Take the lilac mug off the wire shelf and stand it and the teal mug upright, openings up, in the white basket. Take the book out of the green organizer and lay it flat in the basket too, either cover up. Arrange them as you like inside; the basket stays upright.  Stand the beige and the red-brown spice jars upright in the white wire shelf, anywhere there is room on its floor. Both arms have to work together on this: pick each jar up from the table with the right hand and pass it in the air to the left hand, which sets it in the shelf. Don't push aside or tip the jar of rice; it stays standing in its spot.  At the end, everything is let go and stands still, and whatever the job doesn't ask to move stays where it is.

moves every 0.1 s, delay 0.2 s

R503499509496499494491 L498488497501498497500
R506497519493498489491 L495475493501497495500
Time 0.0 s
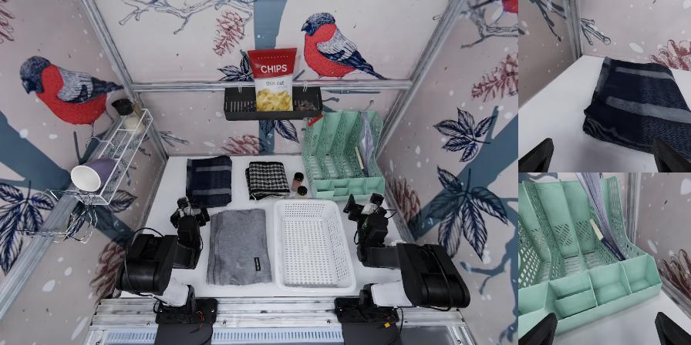C550 R604690373525513596596508474087 L428700371471525592595497531087

R506494526491497485484 L492461490502495492490
R507494528491496484488 L491458489502493490490
R506499524489496483494 L490465490498493489495
R504502516490497487500 L491485491494494491500
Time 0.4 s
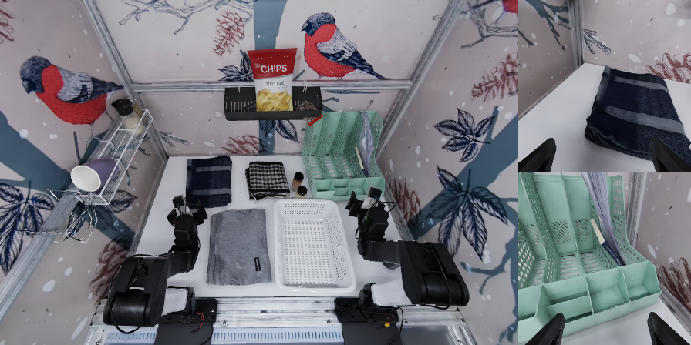C550 R605688379525516595597496475068 L427687368470519593594490532078

R503501517491497487488 L490487490493493491493
R504499519491497487488 L489482489494493490494
R506497523491497485494 L488468487497492489500
R506496518493497488500 L489469490499493491500
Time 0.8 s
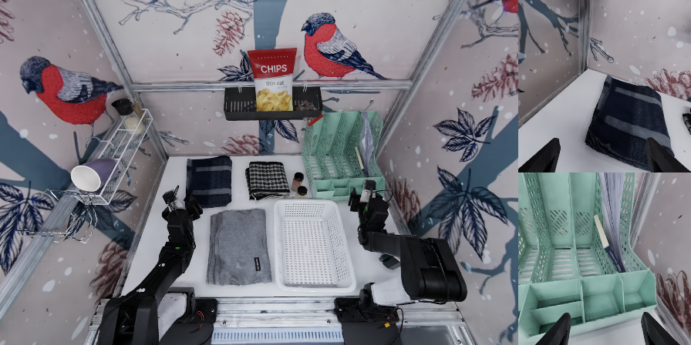C550 R606689384525522594596482479056 L425680366468525591591483537072

R505497517492497488490 L490471489498493491493
R505498517492497488490 L490474488497493490493
R506497520492497487495 L488465486498492489500
R505497516494498490500 L490468488500493491500
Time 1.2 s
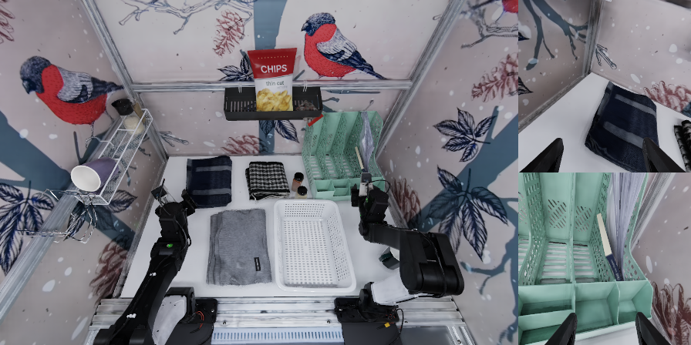C550 R608688390525526593594469483047 L423669363465527590587474542066

R505498513494498491494 L490468487500493491493
R504498512494498492494 L490470486499493491493
R505496514495498491500 L489462484500492490500
R504496512496499493500 L491466487501493491500
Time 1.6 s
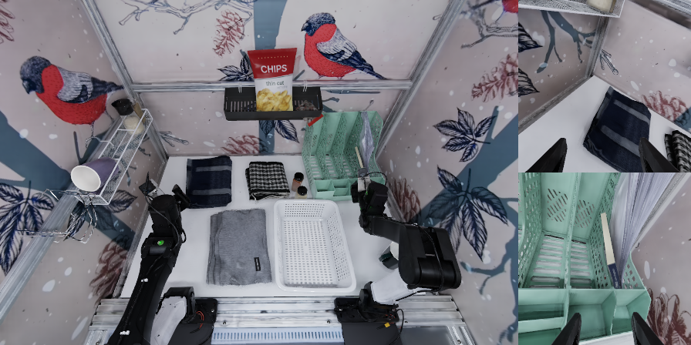C550 R609688394526530592591460488041 L420658361462530588582467547060

R504497510497499494500 L491466486501493491493
R504497509497499494500 L490468485500493490493
R504495510498499494500 L488461484500492489500
R504494509499499495500 L491469488501494491500
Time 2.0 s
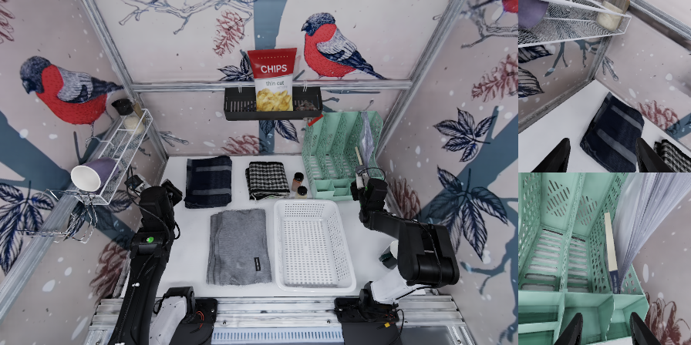C550 R610688396526532591589455491041 L418647358460531586577460550055

R504494509499500496493 L490472488500494490493
R504494509498500496493 L487475487499494489493
R505494511498500495500 L483467486500493488500
R504494509499500496500 L489475489500496490500
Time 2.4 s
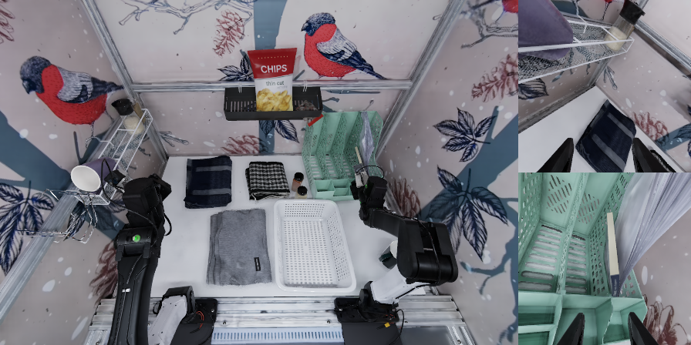C550 R610688398526534591587451494034 L414633353456532584568450555047

R505495509498500495500 L486479489500496489500
R506495510498500495500 L482482489500496488500
R505494510499500495500 L484484492500497490500
R505494508499501496500 L483485493501498490493
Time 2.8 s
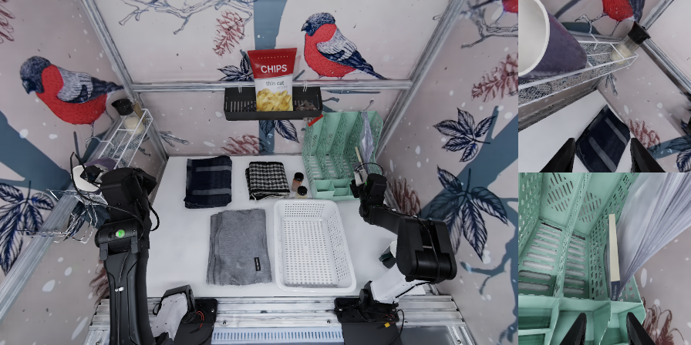C550 R610687400526535590585447496034 L407624350452535580558444559047

R505495506499501497495 L479487493501498489493
R505495505 L472485493502497488494
R504495505 L473484493503498489500
R504495504 L487490497503501492500
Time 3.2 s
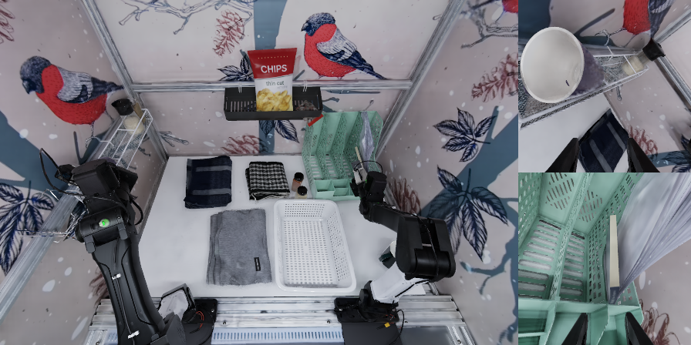C550 R611687401526536590584445498030 L396620348449541576546439564040

R504495504 L491493499502502493500
R504494504 L491493499502502493500
R504495504 L492491499503501495500
R503497502 L492492499503500496500
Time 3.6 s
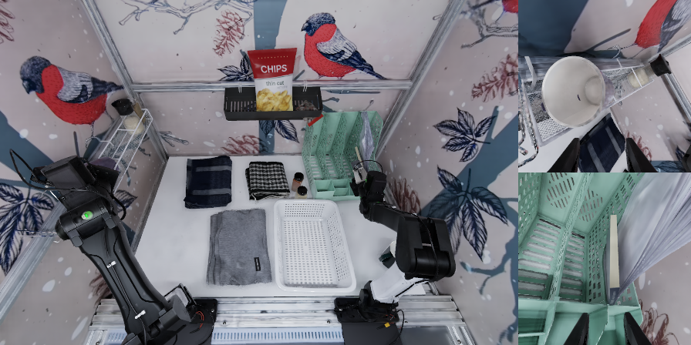C550 R611687401527536589583445498030 L390618346451544576540434564039

R501499501 L495493499502501496500
L495491499502500498500
L494491499502500498500
L495493499502500498500
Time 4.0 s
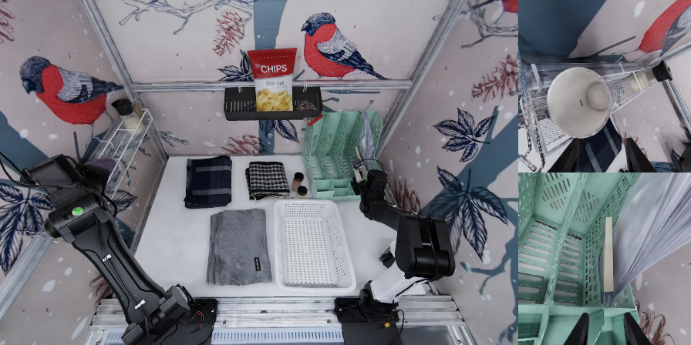C550 R612686402528535589583444496030 L386617346452545575537432564039

L495492498502500498500
L495492498502500498495
L495492499502500498495
L494492499
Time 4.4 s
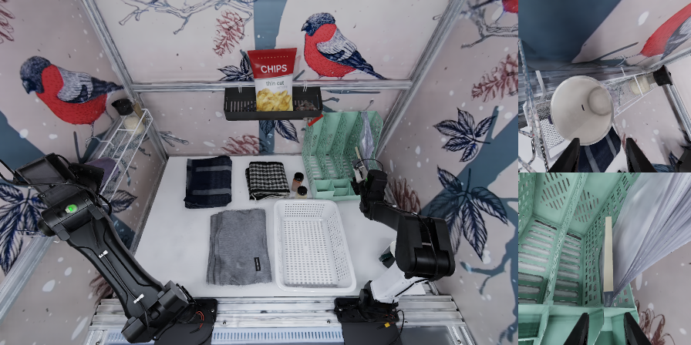C550 R612686402528535589583444496030 L384617346453546575535431564037

L495493499502499499500
L496493499
L498493499
L499493499
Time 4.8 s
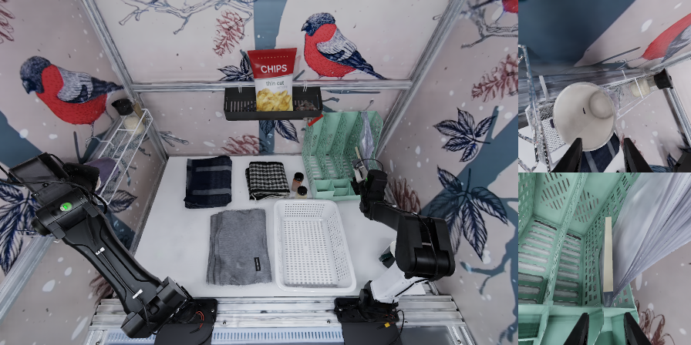C550 R612686402528535589583444496030 L382617345453546575533430564034

L500494500
L500494500
L500494500
L500494500
L500496500
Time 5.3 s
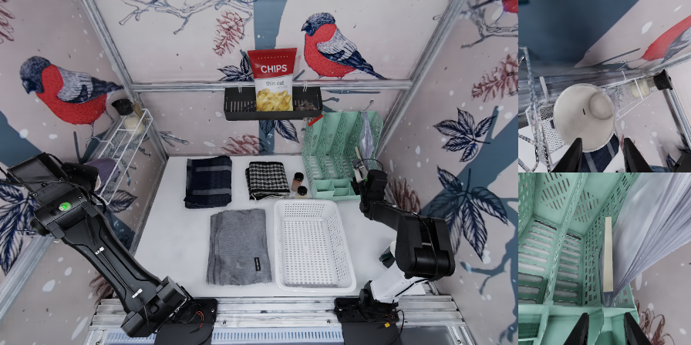C550 R612686402528535589583444496030 L382616345452546575533430563034

hold
hold
hold
R503502506500500499500 L497504509500502499495
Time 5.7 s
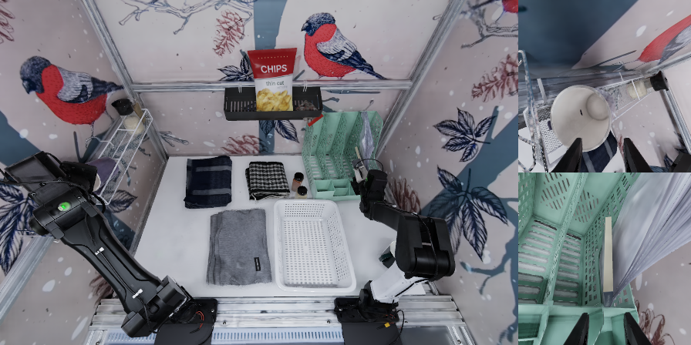C550 R612686402528535589583444496030 L382615345452545576533429563034

R507504511500501498500 L494506517500504499500
R508506516 L491509523500504499500
R509505518 L490508524
R509502517 L491505523502502502500
R507499515 L491505521503501502500
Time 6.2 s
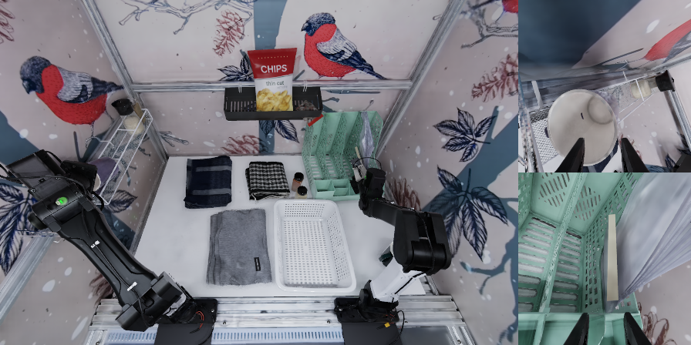C550 R613689405528537589582443497030 L380618349455548575532430564030

R505498510 L492506517
R503498509 L491507515
R504499509 L492506514
R503499508 L494505510
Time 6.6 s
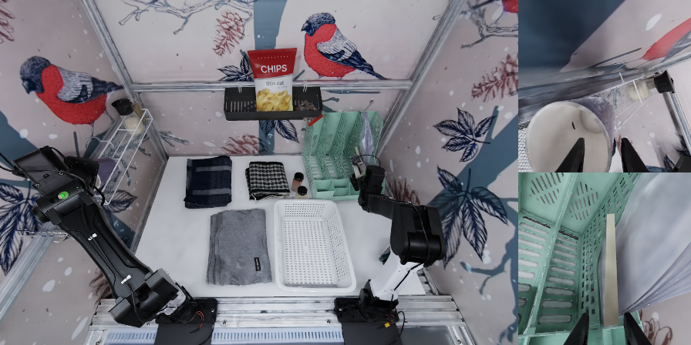C550 R615690410529536588582443496030 L378620355457546577533428561030

R503499507 L496504507
R503499508 L497504505
R503499508 L498503505
R503500507501499500488 L498503504
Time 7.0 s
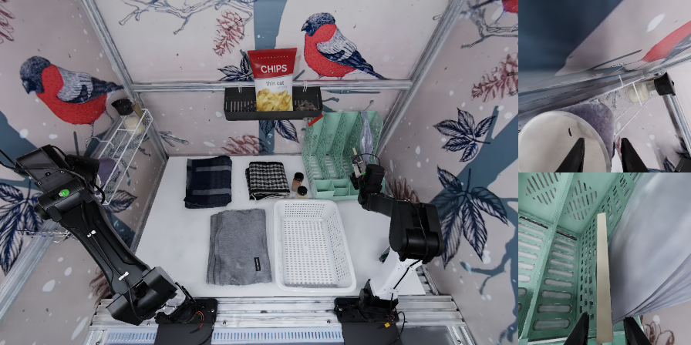C550 R616691412530536588582443496030 L377620356456545578533428561030

R502499506501499500488 L498504504
R501498505502499500494 L498504503
R501498503 L498503502
R501499501 L499501501499500501478
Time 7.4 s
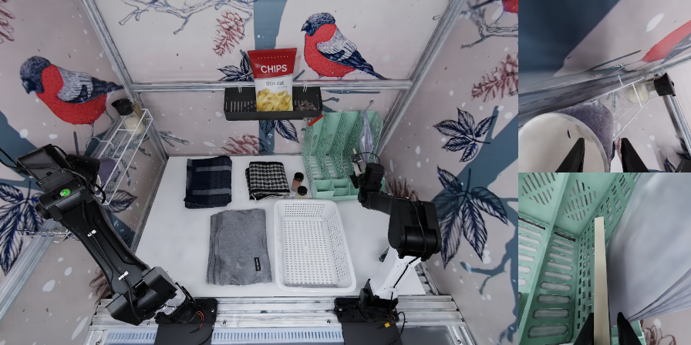C550 R616691414530536588582442496018 L376620357456545578534428561030

R501498501 L500500501500500501478
R501498501 L500500500500500500490
R501498501 L500503498
L500503498
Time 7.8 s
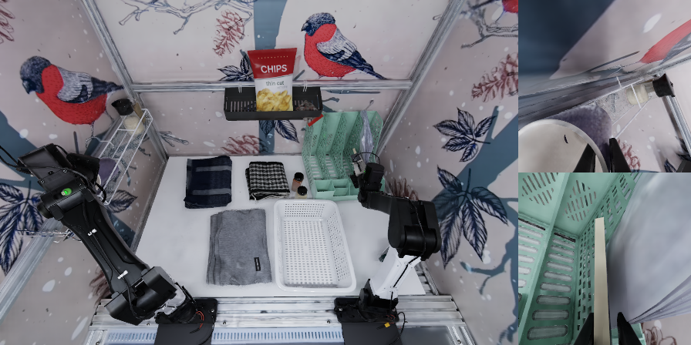C550 R617691414530536589582443496018 L376620358456544578535428560010

L500503498
L500503498
L500503498
R500501499500500500483 L501502498498501499500
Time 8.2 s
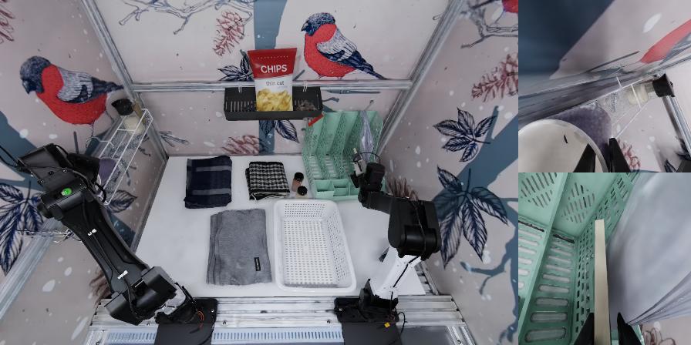C550 R617691414529535589582443496018 L376620358456544578535428560010

R500501499499500500483 L501502499498503499500
R499502499499500501489 L502501499498505499495
R498503499499500501490 L502501499499507500495
R498503499499500501490 L503500499499507500490
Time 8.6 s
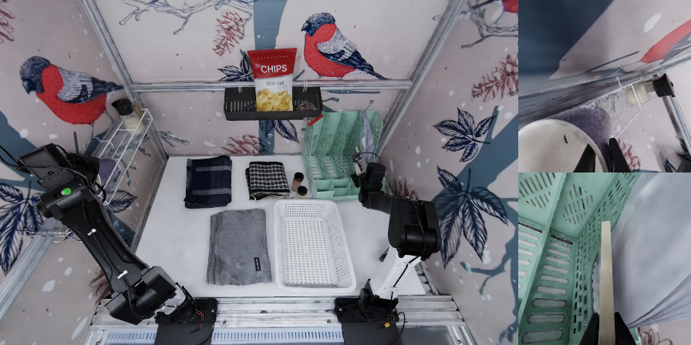C550 R617690415530534589581442495012 L376620358457544578535428560010

R498503499 L504500499499506500491
R499503499 L503501500499505500491
R499503499 L503501499499504500491
R500503499 L503501499499503500491
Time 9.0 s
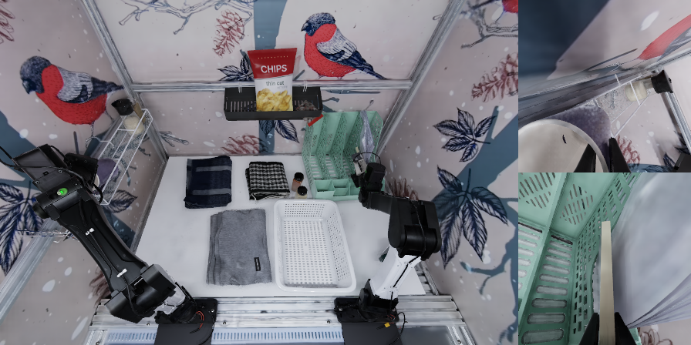C550 R617690415530534589581442495012 L376620358460544580538428559009

R500503499 L502501499
R500503499 L502501499
R500502499 L502501500
R500503499 L502501500
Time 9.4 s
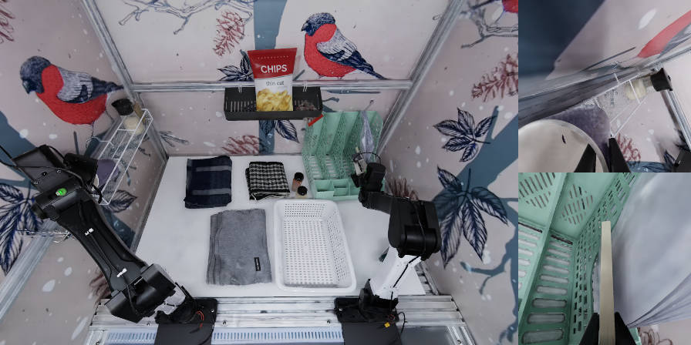C550 R617690415530534589581442495012 L376620358461544581539429558009

R500503499 L502501500
R500502499 L502501500
R500502499 L502501500
R500502499 L501501500
R500502499
R500502499
R503499499499500504490 L501491500
R507496500500500507490 L501480500
R509494501500499509490 L502468499501500500491
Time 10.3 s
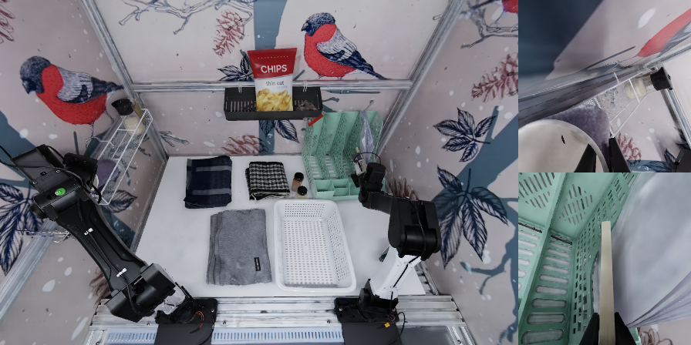C550 R617690415530534589581442495012 L376619358461545580539429559009

R509492501500498510490 L503456497505500503491
R506494501500498508490 L505446494509501507491
R503496501500498505490 L506442493511501510491
R496486500500498503490 L512451495510504510492
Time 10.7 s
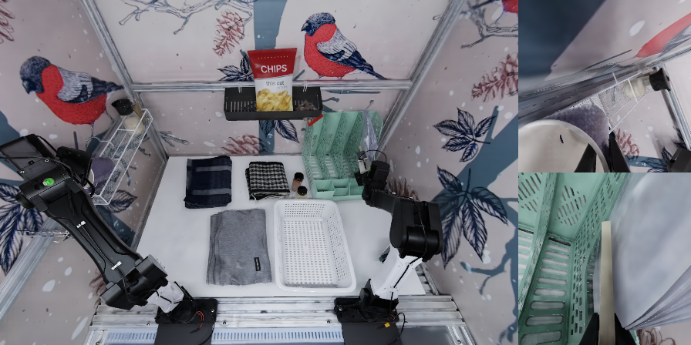C550 R621689415528536589586449494012 L377612357463548579537429560009

R492476500 L517461497507506511492
R487462500 L527475499503510511492
R486449500 L535481501501513512492
R485437501504499498490 L542484502501516513492
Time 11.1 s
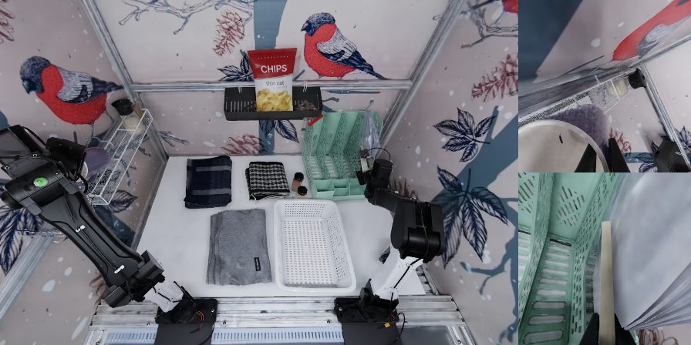C550 R620688414526541588588453496012 L382603354464544582543429556009

R485426502506499496490 L548482499502517514492
R489421502508501495490 L549482497502518516492
R492419502509502494490 L548485497502519517492
R493424496510501494490 L543493499502520517492
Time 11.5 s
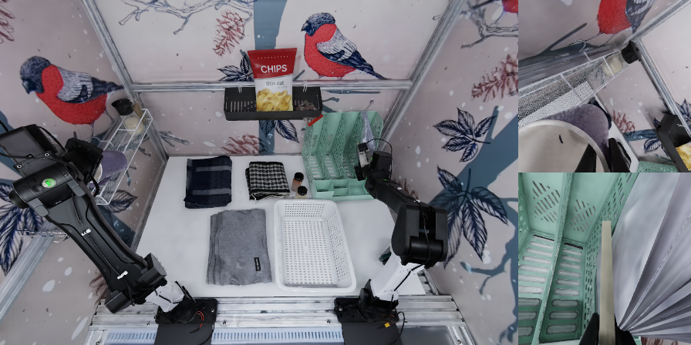C550 R614678414523546586590456500012 L396605354477548585556435552009

R493430490510500494490 L540499501501521517492
R493435480510500495490 L538502502502522518492
R492436472509499495490 L538501503503524519492
R492435465507498496490 L536502502504524520492
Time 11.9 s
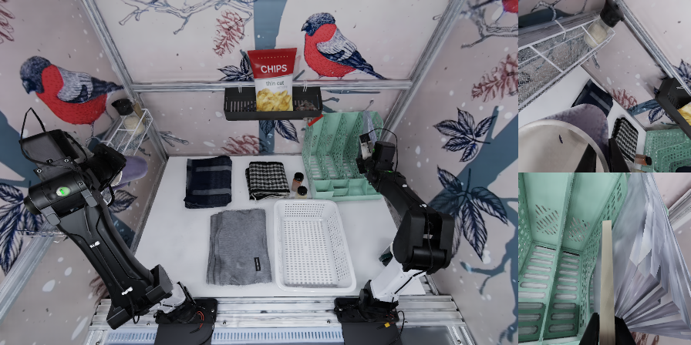C550 R613668412524546586590456498012 L410610353492552585572444541009

R492439461505496497490 L535501503506525520492
R492448460501494500490 L535503503506525520492
R492456461497492502490 L534503504506525519492
R485460462495490504490 L534503505507526519492
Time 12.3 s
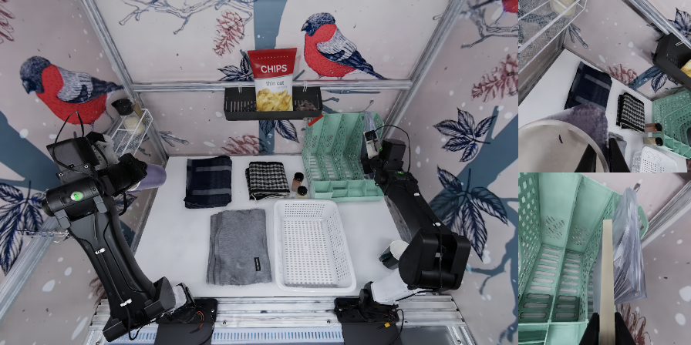C550 R609656400521547586590457501012 L423618352508558581586455524009

R482461462495490504490 L533504505507525518492
R476464462495490504490 L533506505506525518492
R470468462495489505490 L533506505506525517492
R469472463494489505490 L532508504506524517492
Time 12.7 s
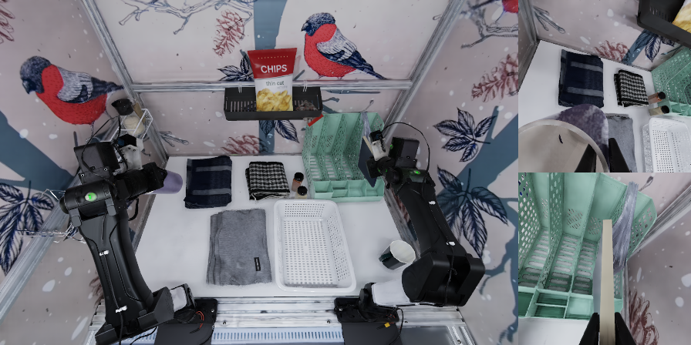C550 R605650389511558580593465512012 L435625352523563575594467499009

R466473463494488506490 L530510504506523517492
R465474463495488506490 L530511504506523516492
R466475462495489506490 L529510505506522516492
R466477461495488506490 L529511506506522516492
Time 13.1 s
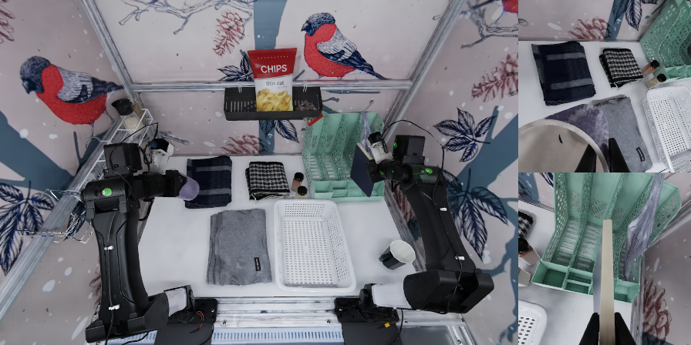C550 R596647378500569573594476523012 L447632351535569563594477473009

R466477462495488507490 L529513508505522515492
R467480462494488507490 L529517510504522515492
R466483461494488507490 L529519511503522515492
R466486461494488507490 L530519511503522514492
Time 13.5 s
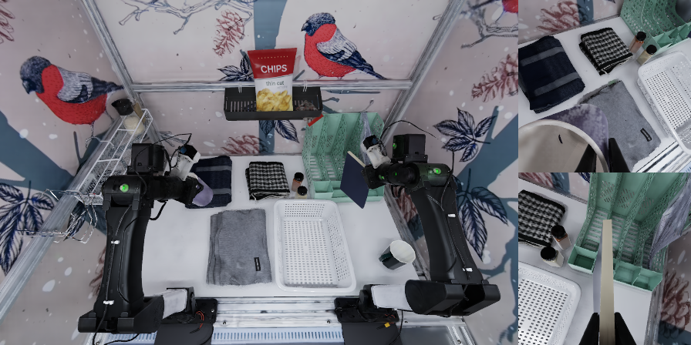C550 R586644367487576564593488533012 L459638349541576551585488450009

R466489460494488508490 L530518510503522513492
R467490461494488508490 L530518510504521513492
R467491461494488509490 L531518510504522513492
R466492462495488509490 L529516510504520512492
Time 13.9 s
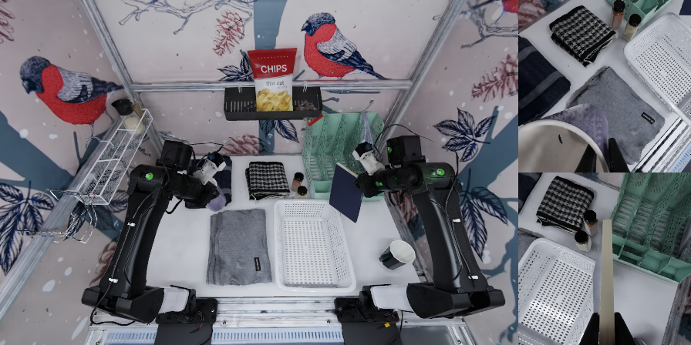C550 R576645355476583551591500542012 L470647349542584535570494429009

R466494462495488510490 L527514511504519510492
R468495464495489510490 L522508512506515508492
R471499467494489510490 L519502512507513506492
R479499477497492507490 L513496512508508503492
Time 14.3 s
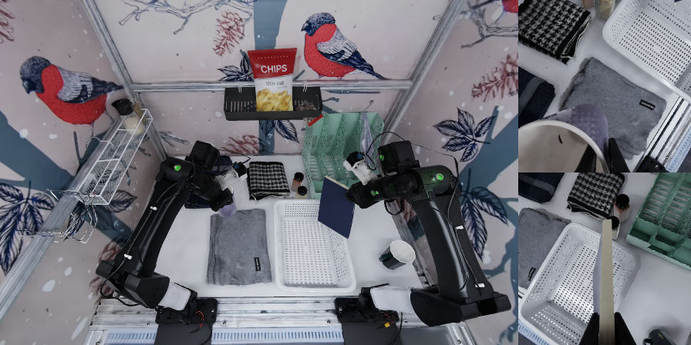C550 R567645344464585539586513549012 L479655348538590521553497415009

R481498481498492506490 L511495512508506502492
R482496483499492506490 L511496512508505502492
R485495487501493506490 L510495512507504501492
R487495487501493505490 L511496512507504501492
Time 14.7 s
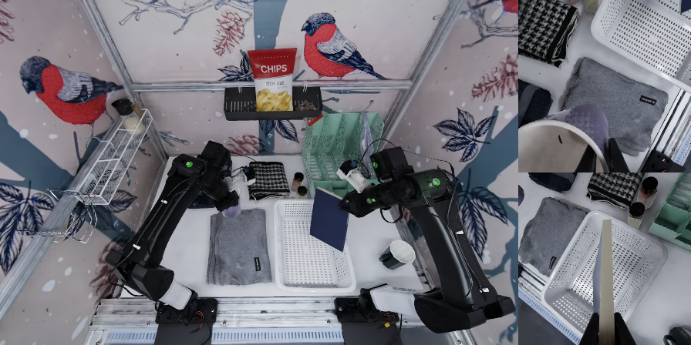C550 R561647337458586530583522552012 L482657348536592517546499411009

R487495488502493505490 L511497512507504501492
R489494490503494504490 L510495512507504500492
R489495490503494505490 L511496512507504500492
R490494492503494505490 L510496513507504500492
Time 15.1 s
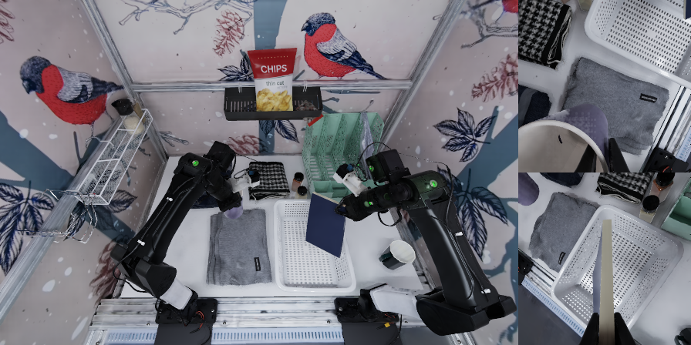C550 R558648334456586526581526552012 L484659348534593514541499409009

R490494493503494504490 L511496512507503500492
R490494493503493504490 L509494512507502499492
R489495492503493504490 L507493512507501499492
R490495492503493504490 L506492512507500498492
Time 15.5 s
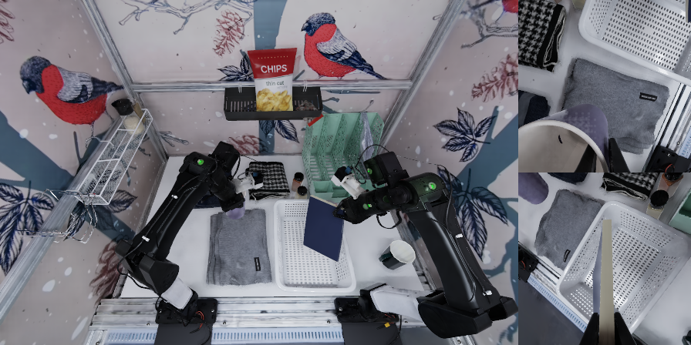C550 R557648332454586523580529553012 L485660348533594512537499407009

R491495492503494504490 L506492512507500498492
R492493493504494505490 L506493511507500498492
R493493495505495504490 L506492512507500498492
R493493496505494504490 L505493511507500498492
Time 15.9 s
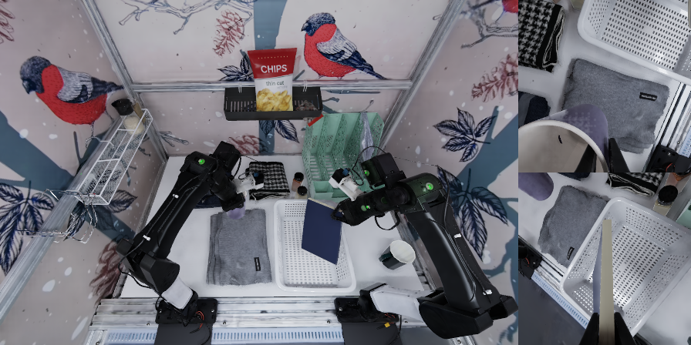C550 R556649330453586521579531553012 L485660348533594512537499407009

R494493498505494503490 L504494510506500498492
R495493499505495503490 L503497506504500499492
R495493499506495503490 L502498503
R495493499506495503490
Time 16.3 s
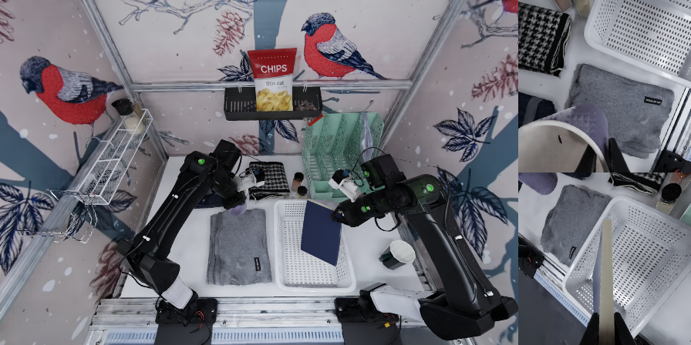C550 R555649330452585520579532553012 L487658351534592517537504407009

R495493499505495503490
R496494501505496502490
R497496502504497501490
R498497503503498501490
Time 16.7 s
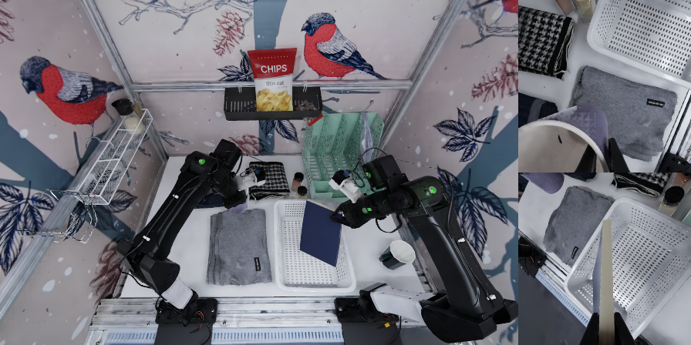C550 R554648329450584521577532555012 L487658351534592518536505407009

R499498502
hold
hold
hold
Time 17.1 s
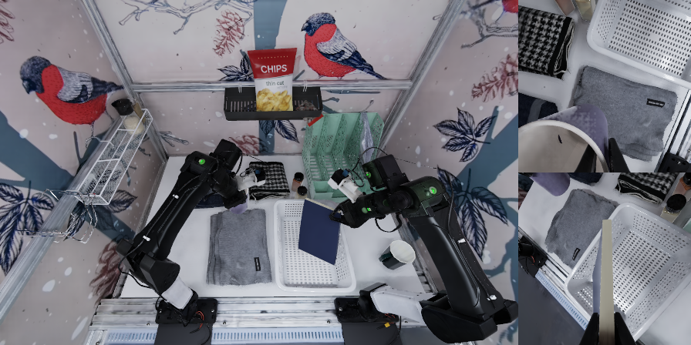C550 R554647329449583522575531558012 L487658351534592518536505407009

hold
R499512502494500499490
R497523505488500499490
R494537507481499498490
R493545510477499497490
R493547509476499498490
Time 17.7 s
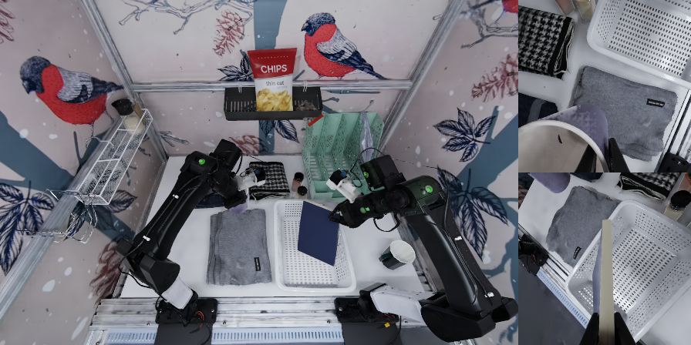C550 R553650330449584517575534557012 L487658351534592518536505407009

R493545508476498498490
R493544506476498499490
R492544505475498499490
R493544503474499499490
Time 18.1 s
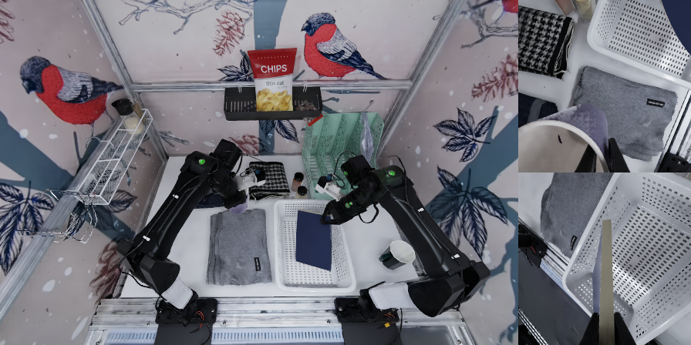C550 R550666335452587494576545547012 L487658351534592518536505407009

R494544501473499500490
R495543499472499500490
R496543497471500501490
R496542495470500501490
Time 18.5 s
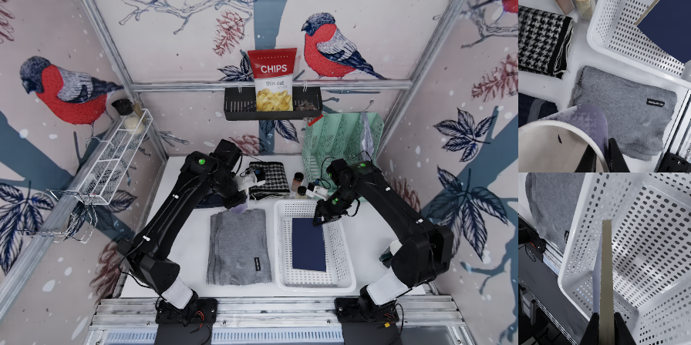C550 R548681339453584474576554537012 L487658351534592518536504407009

R496541493469500501490
R497534491473500501490
R498525490478500500490
R500514490485501501490
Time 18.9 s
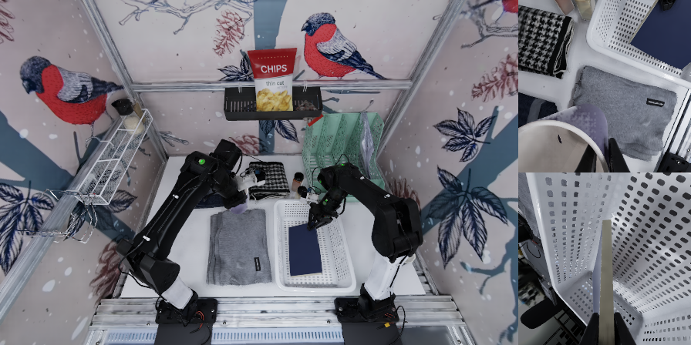C550 R546696341453575453575562523012 L487658351534592518536504407009

R501510490489501500490
R502505489491501500490
R502504488490501499490
R503504488491500498490
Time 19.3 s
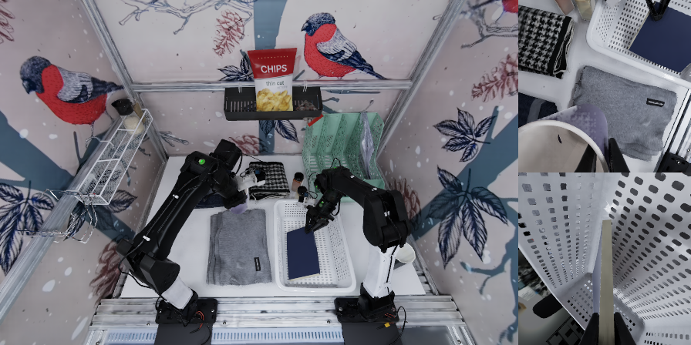C550 R545700341451572450574564519012 L487658351534592518536504407009

R503503488491500498490
R503503488491500498514
R504503488491500498508
R504502489491500498506
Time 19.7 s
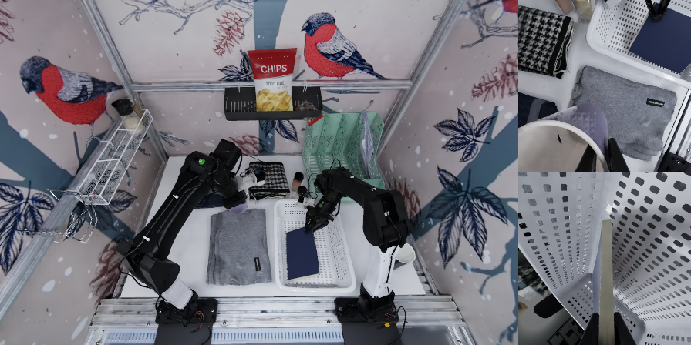C550 R545701341451571450574565519013 L487658351534592518536505407009

R504501490492500497500
R504502492493500497500
R504502494495500497500
R504503496496500496500
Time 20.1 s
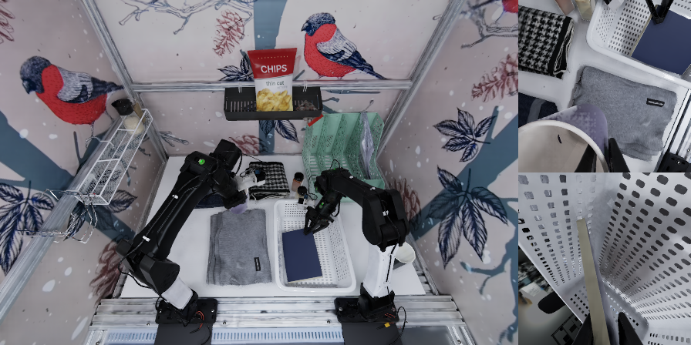C550 R545700339450568447573566517019 L487658351534592518536505407009

R504506497501501496505
R503509497505501496505
R505517497512501493514
R507524500518502490511
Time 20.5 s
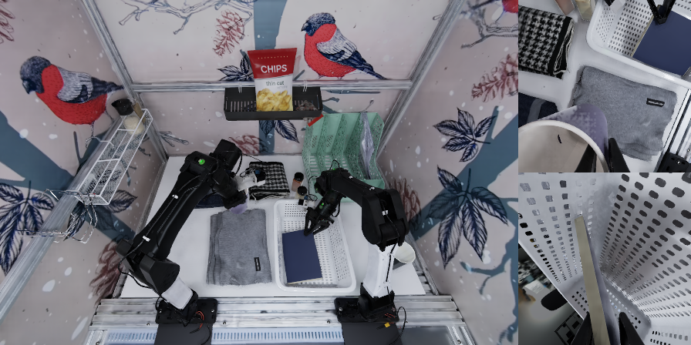C550 R545701338450567446573567515024 L487658351534592518536505407009

R510528504521503486514
R507523512526502487509
R504518518527502486511
R503516520525503486507
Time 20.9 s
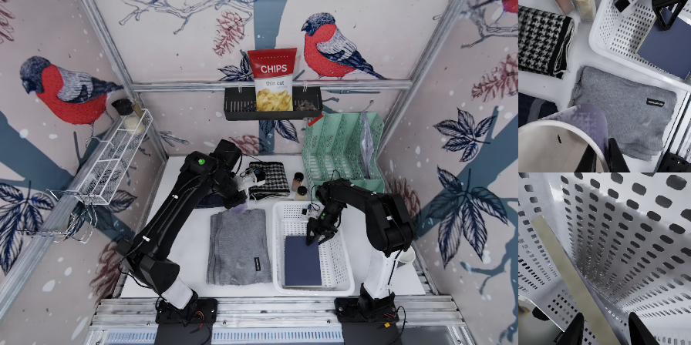C550 R551711332461578451583553517043 L487658351534592518536505407009

R500510521521502489500
R500507522519503490500
R499504522518503491500
R498500520517502494500
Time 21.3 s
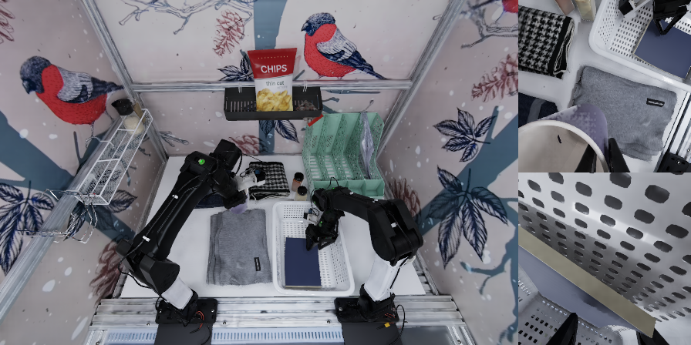C550 R553718332474588460591537521050 L487658351534592518536505407009

R498498519516502496505
R498497520516501496505
R499497519515501496500
R500498519514501495500
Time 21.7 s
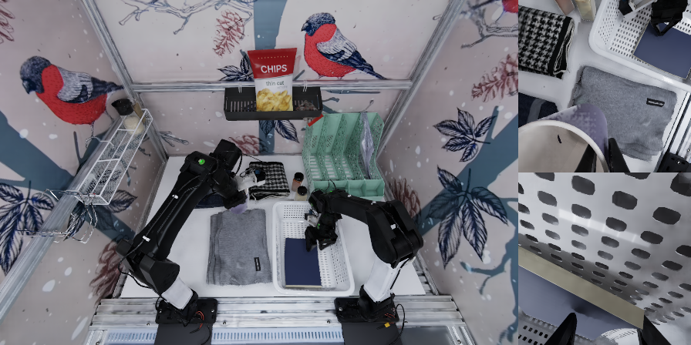C550 R554720332481592465594527520054 L487658351534592518536505407009

R501499518514501495500
R503500518514501494500
R503500518514500495500
R504500518513500495500
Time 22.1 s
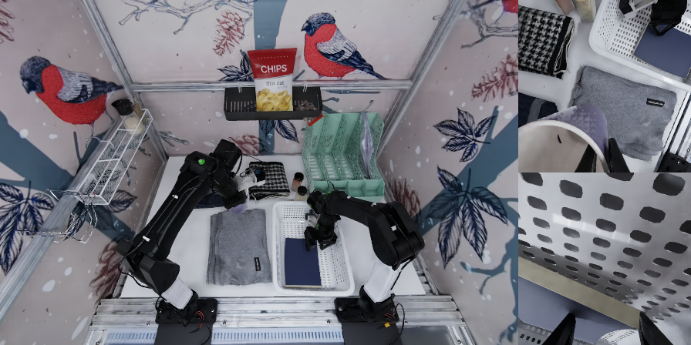C550 R555720332485593468596522518054 L487658351534592518536505407009

R503500518512499496500
R503500517512499497500
R503500518512498497500
R503500518512498497500
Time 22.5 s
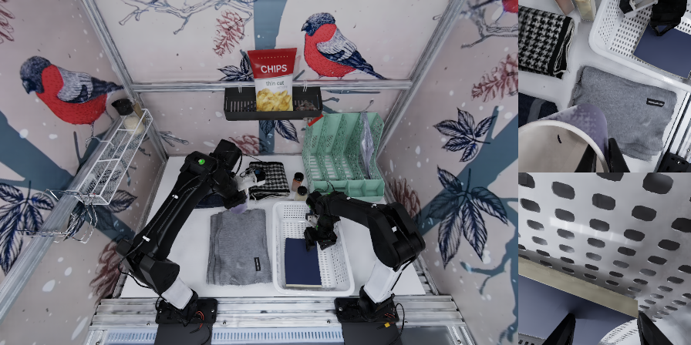C550 R555720332486594469597520517055 L487658351534592518536505407009

R503500518512498497500
R503500517511498497500
R503500516509499498500
R501500513507499499500
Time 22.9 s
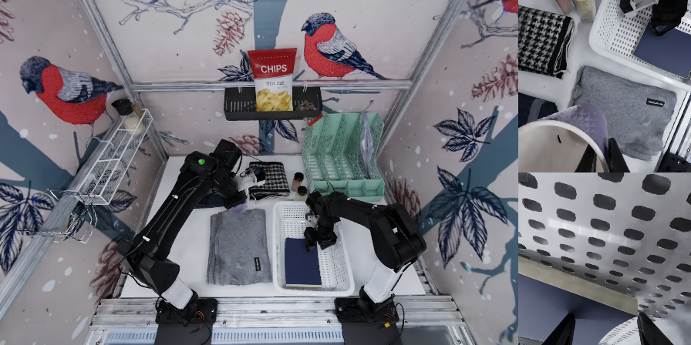C550 R555720333488595472597517519055 L487658351534592518536505407009

R499500511505499500500
R498500508504499501500
R497500507503500501500
R497500506503500501500
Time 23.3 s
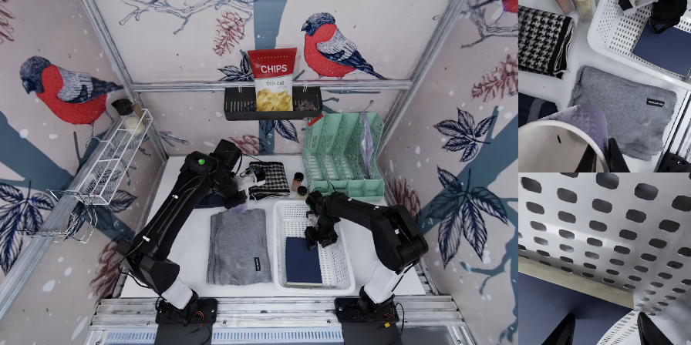C550 R556720334491596476597515520055 L487658351534592518536505407009

R497500505
R497501505
R497501504
R497501504
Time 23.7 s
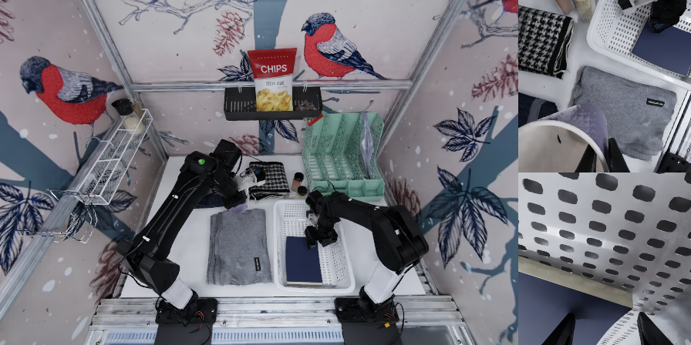C550 R556720335491597477597514521055 L487658351534592518536505407009

R497501504
R497501504
R497500503
R497500503
R497501503
R497501503
R497500503
R497501503
R497488503 L511502499
R498475503502502501500 L523504499500502500492
R498460503502504501500 L531506499
R497448498501505502500 L532507504501501501492
R497443489496505503500 L530508509
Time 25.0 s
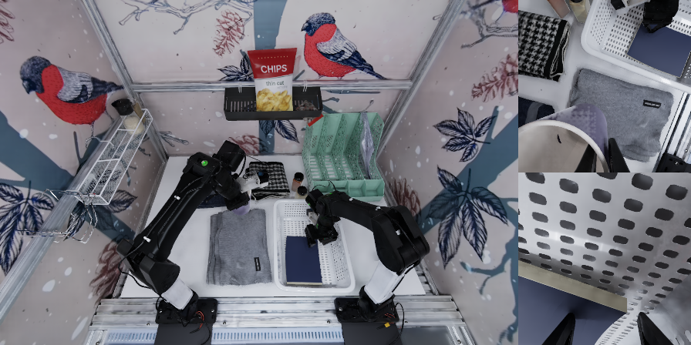C550 R557717339493599484597510521055 L492658348536592516533504406009

R499456480492504502500 L522505511502498501492
R501458475490504502500 L523505510502499500492
R502456473489505502500 L527505509
R501452474490505502500 L530506508502500501492
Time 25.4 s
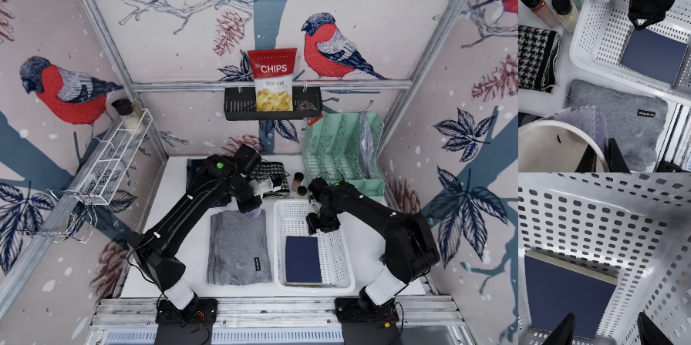C550 R556705343492599492598509518055 L499660348535592515531504405009

R506452474493507502500 L537508508502501501492
R513456470493509501500 L540509508
R525466464495513500500 L544510508502500501492
R533474464497516500500 L546511508502500501492
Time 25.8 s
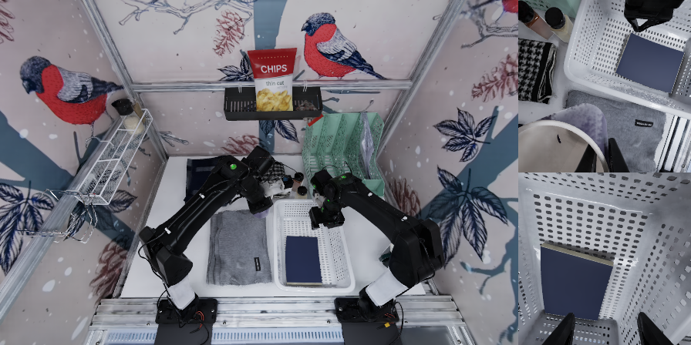C550 R558693342494600495599507512055 L510661347535592515528505404009

R539484463498519500495 L545512508502500501492
R540493461498519499495 L544514508
R538498463498518499494 L538514508
R536499465499518499500 L534514508502498501492
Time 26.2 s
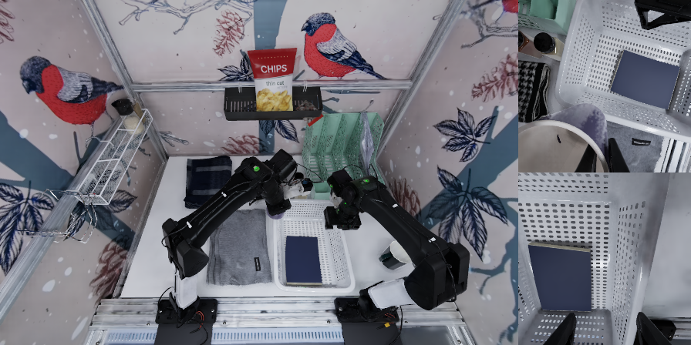C550 R571687337497600504600503494051 L524664347536592514524505403009

R536499468501517500500 L526513509502497501492
R535500469501517500500 L522512509502497501492
R534501471502516501494 L518511508502497501492
R532501473503516501494 L517510508
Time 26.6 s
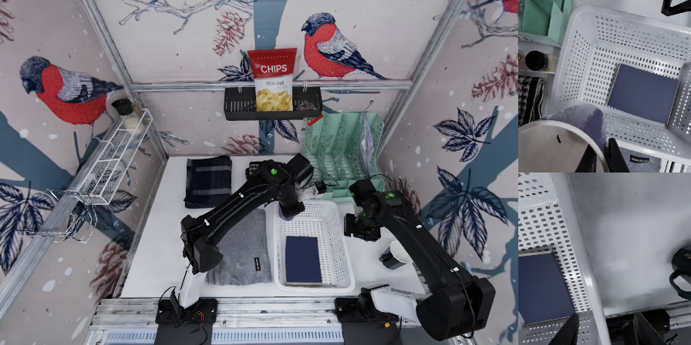C550 R586687330505599511596498473047 L533667347535592514524506403008

R531502473503515501495 L517511507
R530502474504513501500 L517511507
R529503476504511501500 L514511506
R529503478505510501500 L513511506
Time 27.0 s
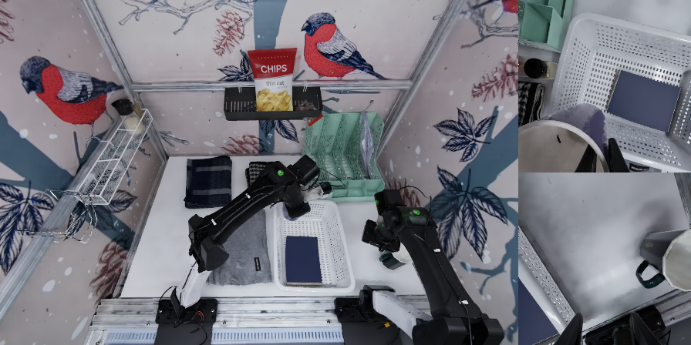C550 R601687325514598518587497451040 L537668348535592515525507403008

R527505480505508502495 L509510506
R527506482505506502495 L506509506
R522507485505503503500 L504508505
R517507490506500504500 L504508505
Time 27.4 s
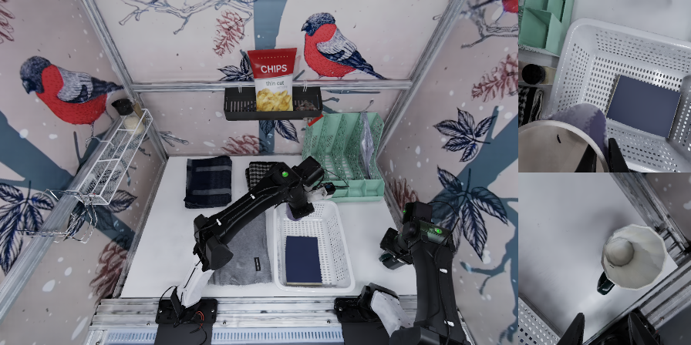C550 R616688317524595520574495433035 L539669348536592515525507403008

R505505498506495506500 L504508505
R501505501506494506500 L504508505
R499505503506493506500 L504507505
R495505504506494507500 L503504504
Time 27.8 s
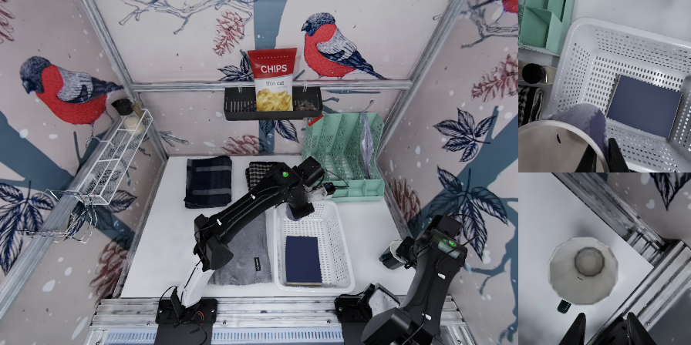C550 R625689313530594519567494426035 L539670348535592516525507404008

R495504503505494507500 L502501502
R494504505506494507500 L501498501
R492504505505494508500 L501498500
R491505505505495508500
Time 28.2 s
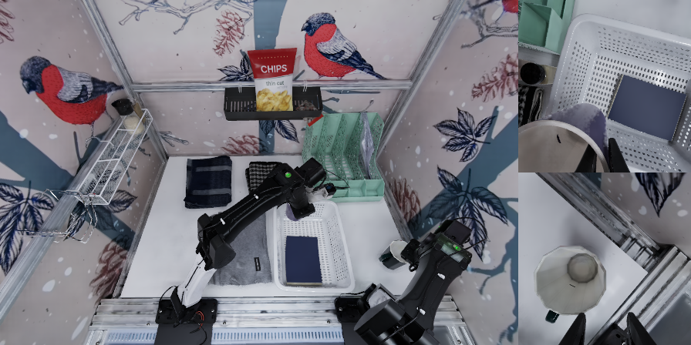C550 R629690311531593520566494425035 L540671349533593516526508404008

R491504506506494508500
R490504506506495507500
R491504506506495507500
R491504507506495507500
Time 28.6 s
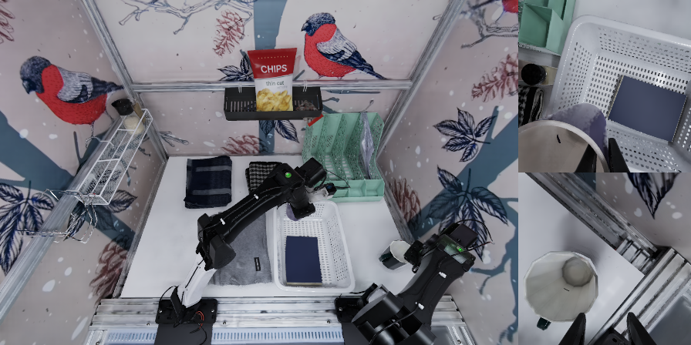C550 R632691310532593520565494424035 L540671349534593517526508404008

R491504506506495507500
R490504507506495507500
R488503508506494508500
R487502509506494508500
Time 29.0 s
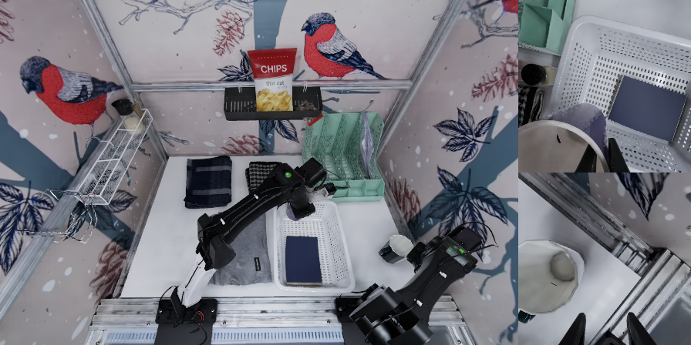C550 R634692309533592520564494423035 L540671349534593517526508404008

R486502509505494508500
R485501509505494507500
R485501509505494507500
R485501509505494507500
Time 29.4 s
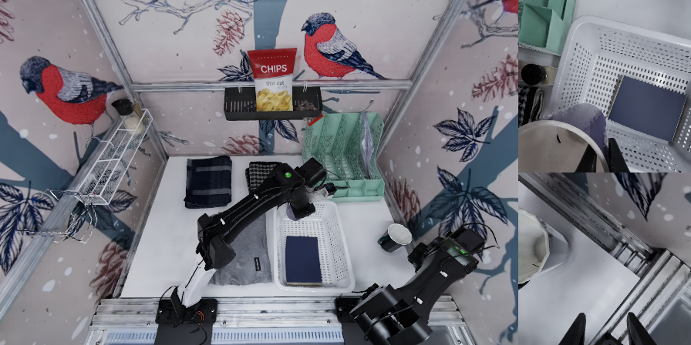C550 R634692309533592520564495423035 L540671349534593517526508404008

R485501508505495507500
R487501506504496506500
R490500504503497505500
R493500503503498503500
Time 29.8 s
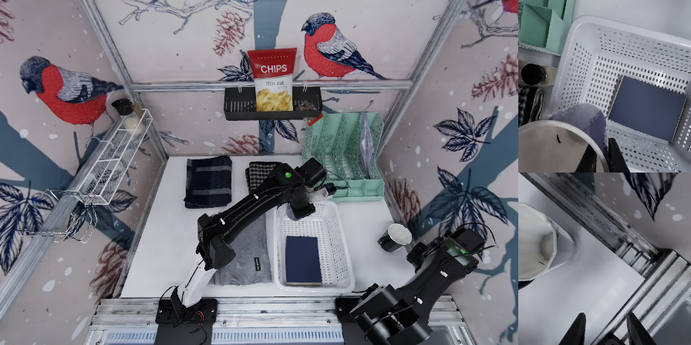C550 R632692310528593524566499425035 L540671349534593517526508404008

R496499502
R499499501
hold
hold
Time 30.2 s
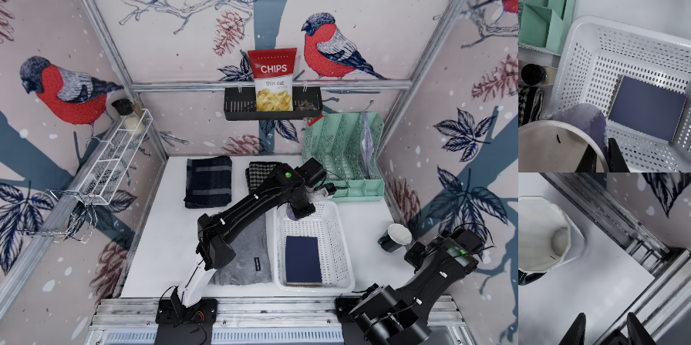C550 R630692311525593527568503427035 L540671349534593517526508404008

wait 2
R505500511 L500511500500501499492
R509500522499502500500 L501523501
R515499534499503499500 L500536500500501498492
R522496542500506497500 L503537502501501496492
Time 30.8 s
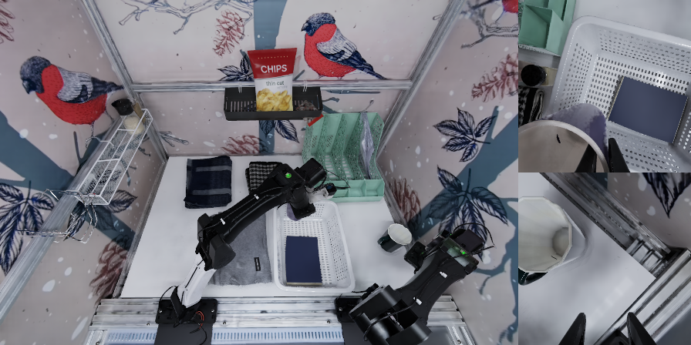C550 R630693313524593527569503428035 L540675349533593516526507404008

R525494543502508495500 L505534504502501494492
R526492542503510494500 L507530506503501493492
R521492529504509494500 L507516506504500493492
R517498520503508495500 L506512506503500494492
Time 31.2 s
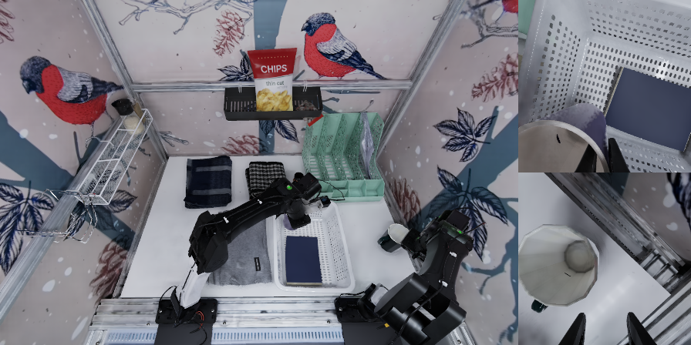C550 R633695326521595524569503427035 L539691348531594514525505403008

R513504513503506496500 L505510505503500494492
R510504510502504497500 L502507504502500496492
R508510508501503497500 L499509501501501497492
R507514506500503497500 L499508502
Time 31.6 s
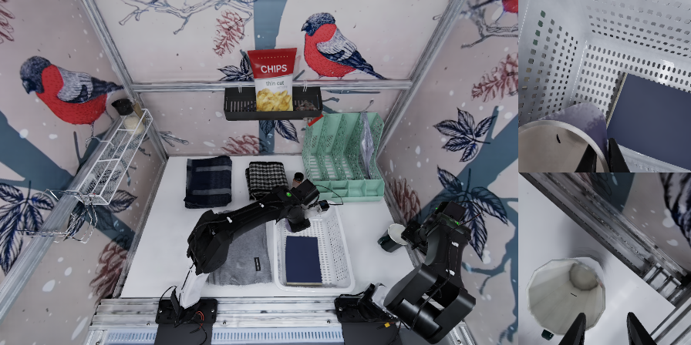C550 R637695330524594525566503425035 L541697348534593515525506403008

R505514504500503498500 L498508501
R506513504500503498500 L498507500
R506511505501502498500 L498506500
R506509505501502498500 L497506500
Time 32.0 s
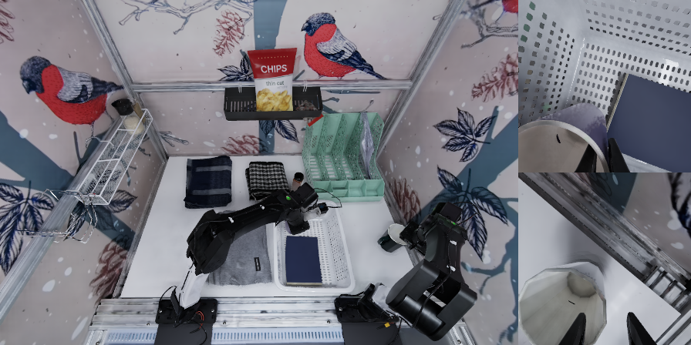C550 R637698331524594525565503424035 L541699349536592516525507403008

R506510504 L496507499
R506509504 L497507500
R505510503 L497507500
R505510503 L496508499
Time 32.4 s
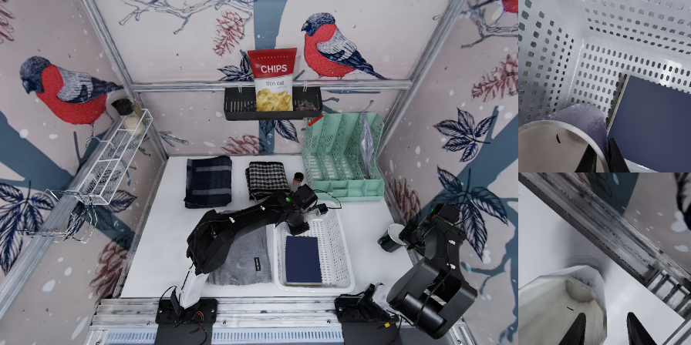C550 R638701332525593525565503424035 L541701349537592516525507404008

R505510503 L496508499
R505509504 L496508499
R504507503 L496506499
R504505502 L495505499
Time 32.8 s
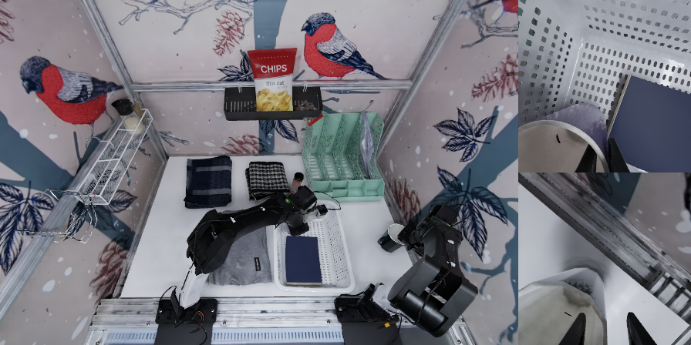C550 R638703332525594525565503424035 L542703349537591516525507404008

R504503502 L495505498
R503503501 L495505498
R503503501 L494505498
R502504501 L495505498
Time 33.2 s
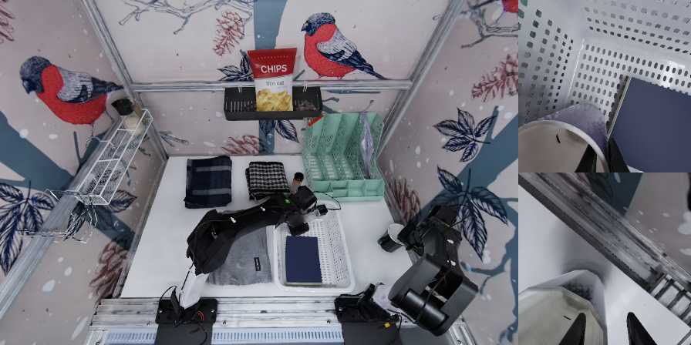C550 R639704332525593526565503424035 L542703349538591517525507404008

R502503501499502499465 L495505498499500502516
R502502500499502499465 L495505499499500502516
R501501500499501499488 L496505499499500502513
R501501499499501499493 L497503500
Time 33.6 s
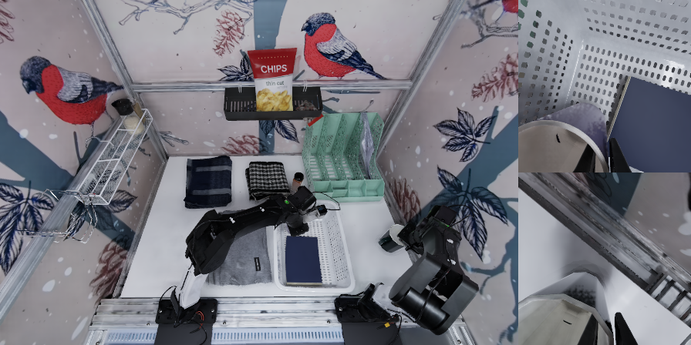C550 R639704333526593525564503423008 L541703349538591517525507403022

R501501499499500499493 L498502500
R501501499499500499493 L498502500
L498502499
L498502499
L499501499
L499501499
L499501500
L499501500
hold
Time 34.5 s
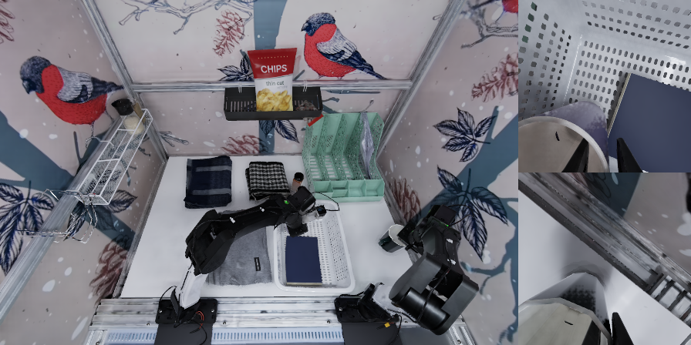C550 R639704333526593525564503423008 L541704348537591516525507403023

hold
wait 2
R500488499 L500487501
R500475499 L500474501
R493453501499498500493 L500458502
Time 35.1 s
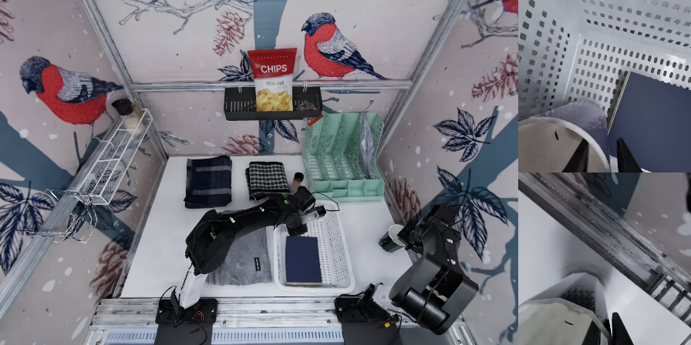C550 R639704333526593525564503423008 L540704348536592516525507403023

R487433506501497500493 L500446503502499497500
R481432506502496500493 L493451502502499495505
R477440501501496501493 L486460500502498494505
R475452495498497503493 L482464500503498493500
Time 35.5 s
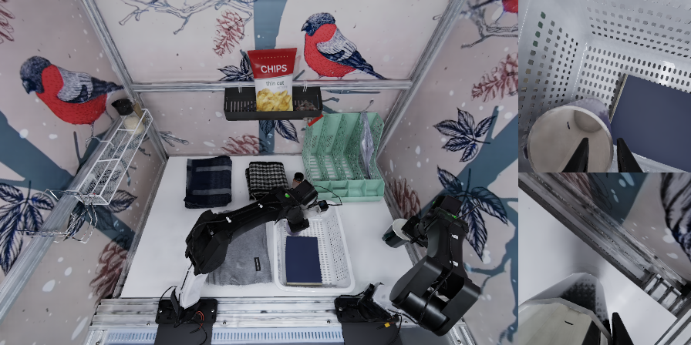C550 R639689336528592527566501425008 L540693349537592516525507403025

R480467493498498504493 L488473499502499493500
R478468495498497503493 L485476499503500491505
R474468497498496503493 L480478500504500488505
R475469500499495502493 L482479501504500488500
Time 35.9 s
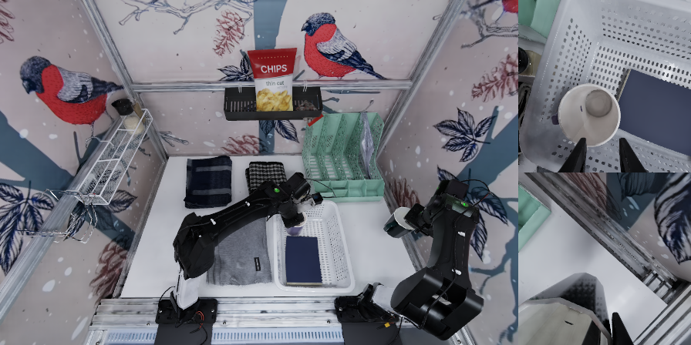C550 R634677337527593527568501427008 L534685349540590519529507404029

R471473503500494502493 L482469505507499484506
R466479502499493502493 L484465506509499482506
R459485505499490502493 L477466505509499481508
R457487507500490501493 L474463506510499480506
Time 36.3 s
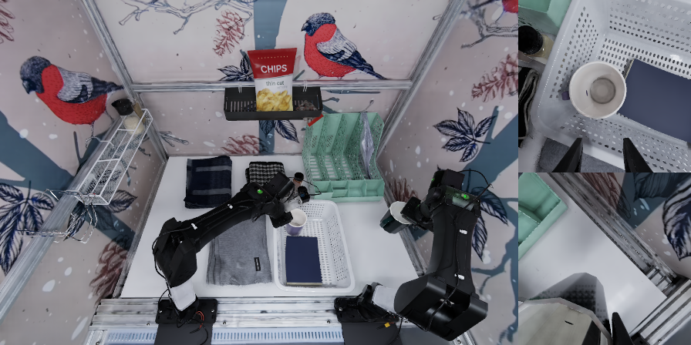C550 R625670339524593528575501433008 L523682349546586522533506406036

R457491507501490501493 L475463507511499478508
R458491507502491501493 L475465506511500478506
R459491507502491501493 L475468505511500478508
R460491507502491501493 L475468506511501477505
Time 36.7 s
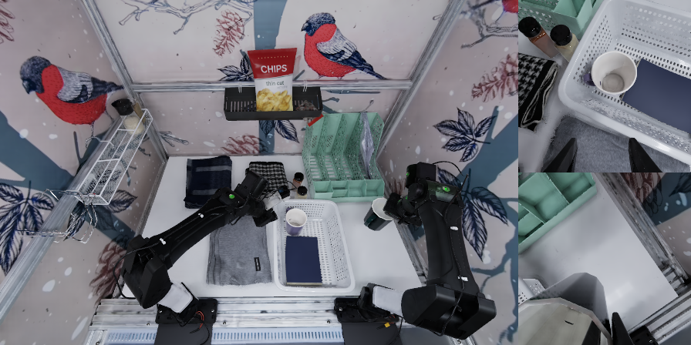C550 R610669343519594529584500446008 L510675350557577530540506408046

R460491508502491501493 L474471505512501476507
R461491510502492501493 L473472505513501476505
R461492511502492500493 L473473504514501475507
R461492511502491500493 L473472504515502475505
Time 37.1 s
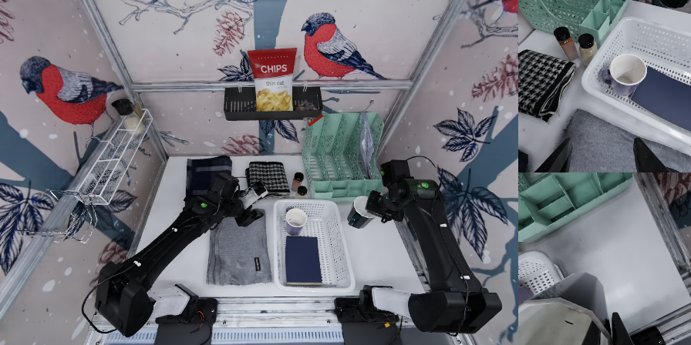C550 R596669347514594532591501458008 L496672352567563538547503412055

R462493511502492501493 L474473504516502476506
R465493512503494501493 L477473503515503477500
R477492509503498501493 L490474501513505483500
R481492509504500501493 L494475500512505485500
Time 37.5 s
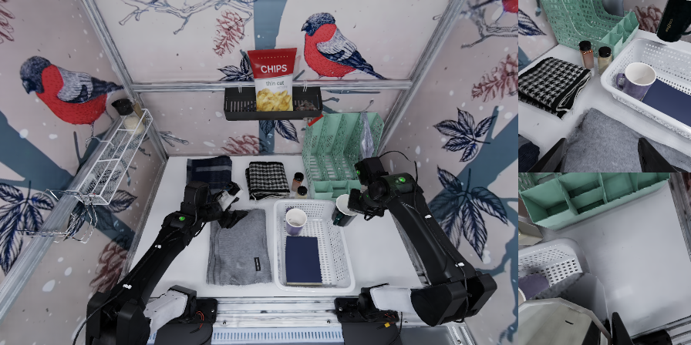C550 R582670350511594532595499469008 L483670354575545548554500416062

R483492509504501501493 L494476499512505487500
R486492508504500501493 L495481498510504490500
R486493508504501502493 L494481499509503491505
R488493508504501502493 L496482499509503491505
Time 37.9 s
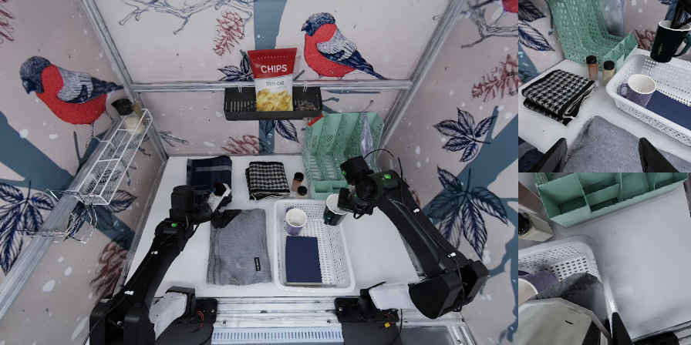C550 R576671352511594532596499471008 L478668354579534551554498416062

R490492507504501502493 L496485499508503493500
R490492507504501502493 L496485498508503493500
R491491506504501501493 L497484498508503494500
R492491506504501501493 L497486498507502495500
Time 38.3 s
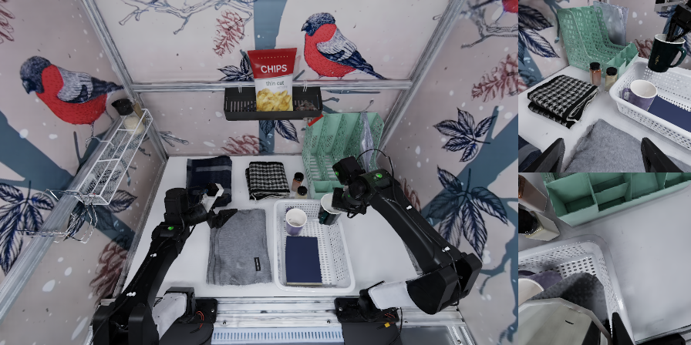C550 R573672353510594532596499471008 L476667355581527552554497416067

R493491506504501501493 L497487498507502495500
R493492506504501502493 L497487498507502495500
R493491506504501502493 L496488499507502495500
R492492506503501502493 L498488499506502496500
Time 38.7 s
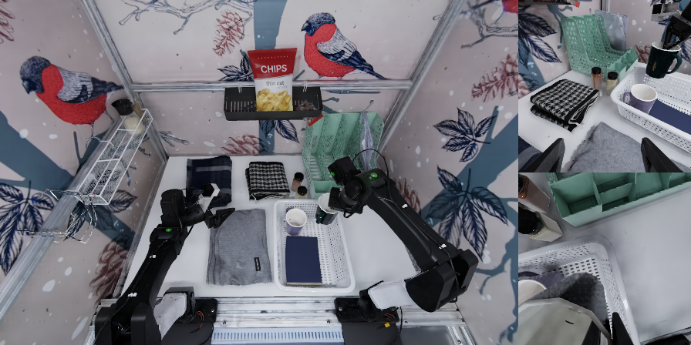C550 R571673353511594532596499471008 L474666355582523553555497417067

R492492506503501501493 L499488498506503496500
R494491505503500501493 L501489498506503497500
R497490504503500501493 L502490498505503498500
R499489504504500501493 L503491498505503499500
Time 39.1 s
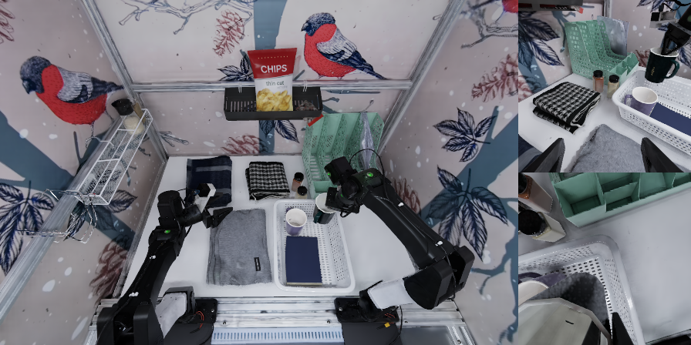C550 R569674354511594532596499471008 L472665355582520554555496417067

R499489503503501501493 L503491498505502499500
R499489503503501501493 L502491499505502499500
R499489503503500502493 L502493499504502499500
R500492501 L502495499
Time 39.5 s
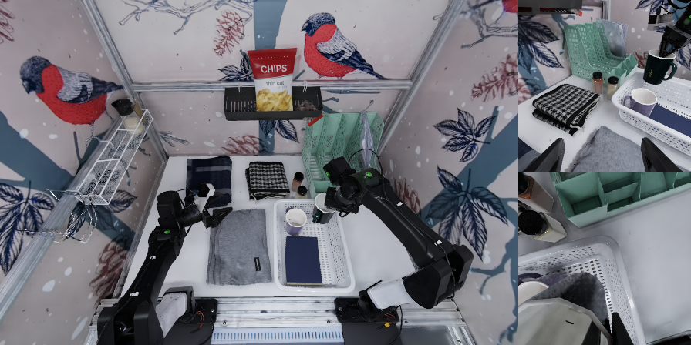C550 R568673355511594533595500470008 L472664355583518553554497416067

R500496499 L501498499
R500497499
R500497499
R501498499
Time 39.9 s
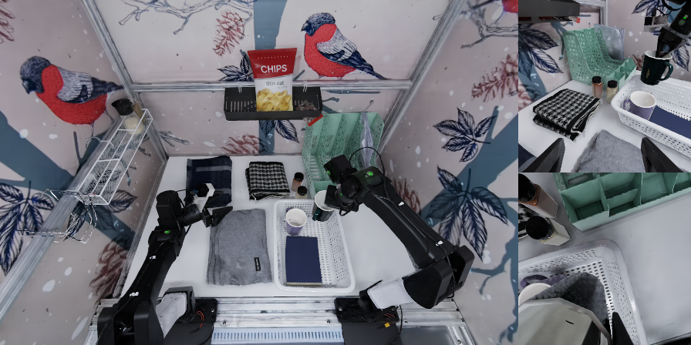C550 R568672355510593535595501470008 L473663355584516552553499415067

R501499498
R501499498
R500499498
hold
hold
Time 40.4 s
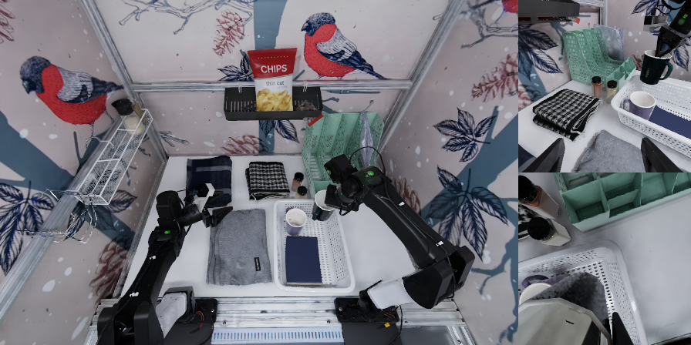C550 R568671355510593535595501470008 L473663354584516552553499415067

hold
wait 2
R500512499
R501524498499500499493
R501538498
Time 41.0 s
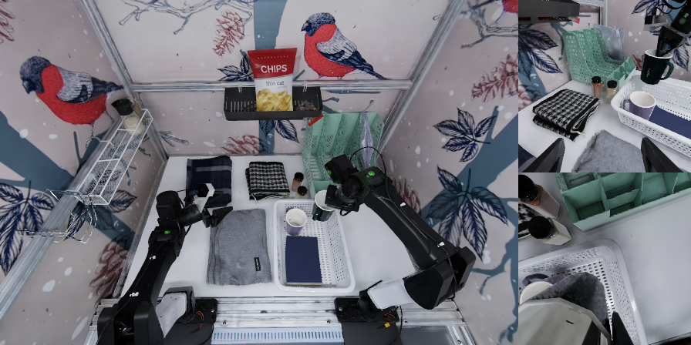C550 R568671355509593535596502470008 L473663354584516552553499415067

R500545501
R498546505
R497542508503501501493
R496527510505501501493
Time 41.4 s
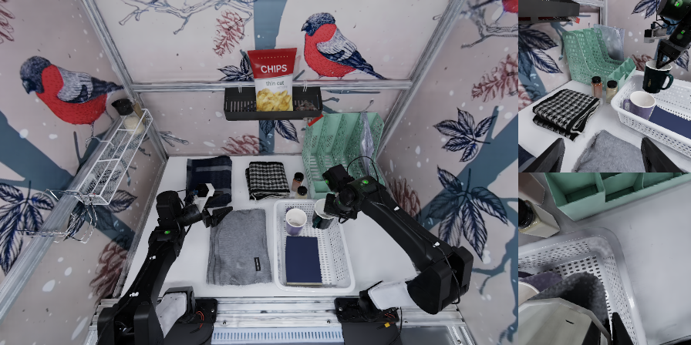C550 R569685352511595530596498471008 L473663354584516552553499415067

R496522510505501501493
R497521509505501501493
R499519506503501501493
R500518505
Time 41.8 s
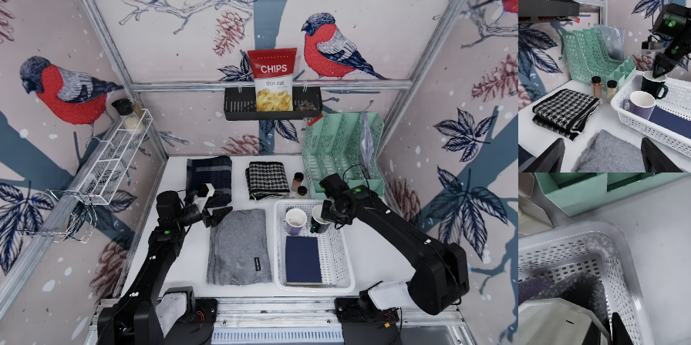C550 R569693353510594532596499471008 L473663354584516552553499415067

R499516506
R499514504
R499515502
R500515503
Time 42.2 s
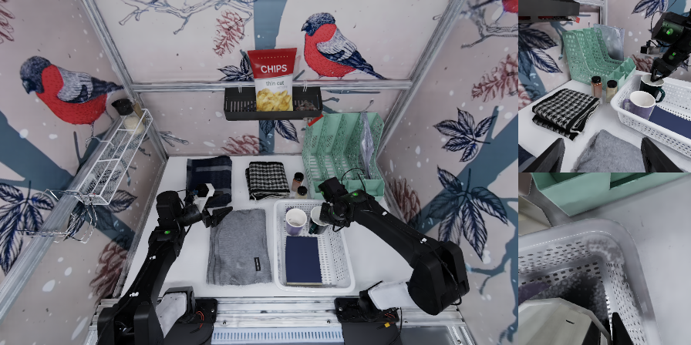C550 R568696353510594534596500471008 L473663354584516552553499415067

R500514502
R500515501
R500516501
R501517501
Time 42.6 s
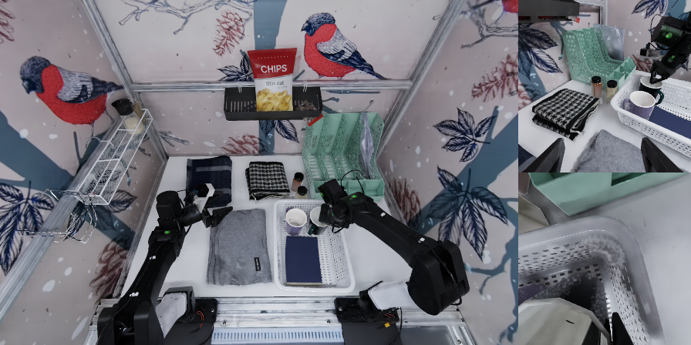C550 R568698354509593535596501471008 L473663354584516552553499415067

R501517501
R500516501
R500515501
R500513500
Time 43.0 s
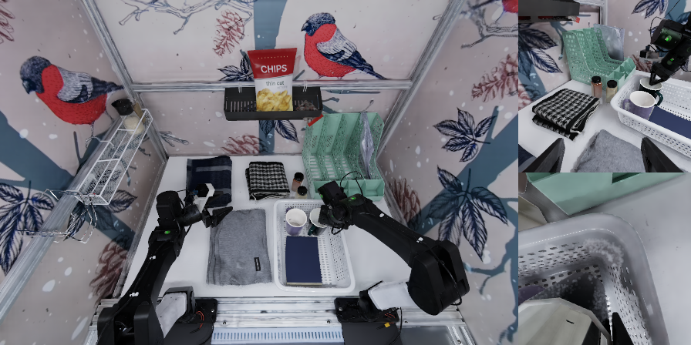C550 R568700354509593535596502471008 L473663354584516552553499415067

R501512500
R501511500
R502512499
R501512499
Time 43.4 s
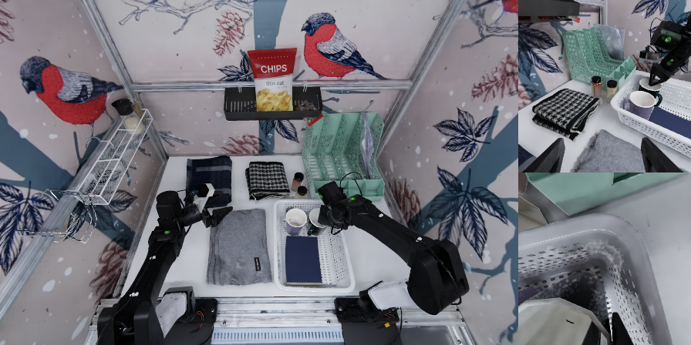C550 R568701354509593536596502471008 L473663354584516552553499415067

R501510499
R501505500
R501503501
R501503501
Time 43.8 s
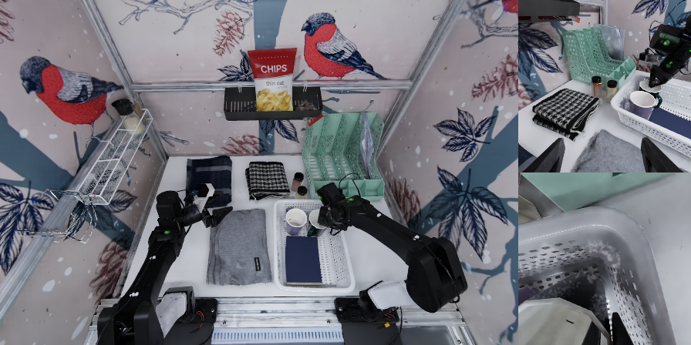C550 R568703354510593534596501471008 L473663354584516552553499415067

R500503500
R500503500
R501503500
R501503500
R501503500
R501503500
R501503500
R501503500
R501503500500501499517
R501503500500501499517
R501503499499501499514
R502496499
R502493499
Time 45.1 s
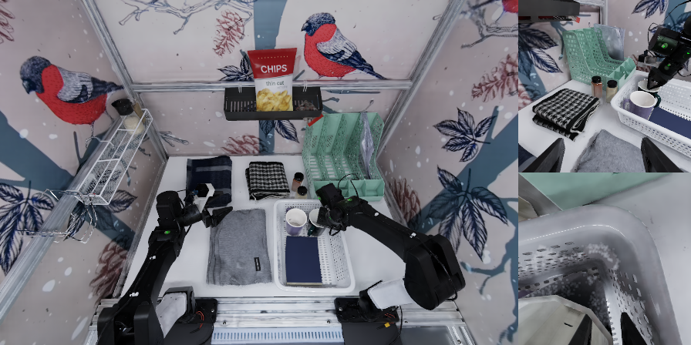C550 R568705354510594533596500470024 L473663354584516552553499415067

R501493499
R500489499
R500484499
R500469500
R501457500
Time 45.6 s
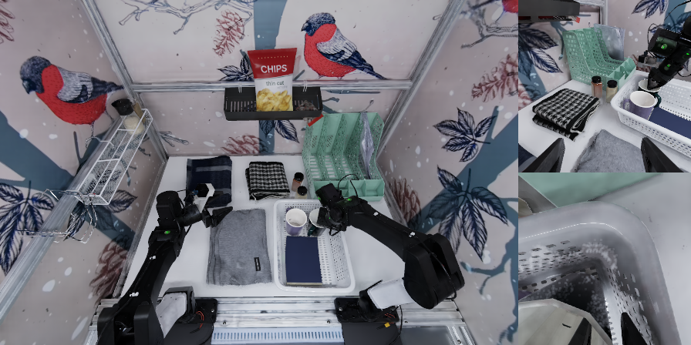C550 R568704354511594533595500470024 L473663354584516552553499415067

R499456503502496500500
R498463503502493500500
R495478505502486499507
R491487511504479499507
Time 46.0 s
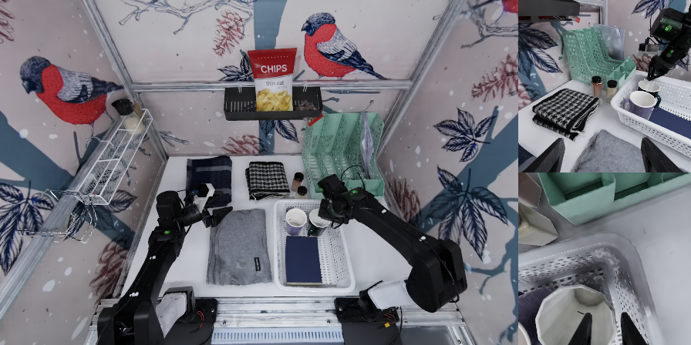C550 R567691357509592537596503471024 L473663354584516552553499415067

R486491517506474500509
R481491524509471502506
R478491528511469503508
R476493530511468503505
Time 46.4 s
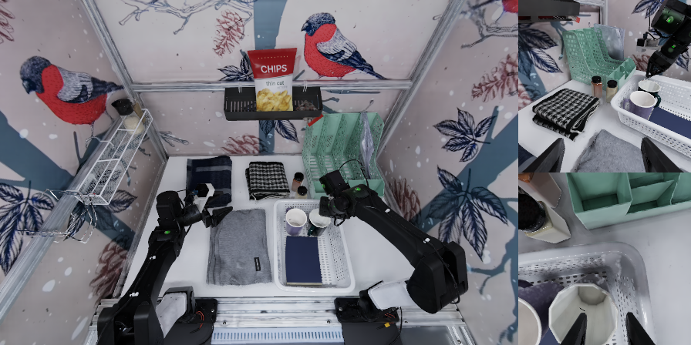C550 R566689360504591541599501489036 L473663354584516552553499415067

R474496531511468503508
R473501532511467503506
R472505533511468503507
R471506534511469503505
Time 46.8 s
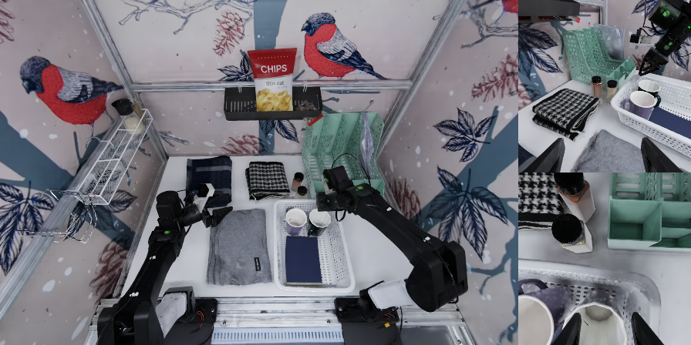C550 R562687367492587548599503512045 L473663354584516552553499415067

R477504525508476503500
R478503522508479503500
R479500521508481503500
R482498518507484503500
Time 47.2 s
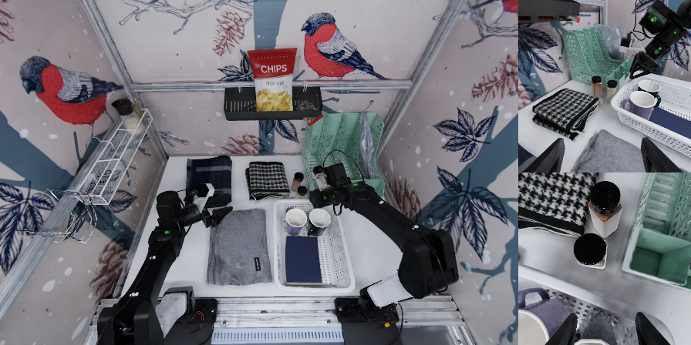C550 R556690375479584550593502536051 L473663354584516552553499415067

R483498518507486503500
R484495518507487504500
R486493517507489504500
R486494516506489504506
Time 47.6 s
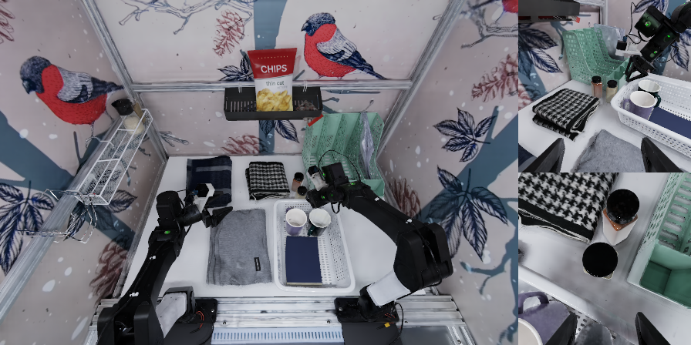C550 R554692378474583549589501545051 L473663354584516552553499415067

R486494515506490504505
R487495514505491504500
R487495514505491503500
R487495514506490503500
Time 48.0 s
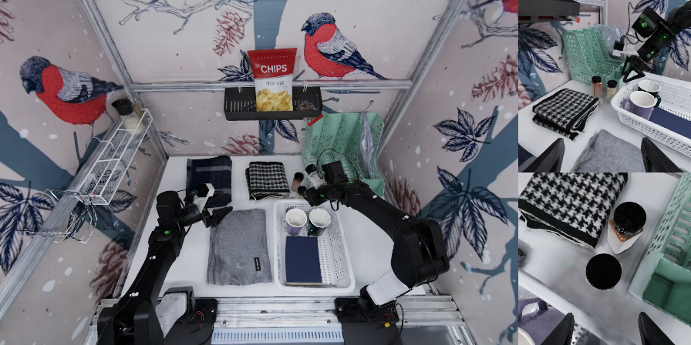C550 R552693380470581550586501551056 L473663354584516552553499415067

R488495514506490503500
R489495512505491504500
R489495512505492504500
R489494510504493504500
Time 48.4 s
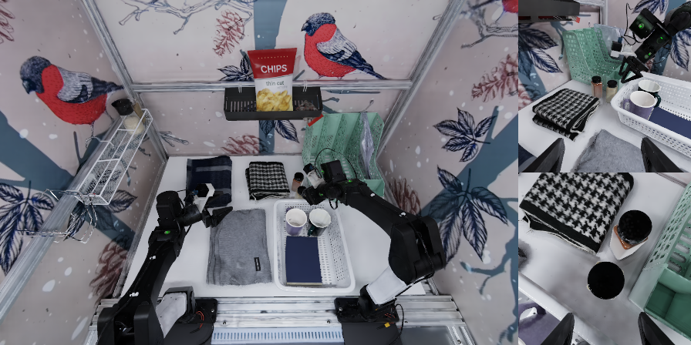C550 R551693382467580550583500555056 L473663354584516552553499415067

R490494509504494503500
R491494508504495503500
R492494507504495503500
R492494507503495503500
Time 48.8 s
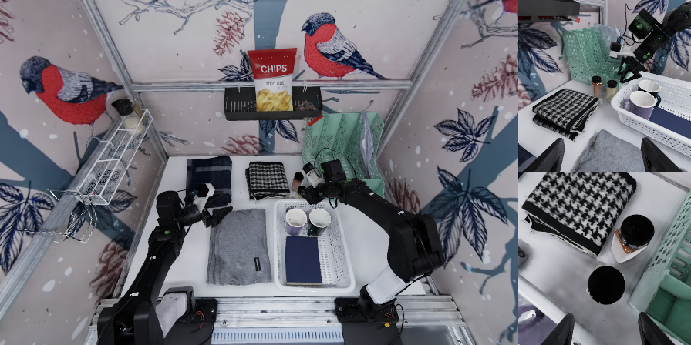C550 R550693383466580550582499557056 L473663354584516552553499415067

R492495507503496503500
R493495506503497503500
R496497504502498502500
R498498502
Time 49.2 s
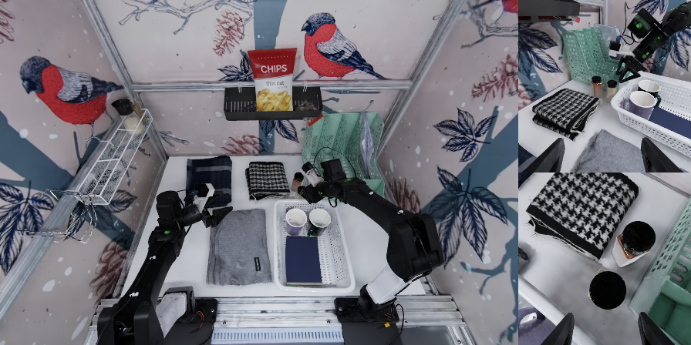C550 R549693384464579550581500559056 L473663354584516552553499415067

hold
hold
hold
hold
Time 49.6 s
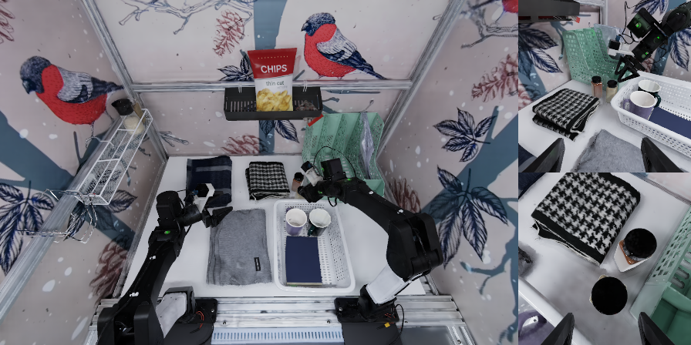C550 R548692385462577551580500560056 L473663354584516552553499415067

R498506505
R497511509
R497511508
R497510507
R497507507
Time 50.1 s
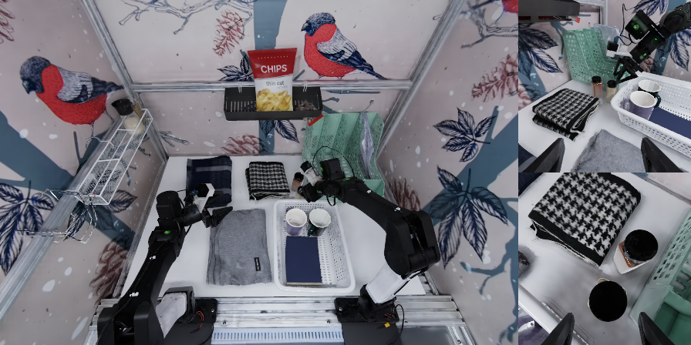C550 R548695387462578550580500560056 L473663354584516552553499415067

R497504506
R497506505
R497506504
R497505504
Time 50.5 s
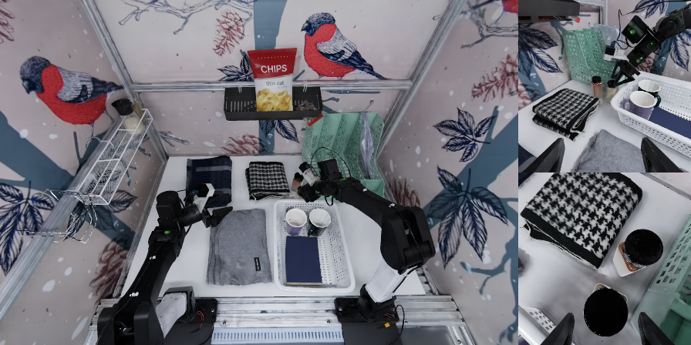C550 R547697388462578550580500560056 L473663354584516552553499415067

R498507503
R498508503
R498508502
R499508501
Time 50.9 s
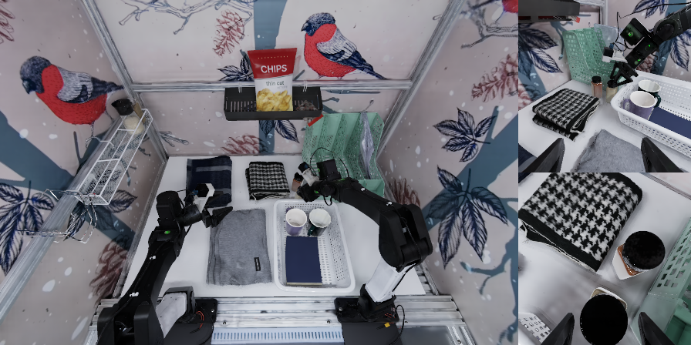C550 R547699390462577551580500560056 L473663354584516552553499415067

R499508500
R500506499
R500506498
R501506497
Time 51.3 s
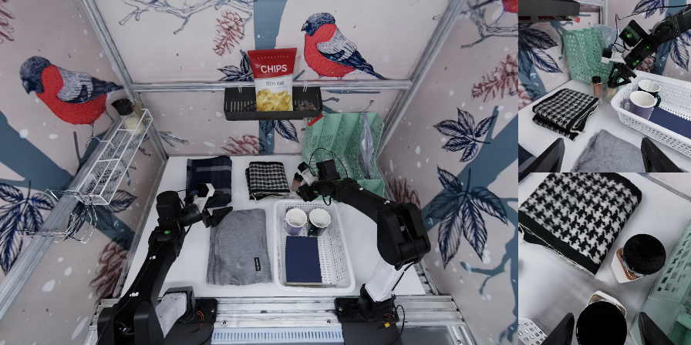C550 R546700391461577551580500560056 L473663354584516552553499415067

R501506497
R501506497
R501506496
R501506496498501499494
R501506497498501499494
R501504497498501500488
R500503498499500500488
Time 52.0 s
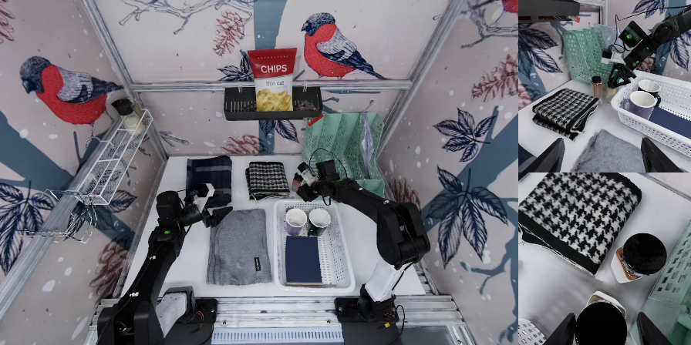C550 R546700391462577551580500560051 L473663354584516552553499415067

R501502498499500500488
R500502498499500500488
R501502498499500500494
R500502498499500500494
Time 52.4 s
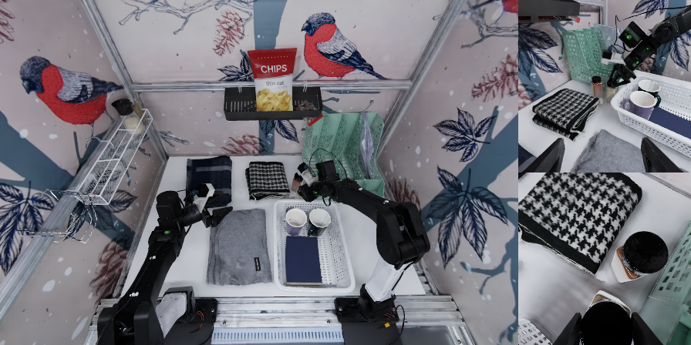C550 R546701391462577551580500560042 L473663354584516552553499415067

R500502498499500500494
R501502498499500500504
R500502498
R501502498
R501502498
R501502498
R501502498
R501502498
R500502498
R501502498
R501501498
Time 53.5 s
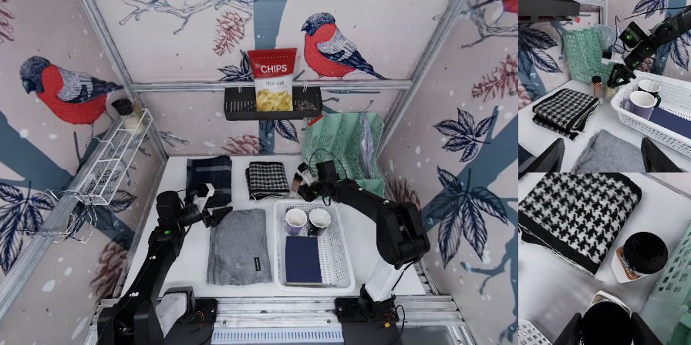C550 R546701391462577551580500560042 L473663354584516552553499415067

R501502498
R500501498
R500501498
R500501498
R501501498
R500501498
R500488498
R500475498
R500452499
R500430501
R498409507506500501500
R496416512511500503500
R496413511512500503500
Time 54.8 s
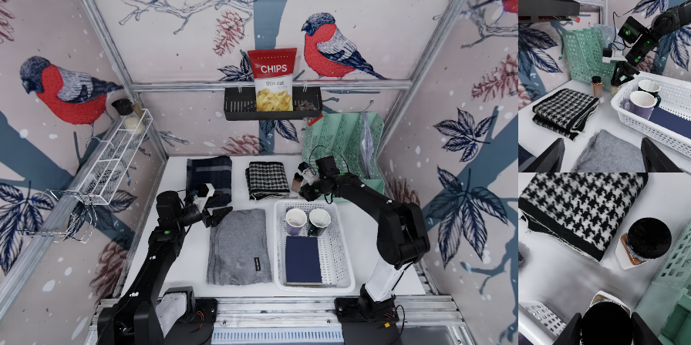C550 R548693388465584542580504559042 L473663354584516552553499415067

R494424505510499503500
R490425505510499503500
R479437502510496503500
R470450497509494503500
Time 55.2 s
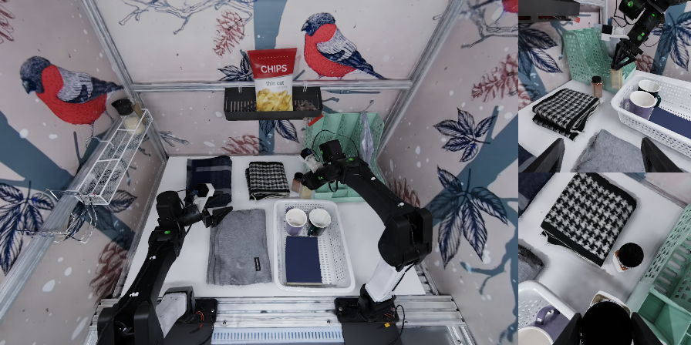C550 R547675388464582544580503560042 L473663354584516552553499415067

R461463493508493503500
R457469493509493503500
R455471495509493503500
R455469498511493504500
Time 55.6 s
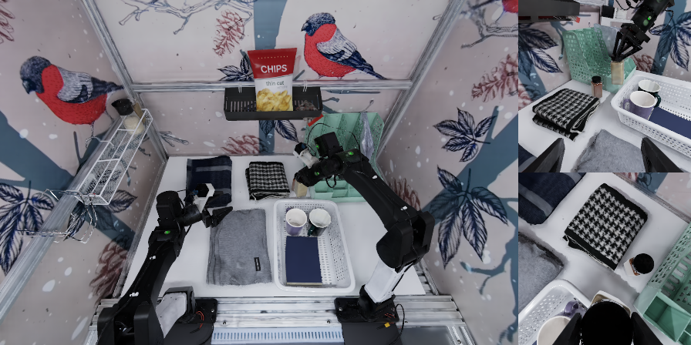C550 R537670382461583540575504566042 L473663354584516552553499415067

R455466500512493505500
R455466499512494506500
R453466499512494507500
R452466498511494507500
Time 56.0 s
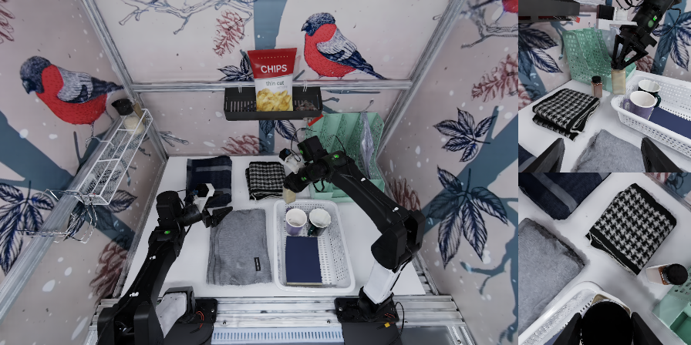C550 R525669376458584535568504573042 L473663354584516552553499415067

R452466498511493507500
R452465498511493507500
R452466497511493507500
R451467496510493508500
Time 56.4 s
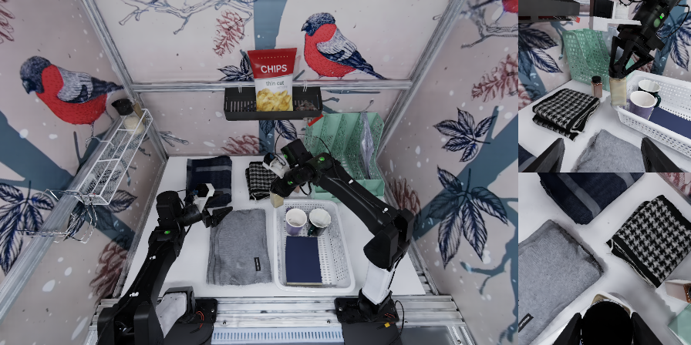C550 R512668370455584531561504579042 L473663354584516552553499415067

R453467496510494508500
R456468497510495508500
R468468502510497508500
R472468503509498508500
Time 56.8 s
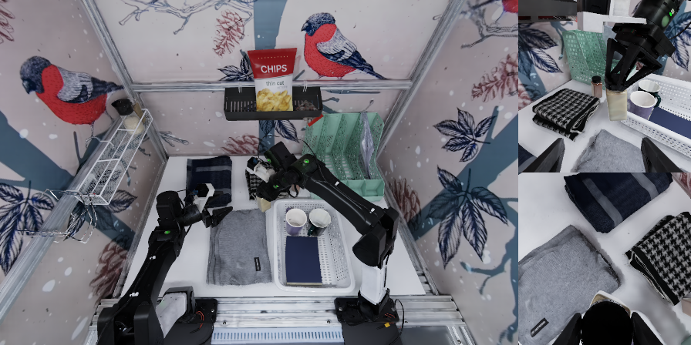C550 R499667365452584527553503585042 L473663354584516552553499415067

R474468505509498509500
R476469507509499509500
R476470505509498509500
R477470505509498509500
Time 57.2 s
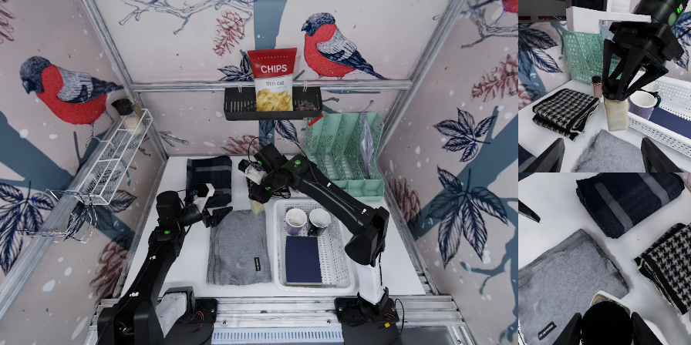C550 R494667363451584525550503586042 L473663354584516552553499415067

R479469507509499509500
R479469506509499509500
R479469506509499509500
R481469507509499509500
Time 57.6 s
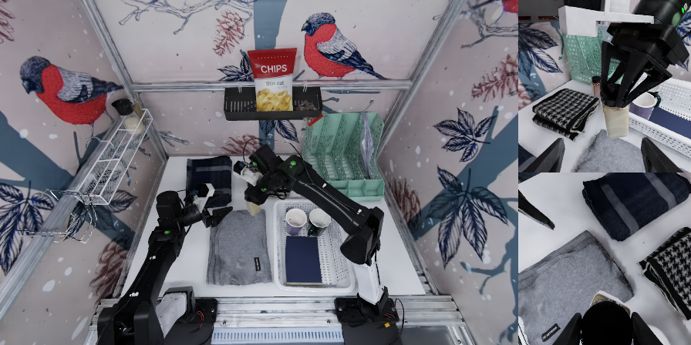C550 R491667362451584524548503587042 L473663354584516552553499415067

R480470507509499509500
R480470507509499510500
R480470506509499510500
R481470506509499510500
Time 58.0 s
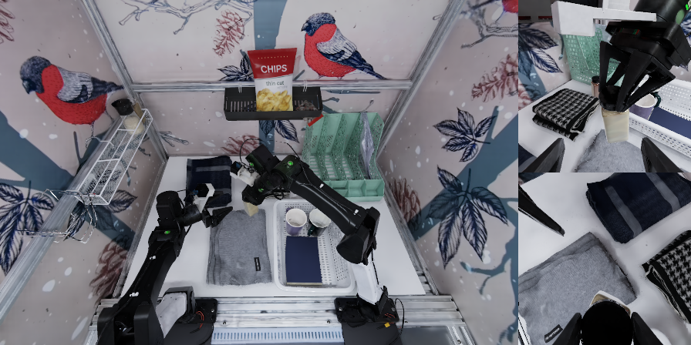C550 R489666361451584523547503588042 L473663354584516552553499415067

R481469507509499510500
R483469508509500510500
R484470509509500510500
R486470509509500510500
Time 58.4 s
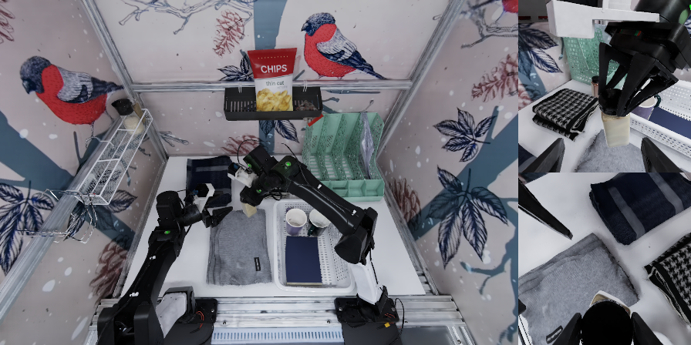C550 R487666360451584522546503589042 L473663354584516552553499415067

R486470509509500510500
R486470509509500510500
R486470509509500510500
R486472509509500509500
R488478508508500508500
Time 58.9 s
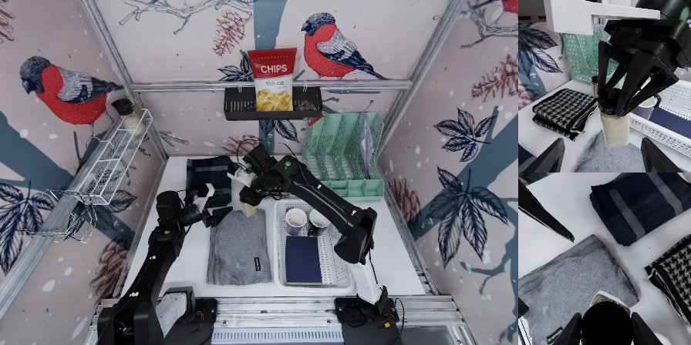C550 R487664360449583523546503589043 L473663354584516552553499415067

R492485507505500505500
R496492505503501503500
R499495503
hold
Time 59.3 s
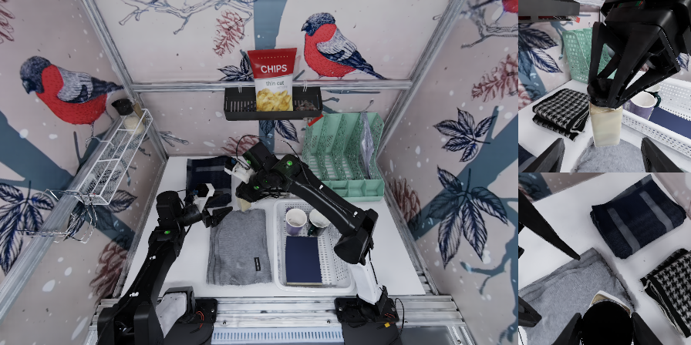C550 R484659362444578528546500589042 L473663354584516552553499415067

R501502500
R501503499
R501503499
R502502499
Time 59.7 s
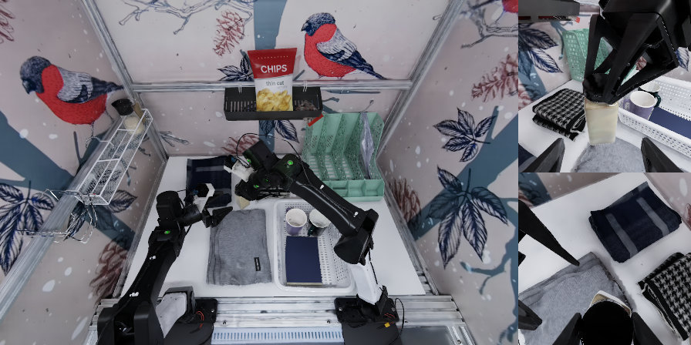C550 R483658363444577530546500589042 L473663354584516552553499415067

hold
hold
hold
hold
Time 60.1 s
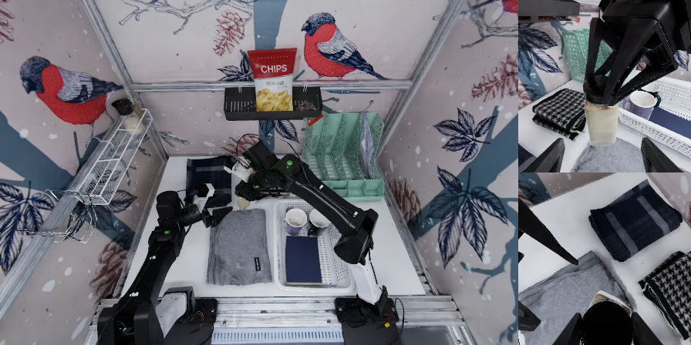C550 R483659363444578529546500589042 L473663354584516552553499415067

hold
L508503505500498501500
L517506511500496501500
L521507515500496501500
L518509518499495500500
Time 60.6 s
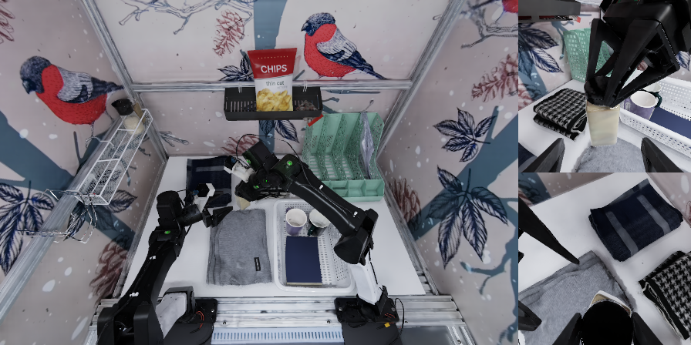C550 R483659363444578529546500589042 L475663355584516552553500415067

L508506516499494500500
L507503514500495500500
L507501512501496500500
L506502510
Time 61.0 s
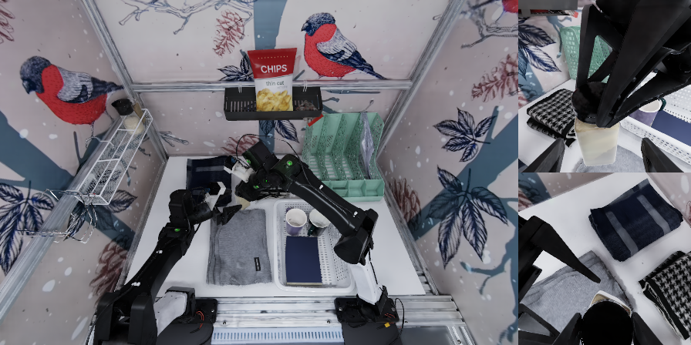C550 R483659363444578529546500589042 L480665358582518554555499416067

L506501510
L506499509
L506499508
L506498509
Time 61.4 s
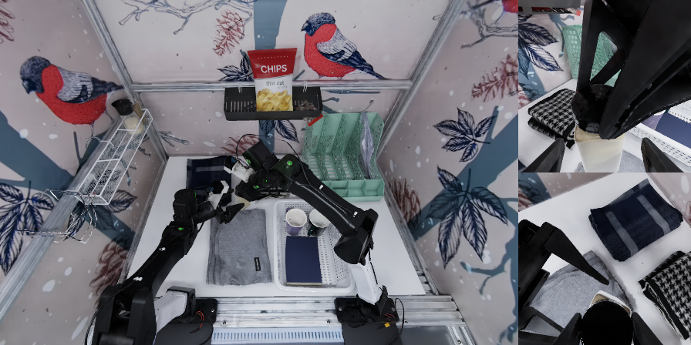C550 R483659363444578529546500589042 L482667360581518555556499417067

L506497509
L507496509
L506494509
L505493509
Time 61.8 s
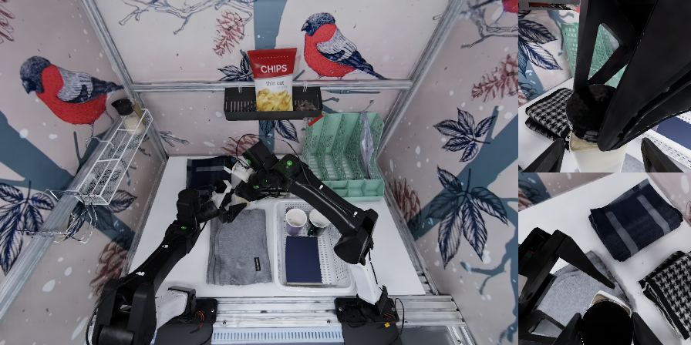C550 R483659363444578529546500589042 L484668361581519555556498417067

L503492508
L503491507
L502491506
L502491506
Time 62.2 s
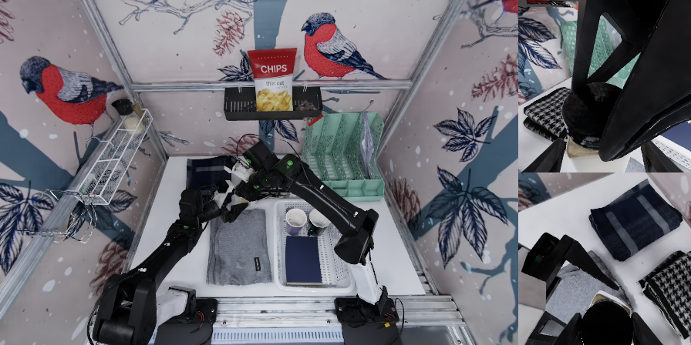C550 R484659362444578529546500589042 L485669362581520555557498418067

L502491505
L502491505
L501493504502500499494
L501496503501500499494
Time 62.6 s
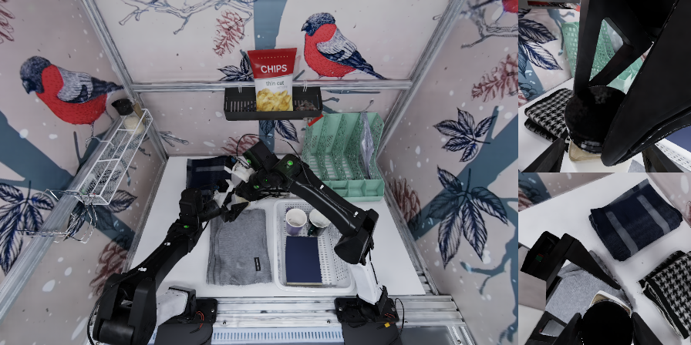C550 R484659362444578529546500589042 L485667362581519556557499418067

L500499501500500499488
L500500500500500500488
L500499500500500500488
L500500500500500500488
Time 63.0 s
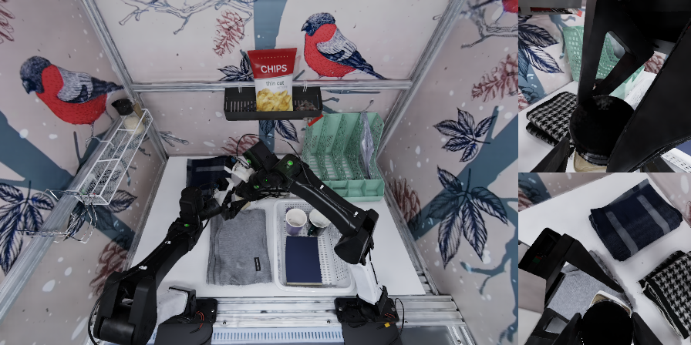C550 R484659362444578529546500589043 L486667363581517556557499418052

L500500500500500500488
L499500500500500500488
L499500500500499500488
L499500500500499500494
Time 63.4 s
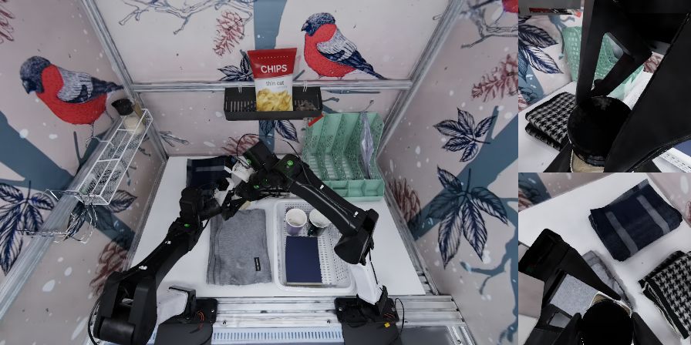C550 R484659362444578529546500589042 L486666363581517556557499418043

L499500500500500500494
L499500500500500500494
L499500500500500500504
hold
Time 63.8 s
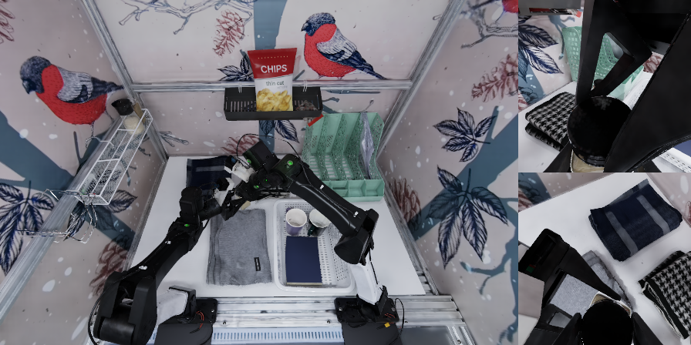C550 R484659362444578529546500589042 L486666363581517556557499418043

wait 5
R500501500500499500514
R499501500500499500512
R499501500500499500507
R499503500
R499505501 L501498500
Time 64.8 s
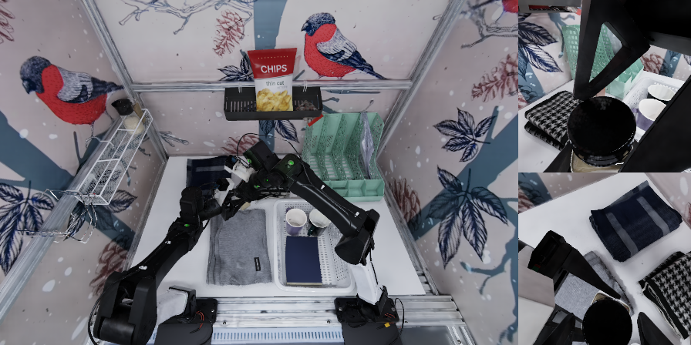C550 R484658362444577529546500589054 L486667363581518556557498418043

R499505501 L501498500
R500501500 L501498500
R502498499 L500498500
R509492496 L500498500
R516487492 L500498500
R524488490499501498500
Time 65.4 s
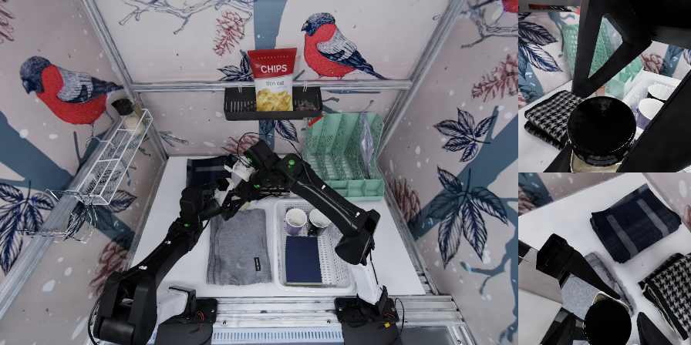C550 R483656362442576530546500589054 L486667363581518556557498418043

R529486490499502498500
R534497500499506498500 L490495496500496500500
R534509511499510498500 L479492492500492500500
R533523521499514498500 L467486489500486500500
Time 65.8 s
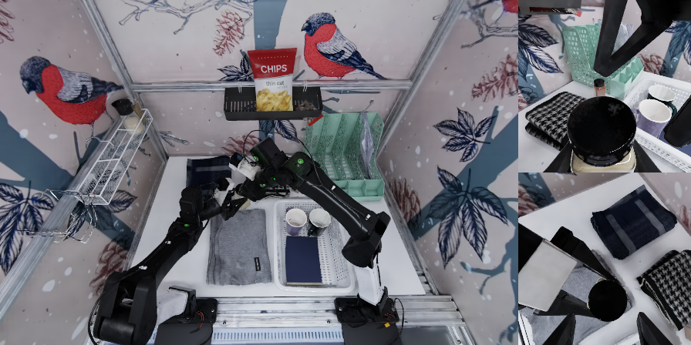C550 R490651360442576531547500588054 L486666363581517556557499418043

R530524529501516499500 L461486487498483500500
R528521532502518501500 L460487493496480500500
R528516534503518502500 L460491499493477500500
R529514534504519503500 L461491506492475499500
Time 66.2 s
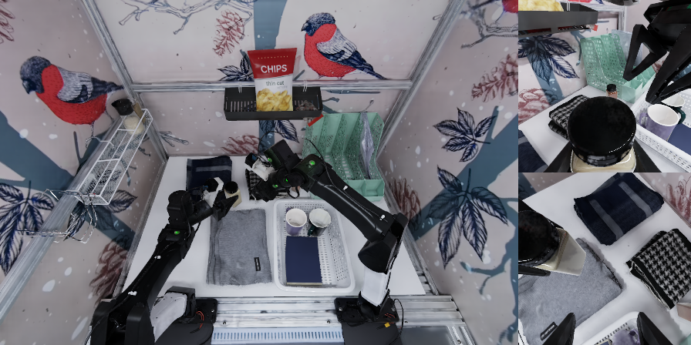C550 R502660365450579536558500581054 L475657360572512569569505427043

R529514533504519503500 L461486511492473499500
R530515533504519502500 L460476513495472499500
R529515533504519502500 L458471514497471499500
R530516533504519502500 L456471513498470499500
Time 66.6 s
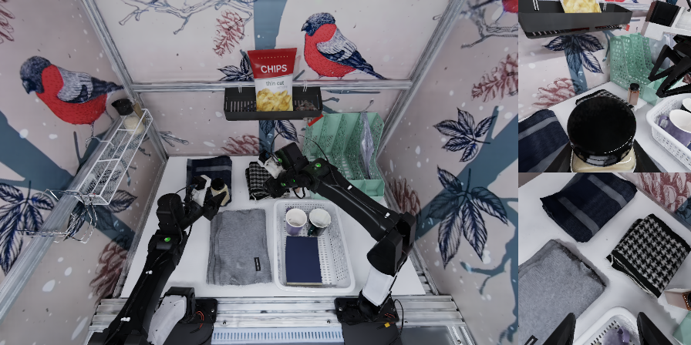C550 R511666374455577545571500571054 L465653362554516583584501445043

R531516532503519501500 L456472513497470499500
R532516532503519501500 L455472512498470499500
R532515532504519501500 L455471512498469499500
R533519532503519501505 L455473512498469499500
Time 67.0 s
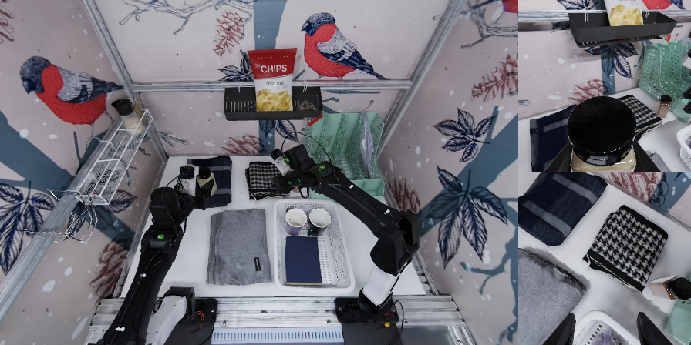C550 R520672383463576553582500558054 L454644366530516594595501469043

R533521531503519501505 L455475512497469499500
R532523531503519501500 L455475511497469499500
R531527531502519501500 L456473510498470499500
R527530528501518500500 L456473508498470499500
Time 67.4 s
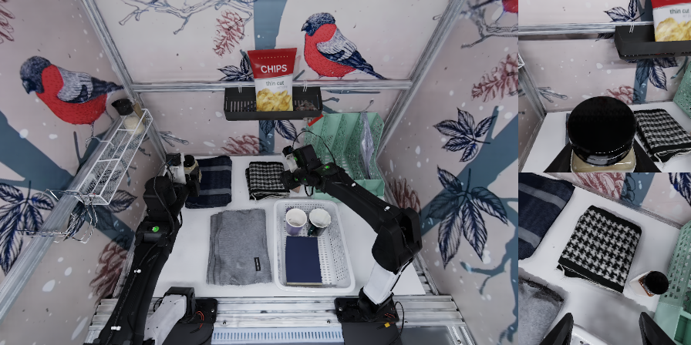C550 R531676391471574561590500543058 L441635371502517599600501497043

R525533527500516499500 L456472507499470500500
R521534522499514499500 L457472506499470500500
R519532518499512499500 L457473506499469500500
R516528514499510499500 L457473505499469499500
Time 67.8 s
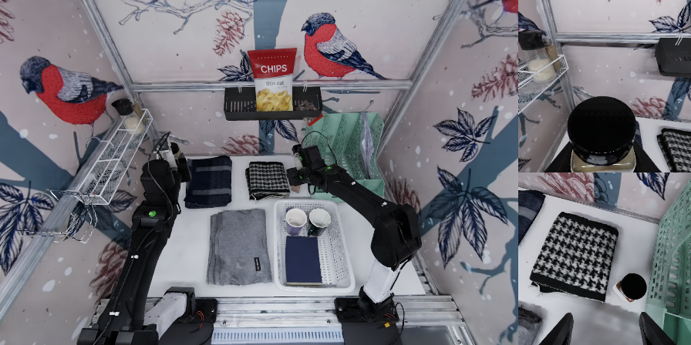C550 R538682398479573566595500530058 L430626376476517596597501524043

R514525512499509499500 L457473504499469499500
R512524511499508498500 L457474502499470499500
R512525510498508498500 L456476501498469499500
R512526510498508498500 L453480500498469500500
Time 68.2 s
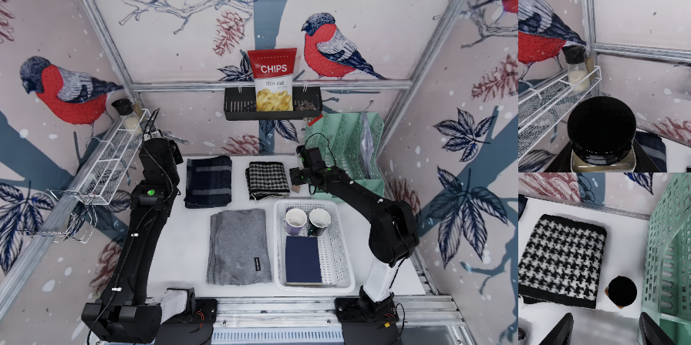C550 R541685402483572568597501524058 L419616381451516586587501549043

R513526509498508498500 L451484499497469500500
R512524507497507498500 L449490498497469500500
R509521505497505498500 L450493498497470499500
R507519503497504498500 L450498498497472499500
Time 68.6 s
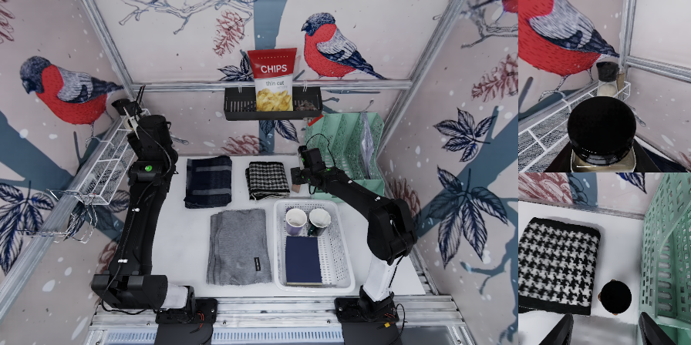C550 R543687404485571569598501520058 L408609384432515572573500569043

R506517502498504498500 L450502498496473499500
R505517502498504497500 L450506497496474500500
R506518502497504497500 L452507497496475500500
R505516501497503498500 L457512496496476500500
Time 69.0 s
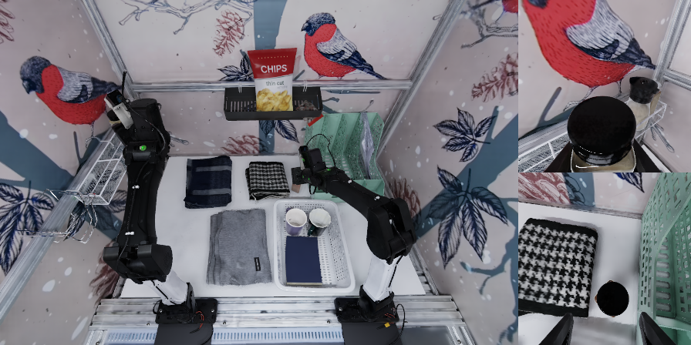C550 R544688404486571569598501519058 L391606388415515550550499586043

R503511500498502498500 L462514496496477499500
R502504499 L474524494496480499500
L484532491495482499500
L492537489495485499500
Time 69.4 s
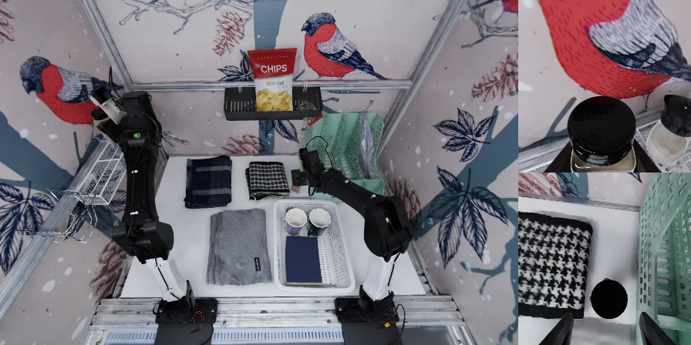C550 R545692405489573567599500516058 L379609390406516532532498595043

L495536490496486500500
L497525491497489501500
L498516490499490501500
L498510489500491502500
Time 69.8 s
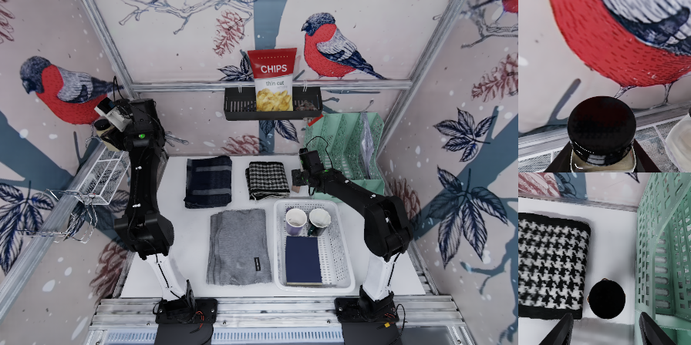C550 R545692405490573568599499516058 L377620390404519521522503597043

L499509490500492502500
L499513492498493501500
L500510491498494501500
L500506491499494501500
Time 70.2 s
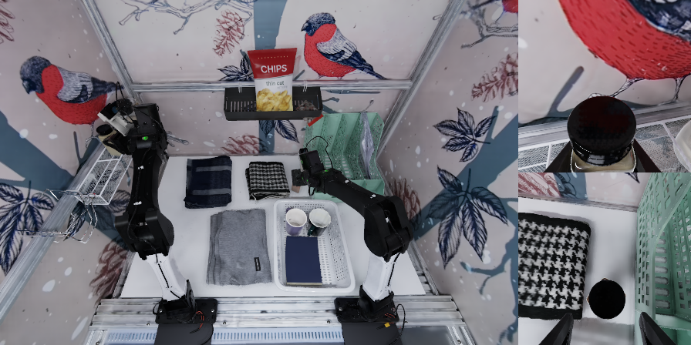C550 R545692405490573568599499516058 L376623389403518518518501598043

L501509491497495501500
L501509491497495501500
L501511491497496501500
L501508490497496501500
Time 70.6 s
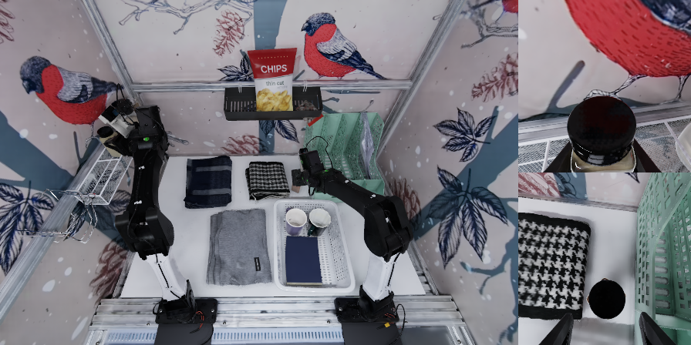C550 R545692405490573568599499516058 L376626390403518516517500599043

L501505489498496502500
L502498488499496502500
L502498488498496502500
L502499488497496501500
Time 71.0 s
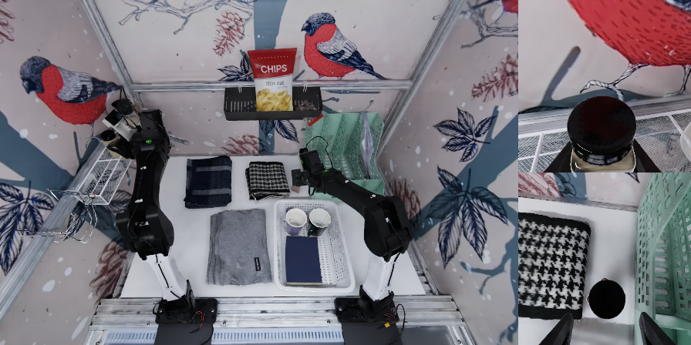C550 R545692405490573568599499516058 L376629390403518516516500599043

L502499488497497501500
L502499488496497501500
L502499488496497501500
L502499489496497501500
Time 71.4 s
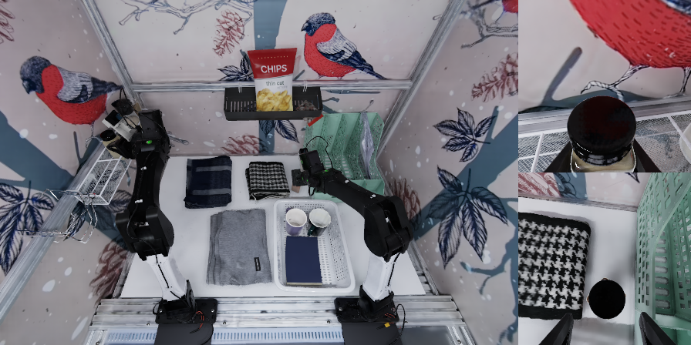C550 R545692405490573568599499516058 L376629390403517516516500599043

L501499491497497501500
L501499493
L500499496
hold
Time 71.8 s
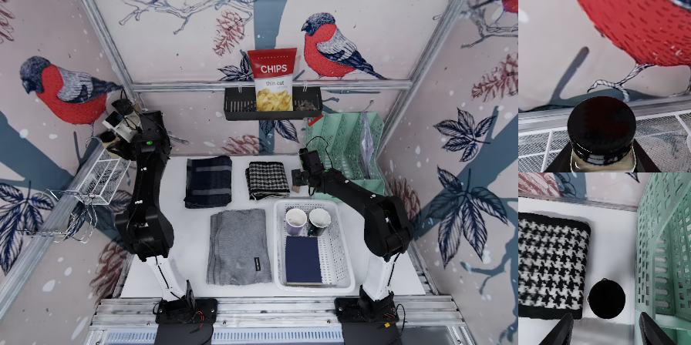C550 R545692405490573568599499516058 L376629388402517513513503599043

hold
hold
hold
R500505505500502501500 L500499501501501500520
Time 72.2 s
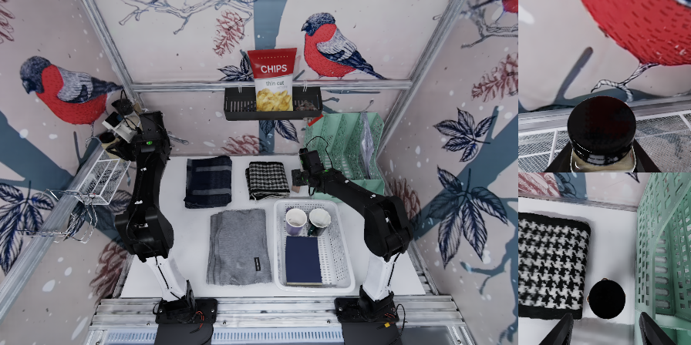C550 R545692405490573568599499516058 L376629387402517512513503599043

R500510510500505501500 L500499501501501500520
R499514512500506501500 L505498501500501499513
R499514514501506501500 L509501503
R499507516503505501500 L519501503
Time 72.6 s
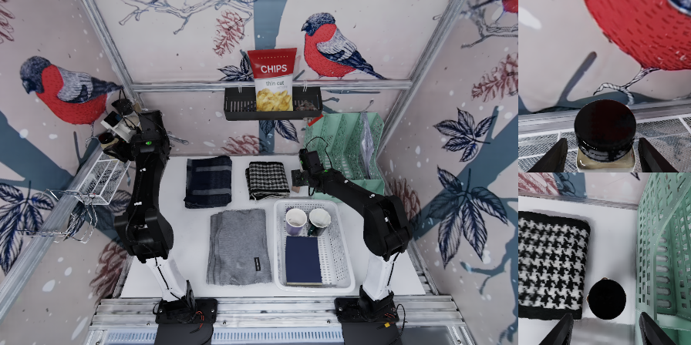C550 R545696405491575566599499514058 L377626386402516512512501599062

R499500517505504502500 L527498502
R498499517505503502500 L532498500497504499500
R498500517505503502500 L533501498496507499500
R498499515505503501500 L531507497495514499500
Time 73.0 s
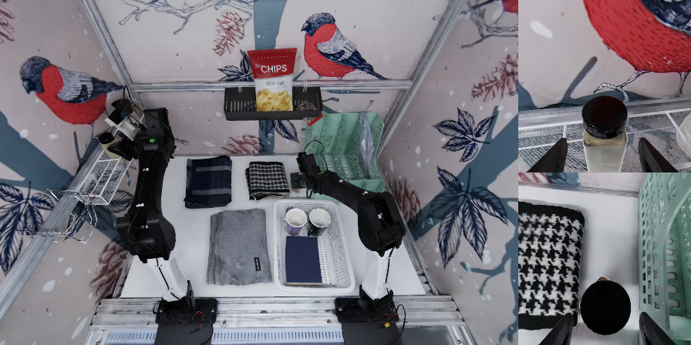C550 R545701406493576565599499512058 L385622386402515515515499599062

R498497514505502501500 L529506495496519500500
R499494512505502501500 L519503499498516500500
R499493511504502501500 L518498506500516499505
R499494510504502501500 L518500512500517499505
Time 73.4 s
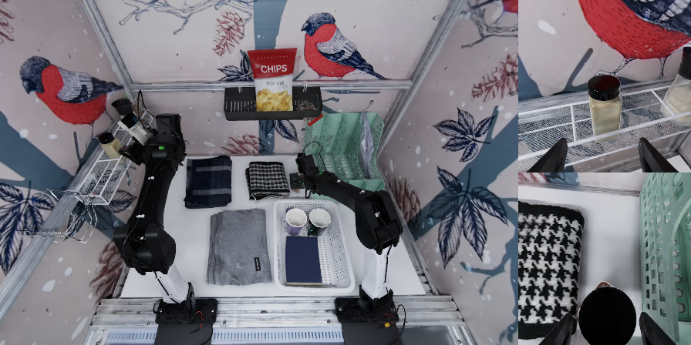C550 R545703407493575566599499511058 L394623380405516527528502596062

R499494510503502501500 L516509514497515499500
R499494509503502501500 L515509513496515499500
R500495508503502501500 L514506512497514500500
R500496505 L511508511497511500500
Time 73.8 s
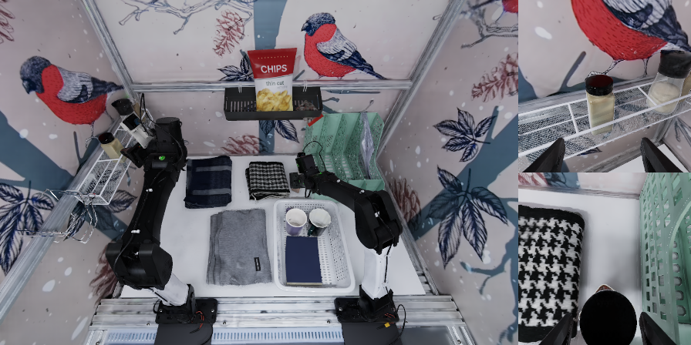C550 R544702409493574566599499511058 L398621380409515538538500592066

R501498503 L512507511497511500500
R500499502 L511506511498511499500
L510508511497509499500
R500500500500500500494 L510507510497509499500
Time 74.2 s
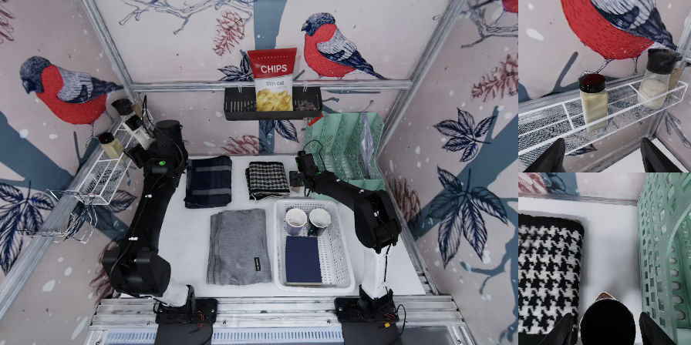C550 R544701410494573568600500510058 L401621380412515545545500589066

R500500500500500500494 L511507510497510500500
R500500500500500500488 L509509510497509500500
R500500500500500500488 L509508510497509500500
R500500500500500500488 L510507511497509500500
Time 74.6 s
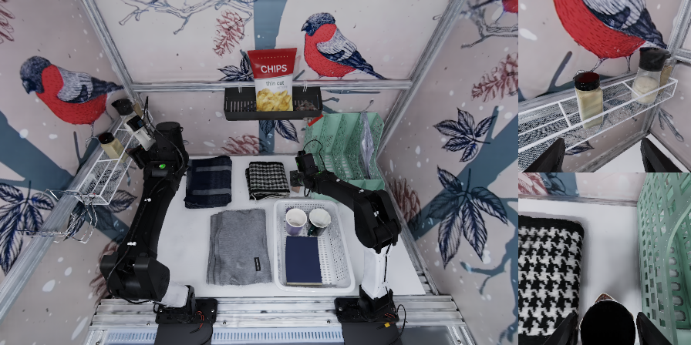C550 R544701410494573568600500509049 L403621379414516549550500587066

R500500500500500500488 L509508511497508500500
R500500500500500500488 L507508511497506500500
R500500500500500500494 L505508511497505499500
R500500500500500500494 L504508511497505499500
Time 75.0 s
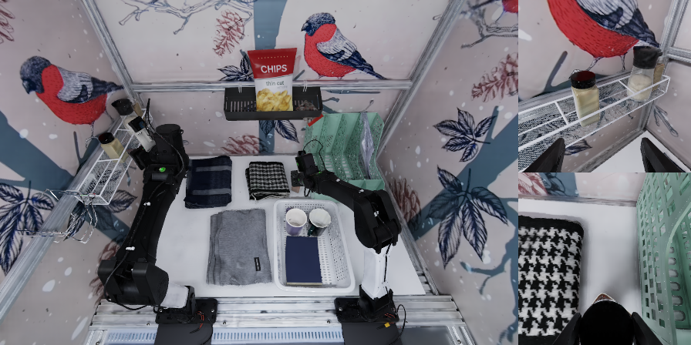C550 R545701410494573568600500509042 L405621379416515553553500585066

R500500500500500500494 L504508511497505499500
R500500500500500500504 L504508510497504499500
L503508509497503500500
L502507507497502500500
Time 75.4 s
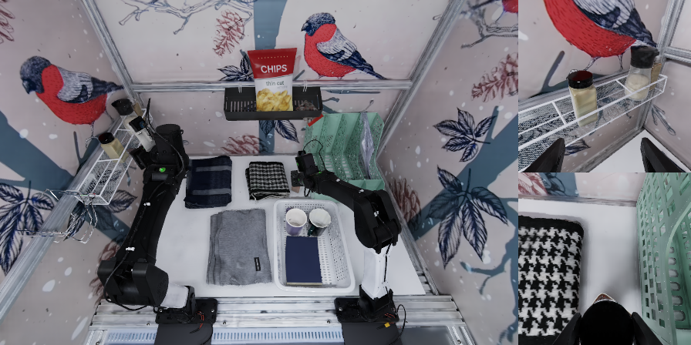C550 R545701410494573568600500509043 L405621380418516554555500583066

L501507506
L501506505
L500504503
hold
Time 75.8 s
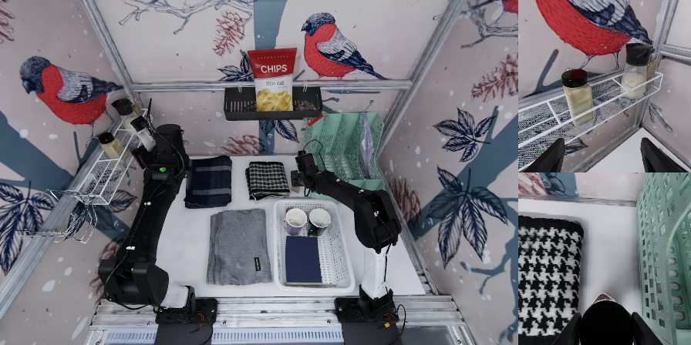C550 R545701410494573568600500509043 L406622382419517556557501582066

hold
L500498499
L500498499
L499498499
L499498499
L500498499
L500498499
L499498499
L499498499
R500487499 L506502497501506500500
R499474499 L513507494501513500500
R496461497500498500500 L517510491501518500500
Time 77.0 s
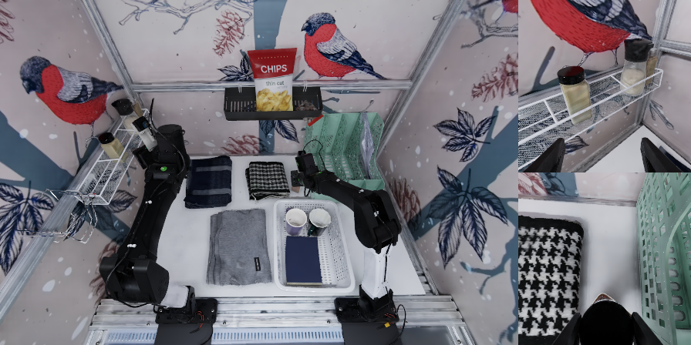C550 R545701410494573568600500509043 L406623382419518556557503582066

R492449495501497501500 L520507491502521500500
R491444492502496501500 L521503494504521499500
R489440487502495501500 L522505496503522499500
R486436484502493501500 L523509497503523500500
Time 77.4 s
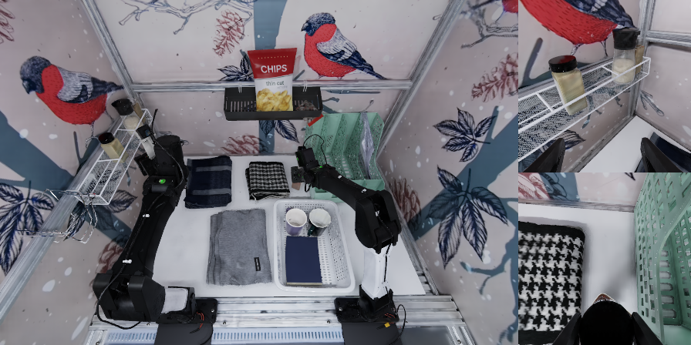C550 R544694411495574567600499509043 L410627378429519568570504571066

R484436482503493502500 L521509497502522500500
R479439478503490502500 L524510495502524500500
R475444473502487501500 L525509494503526499500
R469454468502483501500 L527511491503529499500
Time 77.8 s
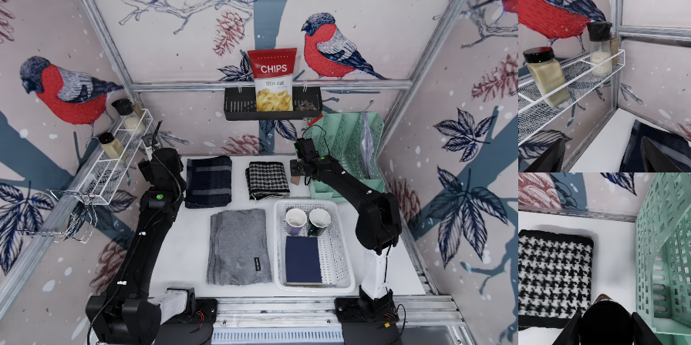C550 R541683409492575566599500512043 L416631377443520580582503557066

R464460464502481501500 L530512491503530499500
R462465462503479501500 L532512492503532500500
R462467462503478502500 L535513492503533500500
R462468464504478502500 L535513492503533500500
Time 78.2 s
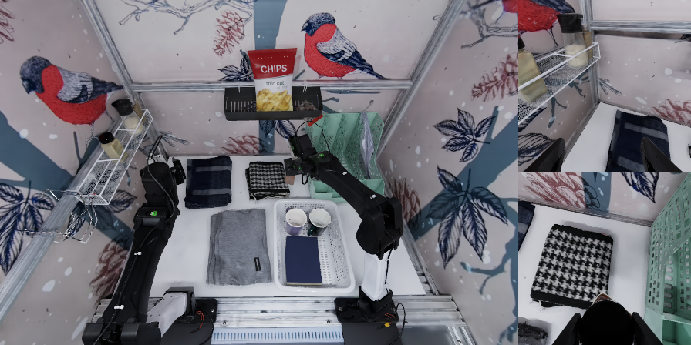C550 R530674401482576563596500527043 L423636372468520592594502533066

R463470463504478502500 L537513491503533500500
R463472463503478502500 L537512490503534500500
R462473462503478502500 L537512488503534500500
R463472462503478503500 L538511487504534500500
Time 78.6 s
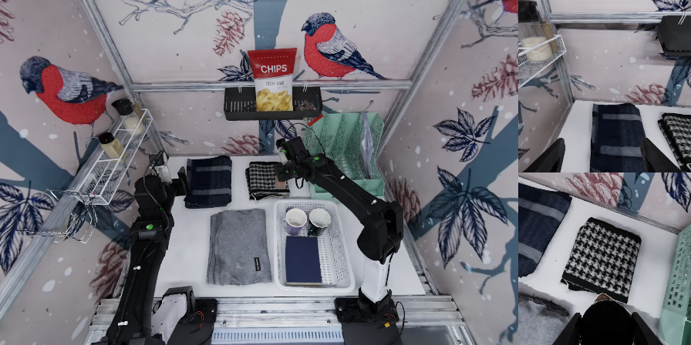C550 R519671392470575559589500545043 L430641370495521598600500505066

R462469463504478503500 L539512485504534500500
R462465463505478504500 L540512484504535500500
R462463464505478505500 L539512483504534500500
R462466464504477505500 L540512482504534500500
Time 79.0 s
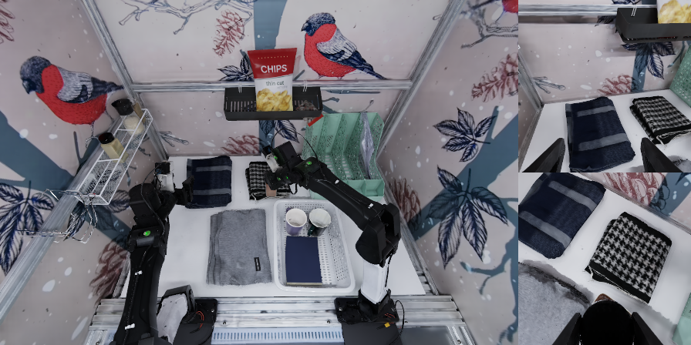C550 R508670383461577551579500561043 L438647366523521595597498476066

R462469463503477504500 L541515482504534500500
R465473466503479503500 L542518482503534499500
R467480468502480502500 L543521481503533499500
R472489473501483501500 L543521481503530499500
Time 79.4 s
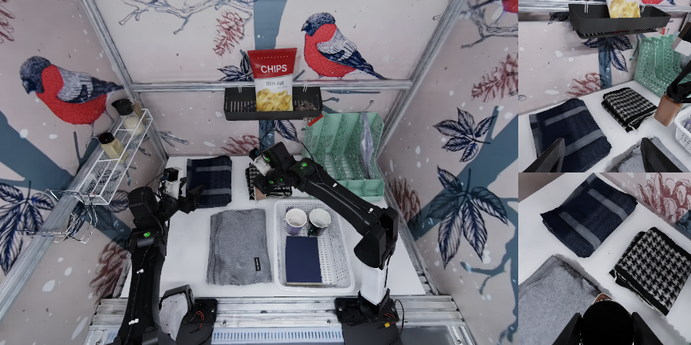C550 R497663374450574545567500575043 L449651363551520584586498448066

R478493477500485501500 L543519482504527500500
R485493483500489501500 L532512486504520500500
R487490484501490502500 L525510489504515500500
R487487485501491502500 L521510490503512500500
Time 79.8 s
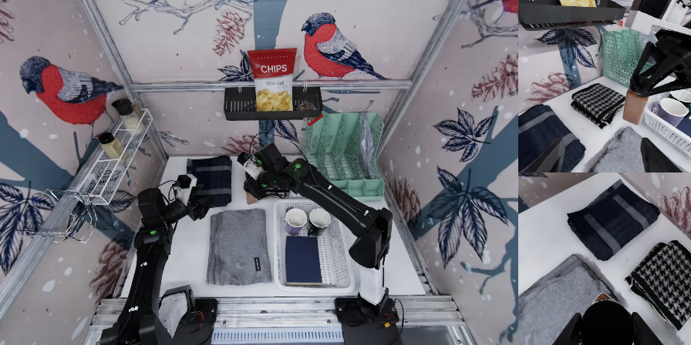C550 R490663369445575538557500582043 L460657359571519568570497429066

R488487486501491502500 L518510491502510499500
R487487486501491503500 L516510492501509499500
R487489485501491502500 L514509493501508499500
R489491486501492502500 L512508494501507499500
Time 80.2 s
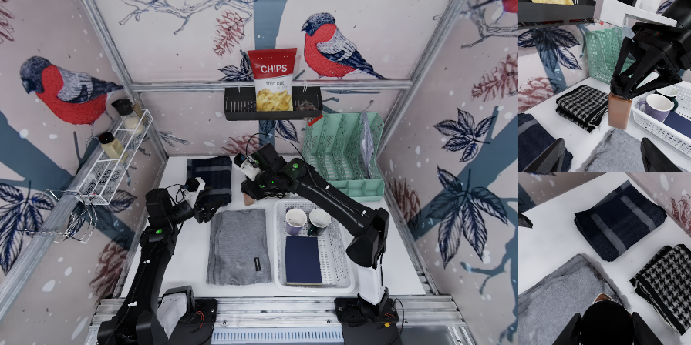C550 R488661367444574536554500584043 L465658357576518563564499423066

R487490485501491502500 L511509493501506499500
R488490485501491503500 L510509493501506499500
R489489486501492503500 L510508493501506499500
R491489488501493503500 L510508494500506499500
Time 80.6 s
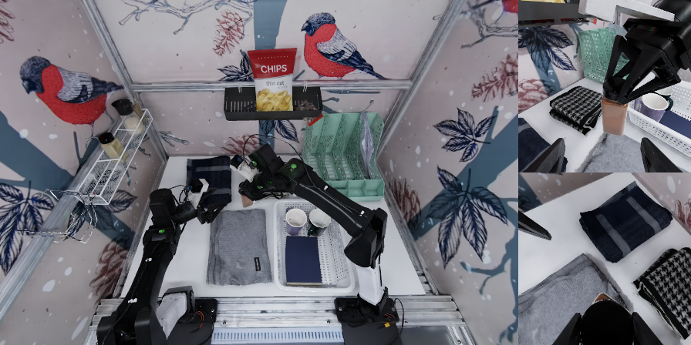C550 R486662366443575534551500586043 L468660357578518560561499420066

R492489490501494503500 L510508494500506499500
R493489491501495503500 L510509493500506499500
R494490491501495502500 L509508493500506499500
R494490491501495502500 L508508493500505499500
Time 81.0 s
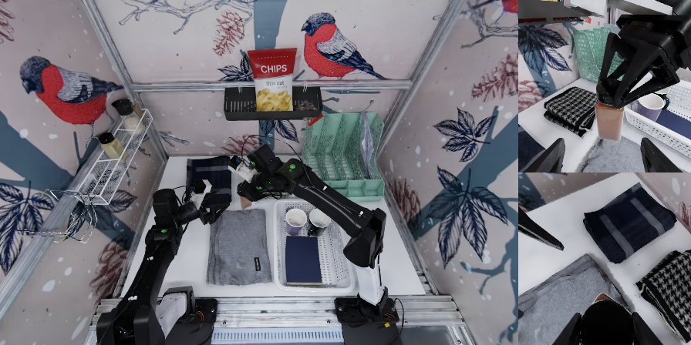C550 R485661365442575533550500587043 L470661356580518557558499419066

R495491492501495502500 L507506494501504499500
R496494494501497502500 L505506494501504499500
R499497497 L504505495500503499500
R500497499 L503505495500503499500
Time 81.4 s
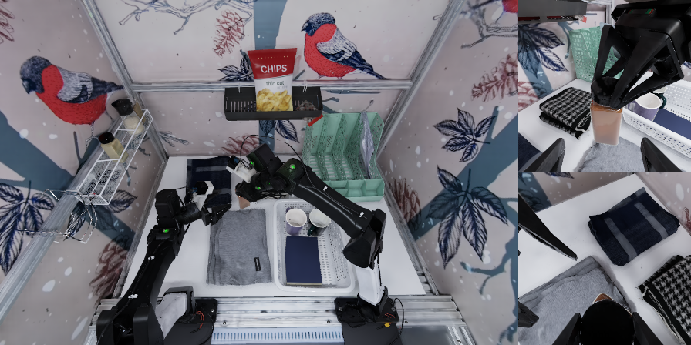C550 R483660363440574531546501589043 L472662356581517555556499417066

R501497500 L503505495500503499500
R501497500 L503505495500503499500
R501497500 L502504496
R501498500 L502502497
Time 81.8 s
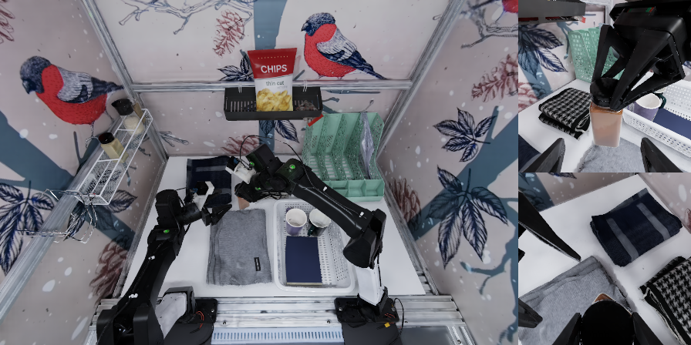C550 R483660363440574531546501589043 L472662355582517555556499417066

R501497500 L501501498
R501496500
R501493500
R501493501
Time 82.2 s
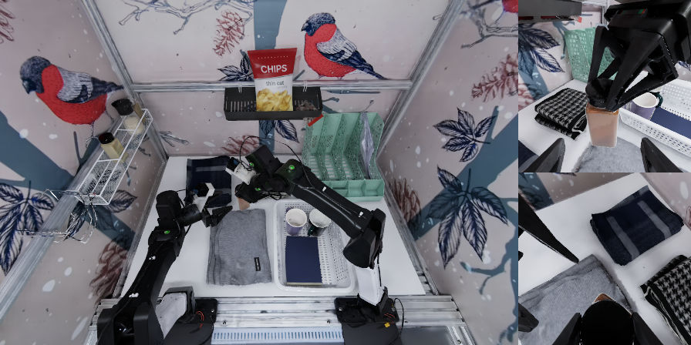C550 R483661363440574530546501589043 L472663355583516553554499416066

R501495500
R500497501
hold
hold
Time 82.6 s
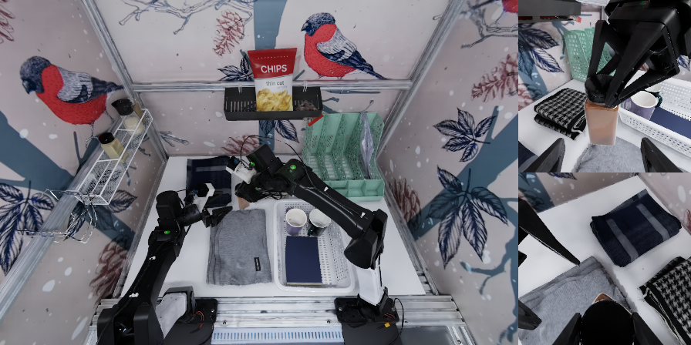C550 R483659362439573531546500589043 L472663355583516553554499416066

hold
L507502507499505500500
L515504514499510500500
L520502517500510501500
L520494516504508501500
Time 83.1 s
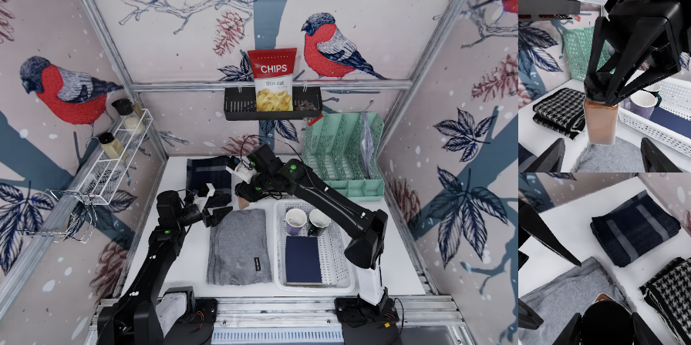C550 R483659362439573531546500589043 L474665356585518549551496414066

L513486509507505501500
L510486510507502500500
L510489511506500500500
L508491509505500500500
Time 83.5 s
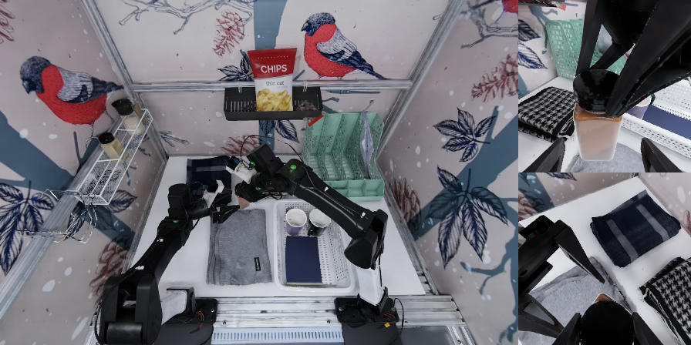C550 R483659362439573531546500589043 L479667359589519543544495410066

L507492510504498500500
R501503500 L505492511503498500500
R501503500 L506493511502498500500
R501503500 L506494511
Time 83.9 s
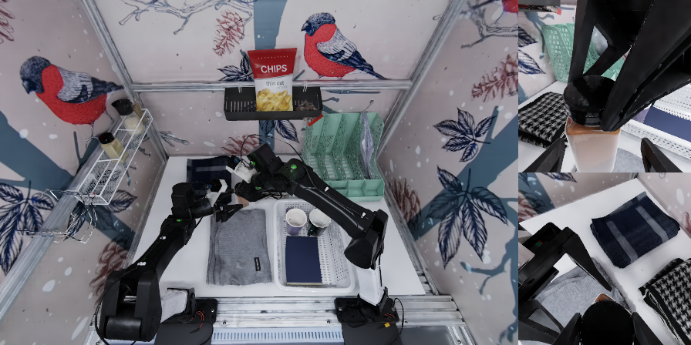C550 R483658363439572531546500589043 L483667360589517541542498409066

R501503500 L506492511502497500500
R501503500 L506490511503497500500
R501503500 L504490511503497500500
R500503500 L503490511503498500500
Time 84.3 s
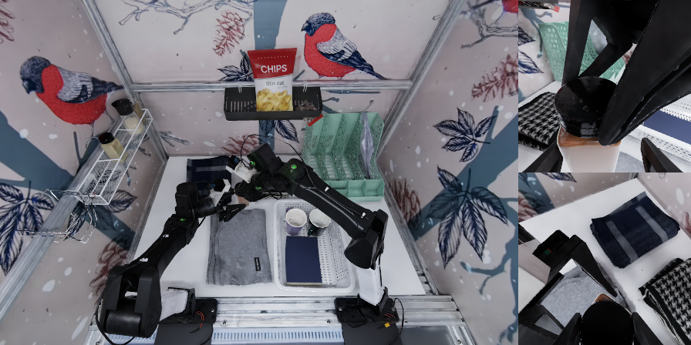C550 R483658363439572531546500589043 L485668360589518541542497409066

R500503500 L501490510503498500500
R500503500 L501490509503498500500
R500503500 L500490508503498500500
R500503500 L500491507502498500500
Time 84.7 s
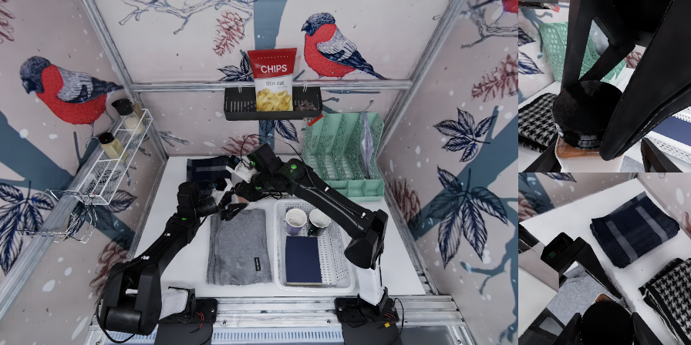C550 R483658363439572532546500589043 L485668361589518542543497410066

R500503500 L500491507
R500503500 L500491507
R500503500 L500492506502498500494
R500503500 L500496504501499500494
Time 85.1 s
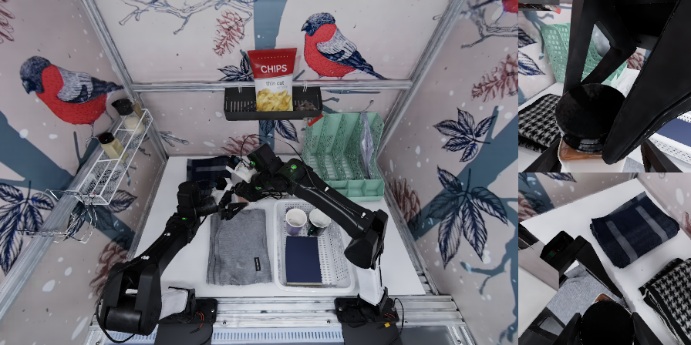C550 R483658363439572532546500589043 L486667362589518543544498410066

R500502500 L500499502500499500488
R500502500 L500500501500500500488
L500500500500500500488
L500500500500500500488
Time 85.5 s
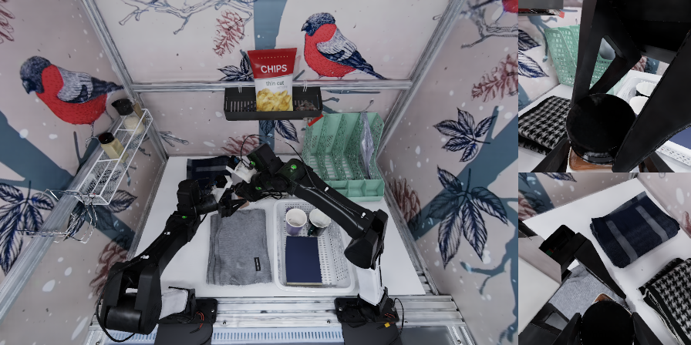C550 R483658363439573531546500589043 L486666363588517544545499410054

L500499500500500500488
L500499499500501500488
L501499499500501500494
L501499499500501500494
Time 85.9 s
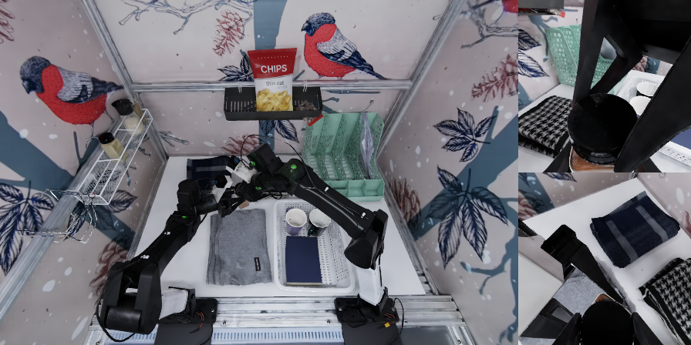C550 R483658363439573531546500589043 L485666363588518544545499411043

L500499499500501500494
L500499499500501500504
hold
hold
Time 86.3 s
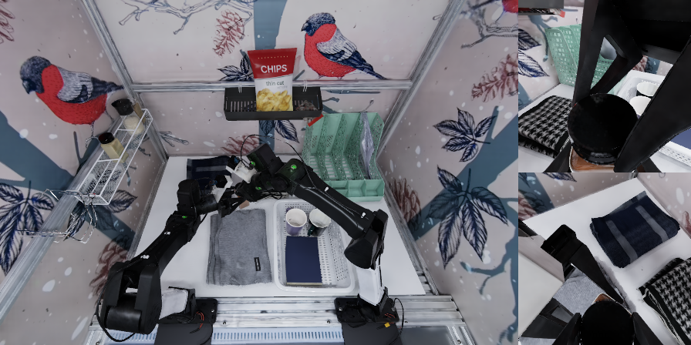C550 R483658363439573531546500589043 L485666363588518544545499411043

hold
hold
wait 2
R500501500499500500514
R500501500499500500511
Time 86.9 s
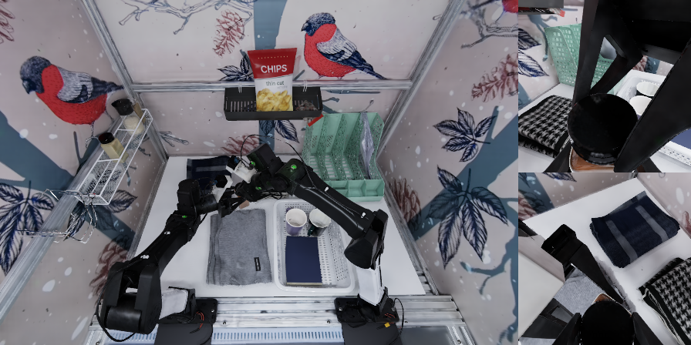C550 R483658363439573531546500589043 L486666363588518544545498411043

R500501500499500500507
L500498501
L500498501
L500498502
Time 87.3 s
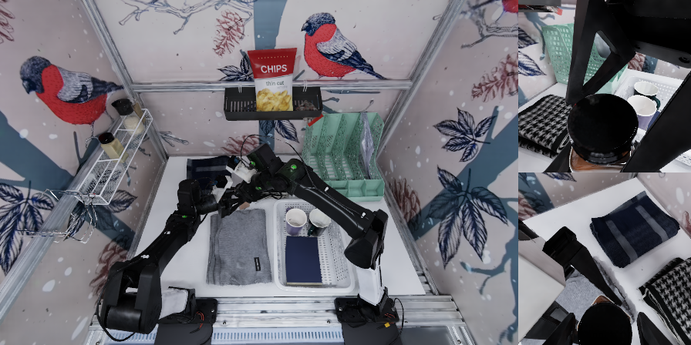C550 R483658363439573531546500589054 L486666363589518542543497410043

R502497499 L500498502
R503493498 L499498502
R510486494 L499498502
R517482490 L500498502
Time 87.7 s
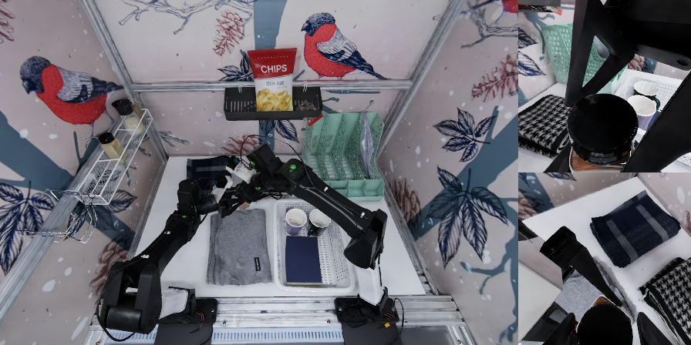C550 R483658363439573531546500589054 L486666363589518542543497410043

R528481484
R538476478
R543475476 L489496497501495500500
R541479477 L478492493500490500500
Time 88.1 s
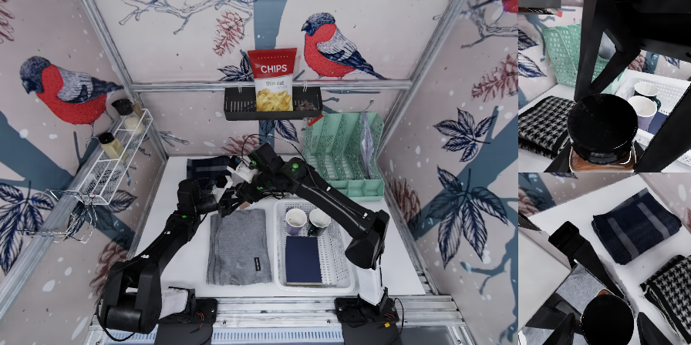C550 R487657360440574530546502589054 L486666363589518542543498410043

R533488481 L468486488500486500500
R526496484 L461486484498482500500
R520497488 L461490485495479500500
R517495490502498500500 L462495488492477499500
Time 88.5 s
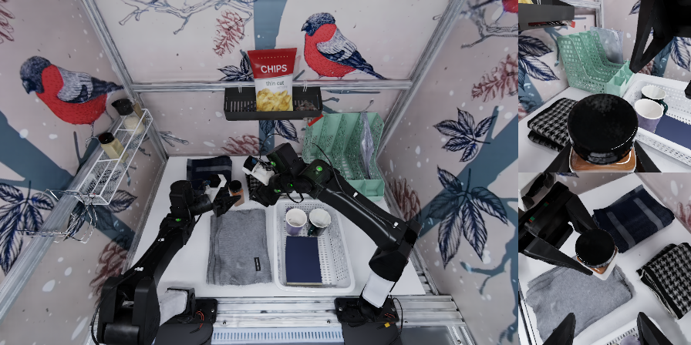C550 R499652354440574530547502588054 L478658361583514554554504416043

R515492491503498501500 L463497492491474499500
R515491491503498502500 L462497495490472498500
R516491491503498502500 L462495498491471498500
R515491491503499502500 L461491500492470498500
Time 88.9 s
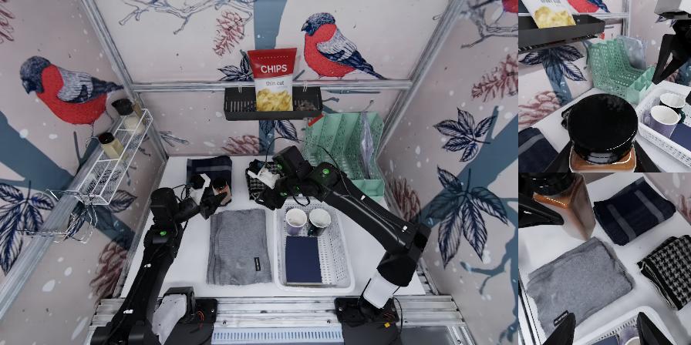C550 R502653352440575529546502589054 L467650358569513572572505430043

R511491493503499502500 L460484500494469498500
R507492495503498502500 L458480500495469498500
R505493497503498502500 L457480499496468498500
R504494497502499501500 L456481499496468498500
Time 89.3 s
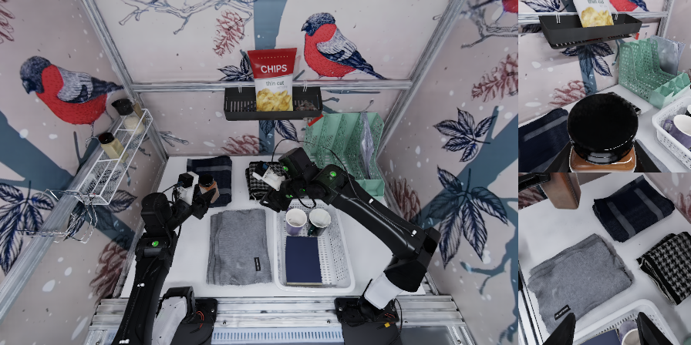C550 R505652351440574530546502589054 L457644358547515587588502452043

R504494497 L456482498496467498500
R504493496 L456481497496468499500
R504493497 L457480495497468499500
R503495497 L457479494498468499500
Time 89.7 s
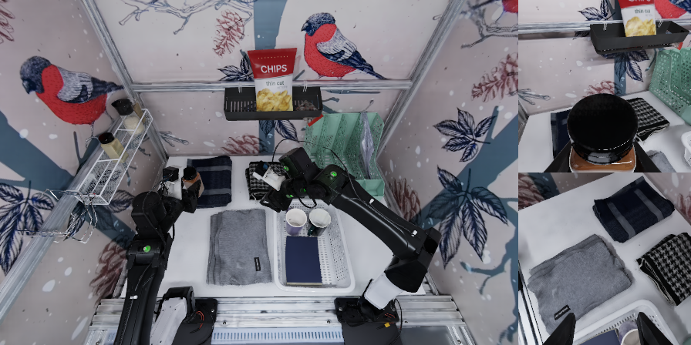C550 R505652351440574530546502589054 L445636358520516597598501480043

R502499498 L456481495497467499500
R500502500 L455480495498467499500
R500503501 L454480495498467499500
R499502501 L454482494497467499500
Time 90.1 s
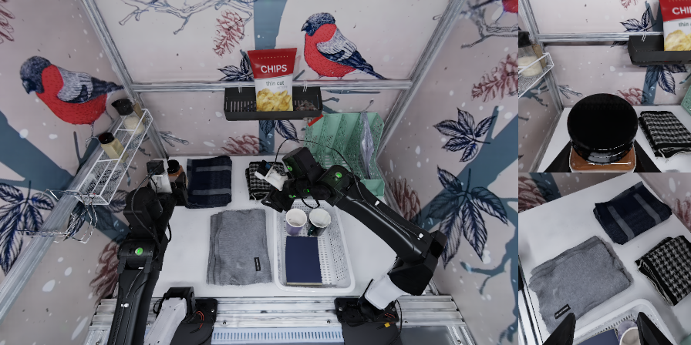C550 R506650350439573531545501589054 L435626356492514599600501508043

R499502501 L455482492498467499500
L456480490498467499500
L457480489499467499500
L457480489498467499500
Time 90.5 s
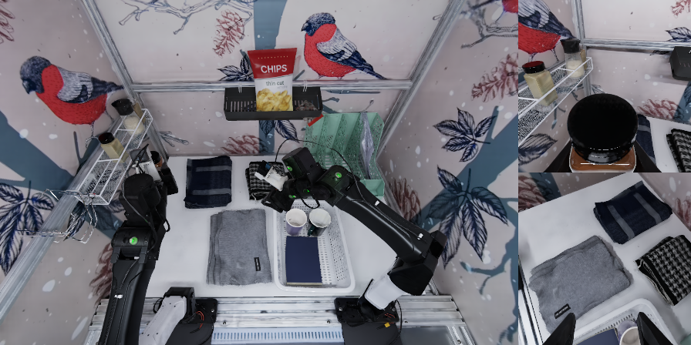C550 R506650350439573531545501589054 L423619357464516592593501536043

L455482489498467500500
L454483487499467500500
L451488488499467500500
L449492490498467500500
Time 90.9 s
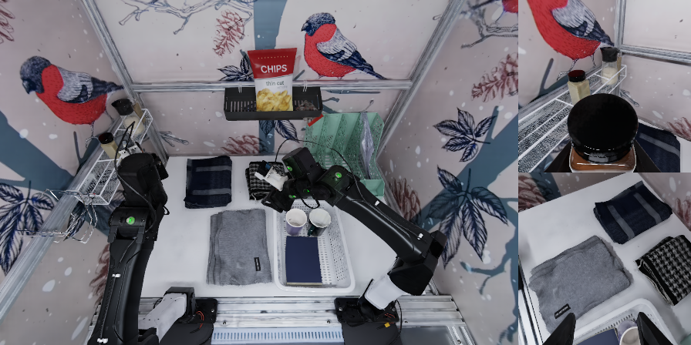C550 R506650350439573531545501589054 L412610358440516578579500561043

L448496492498469500500
L450499494498471500500
L451502495498473500500
L453503497499475500500
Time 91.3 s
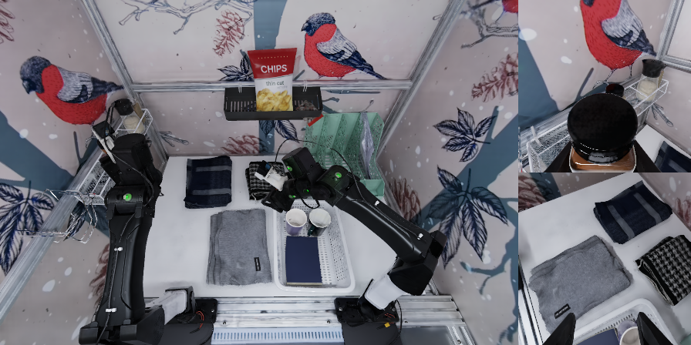C550 R506651350439573530545501589054 L397607359420517557558501582043

L455505498499476500500
L457507498499477500500
L468514496500479500500
L478521493501481500500
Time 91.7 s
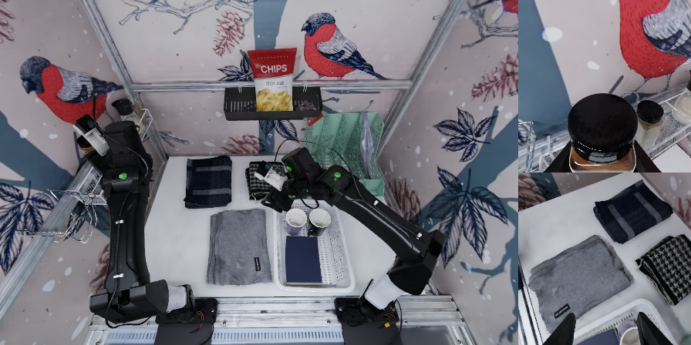C550 R506651350439573530545501589054 L382609361409518537538503592043

L489527491501483501500
L493531490501485501500
L496527491499488501500
L497522491499489501500
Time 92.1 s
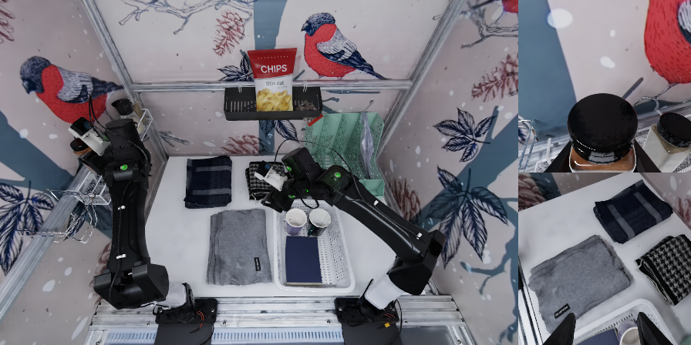C550 R506651350439573530545501589054 L377615361405518524525502597043

L498519492500490501500
L499517493499492501500
L500520494498493501500
L500519495497493501500
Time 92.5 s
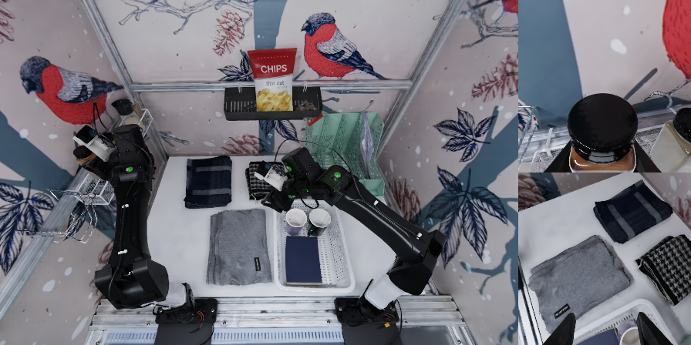C550 R506651350439573530545501589054 L377620360403517519519500598043

L500516494497494501500
L500515494498495500500
L500516494497495500500
L500517494497495500500
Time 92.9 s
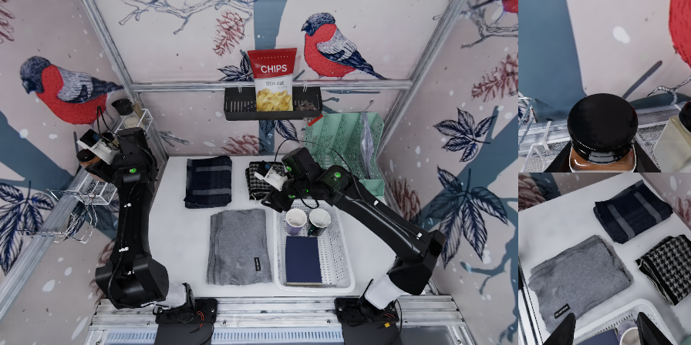C550 R506651350439573530545501589054 L377622361403517517517499599043

L500518493496496501500
L500518493496496501500
L500516493496496501500
L501508491498496501500
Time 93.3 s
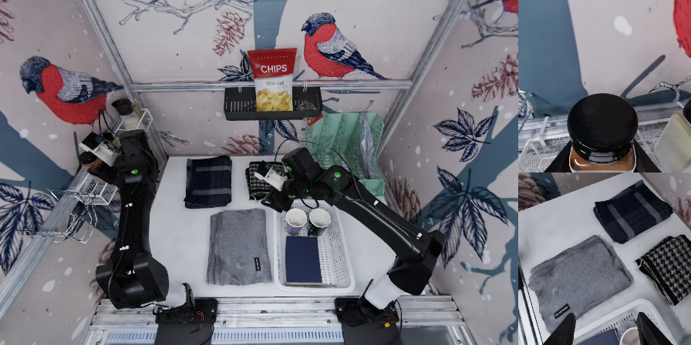C550 R506651350439573530545501589054 L376627361403518516516500599043

L501505491498496501500
L501505490497496501500
L501505490497496501500
L501505490497496501500
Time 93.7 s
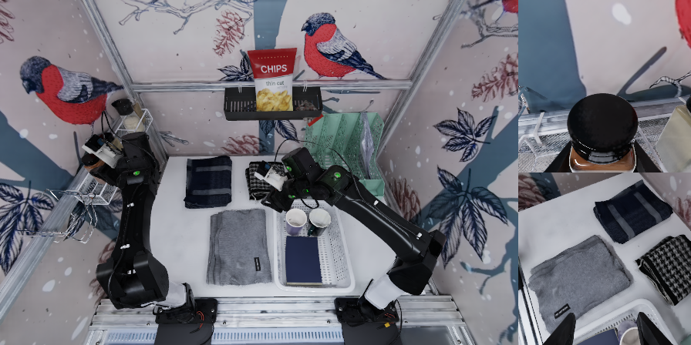C550 R506651350439573530545501589054 L376627361403518516516499599043

L501506490497496501500
L501504491497497501500
L501501493
L501500494
L501500497
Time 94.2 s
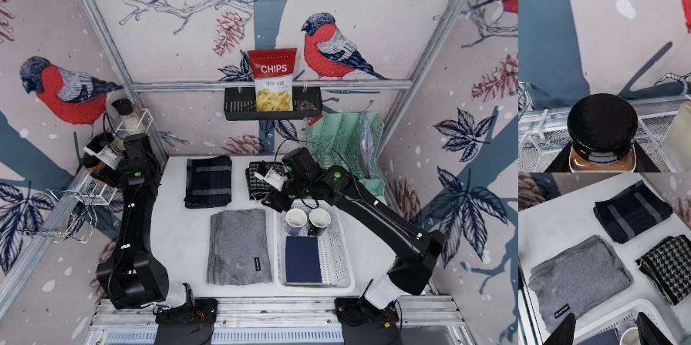C550 R506651350439573530545501589054 L376629360402517513514502599043

hold
hold
hold
L500501500499500499520
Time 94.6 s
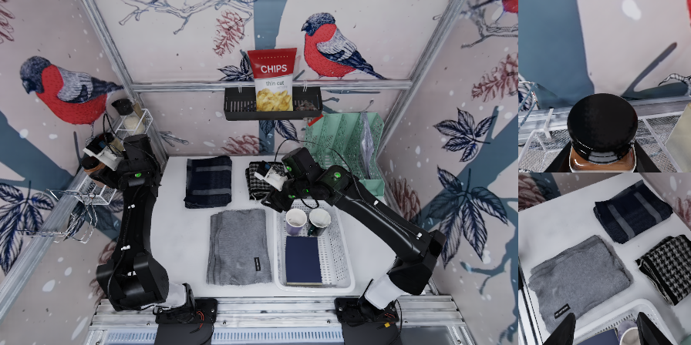C550 R506651350439573530545501589054 L377629359402516512513502599043

L500500500500500499520
L500500500500500499513
L500501502
L500501502
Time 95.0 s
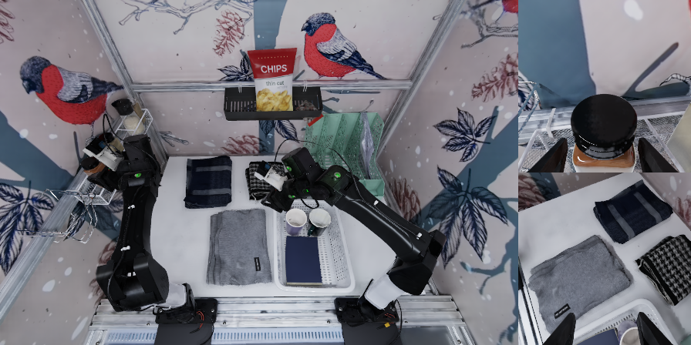C550 R506651350439573530545501589054 L377628358402517512512502599061

L500501503
L504500503
L508499502
L519497501
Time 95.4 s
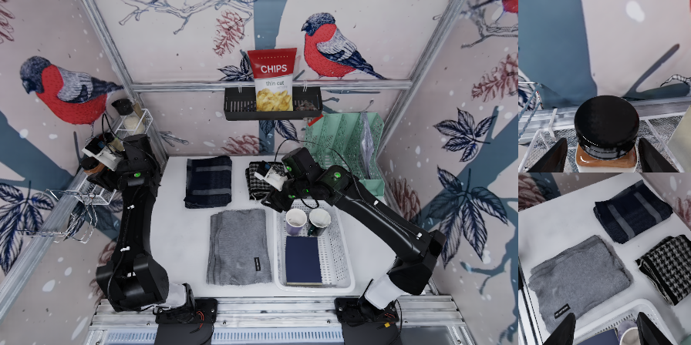C550 R506651350439573530545501589054 L377628358402517512512501599062

L526495498
L531494495498503500500
L531496491498505501500
L530499489497512501500
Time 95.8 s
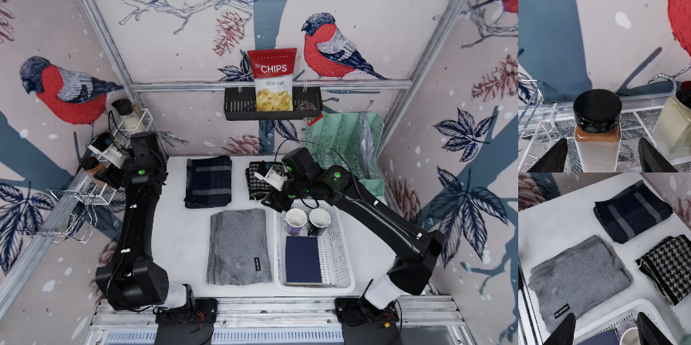C550 R506651350439573530545501589054 L385625360403517516516500599062

L530500487498517501500
L519503491497514500500
L517503499498514500505
L517506506497515500505
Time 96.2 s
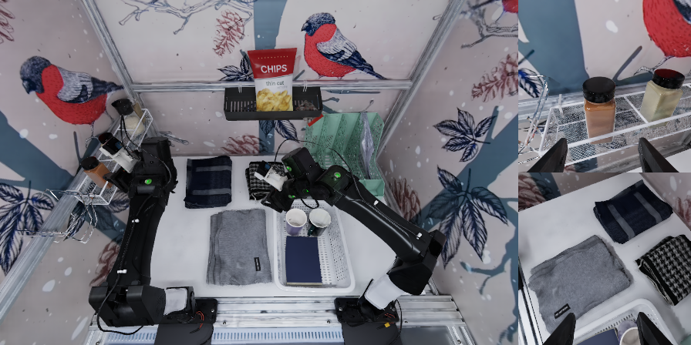C550 R506651350439573530545501589054 L395622354406516529529499596062

L515511508495513500500
L514508506496512500500
L512506505497511501500
L510507506497509501500
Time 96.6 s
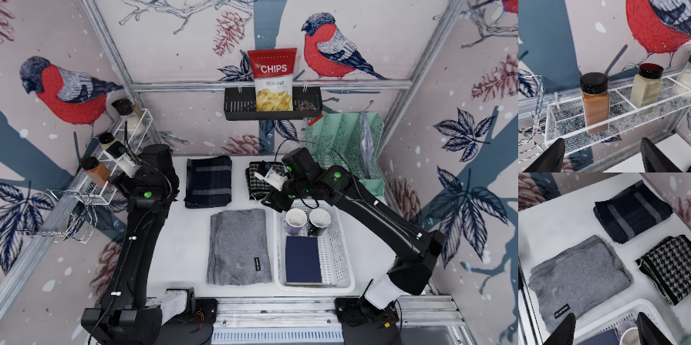C550 R506651350439573530545501589054 L399622354409516539540499592066

L510507505498509501500
L510506506498509500500
L508507506498508500500
L508506505498508500500
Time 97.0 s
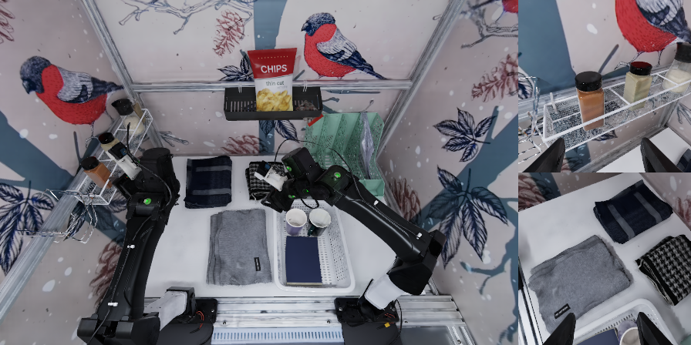C550 R506651350439573530545501589054 L402622353413516546547500589066

L509508505497508501500
L508508506497507501500
L508507506497507501500
L508507506498507500500
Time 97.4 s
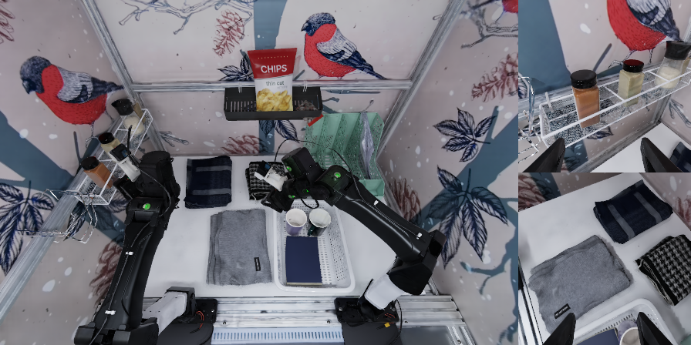C550 R506651350439573530545501589054 L404622353415516551552500586066

L507507506498506500500
L505507505498504500500
L503508505497503501500
L502509506497503501500
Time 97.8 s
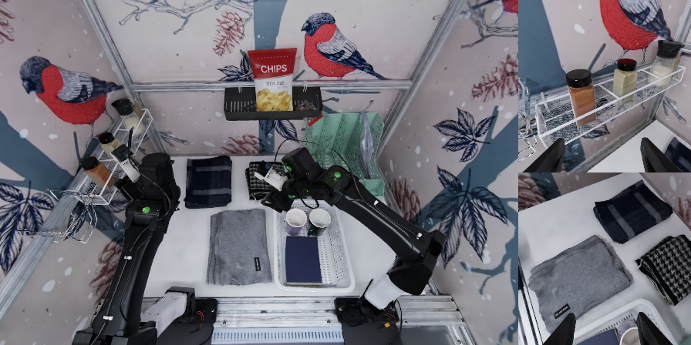C550 R506651350439573530545501589054 L405621353417516554555499584066

L502509506497502501500
L502508506498502500500
L502505505
L501503504
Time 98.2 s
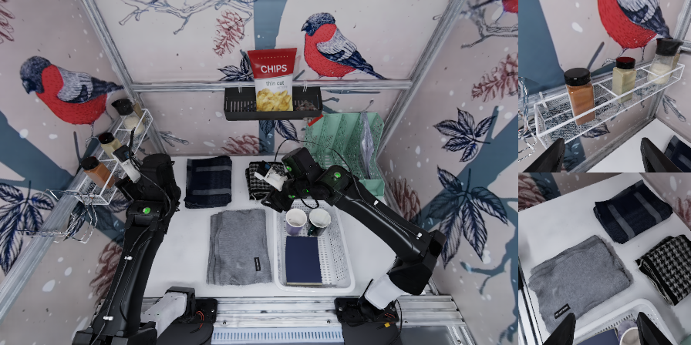C550 R506651350439573530545501589054 L405622353418517554555501583066

L501503503
L500503502
L500501501
hold
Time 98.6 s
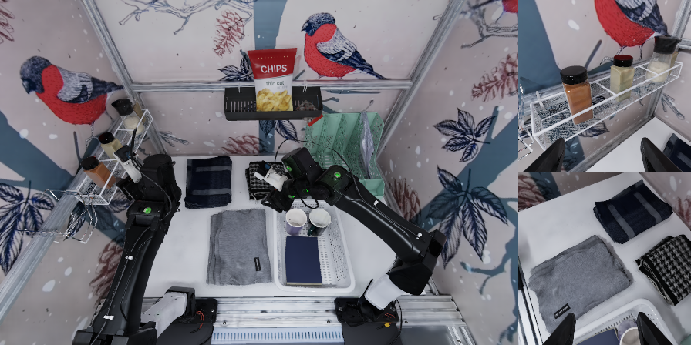C550 R506651350439573530545501589054 L406623354418517555556501583066

hold
hold
hold
hold
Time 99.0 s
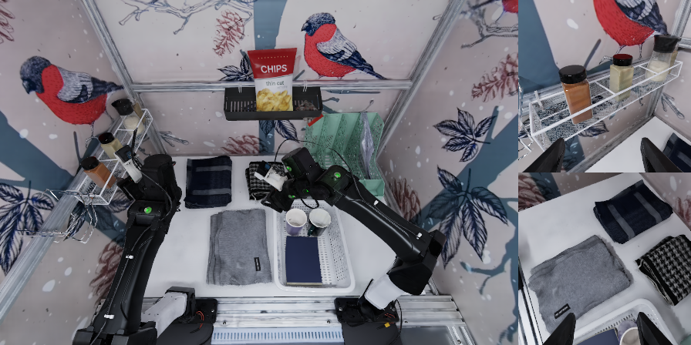C550 R506651350439573530545501589054 L406623354419517555556501583066

hold
hold
hold
hold
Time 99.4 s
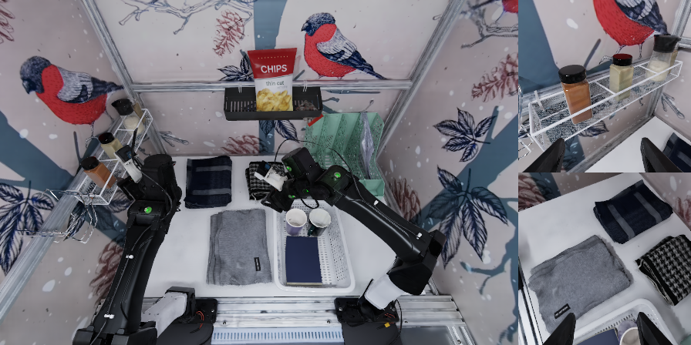C550 R506651350439573530545501589054 L406623354419517555556501583066

hold
hold
hold
hold
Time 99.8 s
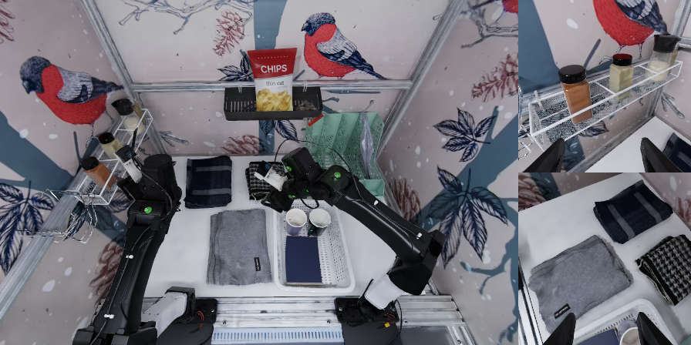C550 R506651350439573530545501589054 L406623354419517555556501583066

done
